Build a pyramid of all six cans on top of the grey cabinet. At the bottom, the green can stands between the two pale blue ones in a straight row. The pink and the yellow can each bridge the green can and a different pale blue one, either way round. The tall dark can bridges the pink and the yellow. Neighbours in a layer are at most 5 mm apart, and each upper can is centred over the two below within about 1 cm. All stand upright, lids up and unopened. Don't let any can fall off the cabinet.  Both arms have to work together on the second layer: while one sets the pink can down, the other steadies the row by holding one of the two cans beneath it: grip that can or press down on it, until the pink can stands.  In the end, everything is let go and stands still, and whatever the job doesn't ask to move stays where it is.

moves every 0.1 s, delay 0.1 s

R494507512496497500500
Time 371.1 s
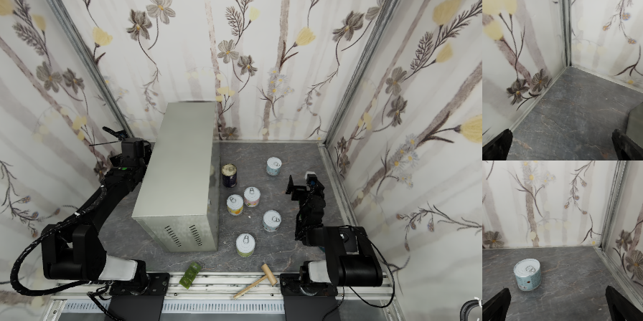C550 R563678376506505600600500494095 L386657390448544573583507555094

R487514524492495500500
R483517532490493500500
R478515536487489500500
R476516536484487500500
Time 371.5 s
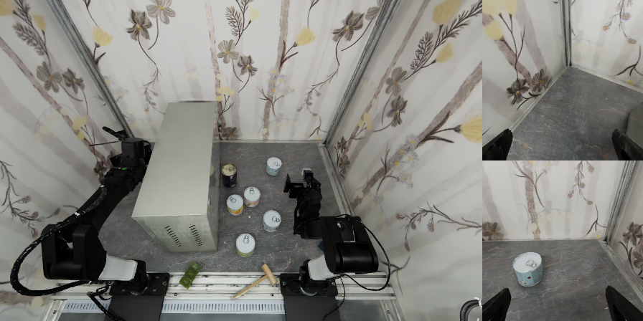C550 R561683384503516599600500497095 L386657390448544573583507555094

R475520536482485500500
R473526535480485499500
R479525521483488499500
R479522518484488498500
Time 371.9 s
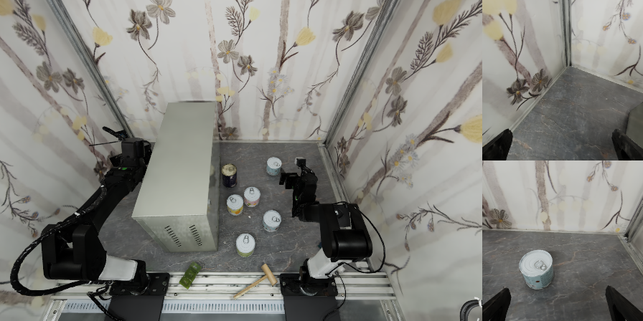C550 R555689396491533594600501509095 L386657390448544573583507555094

R480517517485488498500
R480514522487488498500
R483510515490491498500
R484512510491492498500
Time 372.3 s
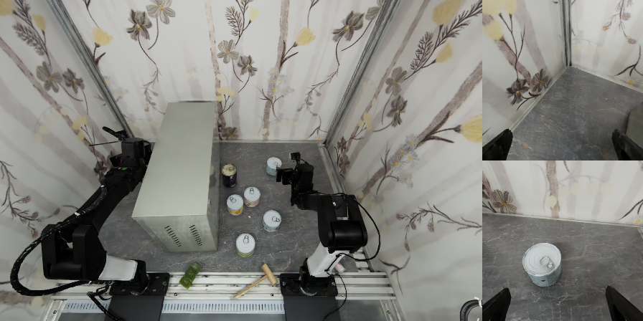C550 R552692401486543589599501516095 L386657390448544573583507555094

R486511507492493498500
R487509510494493499500
R488506510495493499500
R489504509496494499500
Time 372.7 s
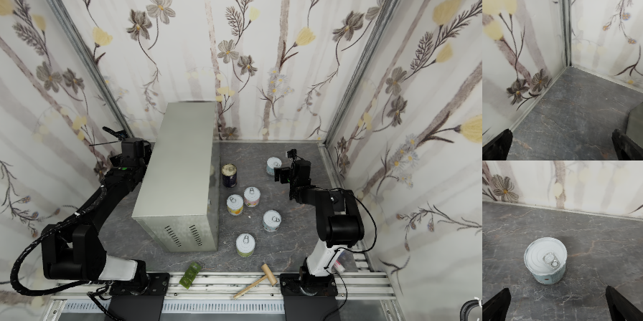C550 R550696403483550585598501519095 L386657390448544573583507555094

R489503509497494499500
R489502509497494500500
R488503509497494500500
R490501507498495500500
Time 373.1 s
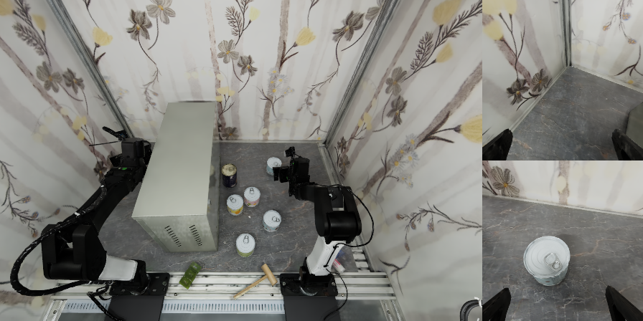C550 R549698405481553583598501522095 L386657390448544573583507555094

R491499504499496500500
R491497503500496500500
R492496503501496500500
R492495504501496500500
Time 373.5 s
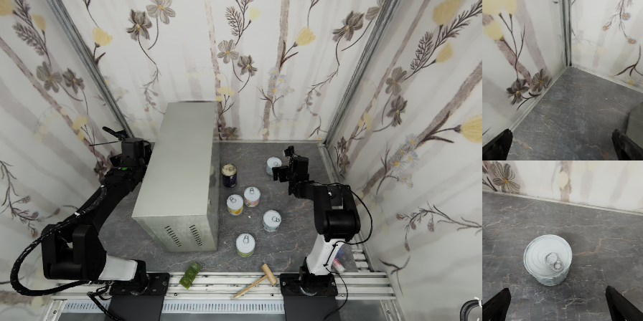C550 R549699405481554582597501522095 L386657390448544573583507555094

R492495504501496500500
R493496504501497501500
R495498502
R498501500
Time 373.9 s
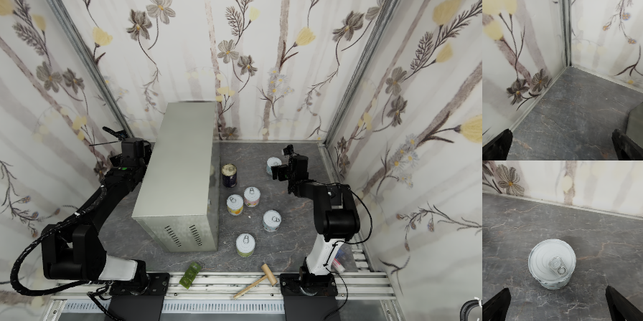C550 R547697407478553582597501525095 L386657390448544573583507555094

hold
hold
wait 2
R497510510
R493520520
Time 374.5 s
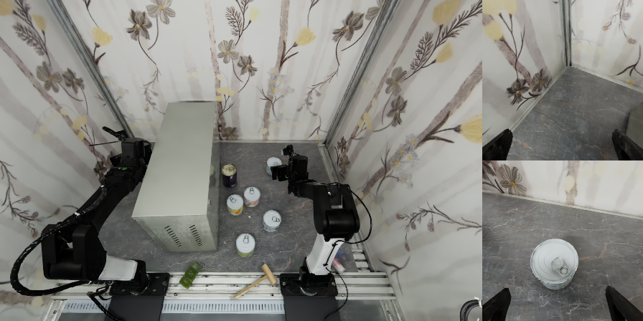C550 R547698407478554581597501526095 L386657390448544573583507555094

R490525526
R493516521
R496506520504501500500
R498500521506502500500
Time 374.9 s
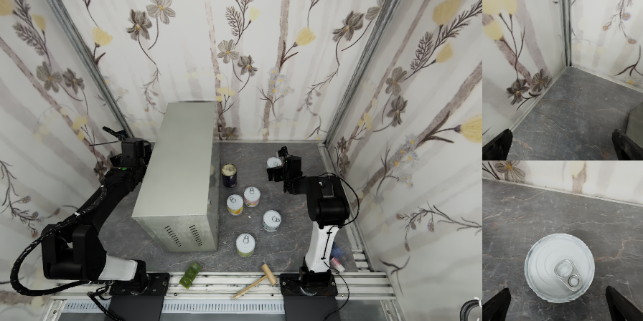C550 R543709412476558578596502528095 L386657390448544573583507555094

R498500522506502500500
R498504517504502500500
R499504513503502500500
R500501512503503500500
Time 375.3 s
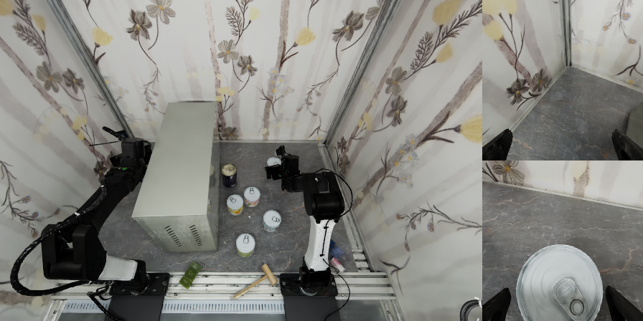C550 R542711417475556579596502529095 L386657390448544573583507555094

R501499512504503500500
R500499511504503500500
R501500511503503500500
R501501510503503500500
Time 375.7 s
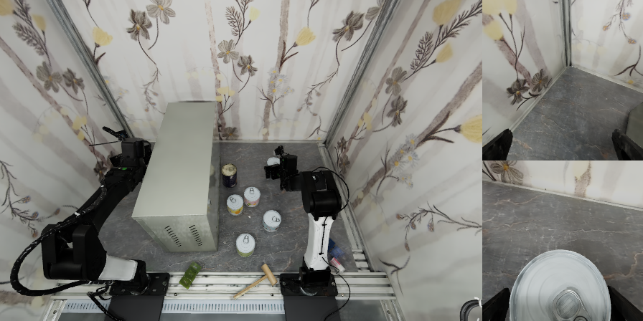C550 R541713419475556579596501529095 L386657390448544573583507555094

R502498508503503500500
R503497506503503500500
R503495505503503500500
R503495505503503500500
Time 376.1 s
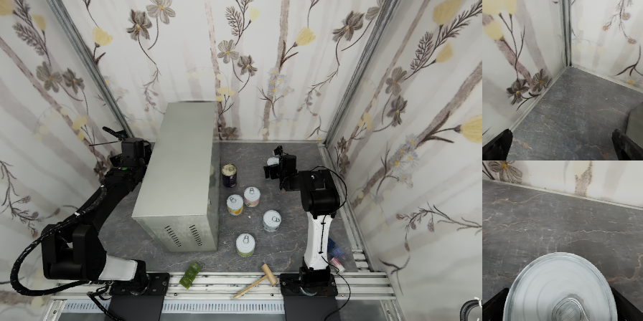C550 R541714420475555579596501529095 L386657390448544573583507555094

R503495505503503500500
R503495505503503500500
R502496504502502500500
R502497503
hold
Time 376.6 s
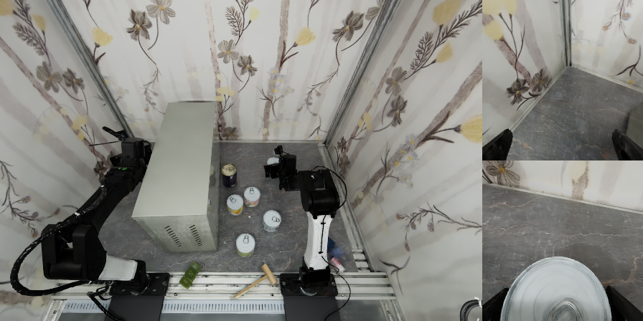C550 R541713421477554581596500527095 L386657390448544573583507555094

hold
hold
hold
R500501499500500500460
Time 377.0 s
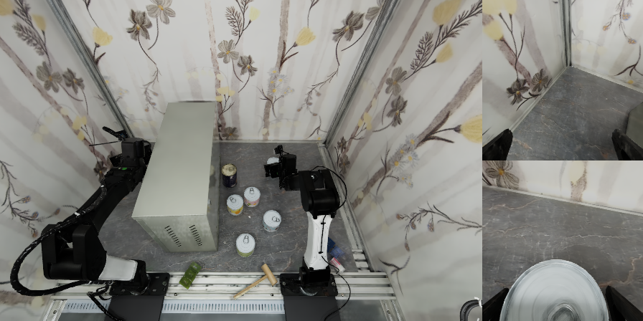C550 R541712421477554581596500527095 L386657390448544573583507555094

R500501499500500500460
R500501499500500500460
R500501499500500500460
R500501499500500500460
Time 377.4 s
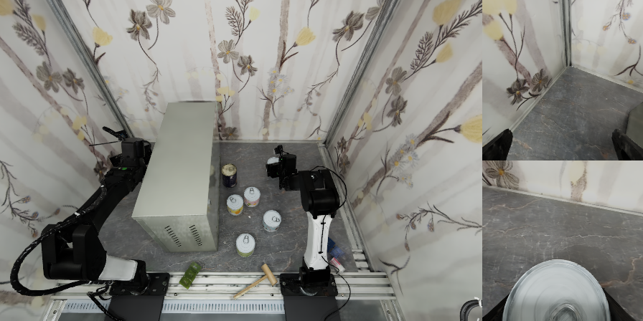C550 R541712421477554581596500527074 L386657390448544573583507555094

R500501499500500500460
R496480496
R492459492500499500490
R484438484500497500490
R476419479501495500490
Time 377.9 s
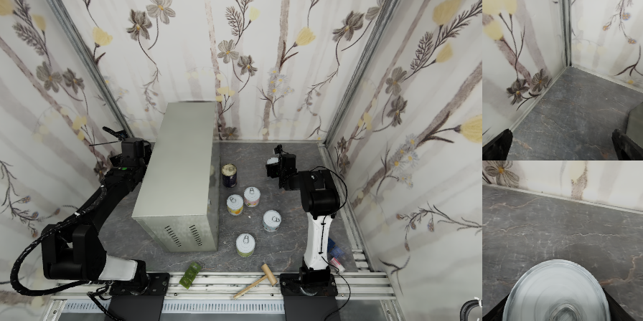C550 R540711419477558578596501527074 L386657390448544573583507555094

R480425486505496501490
R478425484506495501490
R477430480504495501490
R472425473503494501490
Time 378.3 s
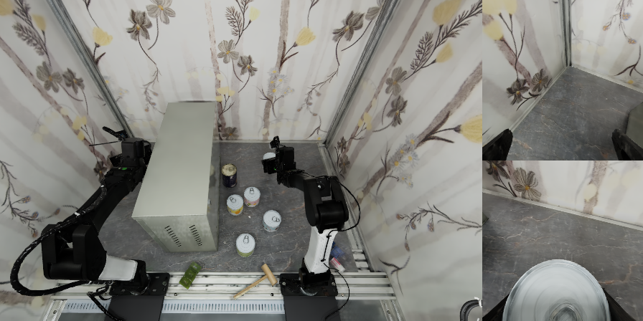C550 R533695413473558577595501533074 L386657390448544573583507555094

R477430482505495502490
R476422483508495502490
R476421480507496502490
R471418472505495502490
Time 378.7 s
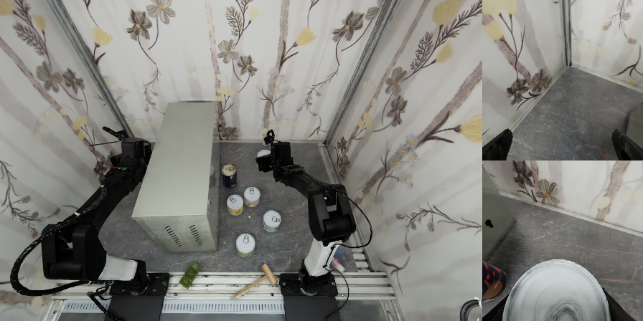C550 R524682407469558575592501538074 L386657390448544573583507555094

R476429477506495502490
R477424476507495503490
R479425473506496503490
R476419468505495502490
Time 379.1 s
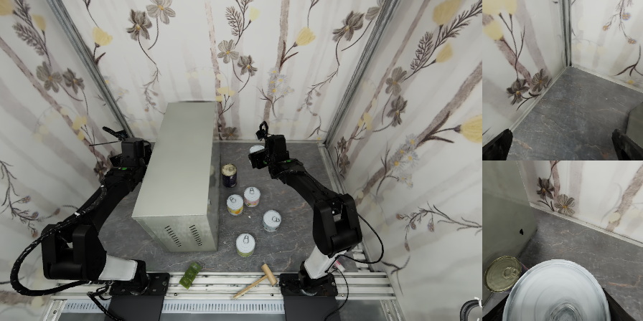C550 R515667400464558573590501544074 L386657390448544573583507555094

R481428474506496503490
R481423472507496503490
R483424470506496503490
R479419466505495502490
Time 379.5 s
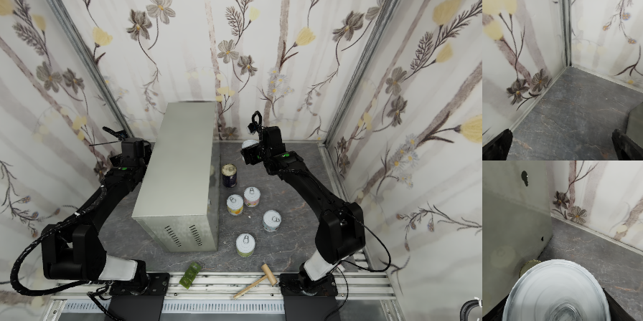C550 R505649393459557571587500550074 L386657390448544573583507555094

R484431471505496503490
R483431470505496503490
R484436468503497502490
R475432464503496502490
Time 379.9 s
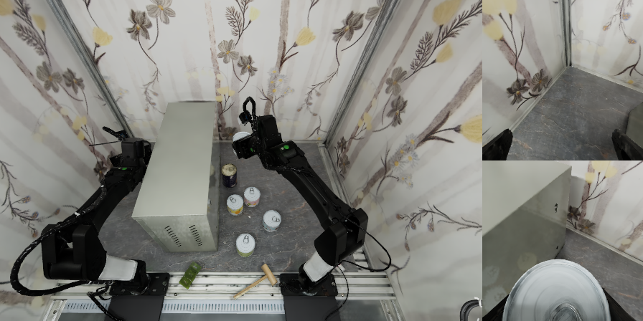C550 R498634387455555570584500554074 L386657390448544573583507555094

R465431461504494503490
R466449465502495502490
R472467470499496500490
R475484475498498499490
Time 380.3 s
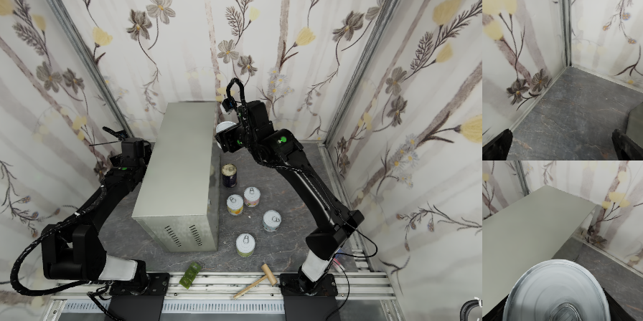C550 R483615376445550567578500563074 L386657390448544573583507555094

R474491478499499499490
R472491477
R472489480502499502490
R475487485503500503490
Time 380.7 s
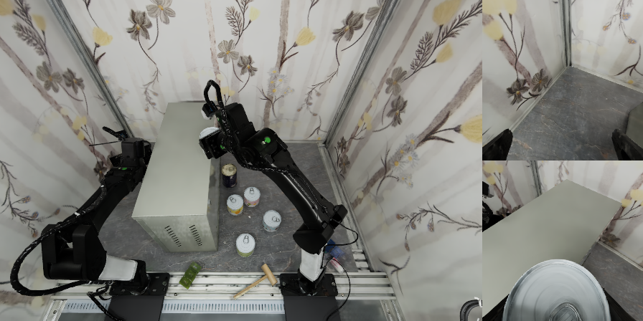C550 R470617369444555563575500567074 L386657390448544573583507555094

R482487489504501504490
R486486493504502504490
R490484494504502505490
R492482498505502505490
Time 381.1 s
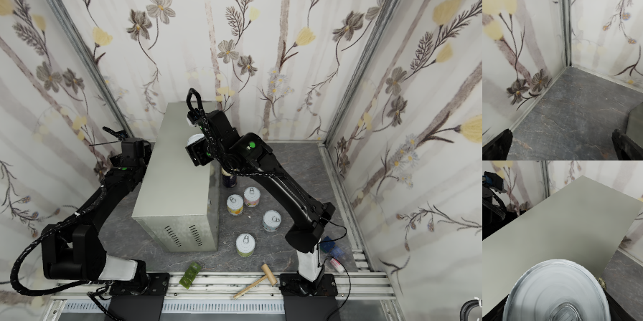C550 R463620366444556561573499568074 L386657390448544573583507555094

R494481500505502506490
R495480501506502506490
R495479501506501507490
R494478501506501507490
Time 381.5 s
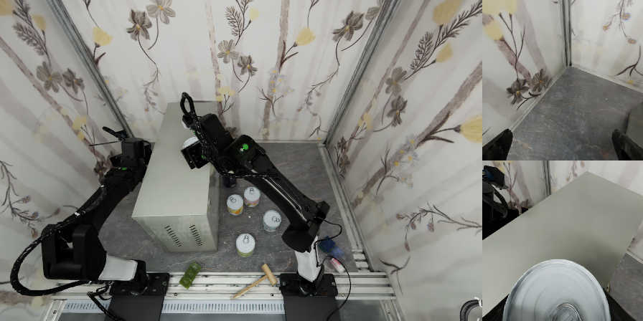C550 R460622365445557561574498568074 L386657390448544573583507555094

R493480501505501507490
R493482502505501506490
R495480502505501506490
R498475502506501507490
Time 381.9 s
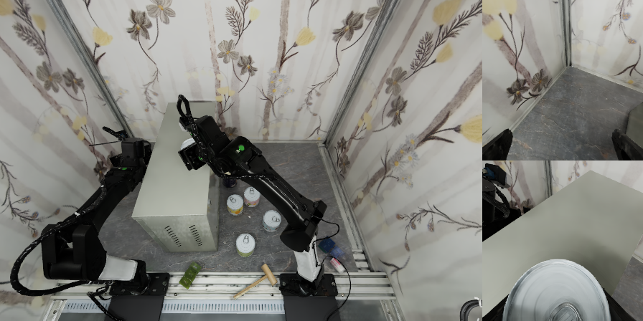C550 R458624365445557561573499568074 L386657390448544573583507555094

R501475501505502507490
R502475500505502507490
R502475500505501507490
R502475500506501506490
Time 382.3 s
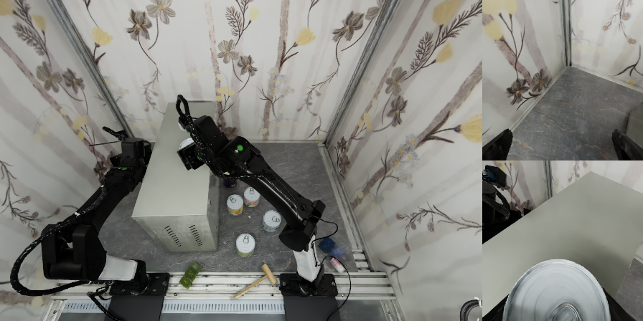C550 R457624365445557561574499568074 L386657390448544573583507555094

R502476500505501506490
R502478499505501505490
R503482499504500504490
R503490499502500502490
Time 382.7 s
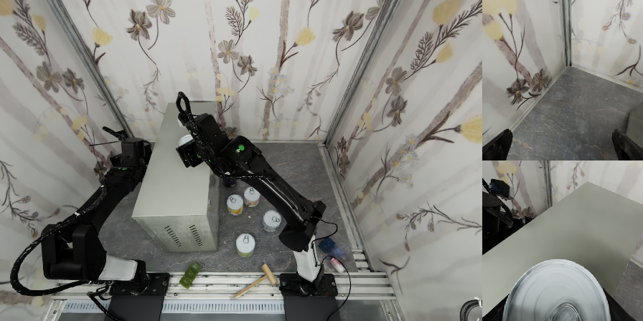C550 R457619366443552564574499567074 L386657390448544573583507555094

R504494498
R504495498
R504495498
R504495498
R504496498
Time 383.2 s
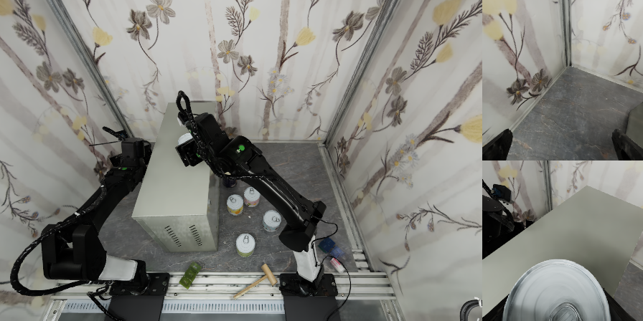C550 R457618366443551564574499567074 L386657390448544573583507555094

R503497498
hold
R500503500
R500504501
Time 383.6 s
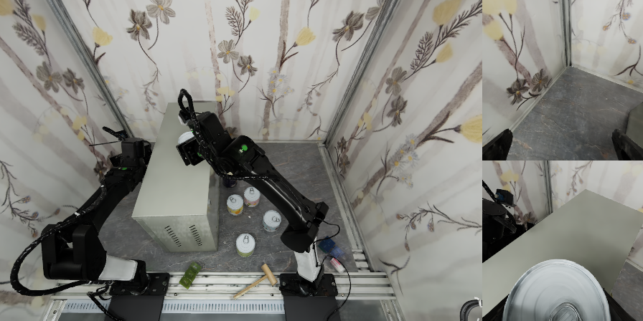C550 R458617365442550564574500567074 L386657390448544573583507555094

R500504501
R500504501
R500504501
R499505500
R499505500
R499504501
R499504501
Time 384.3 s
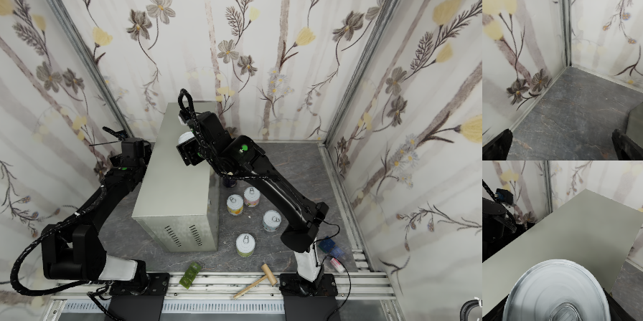C550 R458617365442551564574500567074 L386657390448544573583507555094

R496509503
R494514504498500498490
R493517505498500498490
R493518506497500498490
R492520506497500498490
R491521506497500498490
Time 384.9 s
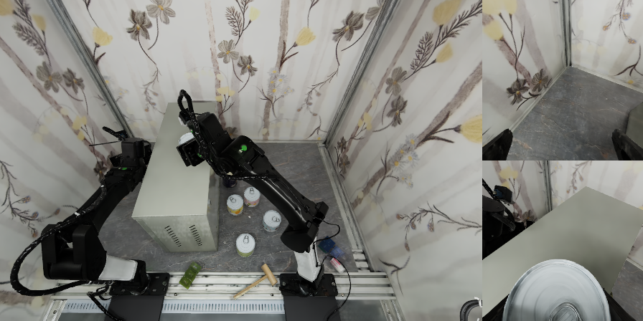C550 R458618365443551564574499567074 L386657390448544573583507555094

R491523506497500498490
R491521506
R491518505
R493513505
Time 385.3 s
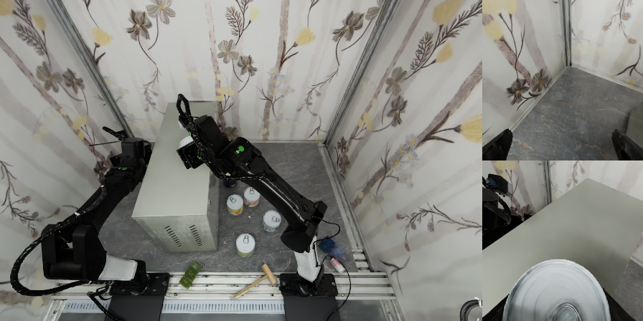C550 R457623366445555563574498567074 L386657390448544573583507555094

R494508504
R496505502
R498505501
R499505500
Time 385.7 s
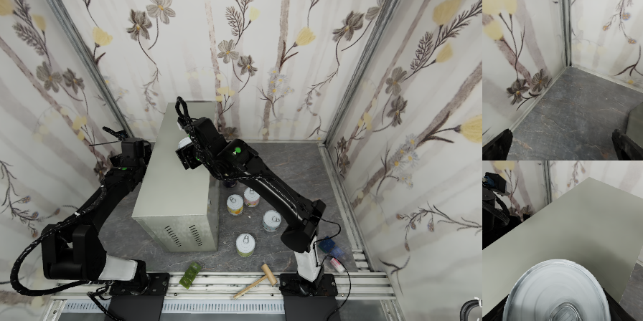C550 R456624367444554563574499567074 L386657390448544573583507555094

R499505500
R499505500
R500505500
R500505500
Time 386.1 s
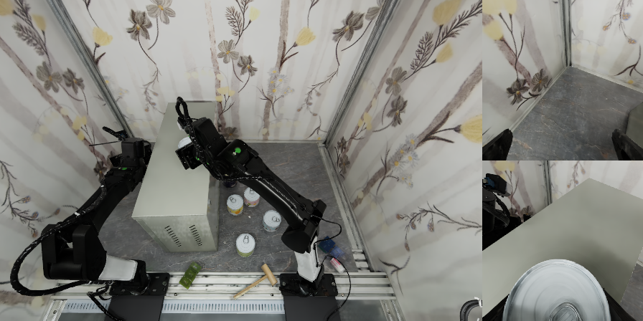C550 R456624367443553563574499567074 L386657390448544573583507555094

R500505500
R500505500
R500505500
R500505500
R501504500
R501504500
R501504500
R500504500
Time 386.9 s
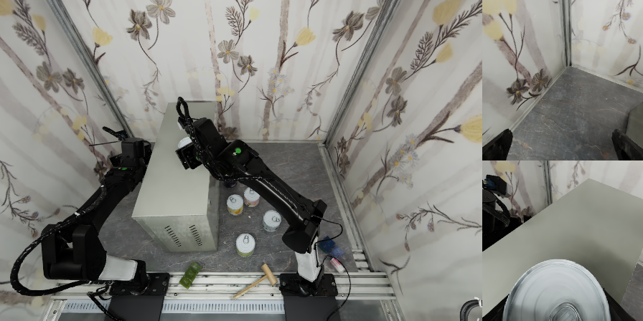C550 R456624367443553563574500567074 L386657390448544573583507555094

R500504500
R500504499
R500504499
R500504500
R500504499
R500504499
R500504500
R500504500
R500504499
R500504500499499499522
R500503499499499499522
R500503500499500499519
R500501501
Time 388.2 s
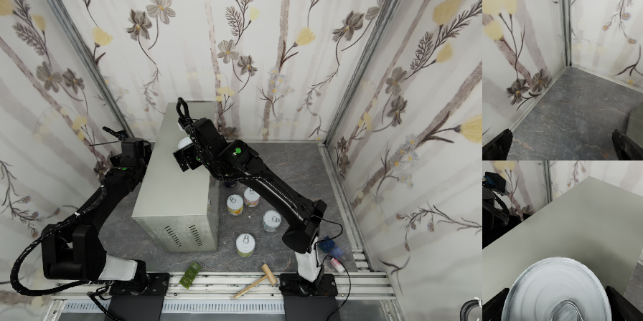C550 R456625367444554563574500567094 L386657390448544573583507555094

hold
R499499502
R509496491
R520493481
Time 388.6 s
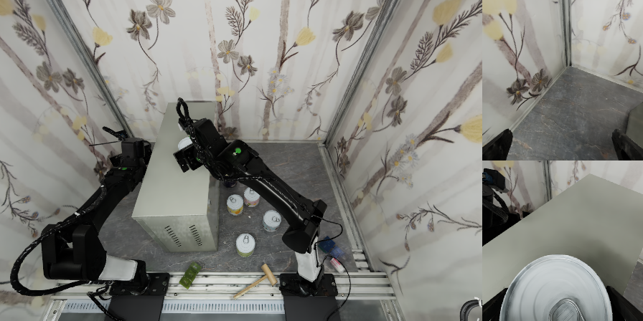C550 R456626366445555562574499567094 L386657390448544573583507555094

R530487472
R527473474504500505500
R530469475505500507500
R531477477504501506500
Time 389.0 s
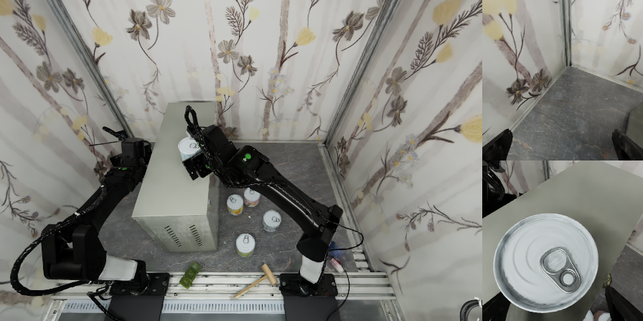C550 R466625359445557561574499567094 L386657390448544573583507555094

R535488478502502503500
R537491480502502503500
R539493481502503503500
R540496482502503503500
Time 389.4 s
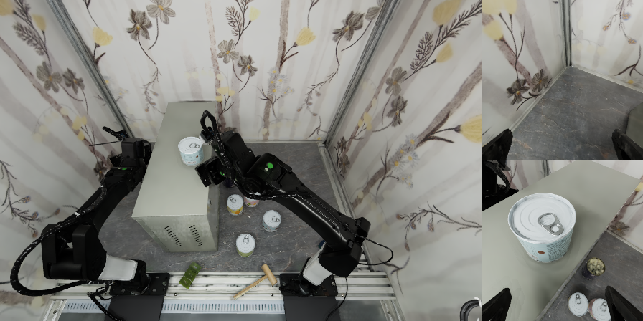C550 R477626351446558561574499567094 L386657390448544573583507555094

R538501483502504503500
R535507483502505503500
R526517481502506503500
R518523482502507503500
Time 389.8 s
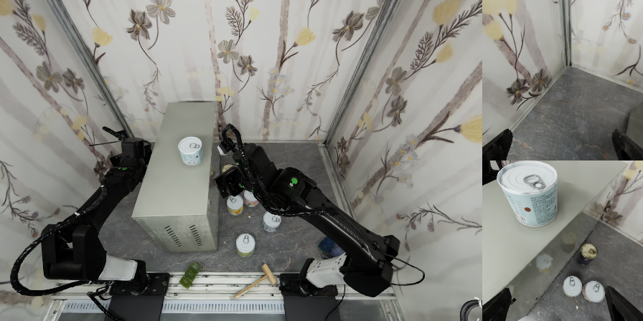C550 R490630345448558563576499564094 L386657390448544573583507555094

R512525483502508503500
R508525484503509504500
R507524485504510505500
R508524484504511505500
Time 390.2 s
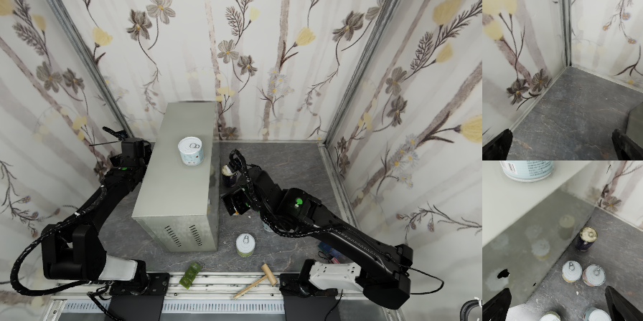C550 R494644337452561564579497561094 L386657390448544573583507555094

R508523485504512506500
R508522486504512506500
R509524486504513506500
R510525486503513505500
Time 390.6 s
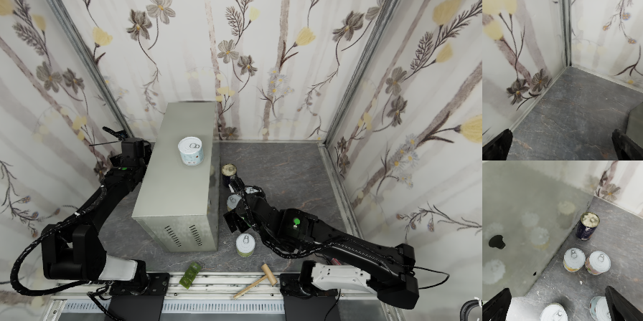C550 R496655329456560567582496557094 L386657390448544573583507555094

R511526485503514505500
R513526486503514505500
R514527485503514505500
R515528486503514505500
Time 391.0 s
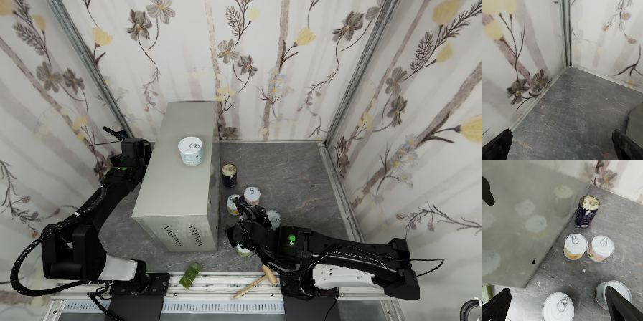C550 R499667322461560570586496551094 L386657390448544573583507555094

R514529486503514505500
R516531487503514504500
R516533488504514503500
R516533491504513501500
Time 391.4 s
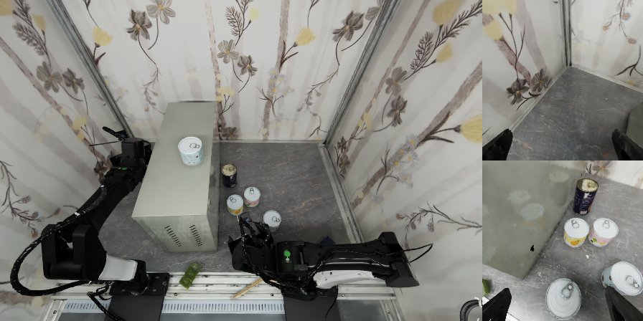C550 R501677315465559572590499544094 L386657390448544573583507555094

R515530493504512500500
R514523496504511501500
R512513499505509501500
R511511502505507500500
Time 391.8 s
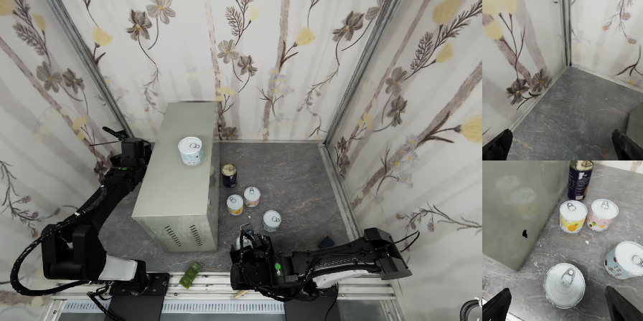C550 R503687311470560574593500537094 L386657390448544573583507555094

R510510504505506499500
R510511504505505498500
R507510503506504498500
R506508503506503499500
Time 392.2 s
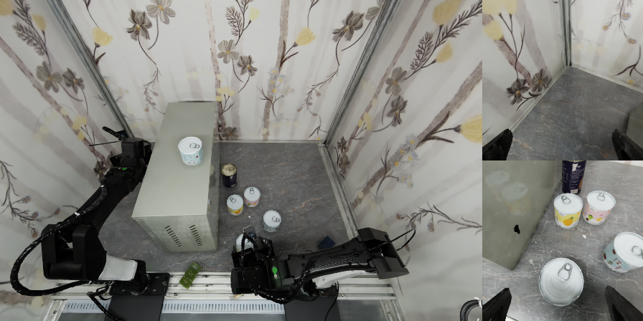C550 R505691311473560575594500534094 L386657390448544573583507555094

R505507504506502499500
R506506504506502499500
R505505504506502499500
R505502504506502498500
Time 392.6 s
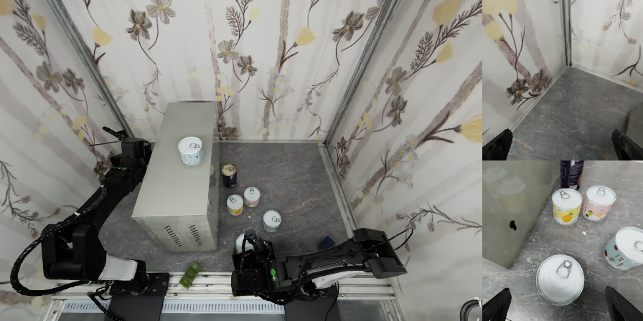C550 R505694311473560575594501533094 L386657390448544573583507555094

R504500504506502498500
R505498504506501498500
R505498504506501498500
R505497504506501498500
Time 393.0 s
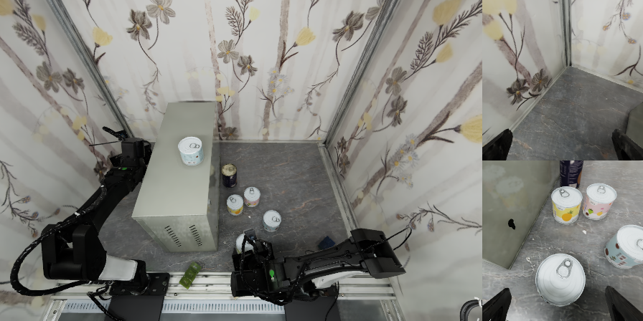C550 R505694311473560576595501532094 L386657390448544573583507555094

R505497504506501498500
R505498504505501498500
R505499503504501497500
R504500502502501497500
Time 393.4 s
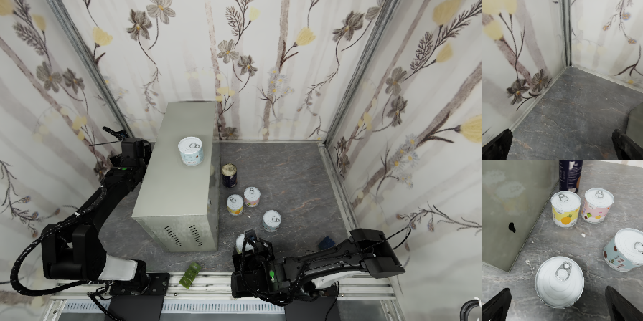C550 R505694311474557578595500532094 L386657390448544573583507555094

R503501501
hold
hold
hold
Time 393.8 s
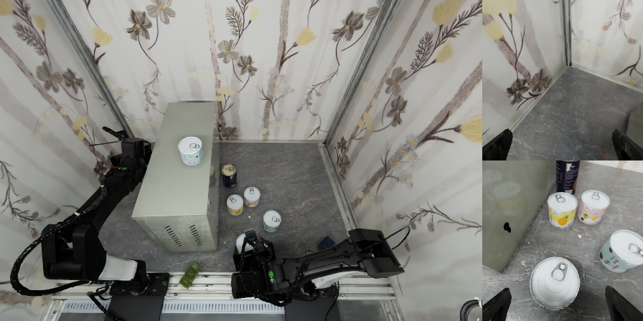C550 R506694312476556579595497531094 L386657390448544573583507555094

hold
hold
R497508503499502501500
R496518507498503501500
R495521508498504501500
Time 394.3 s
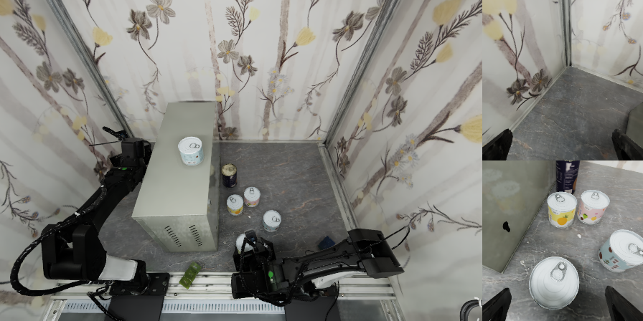C550 R506695312477556579595497530094 L386657390448544573583507555094

R496521507498503501500
R493517504498502502500
R493516504497502502500
R493517504497502502500
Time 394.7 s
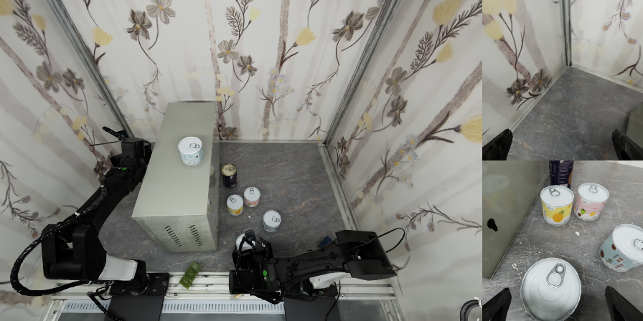C550 R506701315481556580597496526094 L386657390448544573583507555094

R494517504497502502500
R494518504497501502500
R495518504496501501500
R495514502496500501500
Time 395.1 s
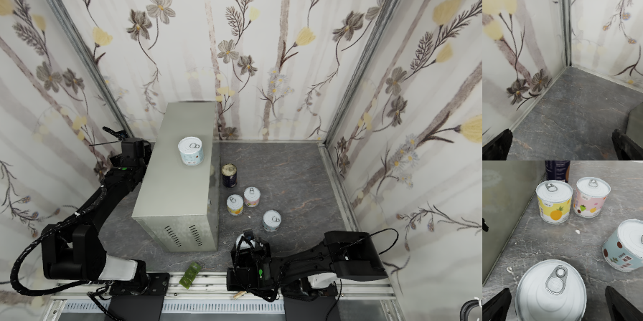C550 R505705317484556581597496522094 L386657390448544573583507555094

R494513501496500501500
R495513500496500501500
R496515501496500501500
R497512500496499501500
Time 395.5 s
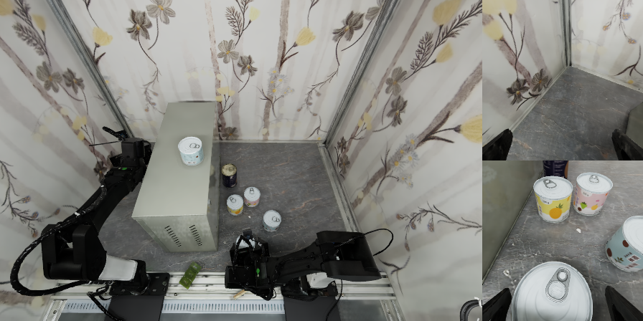C550 R504707318485557581598497520094 L386657390448544573583507555094

R497512500496499501500
R496512500496500500500
R496514501496500500500
R497512500496500500500
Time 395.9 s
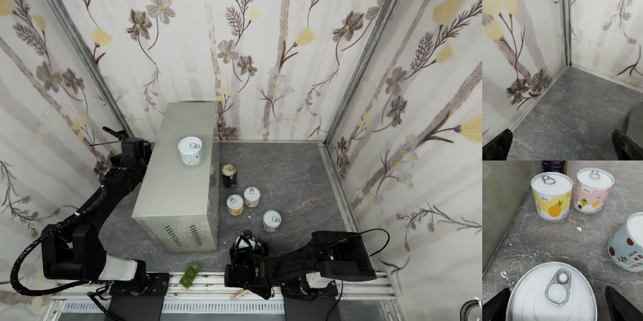C550 R504710319486557581598496519094 L386657390448544573583507555094

R496507499497499502500
R497506498497499501500
R498506498497499501500
R499506498497499500500
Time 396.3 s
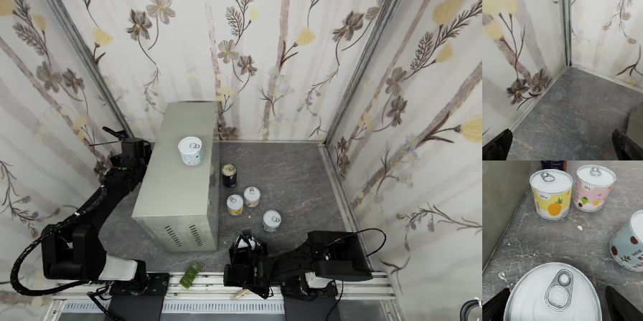C550 R504710319486557581598497519094 L386657390448544573583507555094

R498506498497499500500
R499505498497499500500
R500504499
R500502499
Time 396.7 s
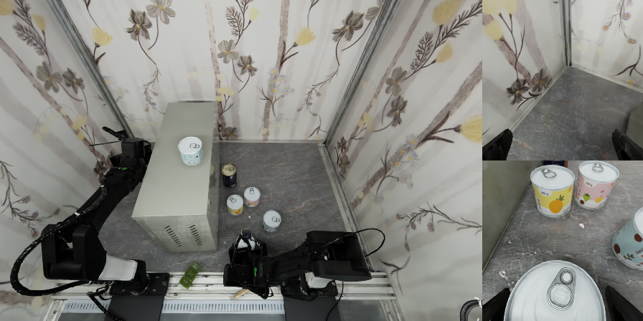C550 R504711318485559580598498519094 L386657390448544573583507555094

hold
hold
hold
hold
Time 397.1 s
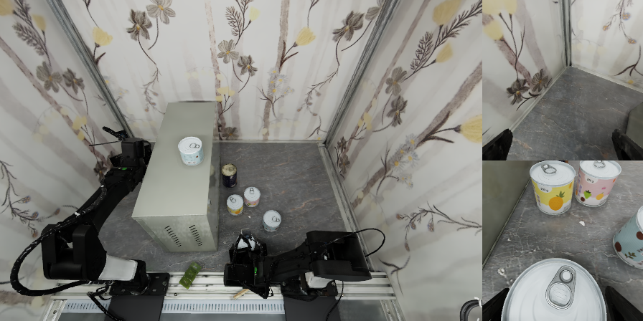C550 R504712318485559579598498520094 L386657390448544573583507555094

R500499500500500500460
R500499500500500500460
R500499500500500500460
R500499500500500500460
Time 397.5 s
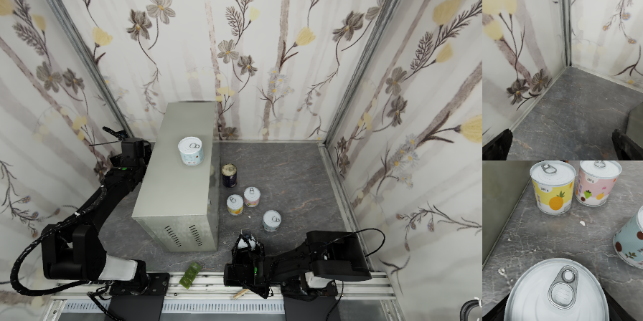C550 R504712318485559579598498520074 L386657390448544573583507555094

R500499500500500500460
R500499500500500500460
R499476501
R498452502500499500490
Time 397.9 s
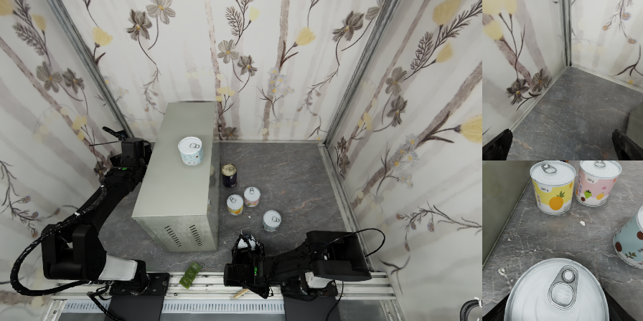C550 R504712318486560579598498520074 L386657390448544573583507555094

R495429505501497501490
R491417509503496502490
R493419511503495498490
R496424512503494495490
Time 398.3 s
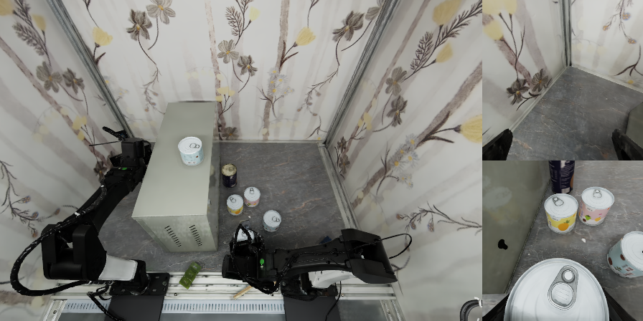C550 R500689320480560577597503523074 L386657390448544573583507555094

R495425513503492495490
R493423513503491496490
R490420514503490498490
R487418514503489499490
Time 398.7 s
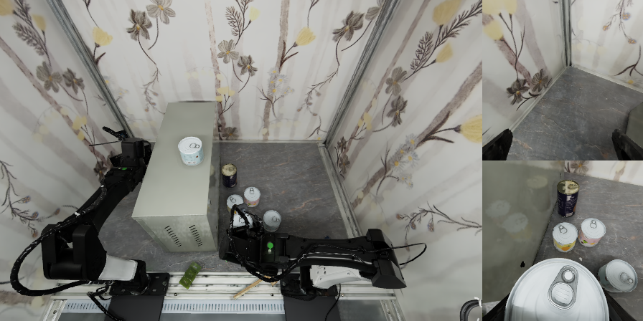C550 R498667324477561576595499530074 L386657390448544573583507555094

R487418515503489500490
R486419515503489500490
R485422514504489500490
R484424513504489500490
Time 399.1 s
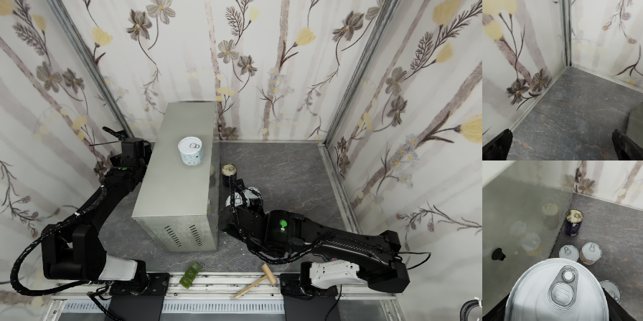C550 R494642329470559575592499538074 L386657390448544573583507555094

R482425513505490502490
R479424514505490503490
R473434512505490504490
R468445510505490504490
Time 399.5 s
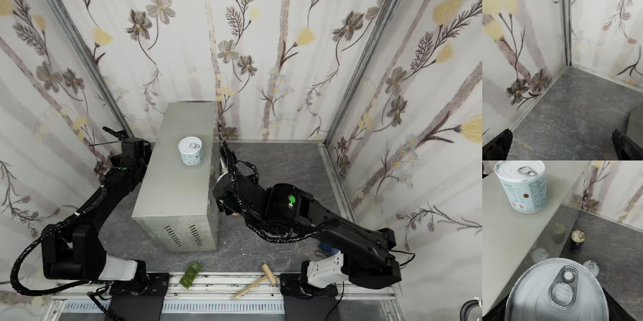C550 R488620334463557574589498546074 L386657390448544573583507555094

R461463508504489503490
R455474508503489503490
R457480507503490505490
R457483507503491507490
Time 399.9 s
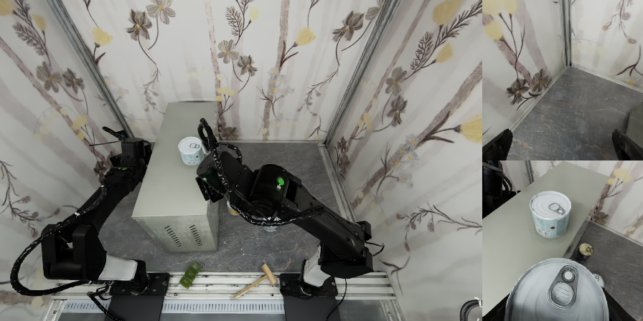C550 R476615337458558570584495555074 L386657390448544573583507555094

R460483507503492508490
R462480508504493510490
R466479508504494511490
R471478507504495512490
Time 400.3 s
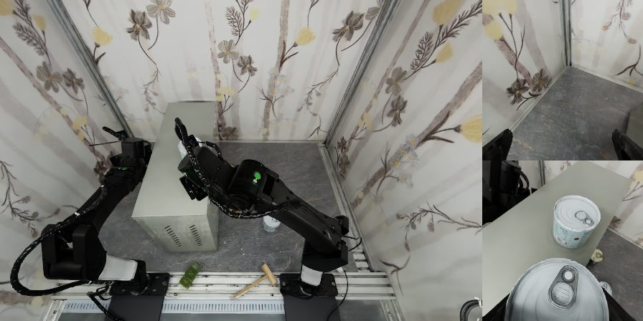C550 R467619338456561566579492561074 L386657390448544573583507555094

R474475508504496513490
R476473509505497514490
R478473509505497514490
R479474509505498514490
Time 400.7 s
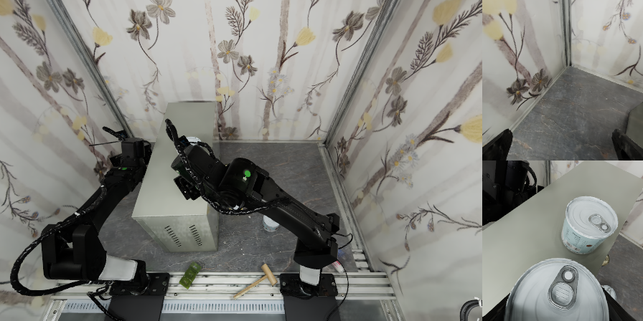C550 R464620339454562564577492563074 L386657390448544573583507555094

R478474509505498514490
R478474509505498514490
R478473509505498514490
R482471507505499515490
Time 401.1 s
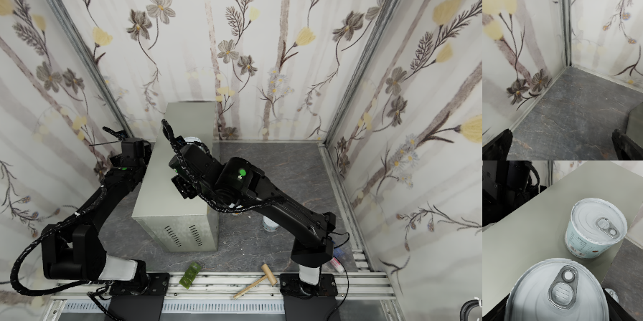C550 R461622340453562563576492565074 L386657390448544573583507555094

R484469506505499515490
R486468505505500515490
R487469505505500514490
R487469505505500514490
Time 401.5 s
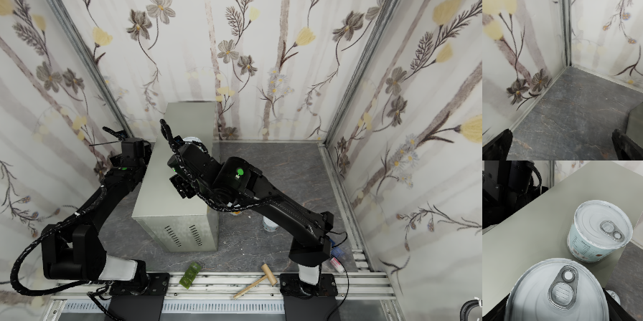C550 R460621341452562562576493565074 L386657390448544573583507555094

R488471505505500514490
R489474505505500513490
R490479504504500511490
R494483503503500508490
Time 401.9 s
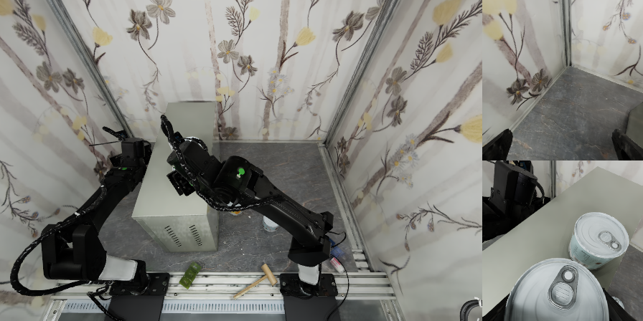C550 R458617342448557564576496565074 L386657390448544573583507555094

R497487501502500506490
R499491500501500504490
R500493500
R502495499
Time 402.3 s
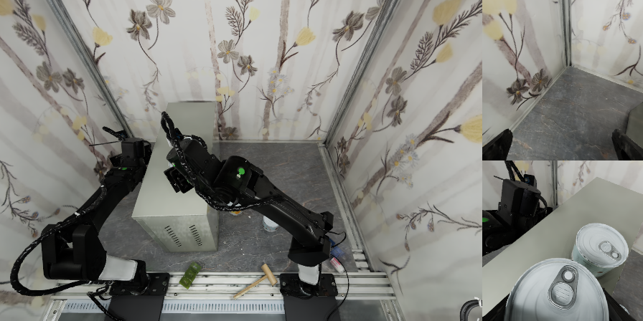C550 R456615342446553565576499565074 L386657390448544573583507555094

R502497499
R502497499
R502497499
R502497499
R502497499
R502498499
R502499499
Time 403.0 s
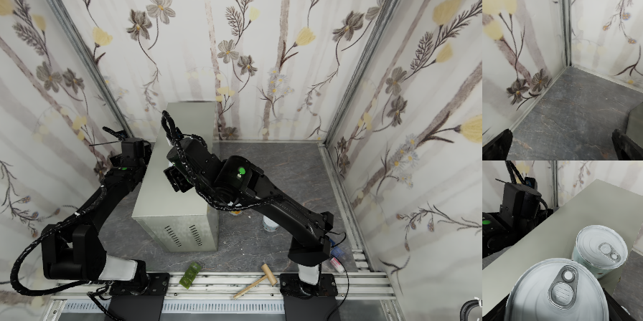C550 R456615342445553565576499565074 L386657390448544573583507555094

R502500499
R502500499
hold
hold
R500502500
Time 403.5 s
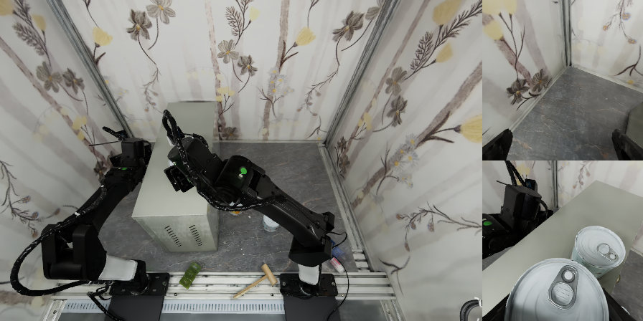C550 R457613342445552565576500565074 L386657390448544573583507555094

R499504500
R499504500
R499504500
R499512506498500497490
R499518511496500496490
R500523514495500495490
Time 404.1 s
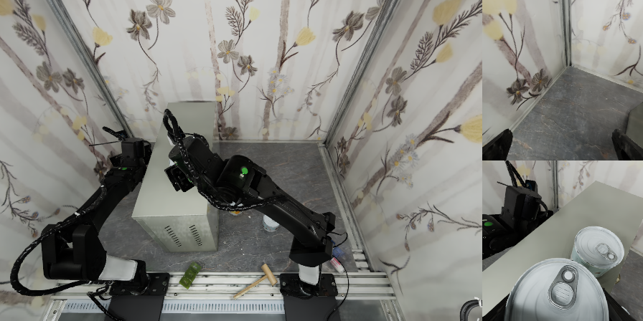C550 R457614343445553565576500565074 L386657390448544573583507555094

R499525513495500494490
R496526510496499493490
R494522505496498494490
R493523505496498494490
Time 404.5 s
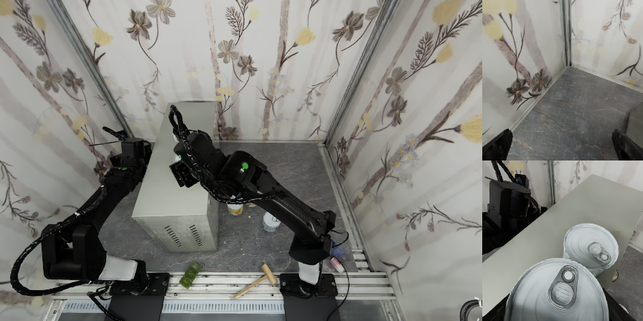C550 R459616346446555564577501564074 L386657390448544573583507555094

R493525505496498494490
R494527507496499493490
R493527507496499493490
R493524505497499494490
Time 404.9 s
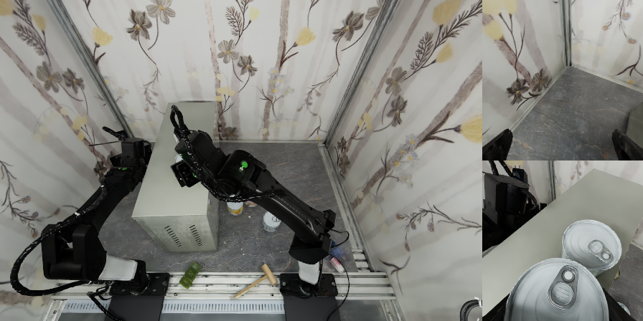C550 R459618347447557562577502564074 L386657390448544573583507555094

R493525504498499494490
R493524503498499494490
R493518503499499496490
R494507502
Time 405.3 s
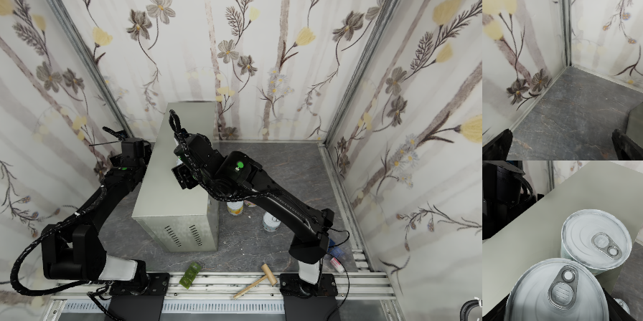C550 R459623348449561561577500564074 L386657390448544573583507555094

R494506503
R495506502
R495506502
R495507502
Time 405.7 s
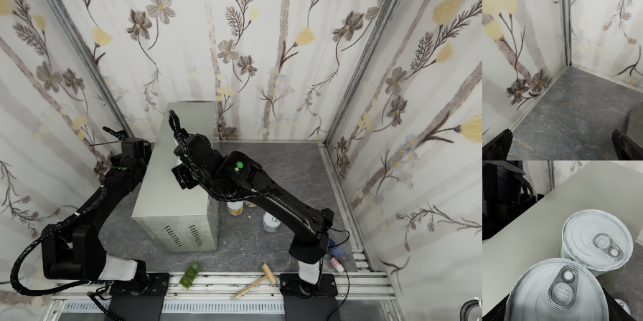C550 R458623348449560561577500564074 L386657390448544573583507555094

R496506502
R497505501
R497505501
R498505501
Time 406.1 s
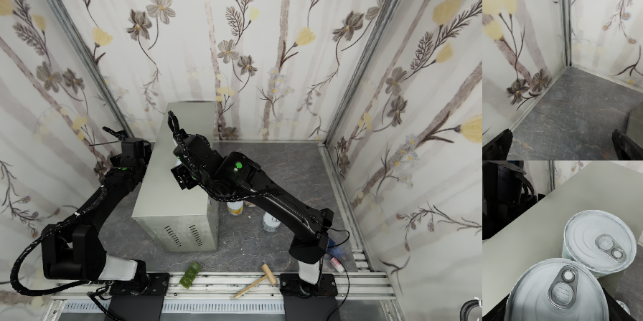C550 R458623348449560561576500565074 L386657390448544573583507555094

R498504501
R498504501
R499504501
R499504501
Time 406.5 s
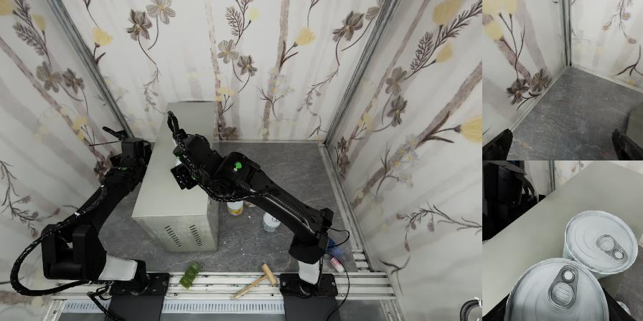C550 R457623348448560561576500565074 L386657390448544573583507555094

R500504500
R501504500
R501504500
R501504500
R501504500
R501504500
R501504500
R501504500
R501504500
R501503500
R501504499499500498521
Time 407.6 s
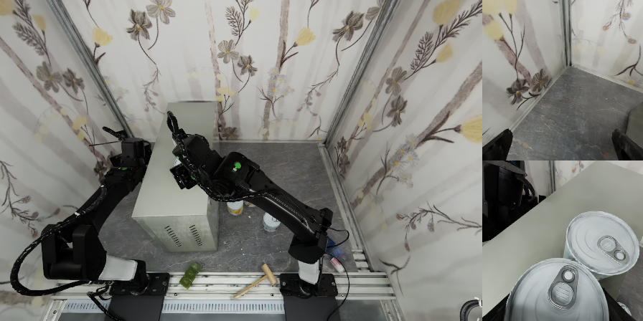C550 R457623348448560561576500565074 L386657390448544573583507555094

R501503499499500498521
R502503499499500498519
R503499498
R504493498
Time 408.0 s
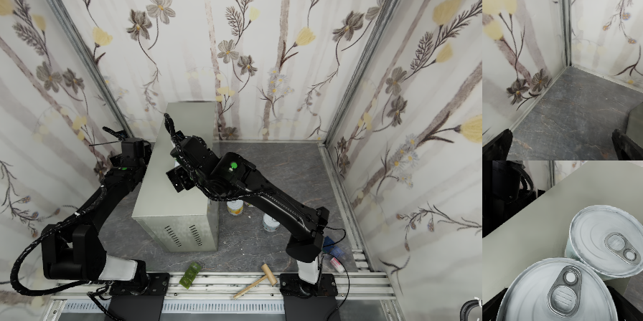C550 R457627349450562560576498565094 L386657390448544573583507555094

R503491498
R513489488
R523488478
R529488474
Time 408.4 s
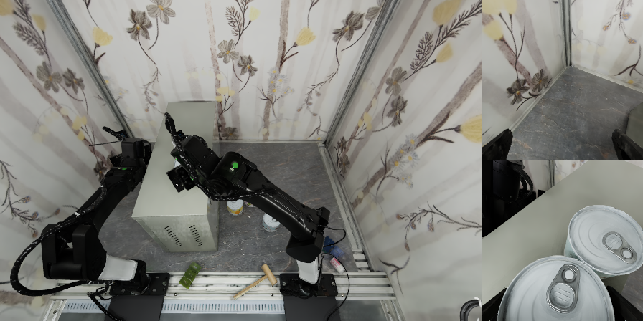C550 R459626347451563560576498565094 L386657390448544573583507555094

R538485476501499502500
R543488483501498502500
R545496489
R543502494500496501500
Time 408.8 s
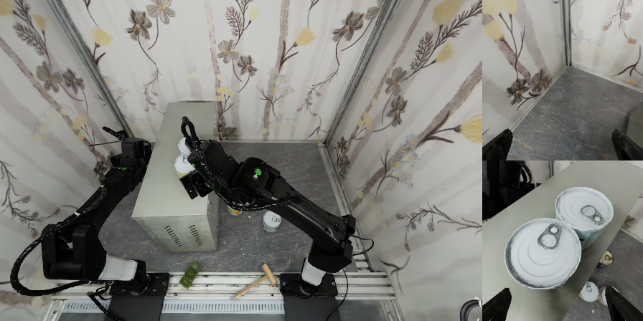C550 R472622341450562560576499565094 L386657390448544573583507555094

R540506496500495501500
R537509497500494501500
R532512496501493502500
R529517495502492502500
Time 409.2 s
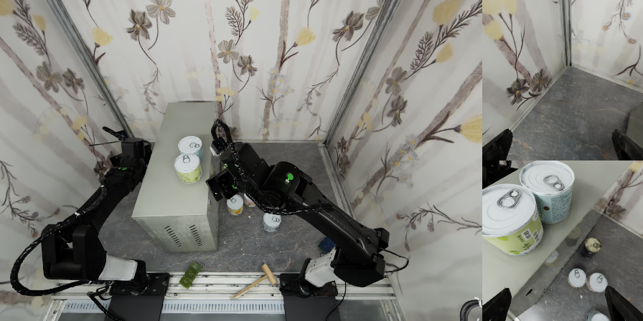C550 R488625341450564558576499565094 L386657390448544573583507555094

R527521495502492502500
R523524495502493502500
R520526496502494503500
R518528496502494503500
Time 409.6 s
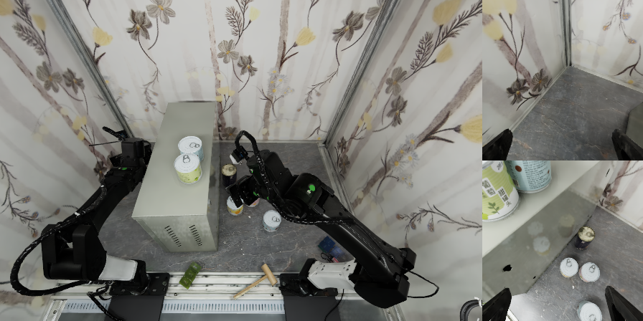C550 R500634340450565557574499567094 L386657390448544573583507555094

R516531496502494503500
R515531496503494503500
R513531496503494503500
R513531496503494503500
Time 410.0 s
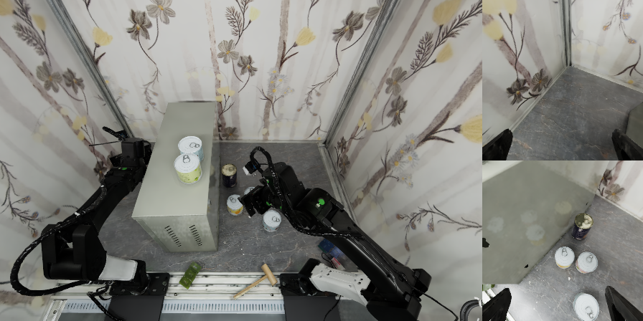C550 R509647338450566556574500567094 L386657390448544573583507555094

R512532497503495504500
R512533496503495503500
R512534496503495503500
R512534496503494503500
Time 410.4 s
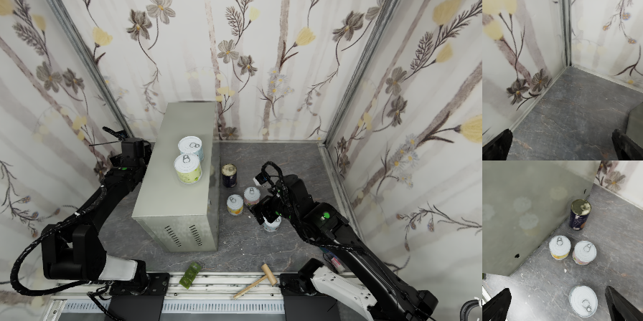C550 R516658337449566556574500567094 L386657390448544573583507555094

R513533496503494503500
R513534496503494503500
R513534495503493502500
R513534495503493502500
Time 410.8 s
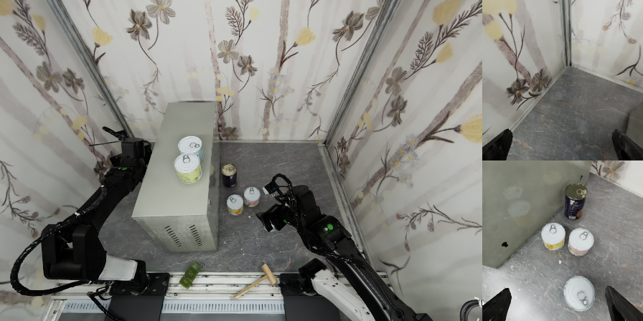C550 R524670336449565557575501566094 L386657390448544573583507555094

R513534495503492502500
R514535494503492502500
R513535494502491502500
R512535493502490502500
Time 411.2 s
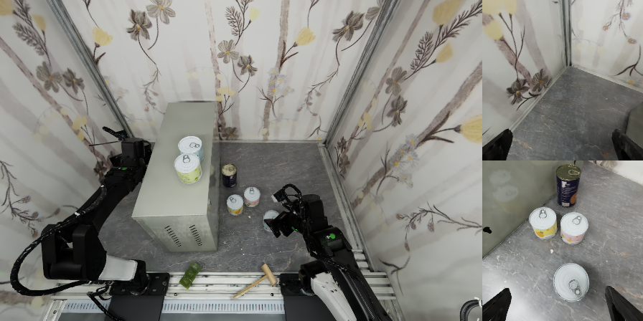C550 R533681335450565557576501565094 L386657390448544573583507555094

R509532493503490502500
R506529493503490502500
R503524493503489502500
R499516495503490502500
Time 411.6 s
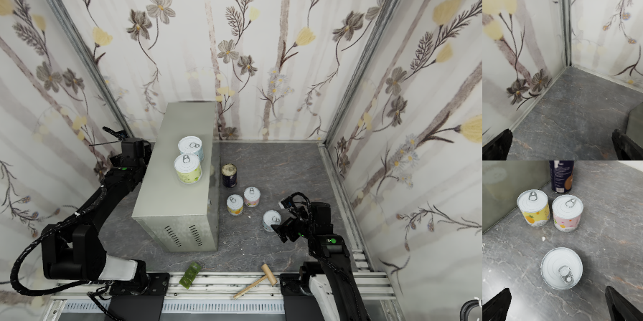C550 R539690334450565557576501566094 L386657390448544573583507555094

R497515495502491502500
R495516495502492503500
R496517495501493503500
R497516495500494503500
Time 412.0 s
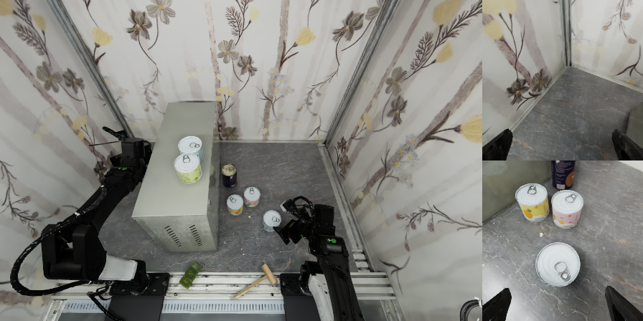C550 R541693334448564557574499568094 L386657390448544573583507555094

R496514496500494503500
R496514495500494503500
R495515495500495503500
R495514494500495503500
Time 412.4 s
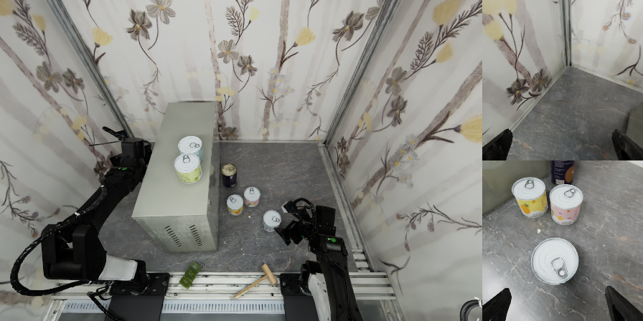C550 R542696335448564556573499568094 L386657390448544573583507555094

R494511494500495503500
R494508495500495503500
R493507494499495504500
R492507494499496504500
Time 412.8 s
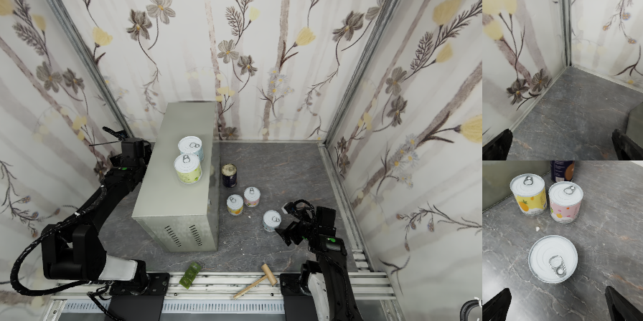C550 R542697335448564556572498569094 L386657390448544573583507555094

R492506494499496504500
R492506494499496504500
R494505494499497503500
R496503496499498502500
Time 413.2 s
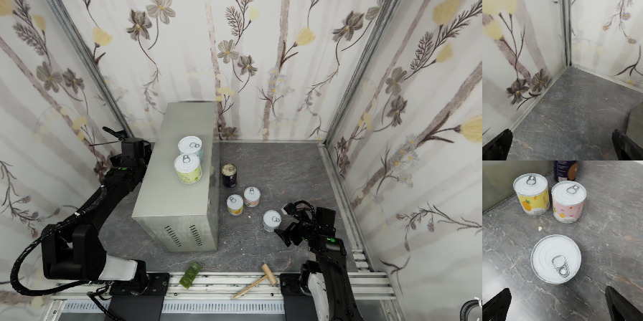C550 R541698334445563555571500571094 L386657390448544573583507555094

R497502498
hold
hold
hold
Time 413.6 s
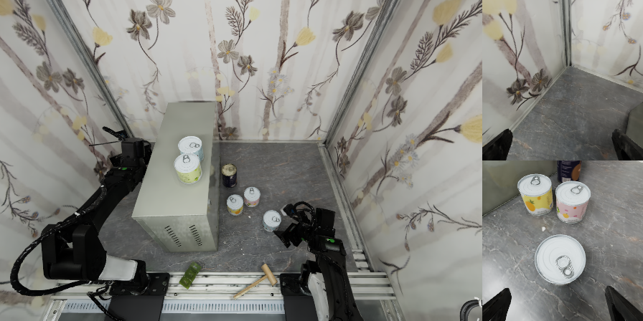C550 R541699334444562554570501571094 L386657390448544573583507555094

hold
R497504503
R494508506500499500500
R494511508
R496512511
R498509514501502499500
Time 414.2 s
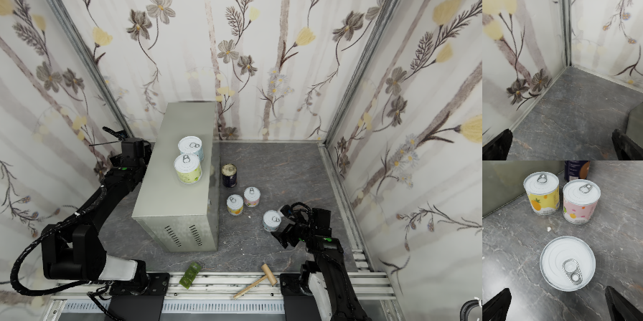C550 R537702334440562551567503574094 L386657390448544573583507555094

R499508516502503498500
R500508516502503498500
R499508516502503497500
R499508516502503497500
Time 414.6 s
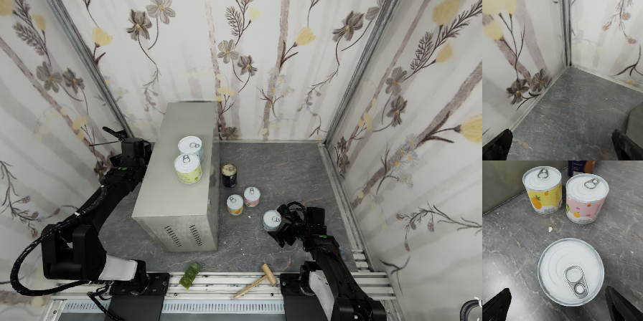C550 R535706336439563548565505575094 L386657390448544573583507555094

R499508517503503497500
R499508517503504498500
R499508516503503498500
R501504514503504498500
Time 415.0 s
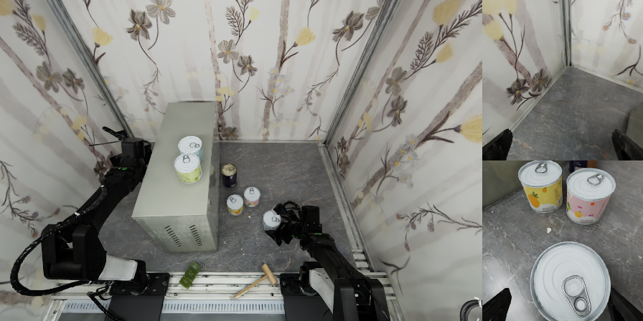C550 R533710338439563547564505576094 L386657390448544573583507555094

R501503514503504498500
R501503513503503498500
R501505512502503498500
R503504510502503498500
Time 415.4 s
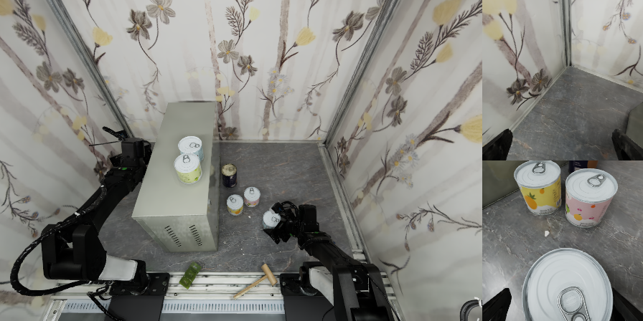C550 R531711340439563548564505577094 L386657390448544573583507555094

R502503511503503498500
R501504511502503498500
R501505510502503498500
R503503509502504498500
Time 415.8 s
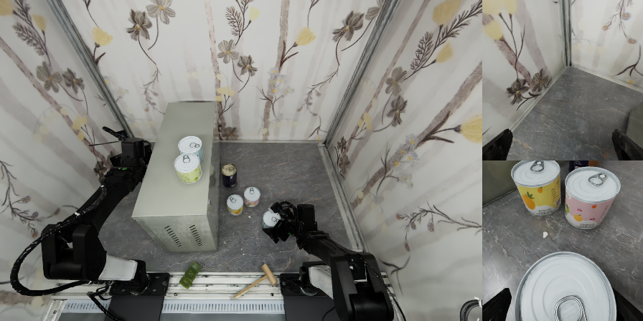C550 R530713341438563547563504577094 L386657390448544573583507555094

R504500508502504497500
R504499508502504497500
R504500507501504498500
R505499507501504498500
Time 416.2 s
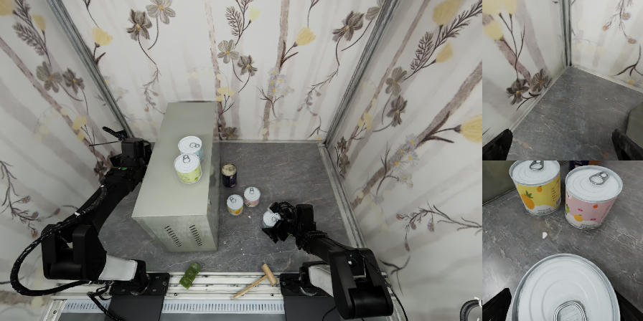C550 R530713342439563548564503577094 L386657390448544573583507555094

R504500506501503498500
R503500504
R502499503
R501499502
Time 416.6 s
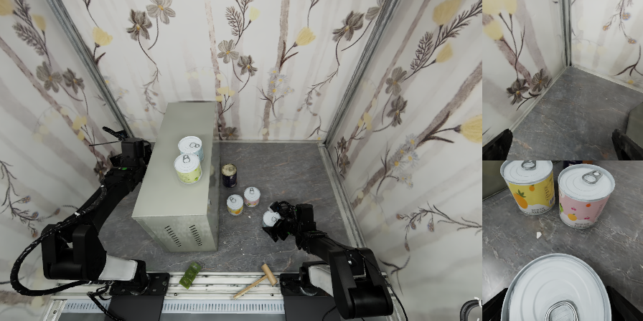C550 R531713343441563550566502575094 L386657390448544573583507555094

R500498501
R500498501
R500498501
R500498501
R500498501
R499498501
R499498501
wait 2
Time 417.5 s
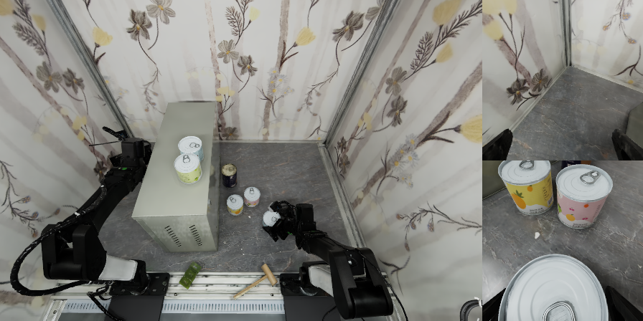C550 R531713344442563551566501575094 L386657390448544573583507555094

hold
hold
R500500499500500500460
R500500499500500500460
R500500499500500500460
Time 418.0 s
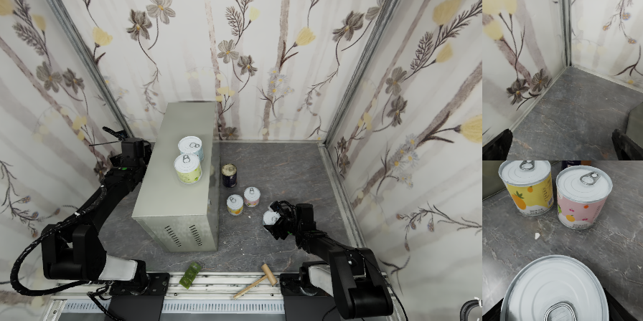C550 R531713344441563551566501575074 L386657390448544573583507555094

R500500500500500500460
R500500500500500500460
R500500500500500500460
R497476499
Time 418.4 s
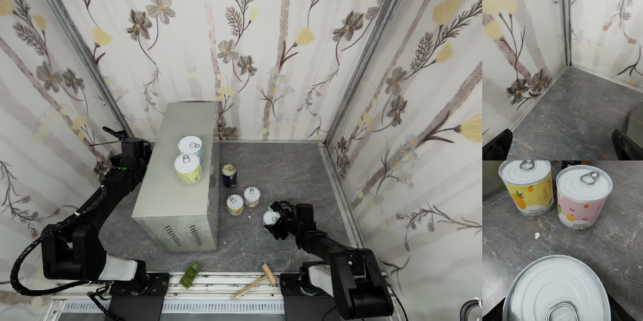C550 R531713343441563551566501575074 L386657390448544573583507555094

R494453498
R486432497
R481426495
R477435488495502501490
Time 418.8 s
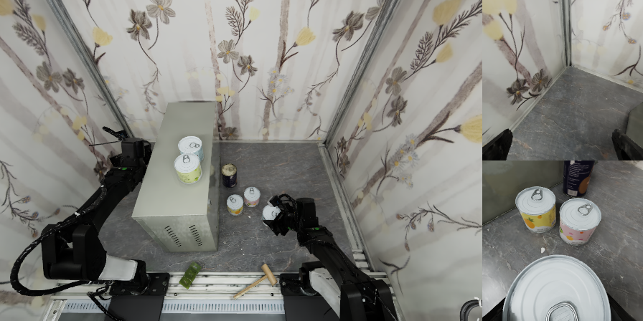C550 R527693344440560553564496576074 L386657390448544573583507555094

R477444483492505500490
R476444484493506500490
R475439488496508500490
R475434492498509500490
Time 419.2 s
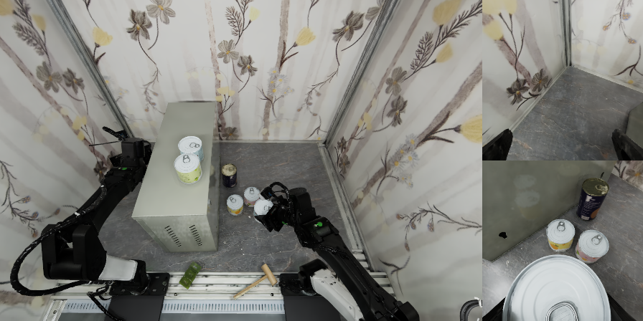C550 R517675337439563548562500578074 L386657390448544573583507555094

R474432494500510501490
R475433497500511501490
R476434498501512501490
R477432499502512501490
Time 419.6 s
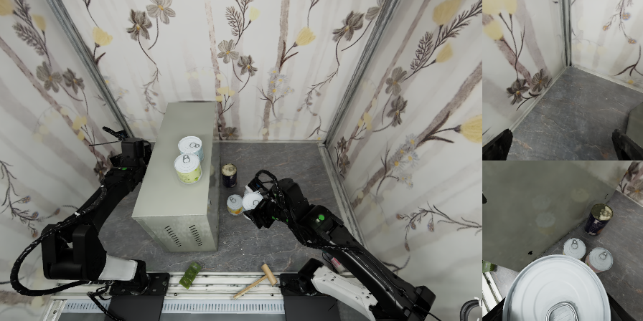C550 R506654332441565548563500577074 L386657390448544573583507555094

R477429500502511502490
R477428500503511503490
R477429500503511503490
R472433498503511503490
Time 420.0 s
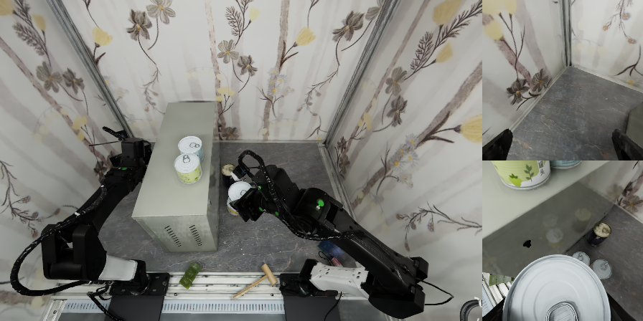C550 R495631329442564550565500576074 L386657390448544573583507555094

R468436497503511503490
R467452498503511502490
R468467499503511502490
R469485500503511500490
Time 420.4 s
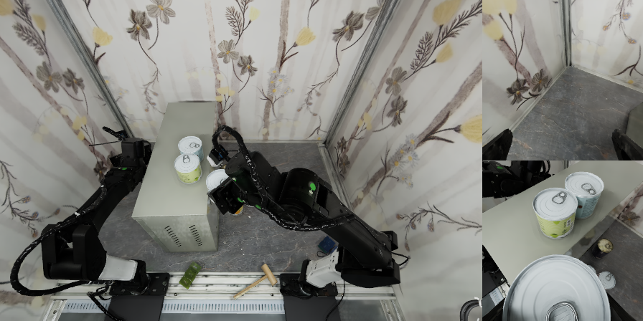C550 R482614325442562552567501574074 L386657390448544573583507555094

R467492500503511501490
R465497502504511502490
R468499504504510503490
R473498506504510504490
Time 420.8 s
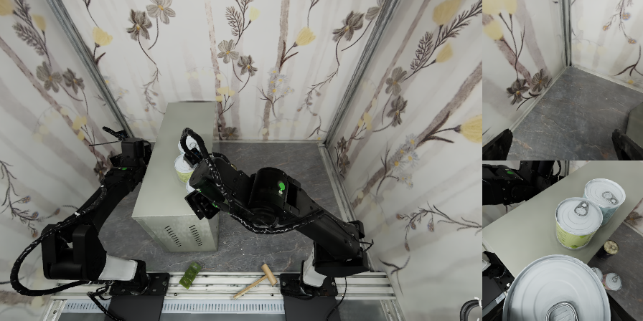C550 R470616322446565554570498572074 L386657390448544573583507555094

R478495508504509505490
R482491507505508506490
R486490507505507506490
R487491508505506506490
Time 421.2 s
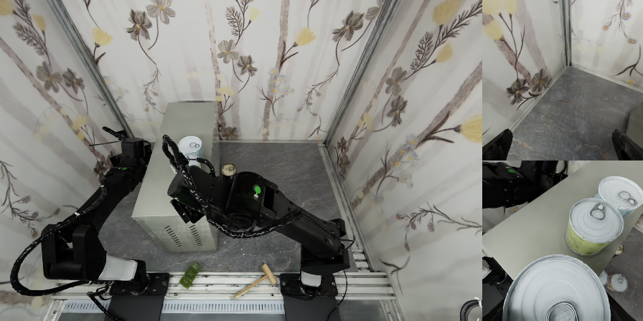C550 R464618321448565556572498569074 L386657390448544573583507555094

R488492509505506506490
R487492510505506506490
R485493511505505506490
R483494511505505506490
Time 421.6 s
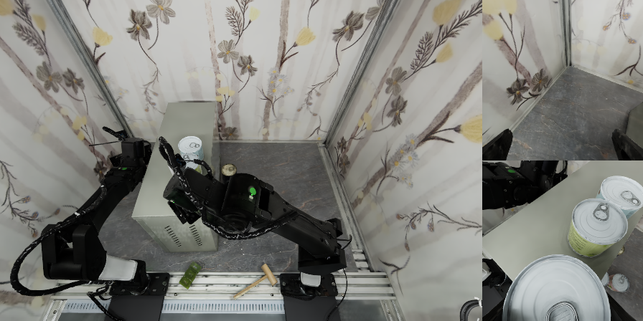C550 R463619321450566556573497569074 L386657390448544573583507555094

R483492510505505507490
R486490510505505507490
R488488509505505507490
R490487509505505507490
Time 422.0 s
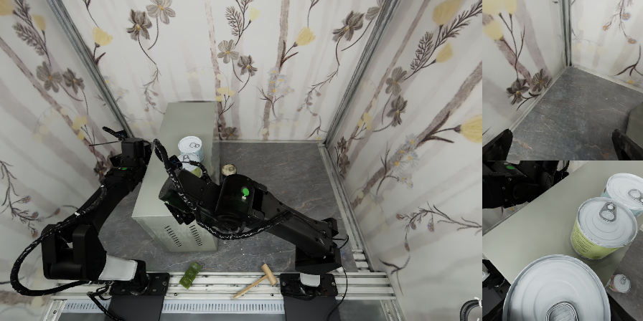C550 R461621322450566556573497568074 L386657390448544573583507555094

R491486509505504508490
R492486508505504508490
R492486508505504507490
R494487508505504506490
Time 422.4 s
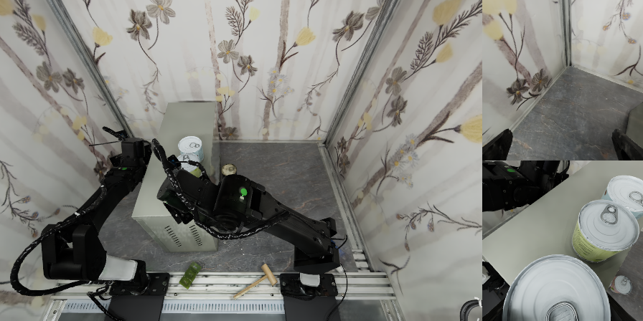C550 R460620323449564558574497567074 L386657390448544573583507555094

R495490506504503505490
R496493503502502504490
R497496501
hold
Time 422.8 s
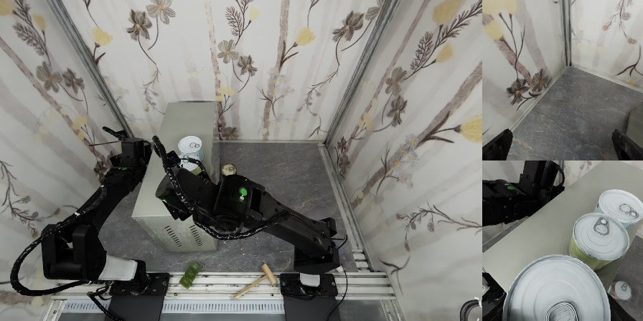C550 R459617324448560561576498565074 L386657390448544573583507555094

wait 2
R499506505499500499490
R498511510498500498490
R497514513497499497490
R498516513497499497490
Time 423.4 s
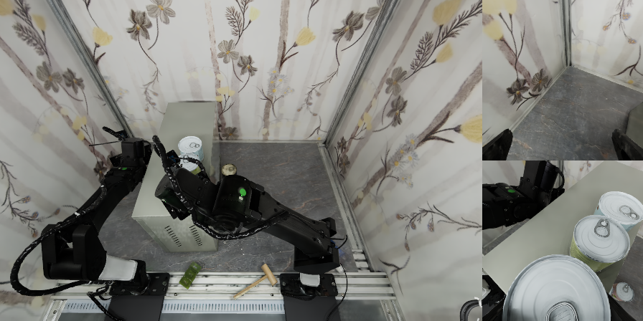C550 R459618326449560562577499564074 L386657390448544573583507555094

R497514508497498497490
R496514504497497497490
R497511502498496498490
R498513503498497498490
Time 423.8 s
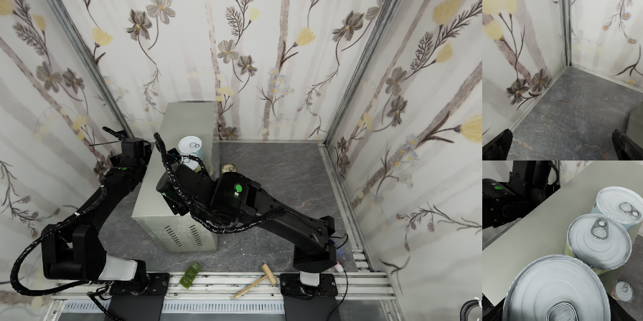C550 R458621328450561561577499564074 L386657390448544573583507555094

R500513503498497497490
R503506501498497499490
R504504500498497500490
R506504500498497500490
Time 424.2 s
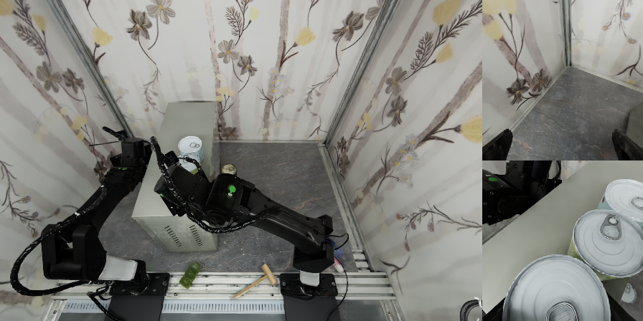C550 R456624329450562561577499564074 L386657390448544573583507555094

R507504499498497499490
R507504499498497498490
R507504499499498497490
R508504499498498497490
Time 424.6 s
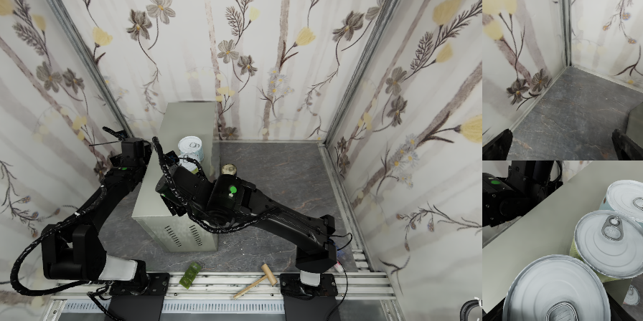C550 R456624329449561561577500564074 L386657390448544573583507555094

R508504499498498497490
R508504499499498497490
R507504499499498497490
R506504499499499497490
R503503499
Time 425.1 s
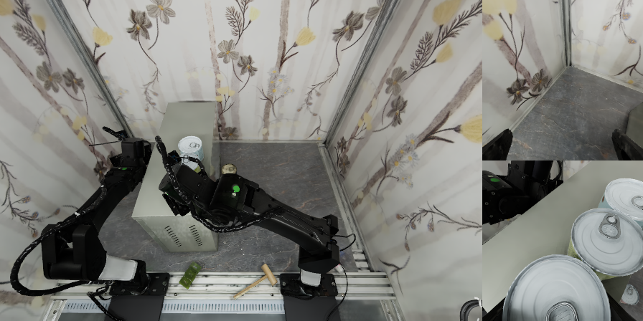C550 R457624329449562559576500565074 L386657390448544573583507555094

R502504499
R502503499
R502503499
R502503499
R502503499
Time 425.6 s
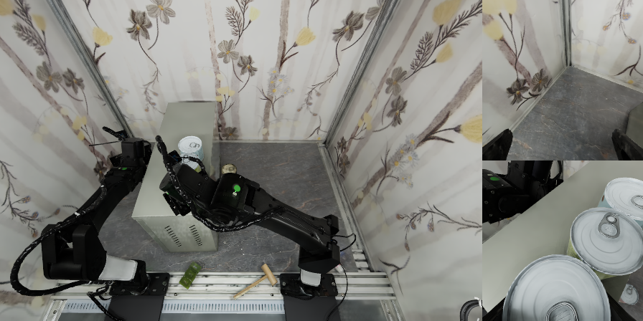C550 R458624329449563559576500566074 L386657390448544573583507555094

R501503500
R500503500
R500503500
R499503500
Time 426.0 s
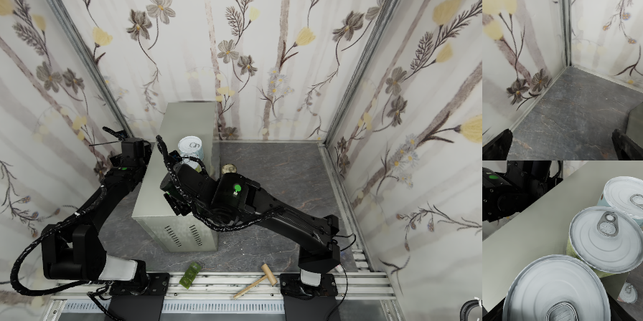C550 R458624329449563559576500566074 L386657390448544573583507555094

R499503500
R499503500
R499503500
R499503500
R499502500
R499502500
R499502500500500499522
R499502500500500499522
R499502500500500499519
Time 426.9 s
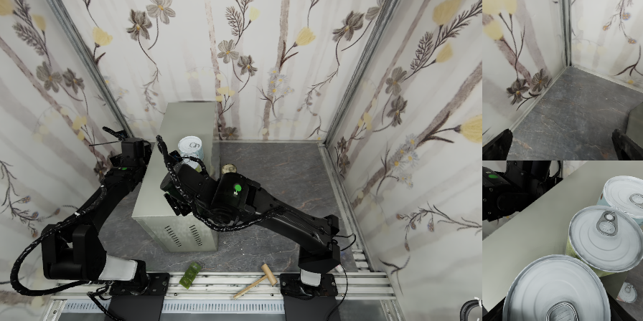C550 R459625329451564558576498566094 L386657390448544573583507555094

R496499501
R495496501
R495495501501500503500
R506491490501500503500
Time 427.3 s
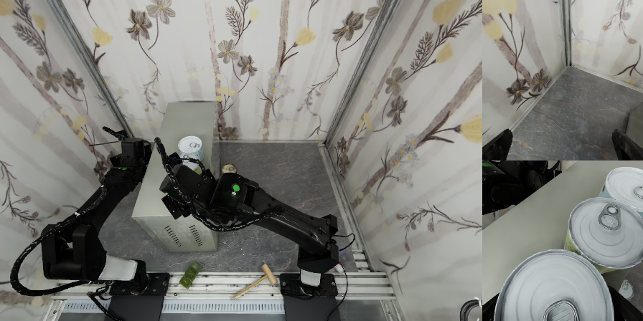C550 R459626329452565558575497566094 L386657390448544573583507555094

R517489479501499503500
R520489479501500503500
R528486483501498504500 L502485498500506500500
R533484492502498504500 L504470496501511500500
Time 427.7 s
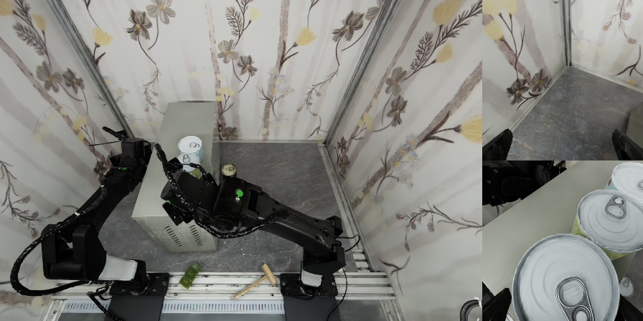C550 R462625324449565557573498568094 L386657390448544573584507554094

R531489497501498503500 L505464495501513500500
R530490501501495503500 L508455494503518500500
R530492505501492504500 L512457493502523500500
R535499509502488504500 L513466493500524500500
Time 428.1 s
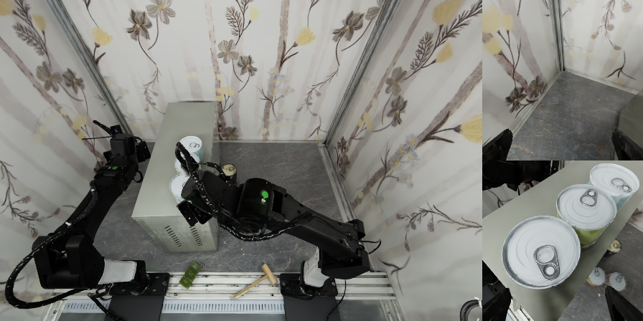C550 R472623324448564556572498569094 L386646388459542581590505543094

R537500510502485505500 L515471493500524500500
R536499510503483506500 L518475494500524501500
R527504511503482507500 L518477494500523501500
R521512510504481507500 L519475494501523500500
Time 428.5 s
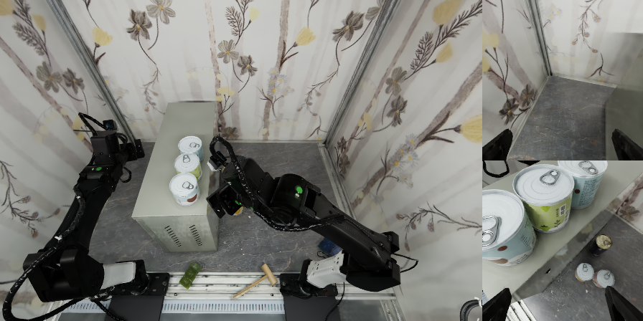C550 R488626331443563552566499575094 L388639386475543587597505525094

R516519511504481507500 L518473494501522500500
R511522510504481508500 L520472492502523500500
R508521510505482509500 L521473491502523500500
R506521509506483509500 L522475491502523500500
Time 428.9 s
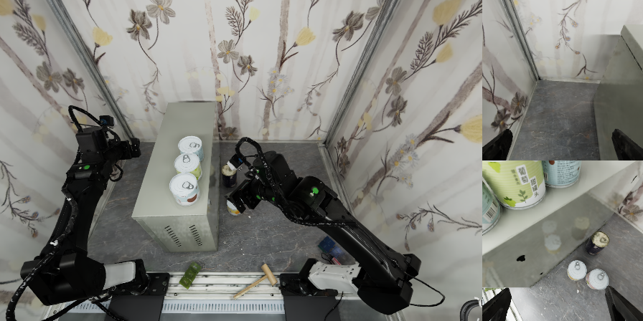C550 R497637338437563546560501580094 L391633385491542590600504508094

R504521509506484510500 L524475490503523500500
R503522510507485510500 L525475490503523499500
R503522510507485510500 L525477490503523499500
R504523511507486510500 L527478490502523499500
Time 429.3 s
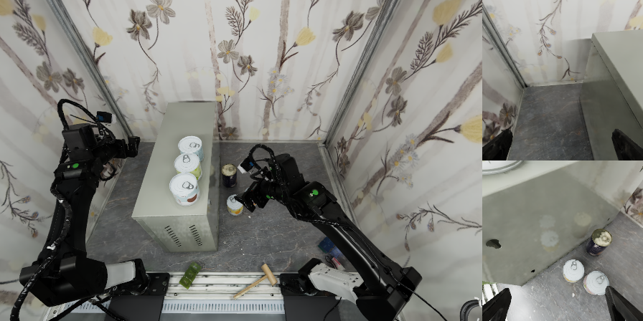C550 R502649344432560542554503584094 L395627383508541591599503490094

R504523511507486510500 L529480491502523499500
R503523510507487509500 L530484492501522499500
R503524510507487509500 L531488492501522498500
R504527511506487509500 L531489491500522498500
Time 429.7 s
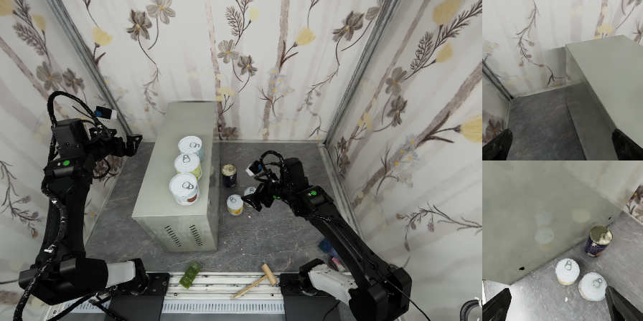C550 R507658350426555539548503587094 L402621381525538589596503472094

R505530512506488508500 L531489491501522498500
R506530512505487508500 L532488491501522498500
R507529511506487508500 L534489490501522498500
R508529511506487508500 L535489489501522497500
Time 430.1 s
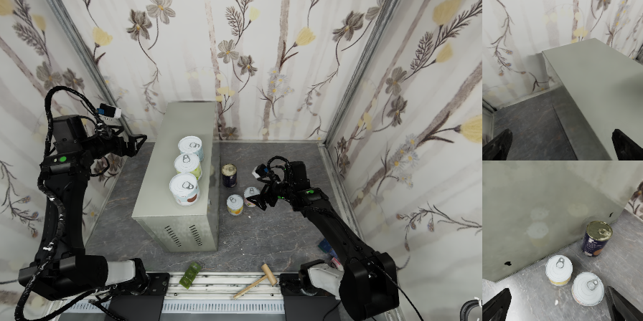C550 R512670357422551536544504590094 L409618379540537584590502456094

R509530510506487508500 L536490489501523497460
R509531509505487508500 L536490488501523497460
R510531509505487509500 L535490488501523497460
R510531507504487509500 L535491488501523497460
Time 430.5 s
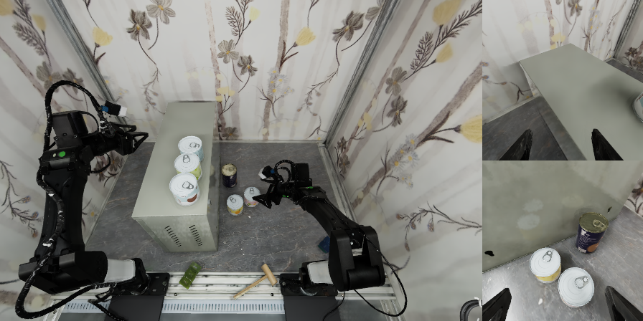C550 R517682364418547532538504592094 L417614378555535576581502441046

R509531506504487509500 L534491487500523497460
R509530506504487509500 L533491487500523497473
R506528507505488509500 L535490485500525497490
R503523509506489509500 L538490483500527496500
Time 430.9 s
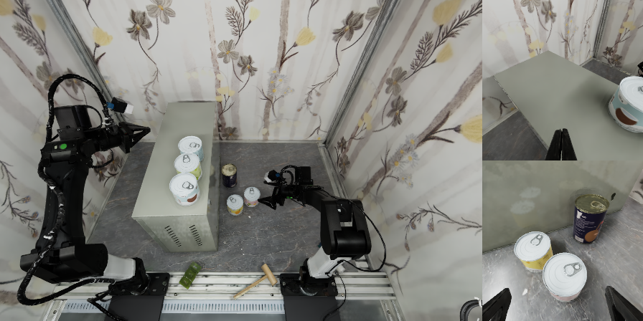C550 R523696369414544526531506595094 L425611376568533565568502427000

R499511503505491508500 L531493484499522496500
R496500498504493507500 L530494484498523496500
R495492494503494506500 L529494483498522496500
R495491493502496506500 L529493485498522496500
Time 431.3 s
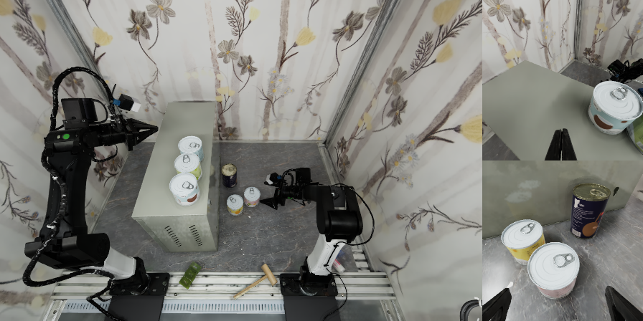C550 R523700371412542523526501596094 L433608374580532551553503415000

R495493492500496506500 L527498484497519495500
R496494491498497506500 L523499485496516495500
R496496491498497505500 L521500486496514495500
R497498492497498504500 L518498489497513496500
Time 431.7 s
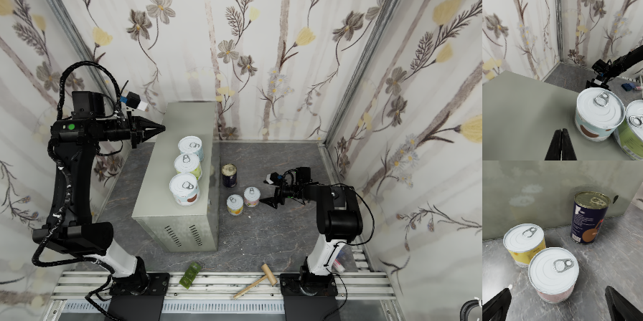C550 R523699371410538522524500597094 L439607373586532540541503409000

R499500494497499502500 L517499490497512496500
R500502495497500501500 L516499490497511496500
R500503496 L516500489496511495500
R500503497 L515499490496510495500
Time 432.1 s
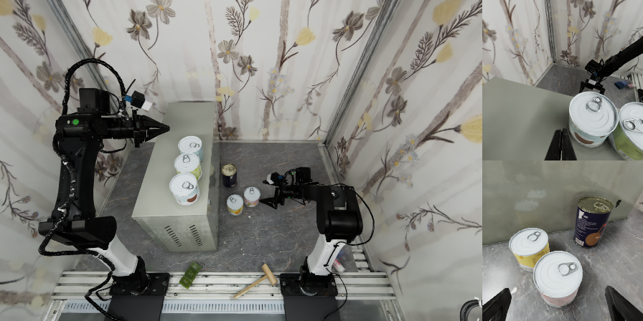C550 R522698370409536521523502597094 L442607372589532534535503406000

R500502498 L511499491497508495500
L508499492496506496500
L507499493497505496500
L506499493496505496500
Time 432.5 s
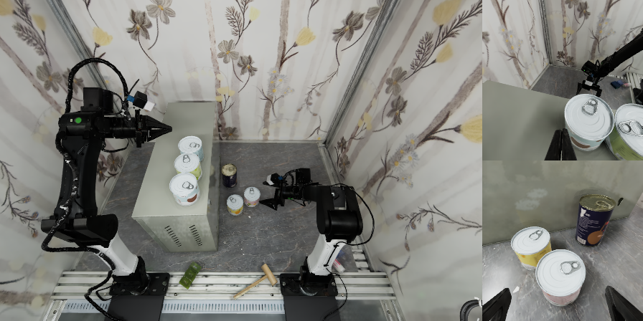C550 R522699369409536520523503597094 L444607371589531532533503405000

L506500494497505496500
L505500495497504496500
L504500496498503497500
L502500498498502498500
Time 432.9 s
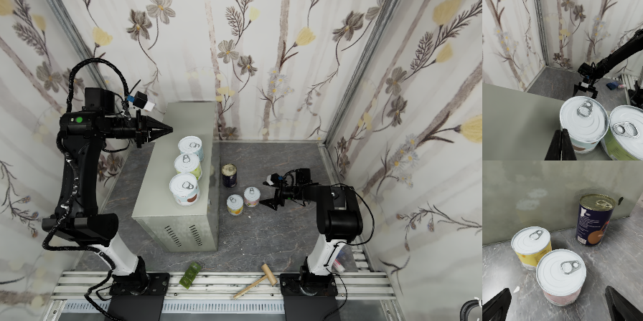C550 R522699369409536520523503597094 L445606370591529528529501404000

L501502499
L500502500
hold
hold
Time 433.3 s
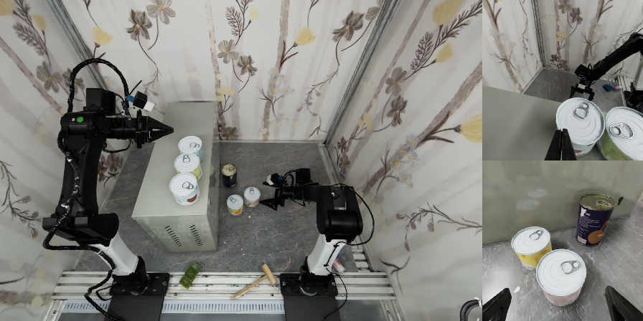C550 R522699369409537521523503597094 L445606369592528527528499404000

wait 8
R496505502
R491509503500499500500
R489513504500498500500
R486516504
R487520504498498500500
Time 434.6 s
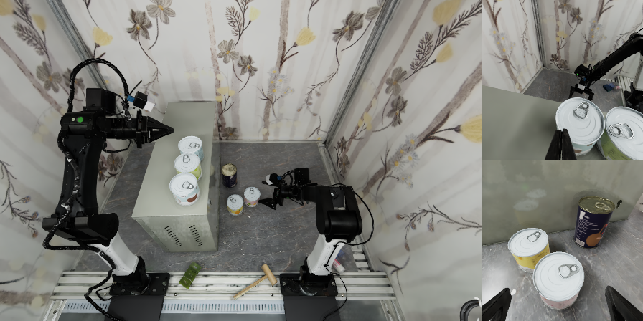C550 R520699370409536521522500597094 L445606369592528527528499404000

R488520504497498500500
R488520504
R488520504
R487519505499498500500
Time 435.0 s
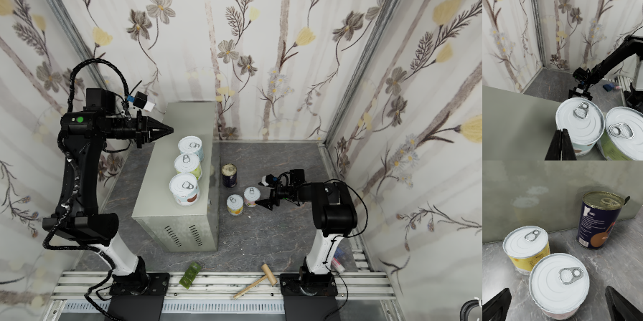C550 R517703371409536519521502598094 L445606369592528527528499404000

R487519505
R490517504
R491515504
R492514504499499500500
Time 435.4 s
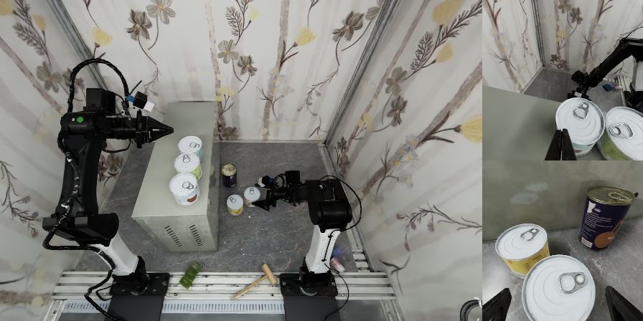C550 R514707372409536518519501598094 L445606369592528527528499404000

R491515503
R491516502
R491514503498499499500
R492514504
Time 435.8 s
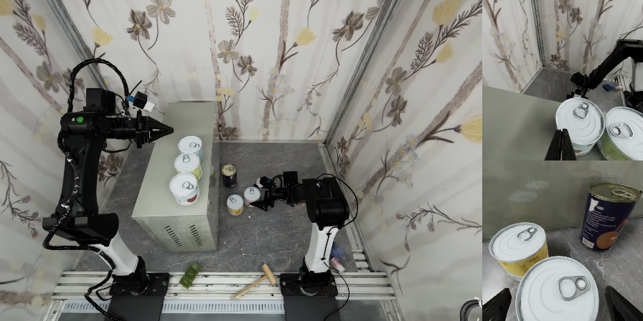C550 R512709372408536517519501598094 L445606369592528527528499404000

R493514504498499500500
R494511504
R496508505
R496505505
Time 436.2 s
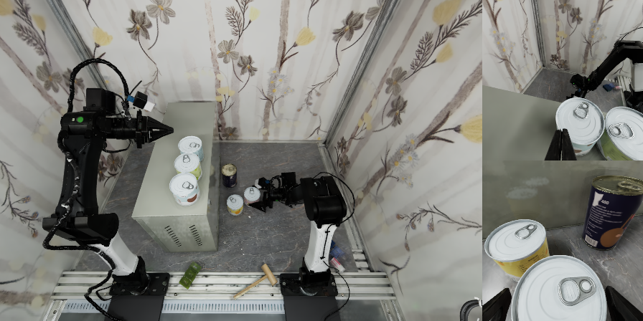C550 R511711372408537516518503598094 L445606369592528527528499404000

R496505505
R496506504
R497505503
R499503501
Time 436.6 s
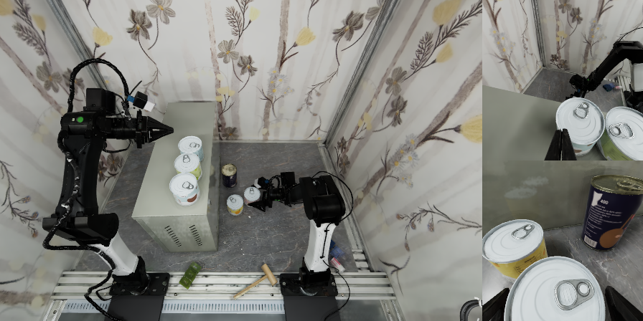C550 R510712373408537516518503598094 L445606369592529527528499404000

hold
hold
hold
hold
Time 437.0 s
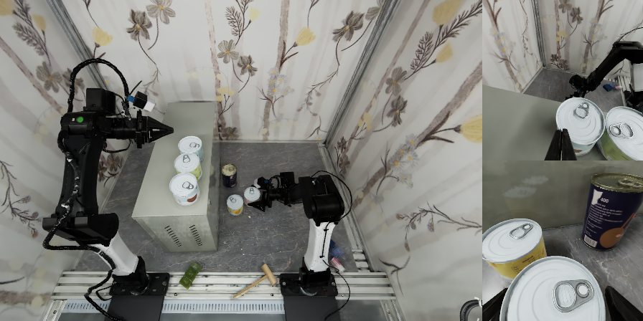C550 R510712373408537516518503598094 L445606369592529527528499404000

hold
R500501500500499500460
R500501500500499500460
R500501500500500500460
R500501499500500499460
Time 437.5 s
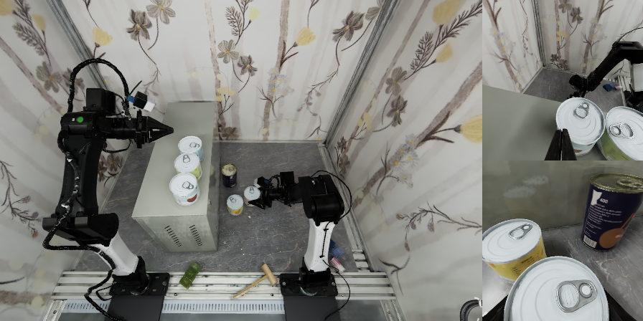C550 R510712374408536515518503598075 L445606369592529527528499404000

R500501498500500499460
R500501498500500499460
R502486499
R504471499500502499490
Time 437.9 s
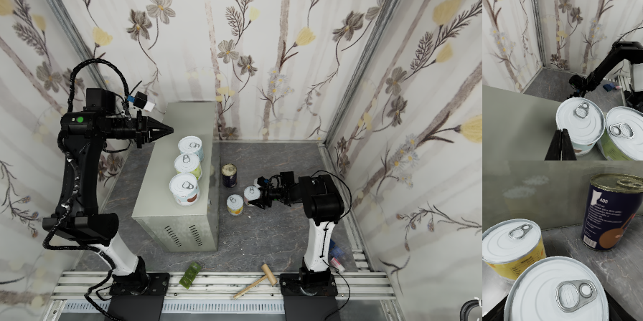C550 R510712374408537515518503598075 L445606369592529527528499404000

R505457499
R506443501502504501490
R505436502504505502490
R505434502504506503490
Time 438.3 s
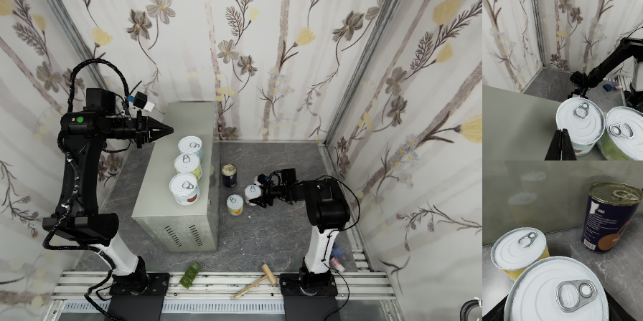C550 R511702372410540517521504598075 L445606369592529527528499404000

R504447502502505503490
R502448501501506503490 L504501501
R499447500501507503490 L508503501
R497439499503507503490 L512503501
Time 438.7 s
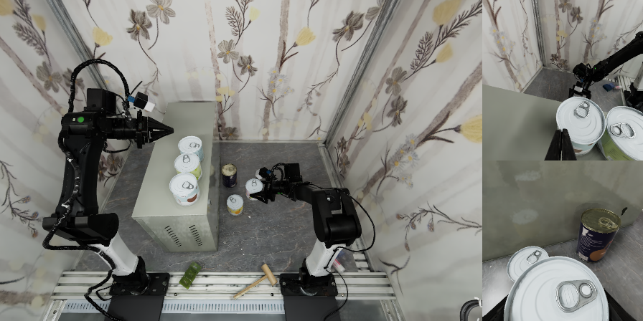C550 R512692372411541522527506596075 L446609370592529526528496404000

R496442500505506503490 L511496498503500500500
R491443497505505503490 L511489495506499500500
R488443496504505503490 L511488494508499500500
R486439494504506503490 L513491494507499500500
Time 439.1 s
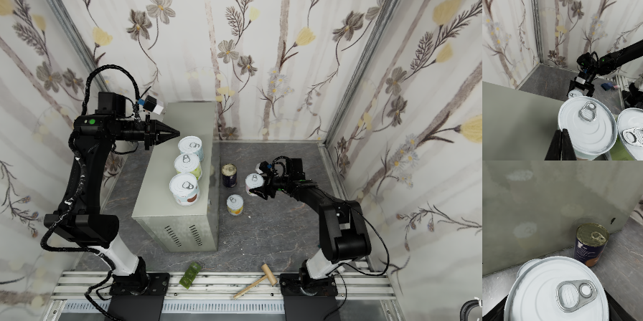C550 R510681370413541527532506594074 L449612371592531525528493404000

R489442497505506503490 L510490496507499500500
R488440497506506504490 L508490498506499500500
R487440496505507504490 L507491498506499500500
R484437494505507503490 L508493496506499499500
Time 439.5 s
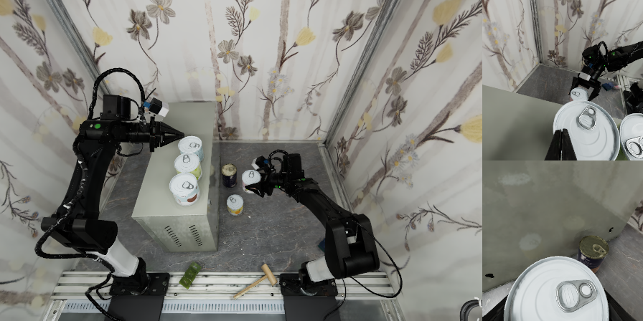C550 R506670368415542531537507593074 L452614372592531525528494404000

R487440495507506504490 L507492495506499499500
R488438496508506504490 L505490495507499499500
R488438495507507504490 L505492496505500500500
R484434492507508504490 L504494497505500500500
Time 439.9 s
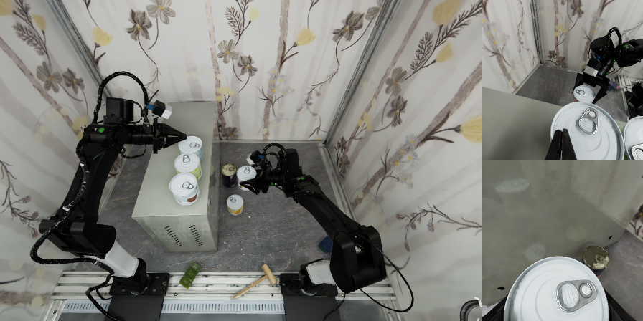C550 R501660365417544534541507591074 L454615371592530525528496404000

R487438493508507504490 L504495496504500500500
R489436493509507505490 L503497496503499500500
R491435494508509505490 L502498496
R488431492508509505490 L502500496
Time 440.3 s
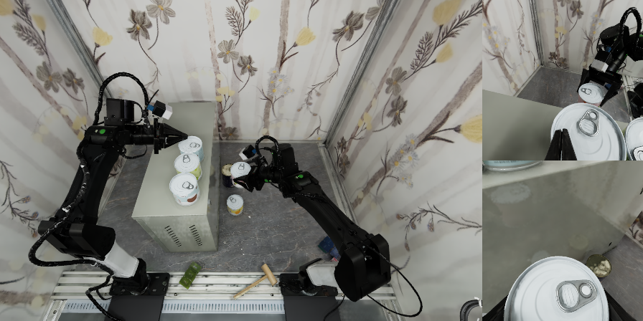C550 R496650362419545537545506589074 L454615372592529526528499404000

R490435493509508506490 L502501496
R492432492509508507490 L502502496
R493431492509510506490 L502503496
R491426490509510506490 L502504496
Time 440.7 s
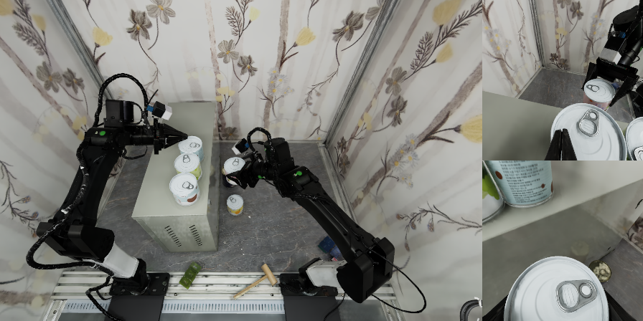C550 R491639359422547541549505587074 L454615371592528527528501404000

R493433493510508507490 L502505496
R494436496508509507490 L502505496
R494443498506510506490 L502505496497499501500
R490441497506510506490 L502505496497499501500
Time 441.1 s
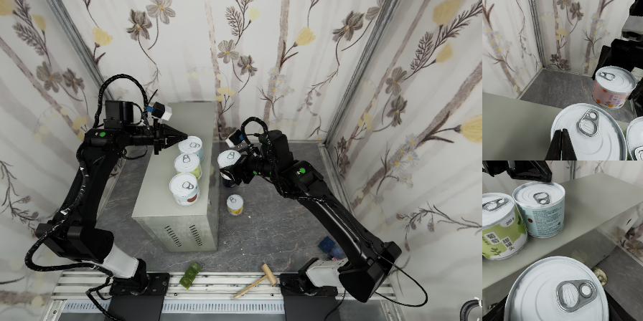C550 R487626355424546546553502585074 L454615371592528527528502404000

R492442497507509507490 L502505497497499501500
R494446500507509508490 L502505497497499501500
R495452502507508508490 L502505498496500500500
R495457503507507508490 L501505498496500500500
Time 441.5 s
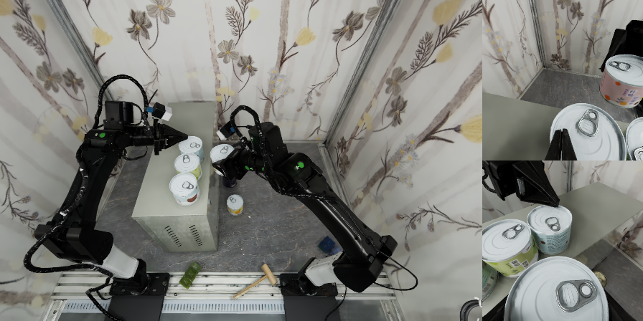C550 R483617353427547550557501582074 L455615371592528528528502404000

R495459503507506508490 L501505498496500500500
R497459503507505509490 L501505498497500500500
R497457503508505509490 L501505498497500500500
R498457502508504510490 L501505498497500500500
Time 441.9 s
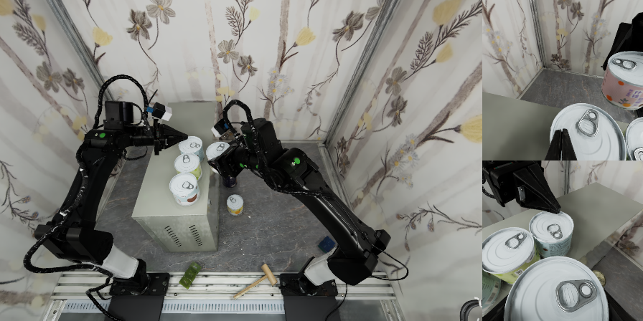C550 R481615353429549551559501581074 L455615371592527528528502404000

R497457501508504510490 L501505498496500501500
R497458501508504510490 L501505498496500501500
R498460502508504511490 L501505498496500501500
R499462503508503511490 L501505498496500500500
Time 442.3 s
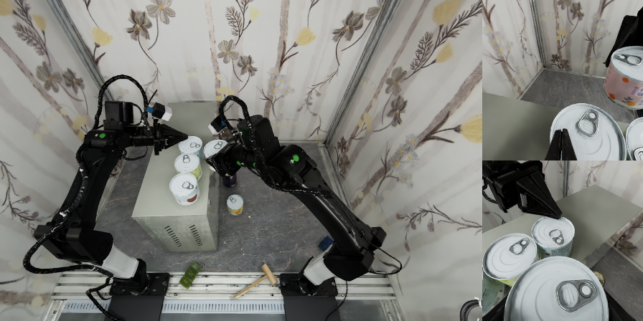C550 R479613353430549552560500580074 L455615371592527528528502404000

R501464503508503511490 L501504498496500500500
R501464503508503511490 L501505498496500501500
R501463503509503511490 L501505498496500501500
R501462503509502511490 L501505498496500501500
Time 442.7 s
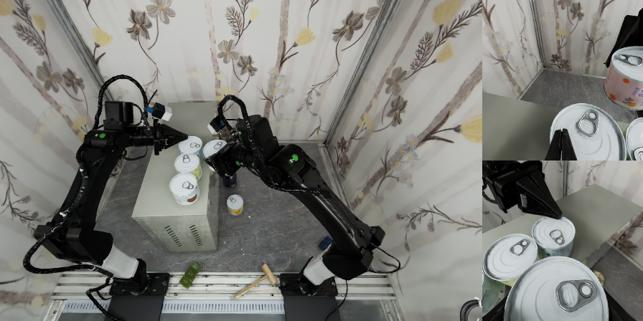C550 R480613353431550553561500579074 L455615371592527528528502404000

R500464503509502511490 L501505498496500500500
R499468502508501510490 L501505498496500501500
R499475502507501508490 L501505498496500501500
R500480501506500506490 L501505498496500501500
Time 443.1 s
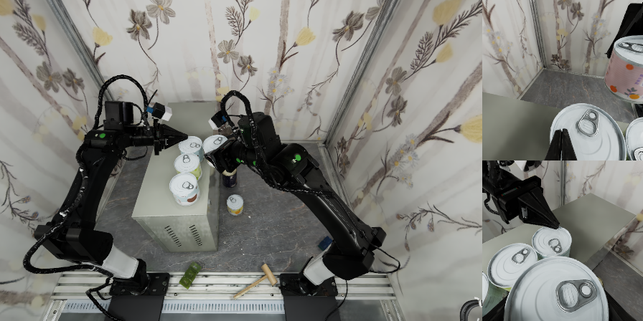C550 R479608354429544555562501579074 L455615371592527528528502404000

R501483500505500505490 L501505498496500500500
R501487498503500504490 L501505498496500500500
R501492498 L501505498496500501500
R501497499 L501505498496500501500
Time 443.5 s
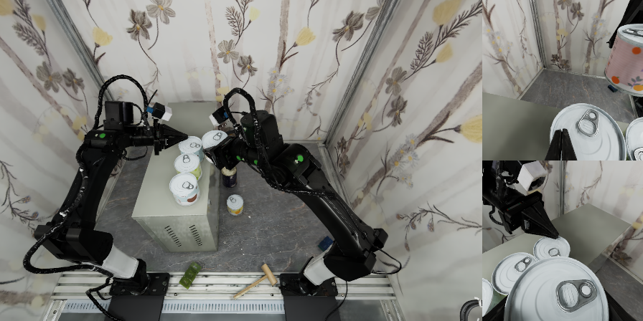C550 R479604354428538557562500578074 L455615371592527528528502404000

L501505498496500501500
R499504500 L501505498496500501500
R499504500 L501505498496500501500
R499504500 L501505498496500501500
R499504500 L501505498496500500500
R499504500 L501505498496500501500
R499504500 L501505498496500501500
R499504500 L501505498496500501500
R499504501 L501505498496500500500
R500504501 L501505498496500501500
R500504501 L501505498496500501500
R500504501 L501505498496500501500
R486504503 L501505498496500500500
R472504505 L501505498496500501500
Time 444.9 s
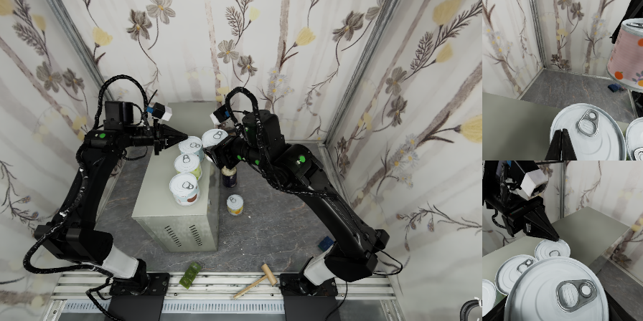C550 R479603353427538557562500578074 L455615371592527528528502404000

R458504508 L501505498496500501500
R456506511 L501505498496500501500
R462506512 L501505498496500500500
R476504511500503498490 L501505498496500501500
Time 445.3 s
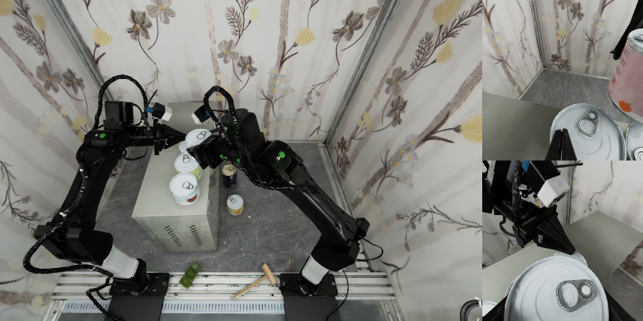C550 R465604354425538555559501580074 L455615371592527528528502404000

R483502508500503499490 L501505498496500501500
R487503506 L501505498496500501500
R487505506 L501505498496500500500
R486508506 L501505498496500500500
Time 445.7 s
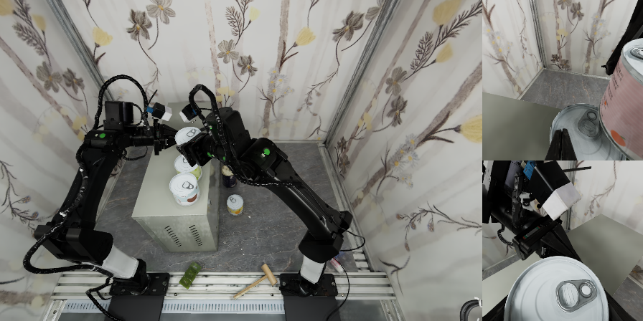C550 R459603356426537556560500580074 L455615371592527528528502404000

R489510506 L501505498496500501500
R492511505 L501505498496500501500
R494511504 L501505498496500501500
R495511503 L501505498496500501500
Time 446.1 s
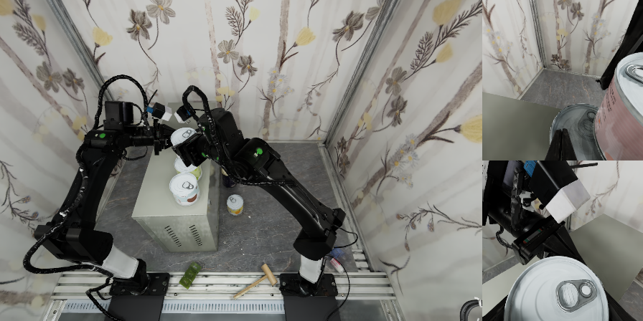C550 R457605356426538556561500580074 L455615371592527528528502404000

R495513503 L501505498496500501500
R496513504 L501505498496500501500
R498505503 L501505498496500501500
R501505501 L501505498496500501500
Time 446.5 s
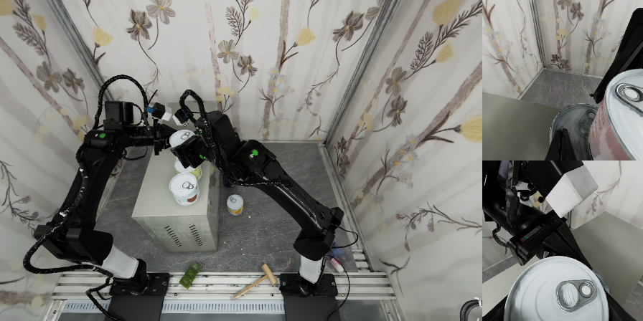C550 R455608357426538556561501579074 L455615371592527528528502404000

R503505500 L501505498496500501500
R504505500 L501505498496500500500
R504505500 L501505498496500500500
R504505499 L501505498496500501500
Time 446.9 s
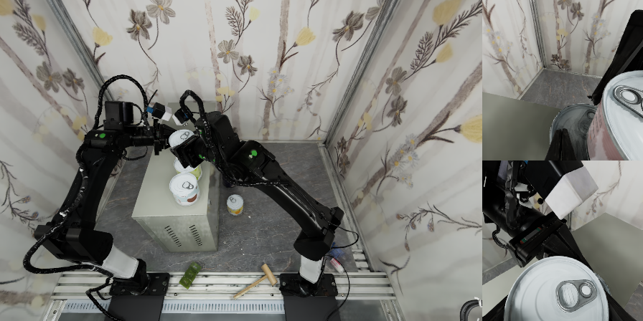C550 R455608357426537556561501579074 L455615371592527528528502404000

R503505499 L501505498496500501500
R503505500 L501505498496500501500
R502505500 L501505498496500501500
R502505500 L501504498496500501500
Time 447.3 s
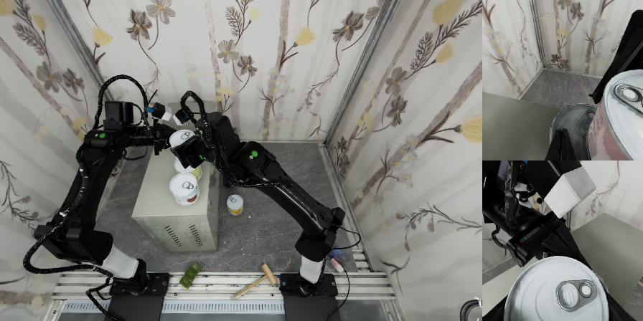C550 R455608357427537557561501579074 L455615371592527528528502404000

R502505500 L501504498496500501500
R501505500 L501505498496500501500
R501504500 L501505498496500500500
R500505500 L501505498496500500500
R500504500 L501505498496500500500
R500504500 L501505498497500501500
R500504500 L501505498497500500500
R500504500 L501504498497500500500
R500504500 L501504498497500500500
R500504500 L501505498497500500500
R501504500 L501504498497500500500
R500504500 L501504498497500500500
R500504500 L501505498497500501500
R500504500 L501504498497500500500
R500504500 L501504498497500500500
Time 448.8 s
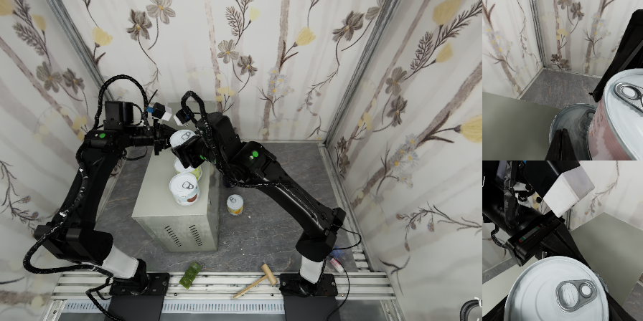C550 R456608357427537557562501579074 L455615371592528528529502404000

R500504500500500498521 L501505498496500500500
R500504500500500499521 L501504498497500501500
R500503500500500499519 L501505498497500500500
R497497501 L501504498497500500500
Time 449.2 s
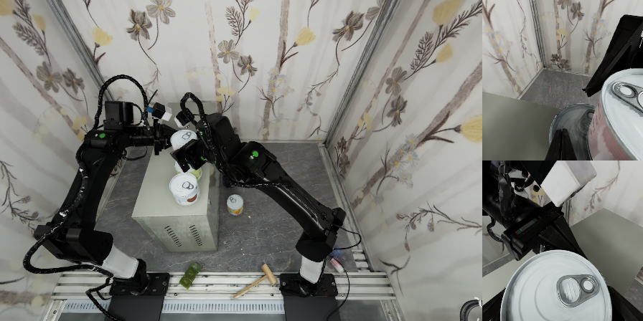C550 R457610357429541557562499579094 L455615371592528528529502404000

R496494501501499503500 L501504498497500500500
R496494501501499503500 L501504498497500500500
R508492492501499503500 L501504498497500500500
R521490484501500503500 L501504498497500500500
R531487477501500503500 L501504498497500500500
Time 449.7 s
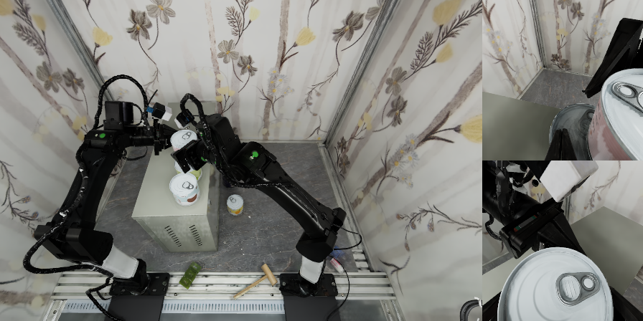C550 R458612356429543556562499579094 L455615371592528528529502404000

R540483477502500505500 L501504498497500500500
R543485480502500506500 L501505498497500500500
R542500489501501504500 L500495498497500500500
R538511498501501503500 L500486498497499500500
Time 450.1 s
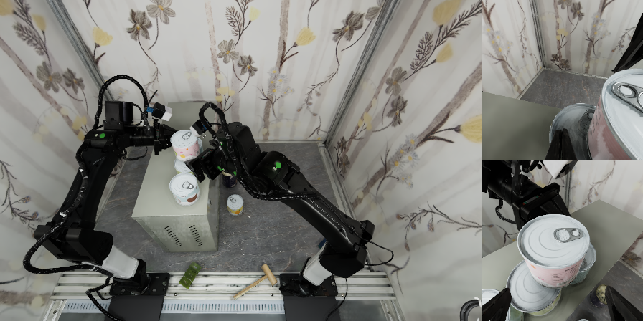C550 R472610348429541557563499578094 L455615371592528528529501404000

R534518502 L499477498
R528523502501500502500 L494470498501498500500
R523523501502500503500 L489466496504497499500
R520522500503500504500 L486468493504496499500
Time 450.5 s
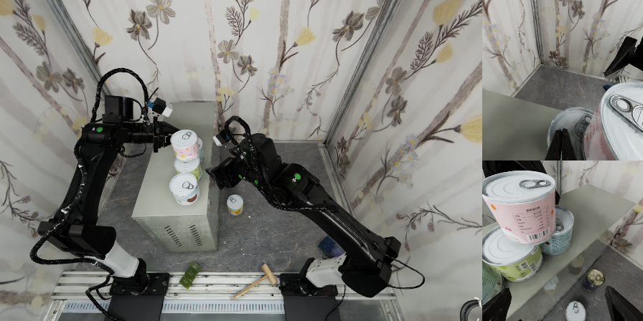C550 R484621349432544559565499576094 L455610370591531527530495405000

R517524501503501505500 L475475491505492499500
R514526502503501505500 L465480489505489499500
R511527503503501505500 L458483485505487499500
R509527504503502505500 L457485479507487500500
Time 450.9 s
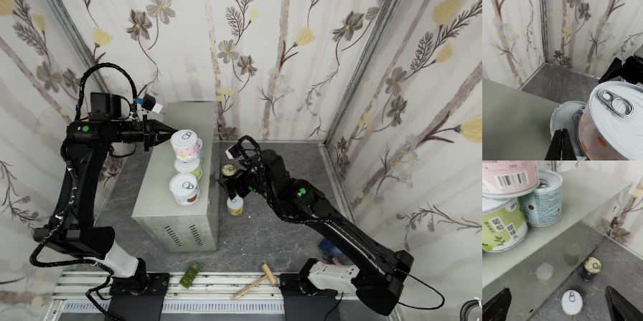C550 R491635348434545560567500574094 L446608368588532535540492409000

R508528504504502505500 L458489477509487500500
R508526503504502505500 L460494478509487500500
R508526504504503505500 L474492485509492500500
R508526505504503505500 L488487492510498500500
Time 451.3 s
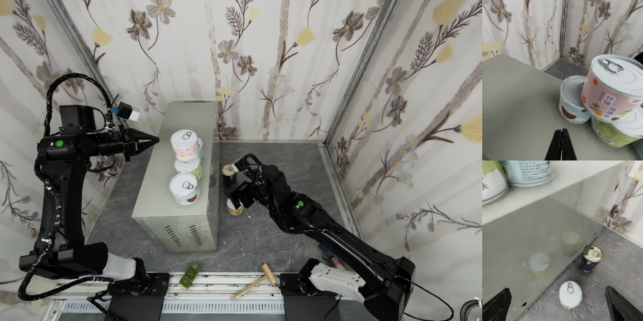C550 R494649348436546562569500572094 L432610361580533549555491417000

R508526506504503505500 L498484497510502500500
R509528507504504505500 L500485499510502500500
R508528507504504505500 L500485498509502500500
R507527507504504505500 L500485499509502500500
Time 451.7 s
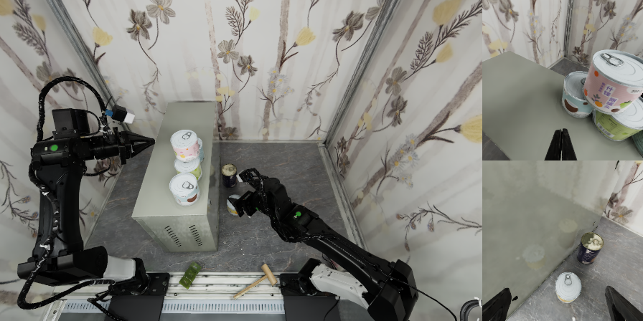C550 R498663348437546563571500571094 L432610361580533550555492417000

R507527508504504505500 L501485498509502500500
R506527509505504505500 L500486498508502500500
R506527509504504505500 L500488498507501500500
R504529511504504504500 L499492498505501500500
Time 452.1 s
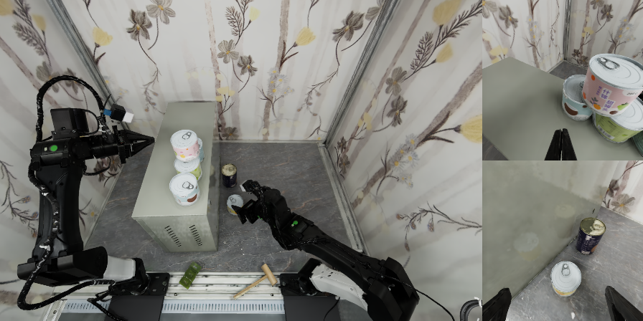C550 R500677348439546565572499569094 L432608361581530550553497416000

R503531512504504504500 L500495499
R502531512504504504500 L500498500
R501516511504503505500
R498509512505503505500
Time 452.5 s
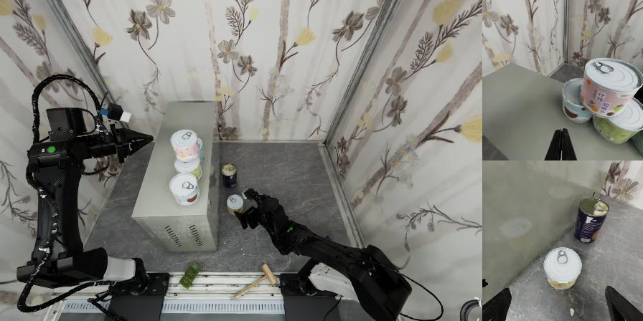C550 R502691348441548565574499567094 L432606361582528551553500415000

R496504513505502506500
R496510512504502505500 L500502501
R498512510502502504500 L500502501
R498507509503502504500 L500502501
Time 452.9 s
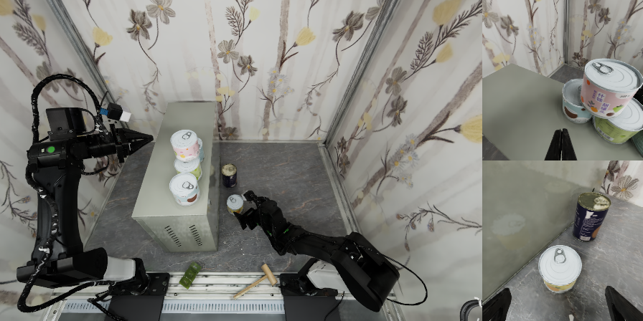C550 R501696351441546567575499567094 L432606360582528551553500415000

R498503509503502504500
R499502507503502504500 L499502501
R500504507502502503500
R501506506501502503500
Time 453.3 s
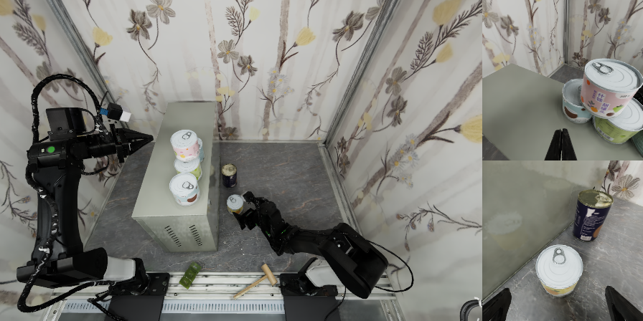C550 R500698352441543568575499566094 L432606360582528551553500415000

R501507506
R501505505
R501502504
R501499504
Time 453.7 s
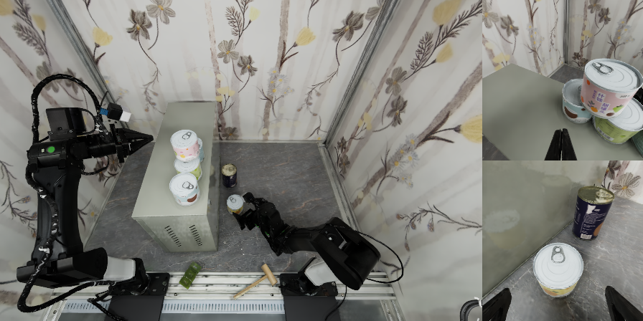C550 R500699353441543568575499566094 L432606361582528551553500415000

R502499503
R502501502
R502502502
R502502502
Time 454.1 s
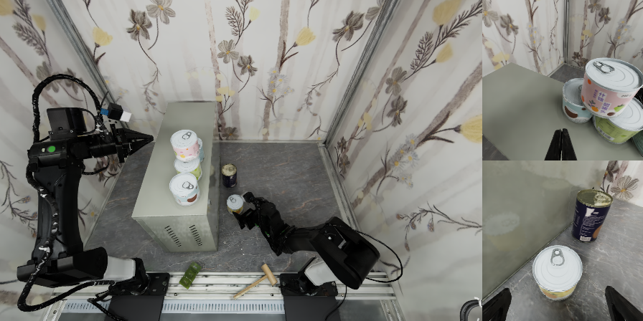C550 R500699353441541569575499566094 L432606361582528550553499415000

R501502501
hold
hold
hold
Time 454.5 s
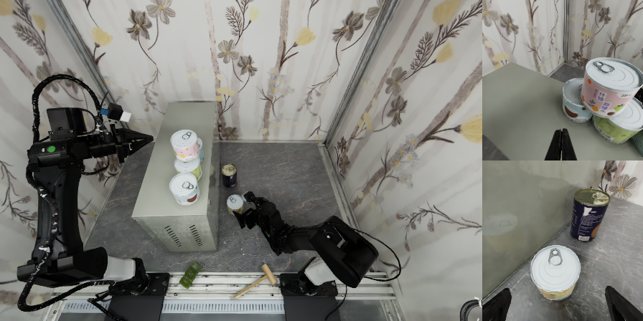C550 R501699354441541569576500565094 L432606361581529550553499415000

hold
R493511508
R486519514
R482522519
R480507522504499503500
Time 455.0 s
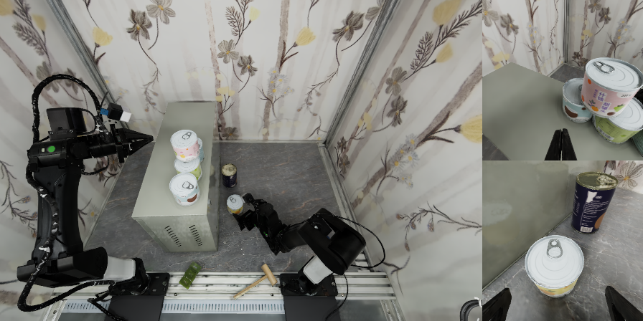C550 R500710354443549566576500565094 L432606361581528550553499415000

R481491522507499505500
R482489519507499505500
R485492515506499504500
R487497513504499503500
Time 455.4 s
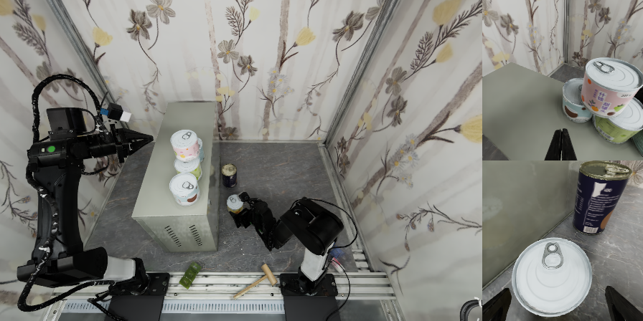C550 R496711359442545568576500565094 L432606361581528550553499415000

R489498511503500502500
R489496511503500502500
R489495511503500502500
R489497511503500502500
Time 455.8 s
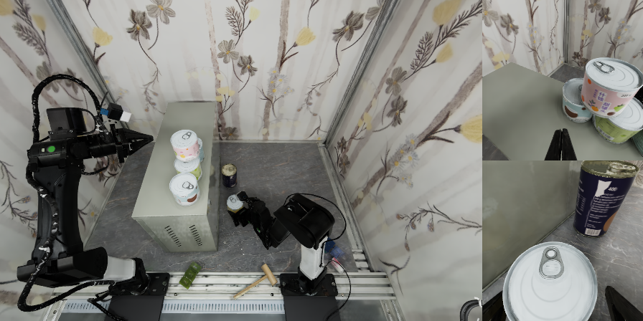C550 R494713361442544568576500565094 L432606361581528550553499415000

R490498510503499502500
R492497508
R493494506
R493492506503499501500
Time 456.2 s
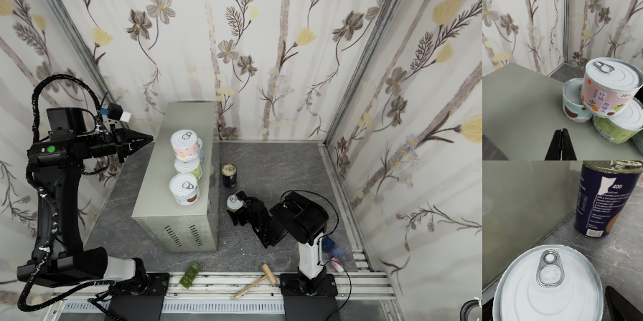C550 R493714362442544568576500565094 L432606361581528550553499415000

R494492505
R494493505
R495494505
R496495504
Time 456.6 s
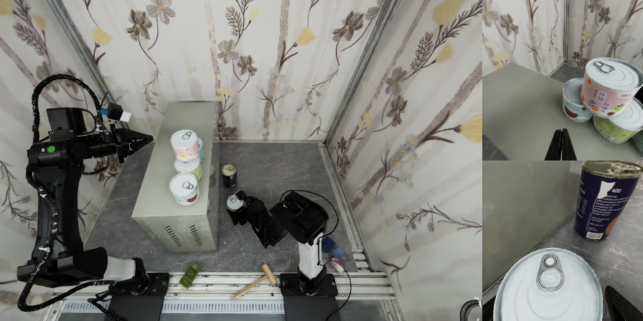C550 R492713363441542569576500565094 L432606361581528550553499415000

R498497502
hold
hold
hold
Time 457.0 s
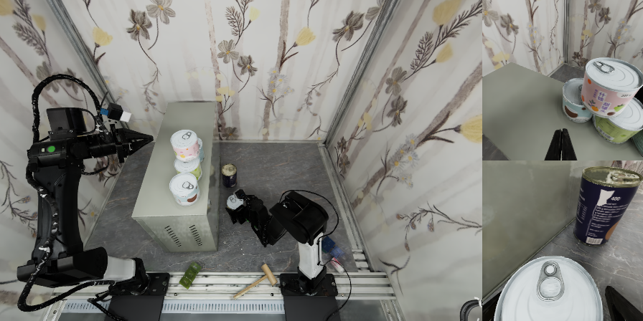C550 R492712364441542569576500565094 L432606361581528550553499415000

R500500500500500500460
R500500500499500500460
R500500500499501500460
R500500500499501500460
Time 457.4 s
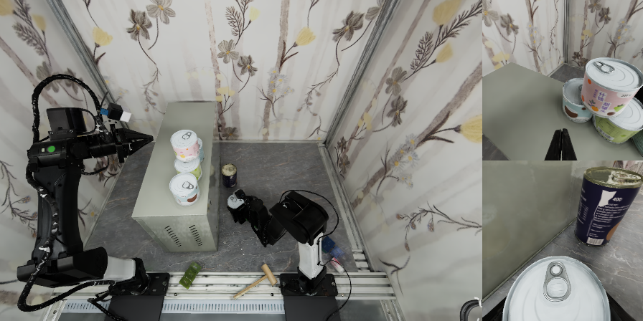C550 R492712364441542569576500565074 L432606361581528550553499415000

R500500500499501500460
R500500500500500500460
R500479498
R500457497
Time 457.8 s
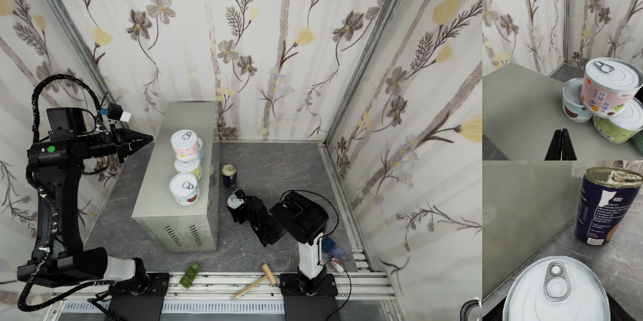C550 R492712364441543569576500565074 L432606361581528550553499415000

R499435493
R496419492503500503490
R494418488502500503490
R496425484
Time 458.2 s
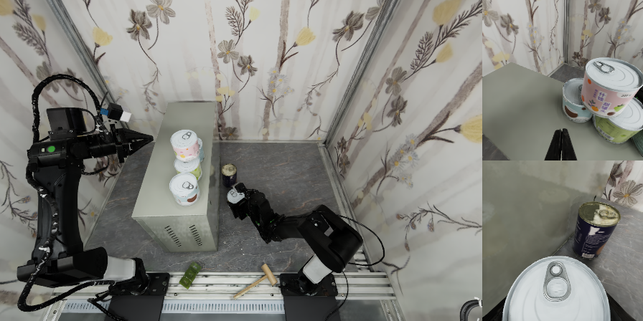C550 R491690361440540569576499566074 L432606361581528550553499415000

R499432480
R501435479497501499490
R502434478
R502431477
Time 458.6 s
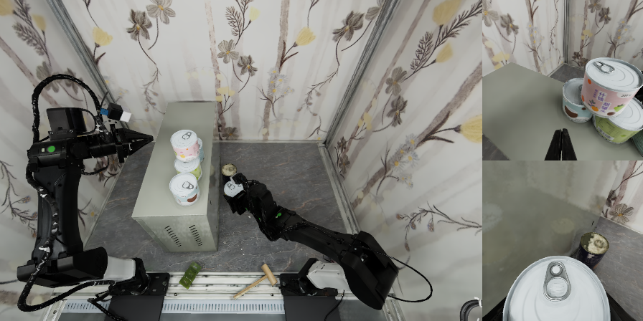C550 R490669355440542568575499566074 L432606361581528550553499415000

R501427476
R502425476
R502424477
R503425478501503502490
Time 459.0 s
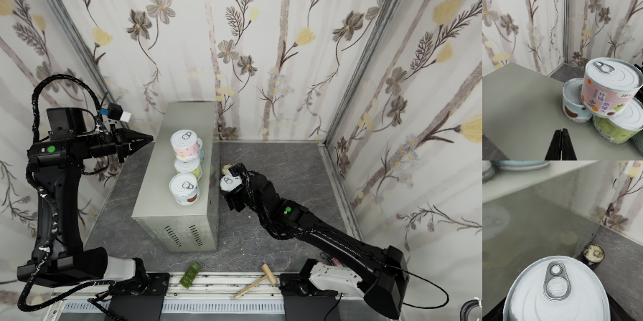C550 R489646347440543567574499567074 L432606361581528550553499415000

R502425477501503502490
R500427477501503502490
R494431478500504501490
R490437478499505500490
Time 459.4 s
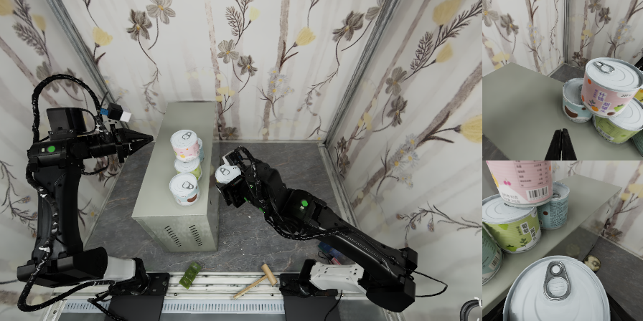C550 R487621338438541567573499568074 L432606361581528550553499415000

R484446481499505500490
R482453484499506500490
R491472493499507500490
R498488500500507500490
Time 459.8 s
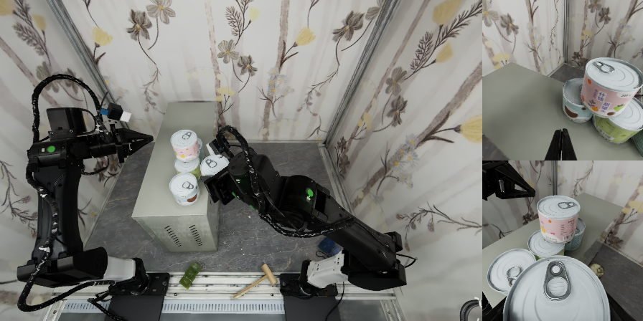C550 R479604331438541567573499568074 L432606361581528550553499415000

R506499505500506500490
R504497505501505501490
R501493504501504504490
R499491504502503505490
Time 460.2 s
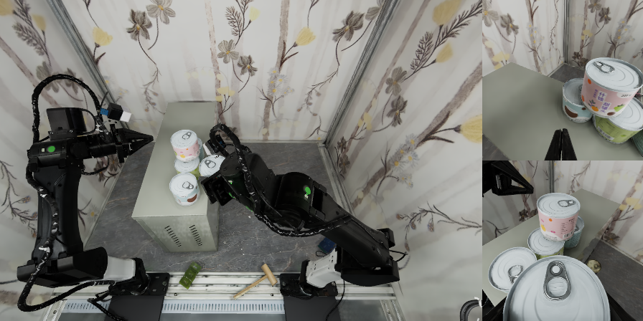C550 R481606331442545568575496566074 L432606361581528550553499415000

R498490504502502505490
R497491503501501505490
R497492502501501504490
R497493501501500503490
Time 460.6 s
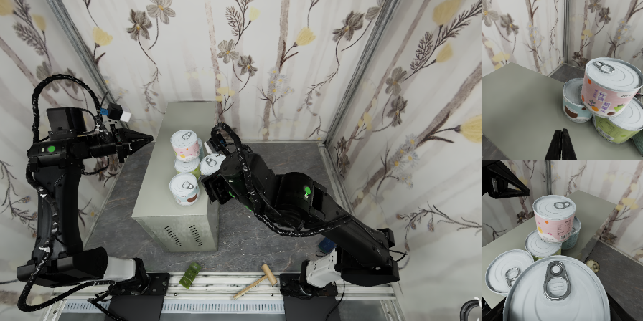C550 R481605332443543570576497564074 L432606361581528550553499415000

R498495501
R498496500
R499497500
hold
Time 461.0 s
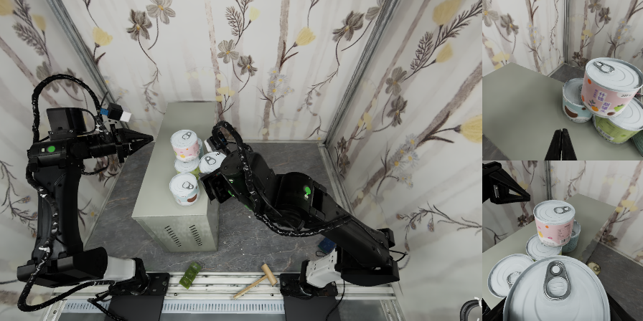C550 R480604332442542570577498564074 L432606361581528550553499415000

hold
hold
R499502500
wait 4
R486501502
R472501504
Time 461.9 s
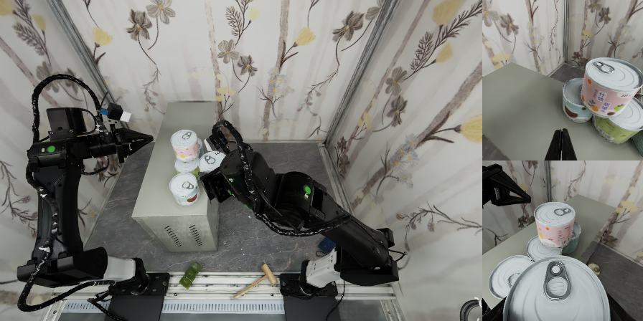C550 R480603332442541570577499564074 L432606361581528550553499415000

R459502507
R456504507
R461503506
R476499504
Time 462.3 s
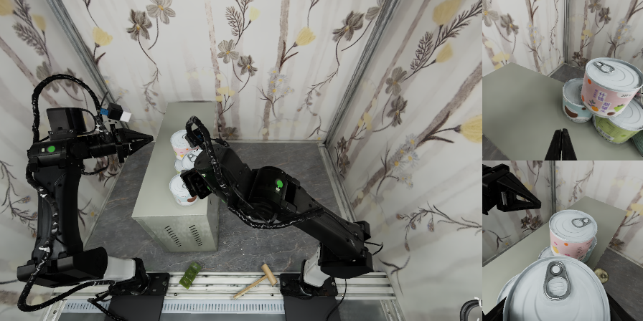C550 R465605335442543569576497565074 L432606361581528550553499415000

R485497504
R489497505501502502490
R489498506
R489502507
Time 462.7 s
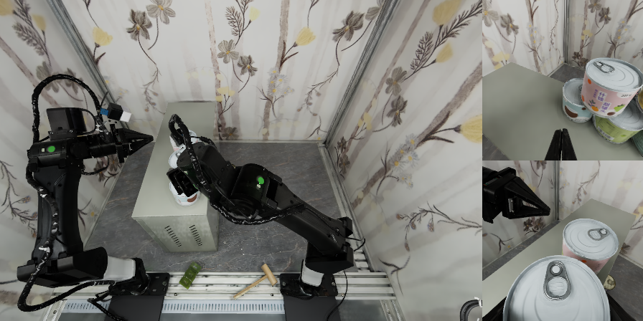C550 R460605336441542569575498566074 L432606361581528550553499415000

R492502506
R495502506
R498501506
R498501507
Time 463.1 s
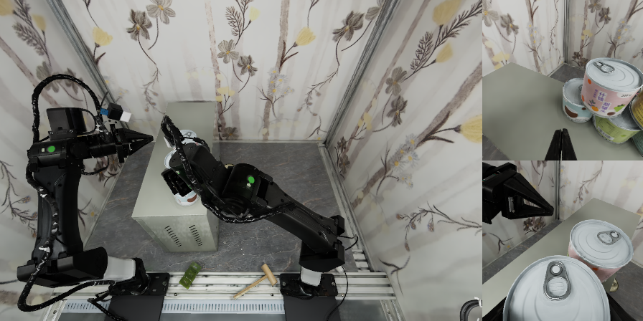C550 R457607337441542569575498566074 L432606361581529551553499415000

R498504507
R499508506
R500510503
R502506502
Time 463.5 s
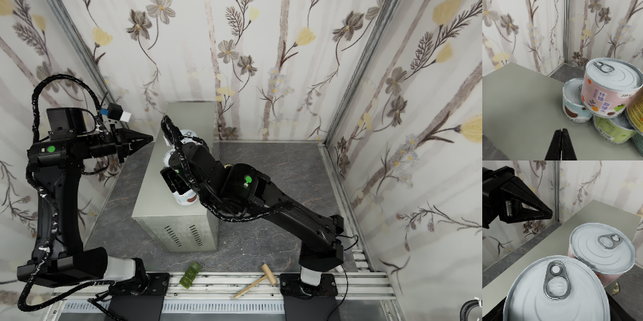C550 R455608339442542570576498565074 L432606361581529551553499415000

R504502501
R507503500
R508503500
R508503499
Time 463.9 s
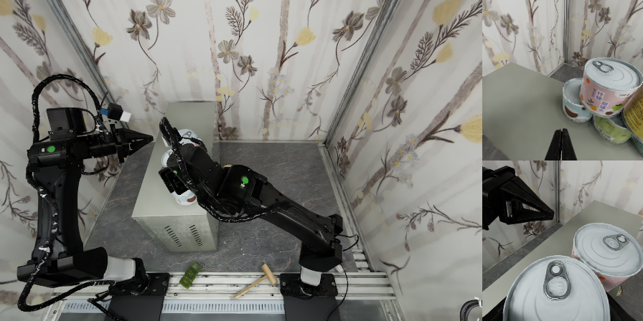C550 R454608339441540570576499565074 L432606361581529551553499415000

R508503499
R508503499
R506503500
R505503499
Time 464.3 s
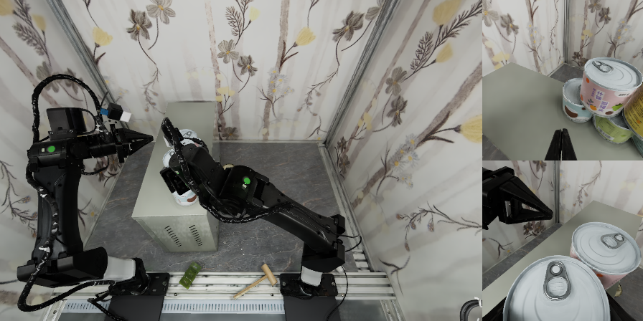C550 R456608339441540570576499565074 L432606361581529551553499415000

R503503500
R503503500
R502503500
R501503499
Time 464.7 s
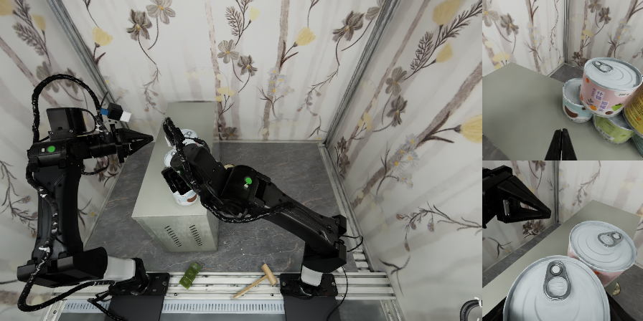C550 R456608339441540570576499565074 L432606361581529551553499415000

R500503500
R500503499
R500502499
R500502500
R499502500
R500502500
R500502500
R500502500
R500502500
R500502500
R500502500
R500502500
R500502500499500499522
R500502500499500499522
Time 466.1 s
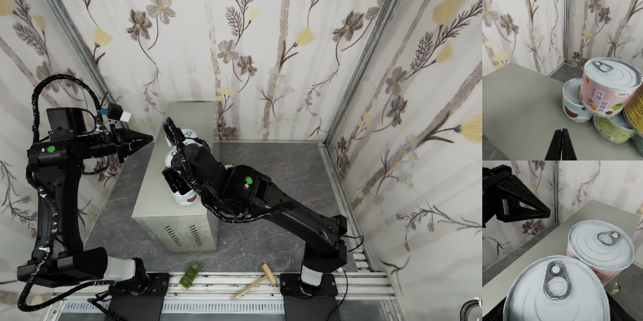C550 R457608339441541570576499564074 L432606361581529551553499415000

R499502500500500499519
R498499500
R497497501
R497497501
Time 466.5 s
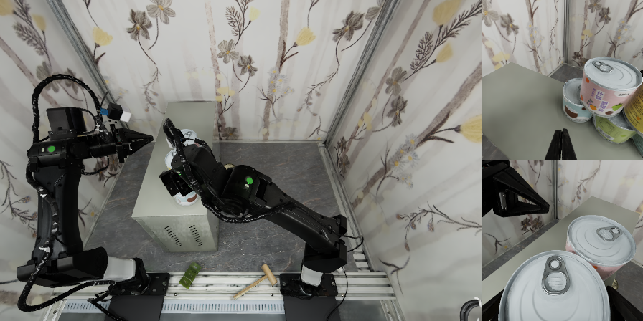C550 R457609339443543570576497564094 L432606361581529551553499415000

R503495493
R510493485
R515492482
R518492480
R521494485500498502500
R522500490499496500500
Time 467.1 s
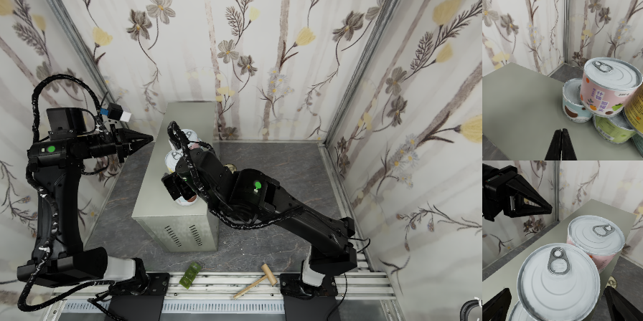C550 R462606334441540570576498565094 L432606361581529551553499415000

R519504494499494500500
R515502496500492500500
R512503499500491501500
R509502499501490501500
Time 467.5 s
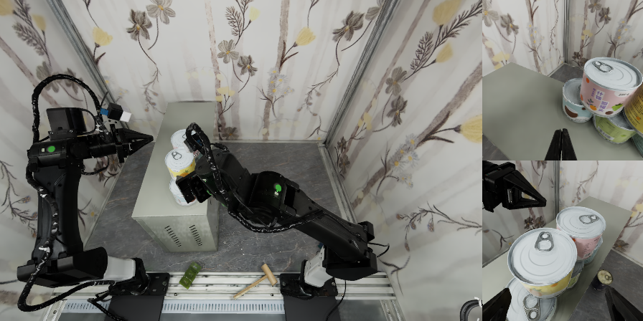C550 R469606334439541567574498568094 L432606361581529551553499415000

R509502500501489502500
R509502501501487502500
R515506507502484503500
R519509512503480504500
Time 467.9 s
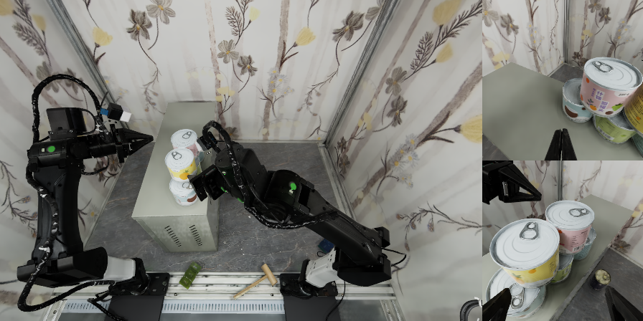C550 R476608337434541563569499573094 L432606361581529551553499415000

R517516516503480505500
R510517516504479506500
R501519514504479507500
R495522516505481507500
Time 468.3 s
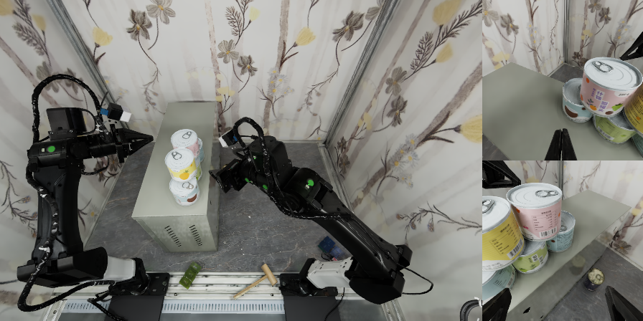C550 R486617346428540557562501578094 L432606361581529551553499415000

R494522517505483507500
R494521518506485507500
R495519519507487508500
R494521520507488507500
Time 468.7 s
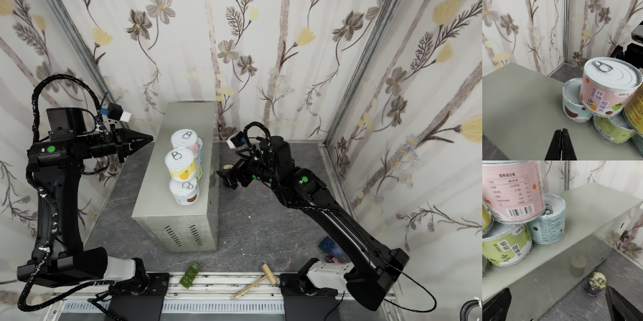C550 R489627355423538551556503583094 L432606361581529551553499415000

R494524521506489507500
R494526524506489506500
R495530525505490506500
R496531525505490505500
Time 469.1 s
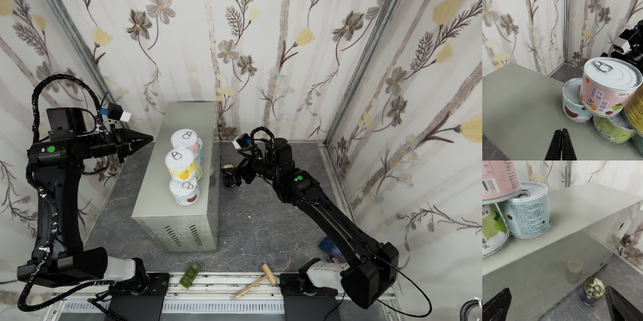C550 R490636364419532549552503585094 L432606361581529551553499415000

R497531524505489505500
R498530524505489505500
R499531523505489505500
R500533521504488505500
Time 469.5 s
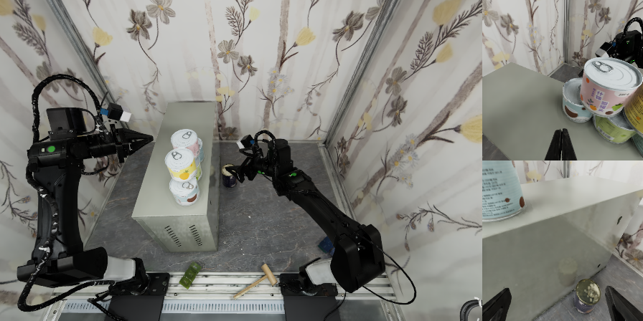C550 R492646374416529546549503587094 L432606361581529551553499415000

R500534521504488505500
R501534519504488505500
R500535518504488505500
R500536517503488505500
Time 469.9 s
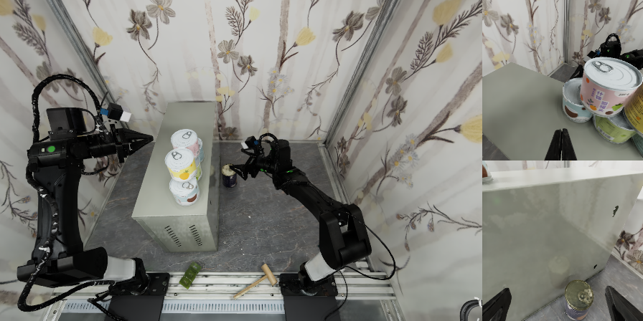C550 R494658384412524541543504590094 L432606361581529551553499415000

R501536516503489504500
R501538516503489504500
R500535515503489504500
R499531513504490504500
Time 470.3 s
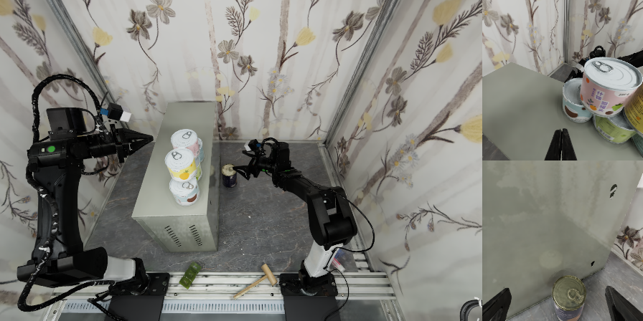C550 R496670391410523537539505592094 L432606361581529551553499415000

R497520509504491504500
R496514505505492503500
R495511503505492503500
R495514502504493502500
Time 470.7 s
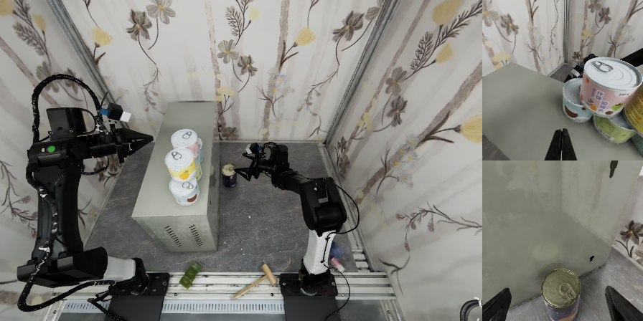C550 R496676395408520534535504594094 L432606361581529551553499415000

R496516501502494502500
R496516500501495502500
R497513500501495502500
R497512499500495501500
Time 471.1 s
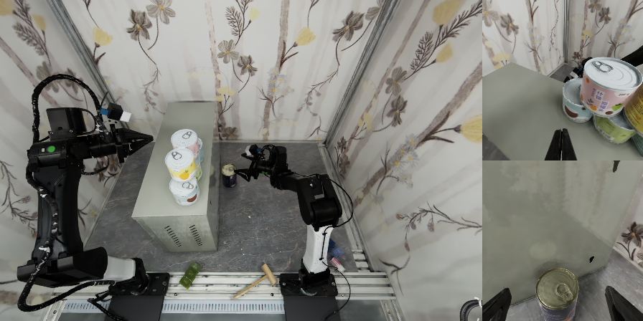C550 R495680396407518532533502594094 L432606361581529551553499415000

R497512499499495501500
R497513499499496501500
R497512498499496501500
R498511497499496501500
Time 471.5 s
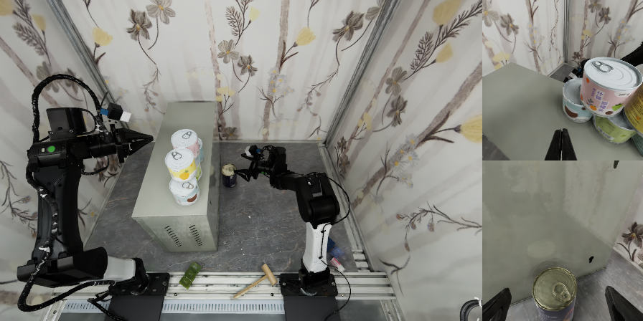C550 R495682397407518532533502594094 L432606361581529551553499415000

R498509496499496501500
R498508496499496501500
R498508496498496501500
R498509496498496501500
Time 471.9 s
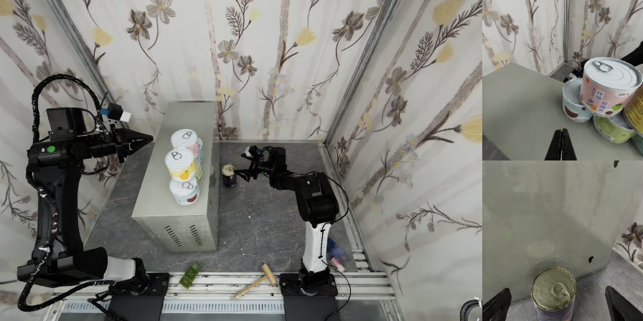C550 R495682397407517531532501595094 L432606361581529551553499415000

R499508496498497500500
R500504498
R500500499
hold
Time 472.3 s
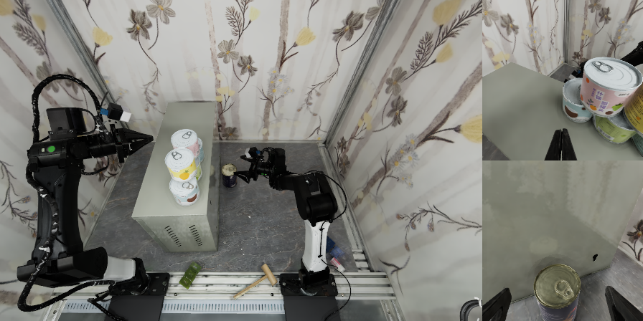C550 R495684396406517529530503595094 L432606361581529551553499415000

hold
hold
hold
R494515501
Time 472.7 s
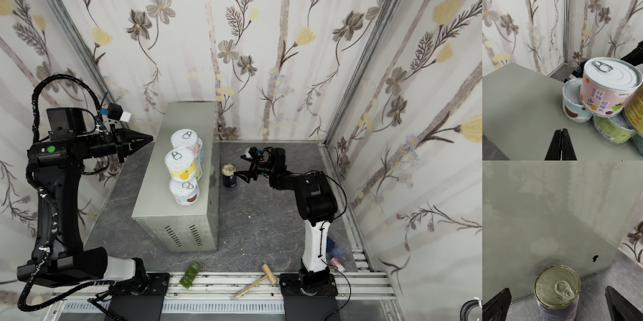C550 R495684396406517529529502596094 L432606361581529551553499415000

R487527503
R482539505
R478542506
R477535507
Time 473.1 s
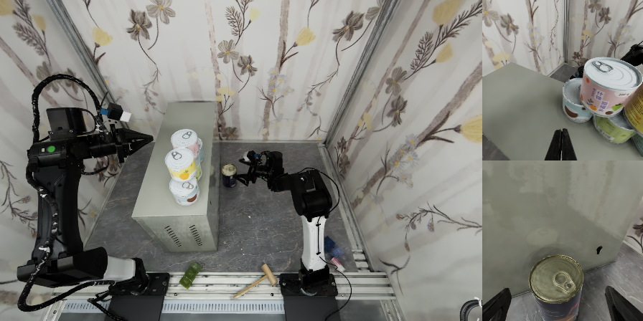C550 R492696397406519527528506596094 L432606361581529551553499415000

R483518507504502502500
R487511508504503502500
R488509508504503502500
R488511508504503501500
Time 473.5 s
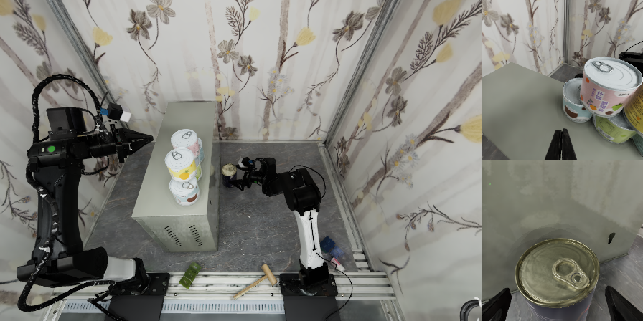C550 R487704398405518527528504596094 L432606361581529551553499415000

R487513505502502501500
R489512504
R491508504
R492506504502502501500
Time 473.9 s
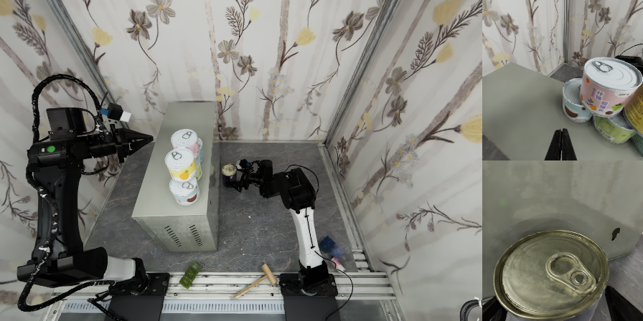C550 R485708399405518526528504596094 L432606361581529551553499415000

R493505503
R492506503
R492507503
R493505502
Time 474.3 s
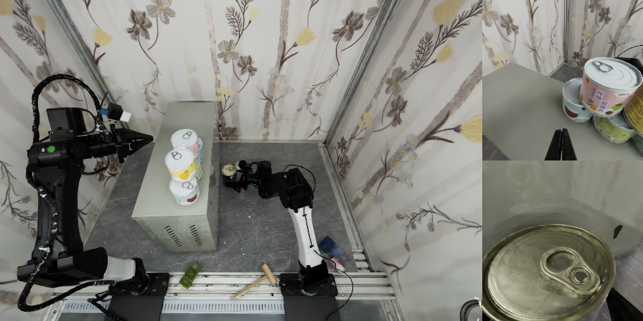C550 R484710400405518526527503596094 L432606361581529551553499415000

R494503502
R495500501
R496499502
R496500501
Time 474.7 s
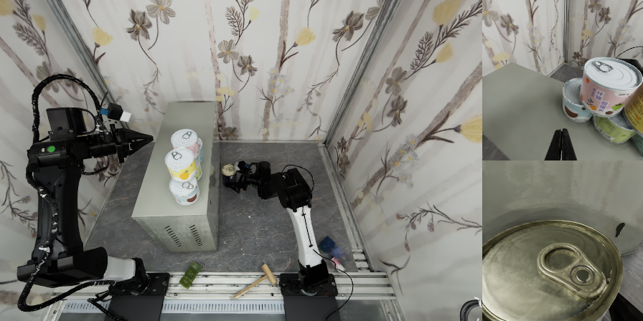C550 R483711400405518527527503596094 L432606361581529551553499415000

R496500501
R497500501
R498501500
hold
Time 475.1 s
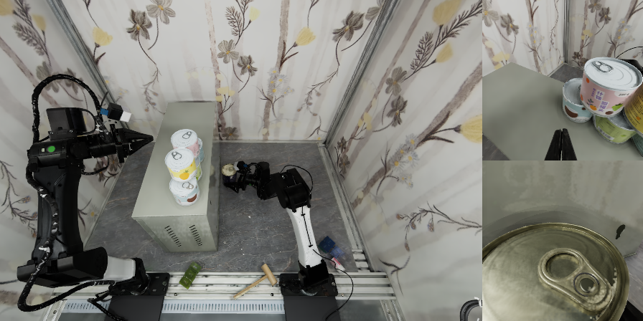C550 R482711400405517528529502596094 L432606361581529551553499415000

hold
hold
hold
hold
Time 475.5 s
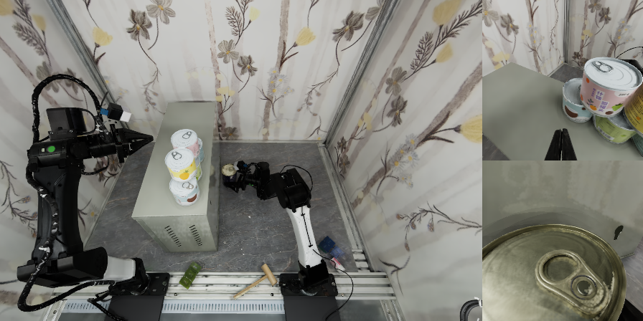C550 R482711400406517529529502596094 L432606361581529551553499415000

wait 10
R500501499499500500460
R500500500499500500460
R500500500500500500460
R501500501500501500460
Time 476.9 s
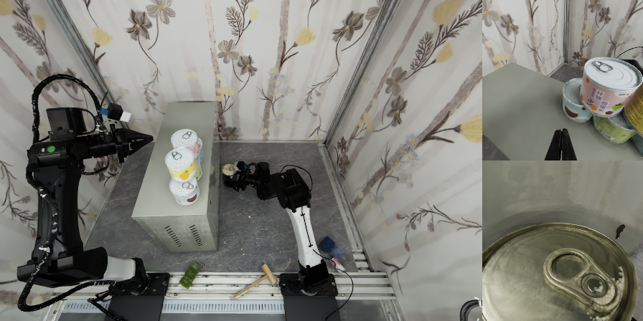C550 R482711400406517528529503596075 L432606361581529551553499415000

R501500501500501500460
R501500501500500500460
R502483498500501500490
R504466496
R508446489500503500490
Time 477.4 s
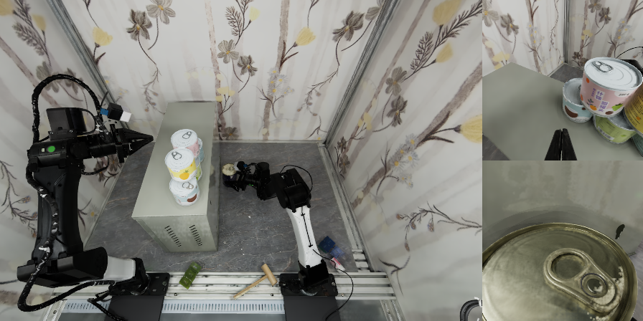C550 R483711399406518529530503595075 L432606361581529551553499415000

R511427485501504500490
R508428492505503502490
R507412494511503504490
R503422500513502505490
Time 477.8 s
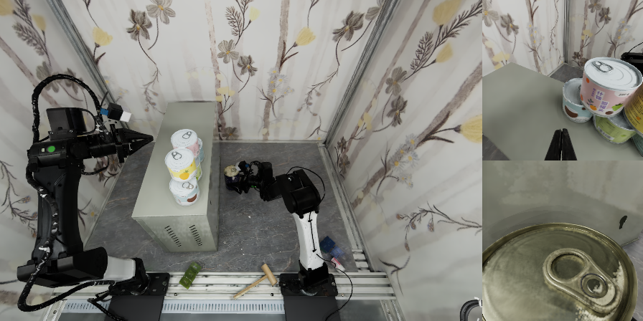C550 R486704393408525531534511593075 L432606361581529551553499415000

R507416491512503505490
R505427496513502505490
R508417488513504505490
R504425494514502506490
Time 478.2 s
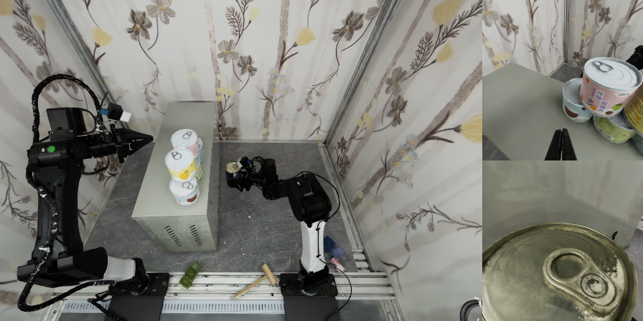C550 R488694389410526534538512592075 L432606361581529551553499415000

R507414486513504505490
R504424493514502506490
R505416484513504505490
R501428489513502506490
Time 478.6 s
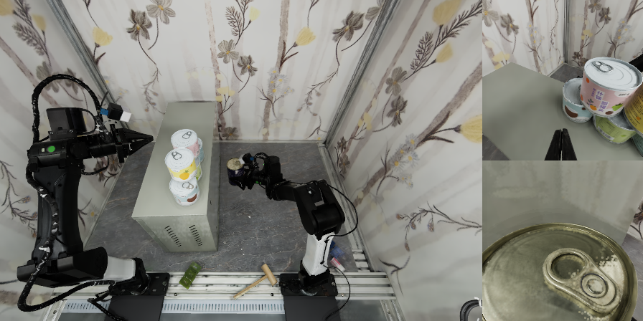C550 R491682386411526538542511590075 L432606361581529551553499415000

R503420481512503505490
R501430486513502505490
R502420480513503505490
R500429486513502506490
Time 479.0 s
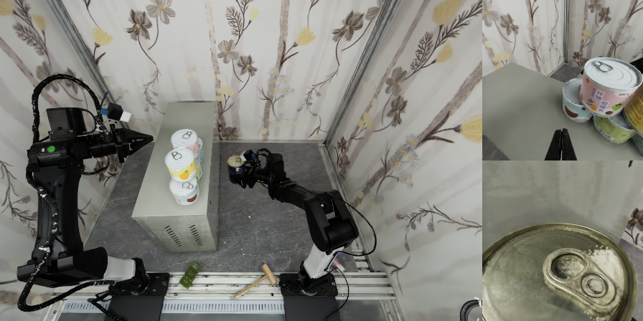C550 R492672381413527542546510588075 L432606361581529551553499415000

R501420480513504505490
R500430485513503506490
R499418479513504505490
R498425486514503506490
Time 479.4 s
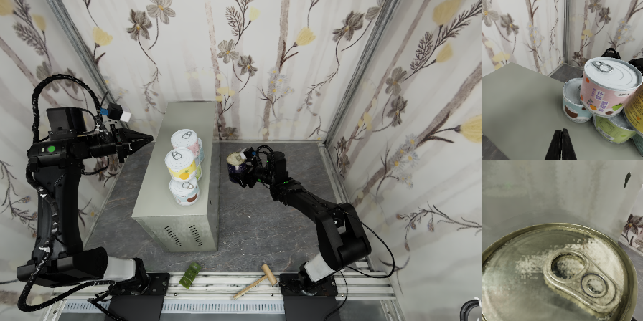C550 R493664376415529545549510586075 L432606361581529551553499415000

R498412480514504506490
R498416488516503508490
R499420493517502508490
R496408487518503509490
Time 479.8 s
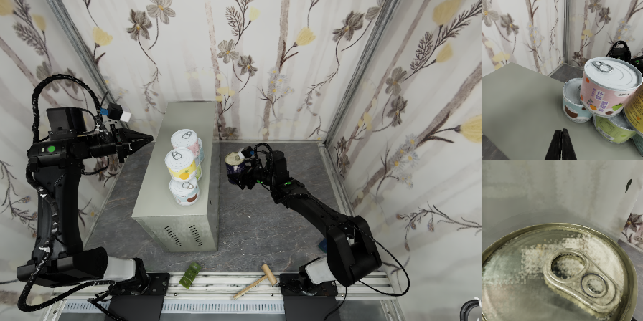C550 R492658371417531547552510585075 L432606361581529551553499415000

R497417489516503508490
R497419489517502509490
R500425494519501510490
R499412488518503510490
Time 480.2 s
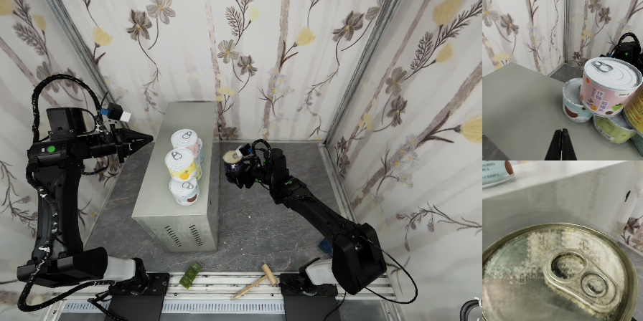C550 R491653369419533549554510583075 L432606361581529551553499415000

R498415488517503510490
R497414489519501511490
R501418492520500512490
R503428496519501511490
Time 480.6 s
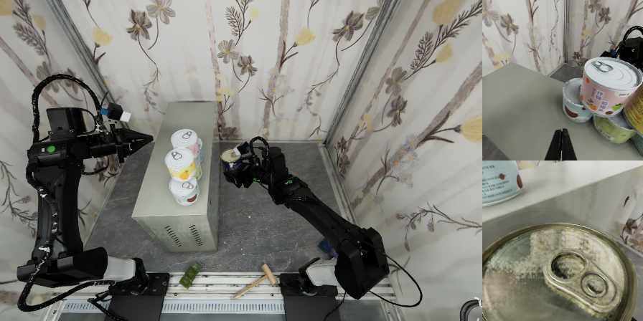C550 R490649367420534550556509583075 L432606361581529551553499415000

R498413487518503511490
R497411487518502511490
R497415488519501512490
R497412482517503511490
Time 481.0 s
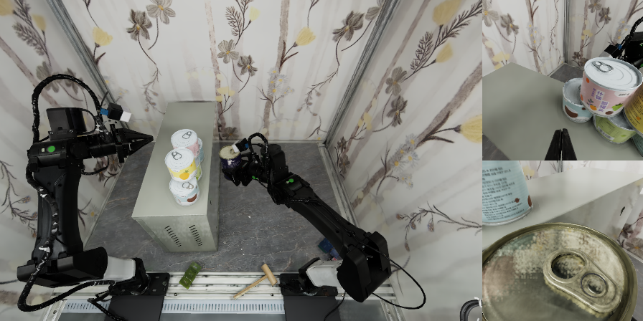C550 R488639365420530552556507582075 L432606361581529551553499415000

R494412478513506508490
R494421480512505507490
R495411477513506509490
R498411476511509508490
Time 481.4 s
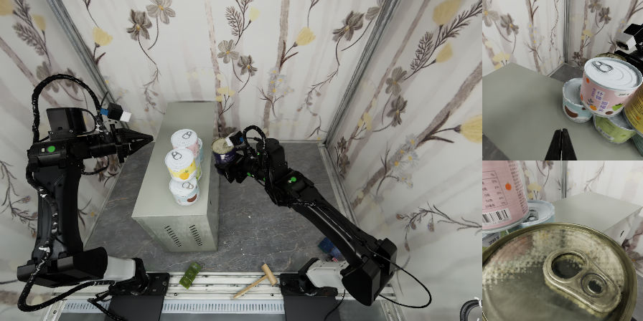C550 R483625359421528554557504582075 L432606361581529551553499415000

R502426483509509507490
R498419479510508508490
R500422480508510507490
R500419477506513506490
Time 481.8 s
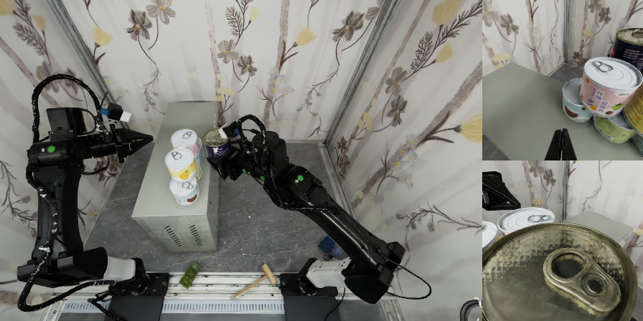C550 R480609352425527560563500578075 L432606361581529551553499415000

R499422477506511508490
R504431484506510508490
R510454496505510507490
R510471503504509506490
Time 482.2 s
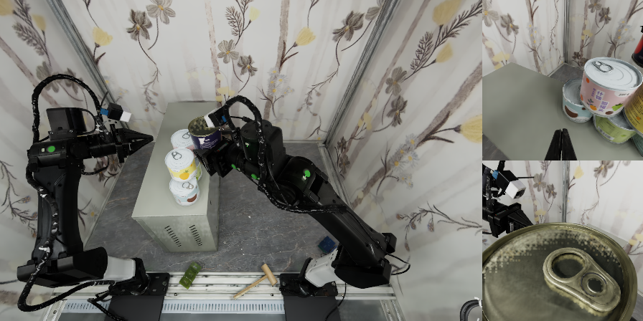C550 R477592344428525564566499575075 L432606361581529551553499415000

R510481505504507505490
R506478502504504507490
R504472501506502509490
R504468500507502511490
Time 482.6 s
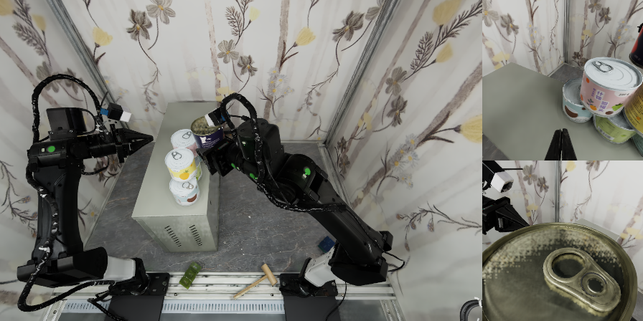C550 R478595345431529566569497573075 L432606361581529551553499415000

R504467499507501511490
R503467499507501511490
R503469498506500510490
R503474499505500509490
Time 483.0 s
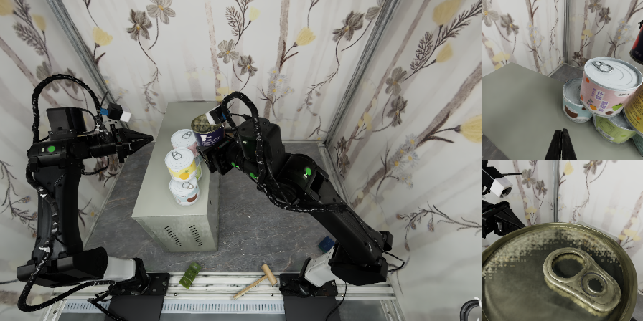C550 R478591345431525568570498572075 L432606361581529551553499415000

R502483499504500506490
R501492499502500503490
R502497499
R502501499
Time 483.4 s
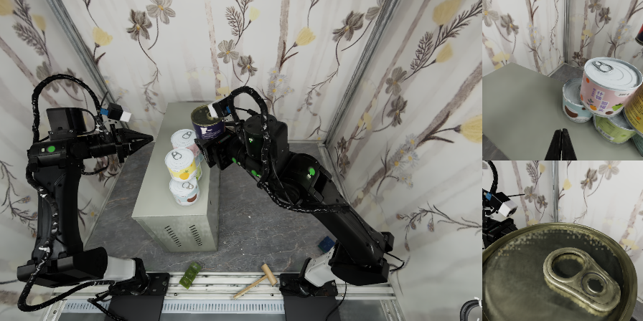C550 R478586345430518569570500572075 L432606361581529551553499415000

R501502499
R500503499
R499504500
R498505501
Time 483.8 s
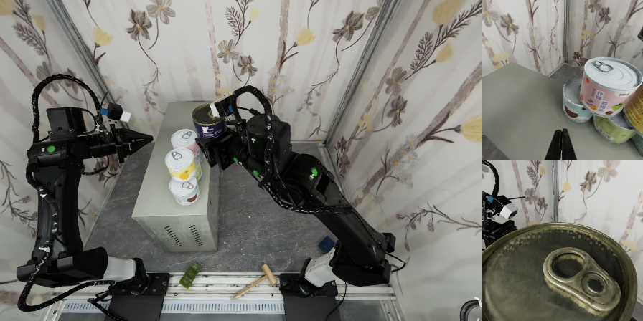C550 R479585345430517569570500572075 L432606361581529551553499415000

R498505501
R498505501
R498505501
R498505501
R499505501
R499504500
R499503500
hold
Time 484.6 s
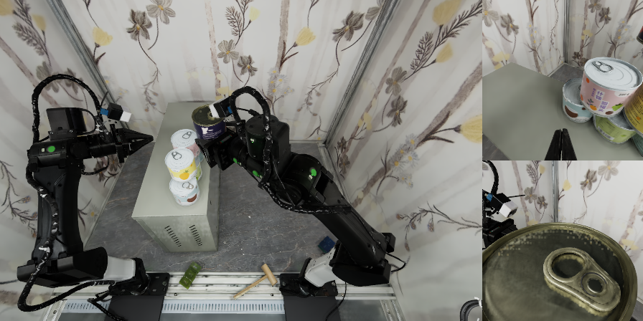C550 R479586345430518569570500572075 L432606361581529551553499415000

hold
R486502502
R473503504
R459504507
R453503511
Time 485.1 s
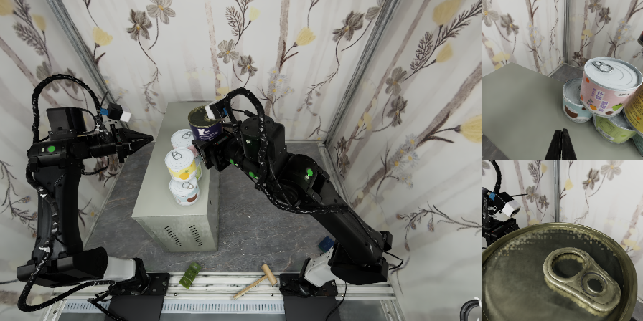C550 R473588345429520567569499573075 L432606361581529551553499415000

R457501512
R467495510501502503490
R477491508501503504490
R482493507501503504490
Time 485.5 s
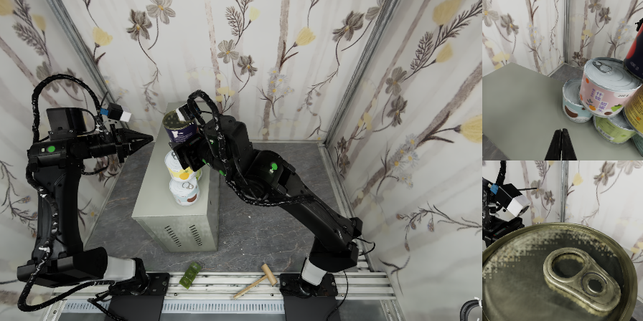C550 R460590347429521567568498573075 L432606361581529551553499415000

R485495506501503503490
R487497505500502503490
R490495505501502503490
R492498505500502503490
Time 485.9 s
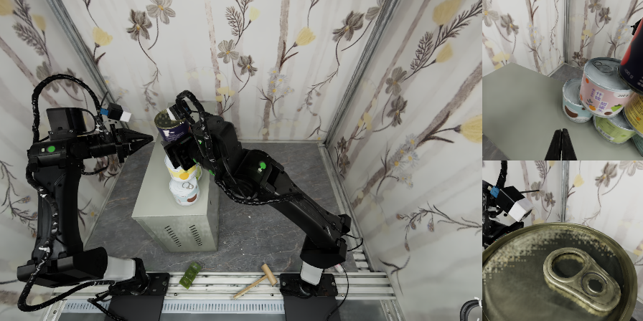C550 R456591348429521567569498573075 L432606361581529551553499415000

R493500504500502503490
R493502504
R493505504
R494507504
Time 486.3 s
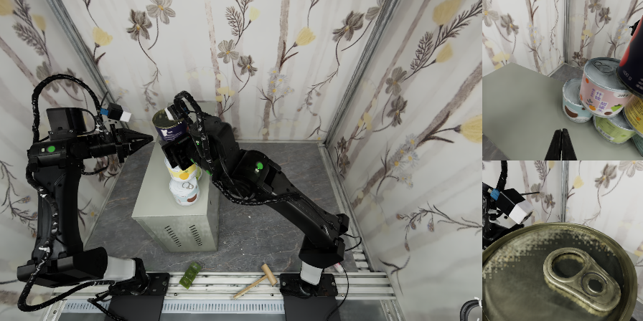C550 R454591348429519568569499572075 L432606361581529551553499415000

R497506503
R501506501
R503506500
R504506500
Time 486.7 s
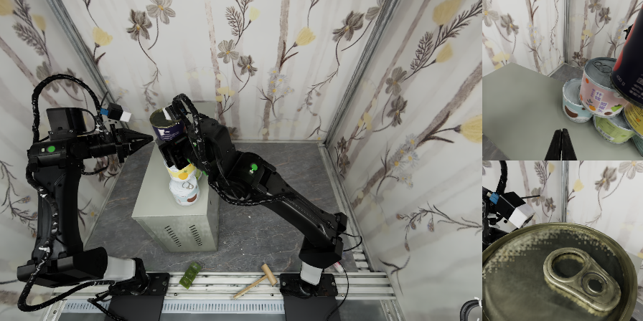C550 R453591349429516568569500572075 L432606361581529551553499415000

R503506500499501497490
R503506500499501497490
R503506500499500497490
R503506500499500497490
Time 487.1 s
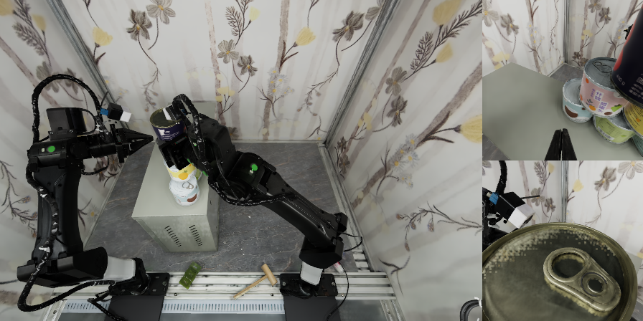C550 R453591349429516569570500572075 L432606361581529551553499415000

R503506500
R502506500
R501506500
R501506501
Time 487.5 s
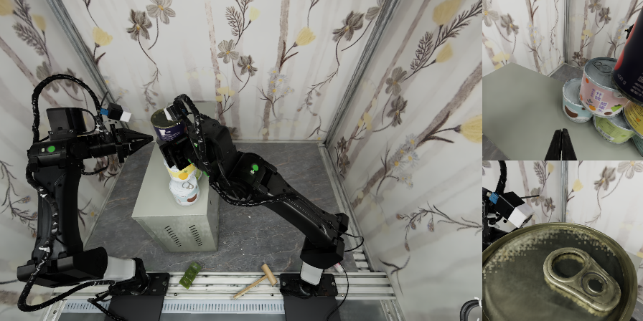C550 R453591349429517569570500572075 L432606361581529551553499415000

R501506501
R500505501
R499506500
R499505500
R499505500
R499505500
R499505500
R499505500
R499505500
R499505500
R499505500
R499505500
R499505500
R499505500500500498521
R499504500500500498521
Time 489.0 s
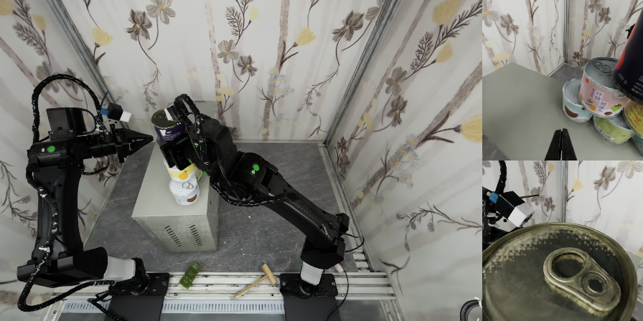C550 R454591349429517569570500572076 L432606361581529551553499415000

R499504501500500498518
R499499501
R498496501500500504500
R498495501500500504500
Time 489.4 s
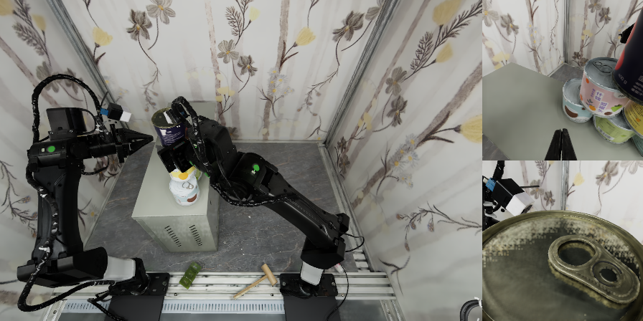C550 R454594348430521568569497572094 L432606361581529551553499415000

R509493491500500504500
R520489480500501504500
R528488473500501504500
R524484476501501505500
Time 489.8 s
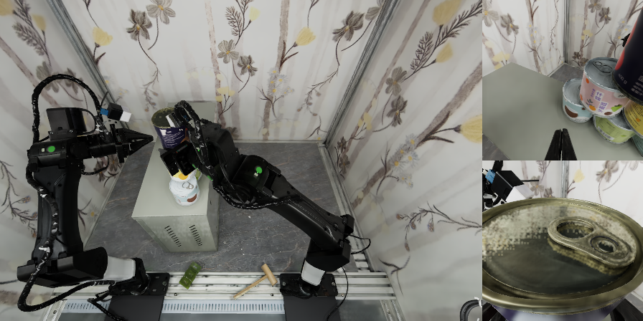C550 R458594344429521568569497573094 L432606361581529551553499415000

R521489481500501504500
R516497487500502502500
R511504489
R508504489
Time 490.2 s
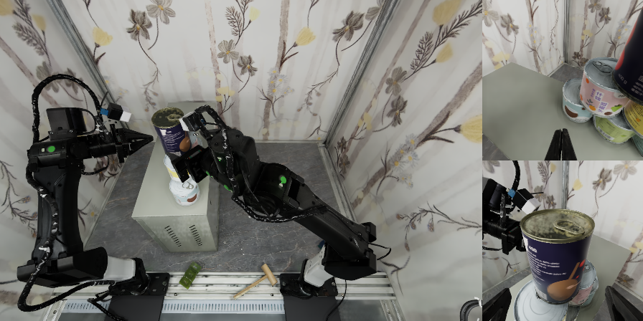C550 R465590338429518568568498573094 L432606361581529551553499415000

R508501491
R508500493
R508501494
R507501494
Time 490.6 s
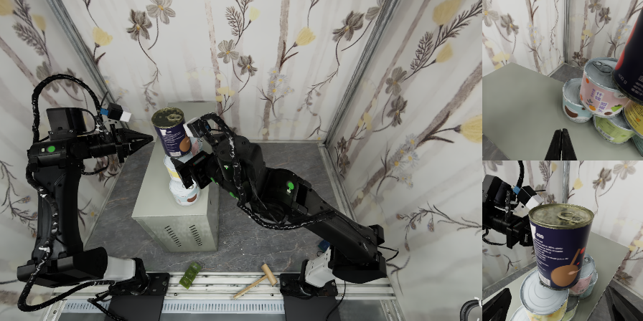C550 R468590335429518568569497573094 L432606361581529551553499415000

R505502494
R505502494
R503504496
R502505498
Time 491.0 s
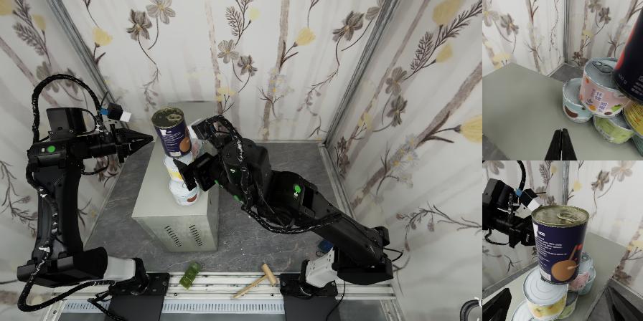C550 R470589333429517568569498573094 L432606361581529551553499415000

R500505500
R499505500
R498506500
R498506500
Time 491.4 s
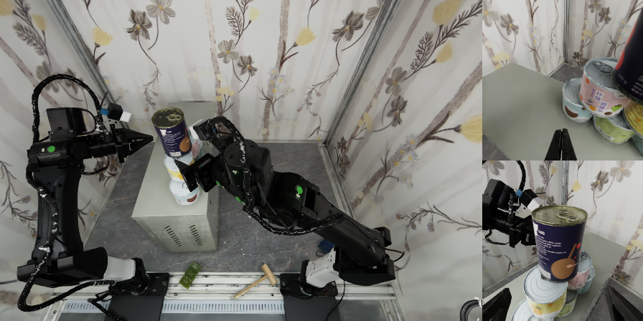C550 R470589333429516568569498572094 L432606361581529551553499415000

R498505500
R499504500
R499503500
R499502501
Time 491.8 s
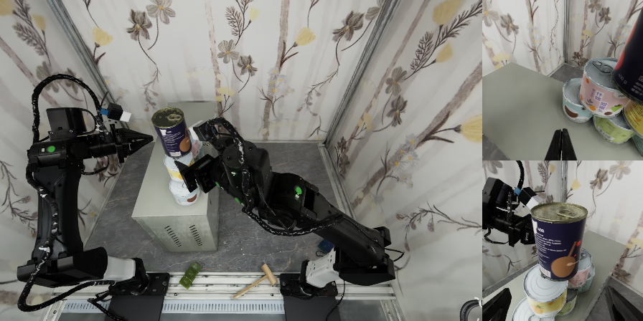C550 R470590333429517569570499572094 L432606361581529551553499415000

R499502501
hold
hold
hold
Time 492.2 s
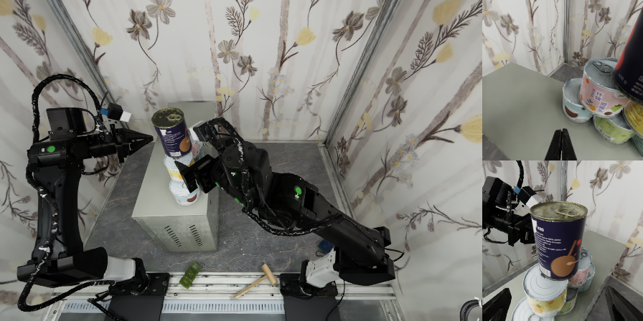C550 R470590333429518569570499572094 L432606361581529551553499415000

hold
hold
hold
hold
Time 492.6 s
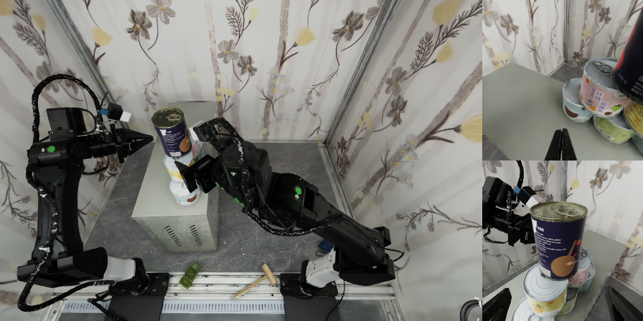C550 R470590333429518569570499572094 L432606361581529551553499415000

hold
hold
hold
hold
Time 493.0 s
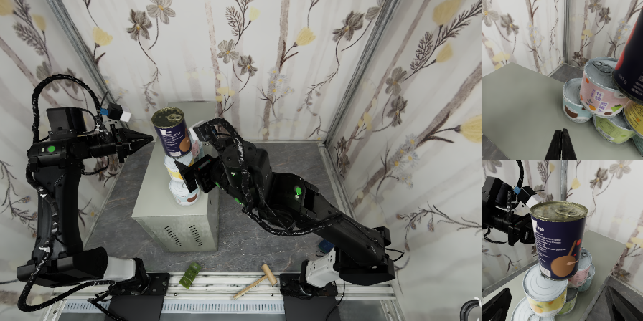C550 R470590333429518569570499572094 L432606361581529551553499415000

done
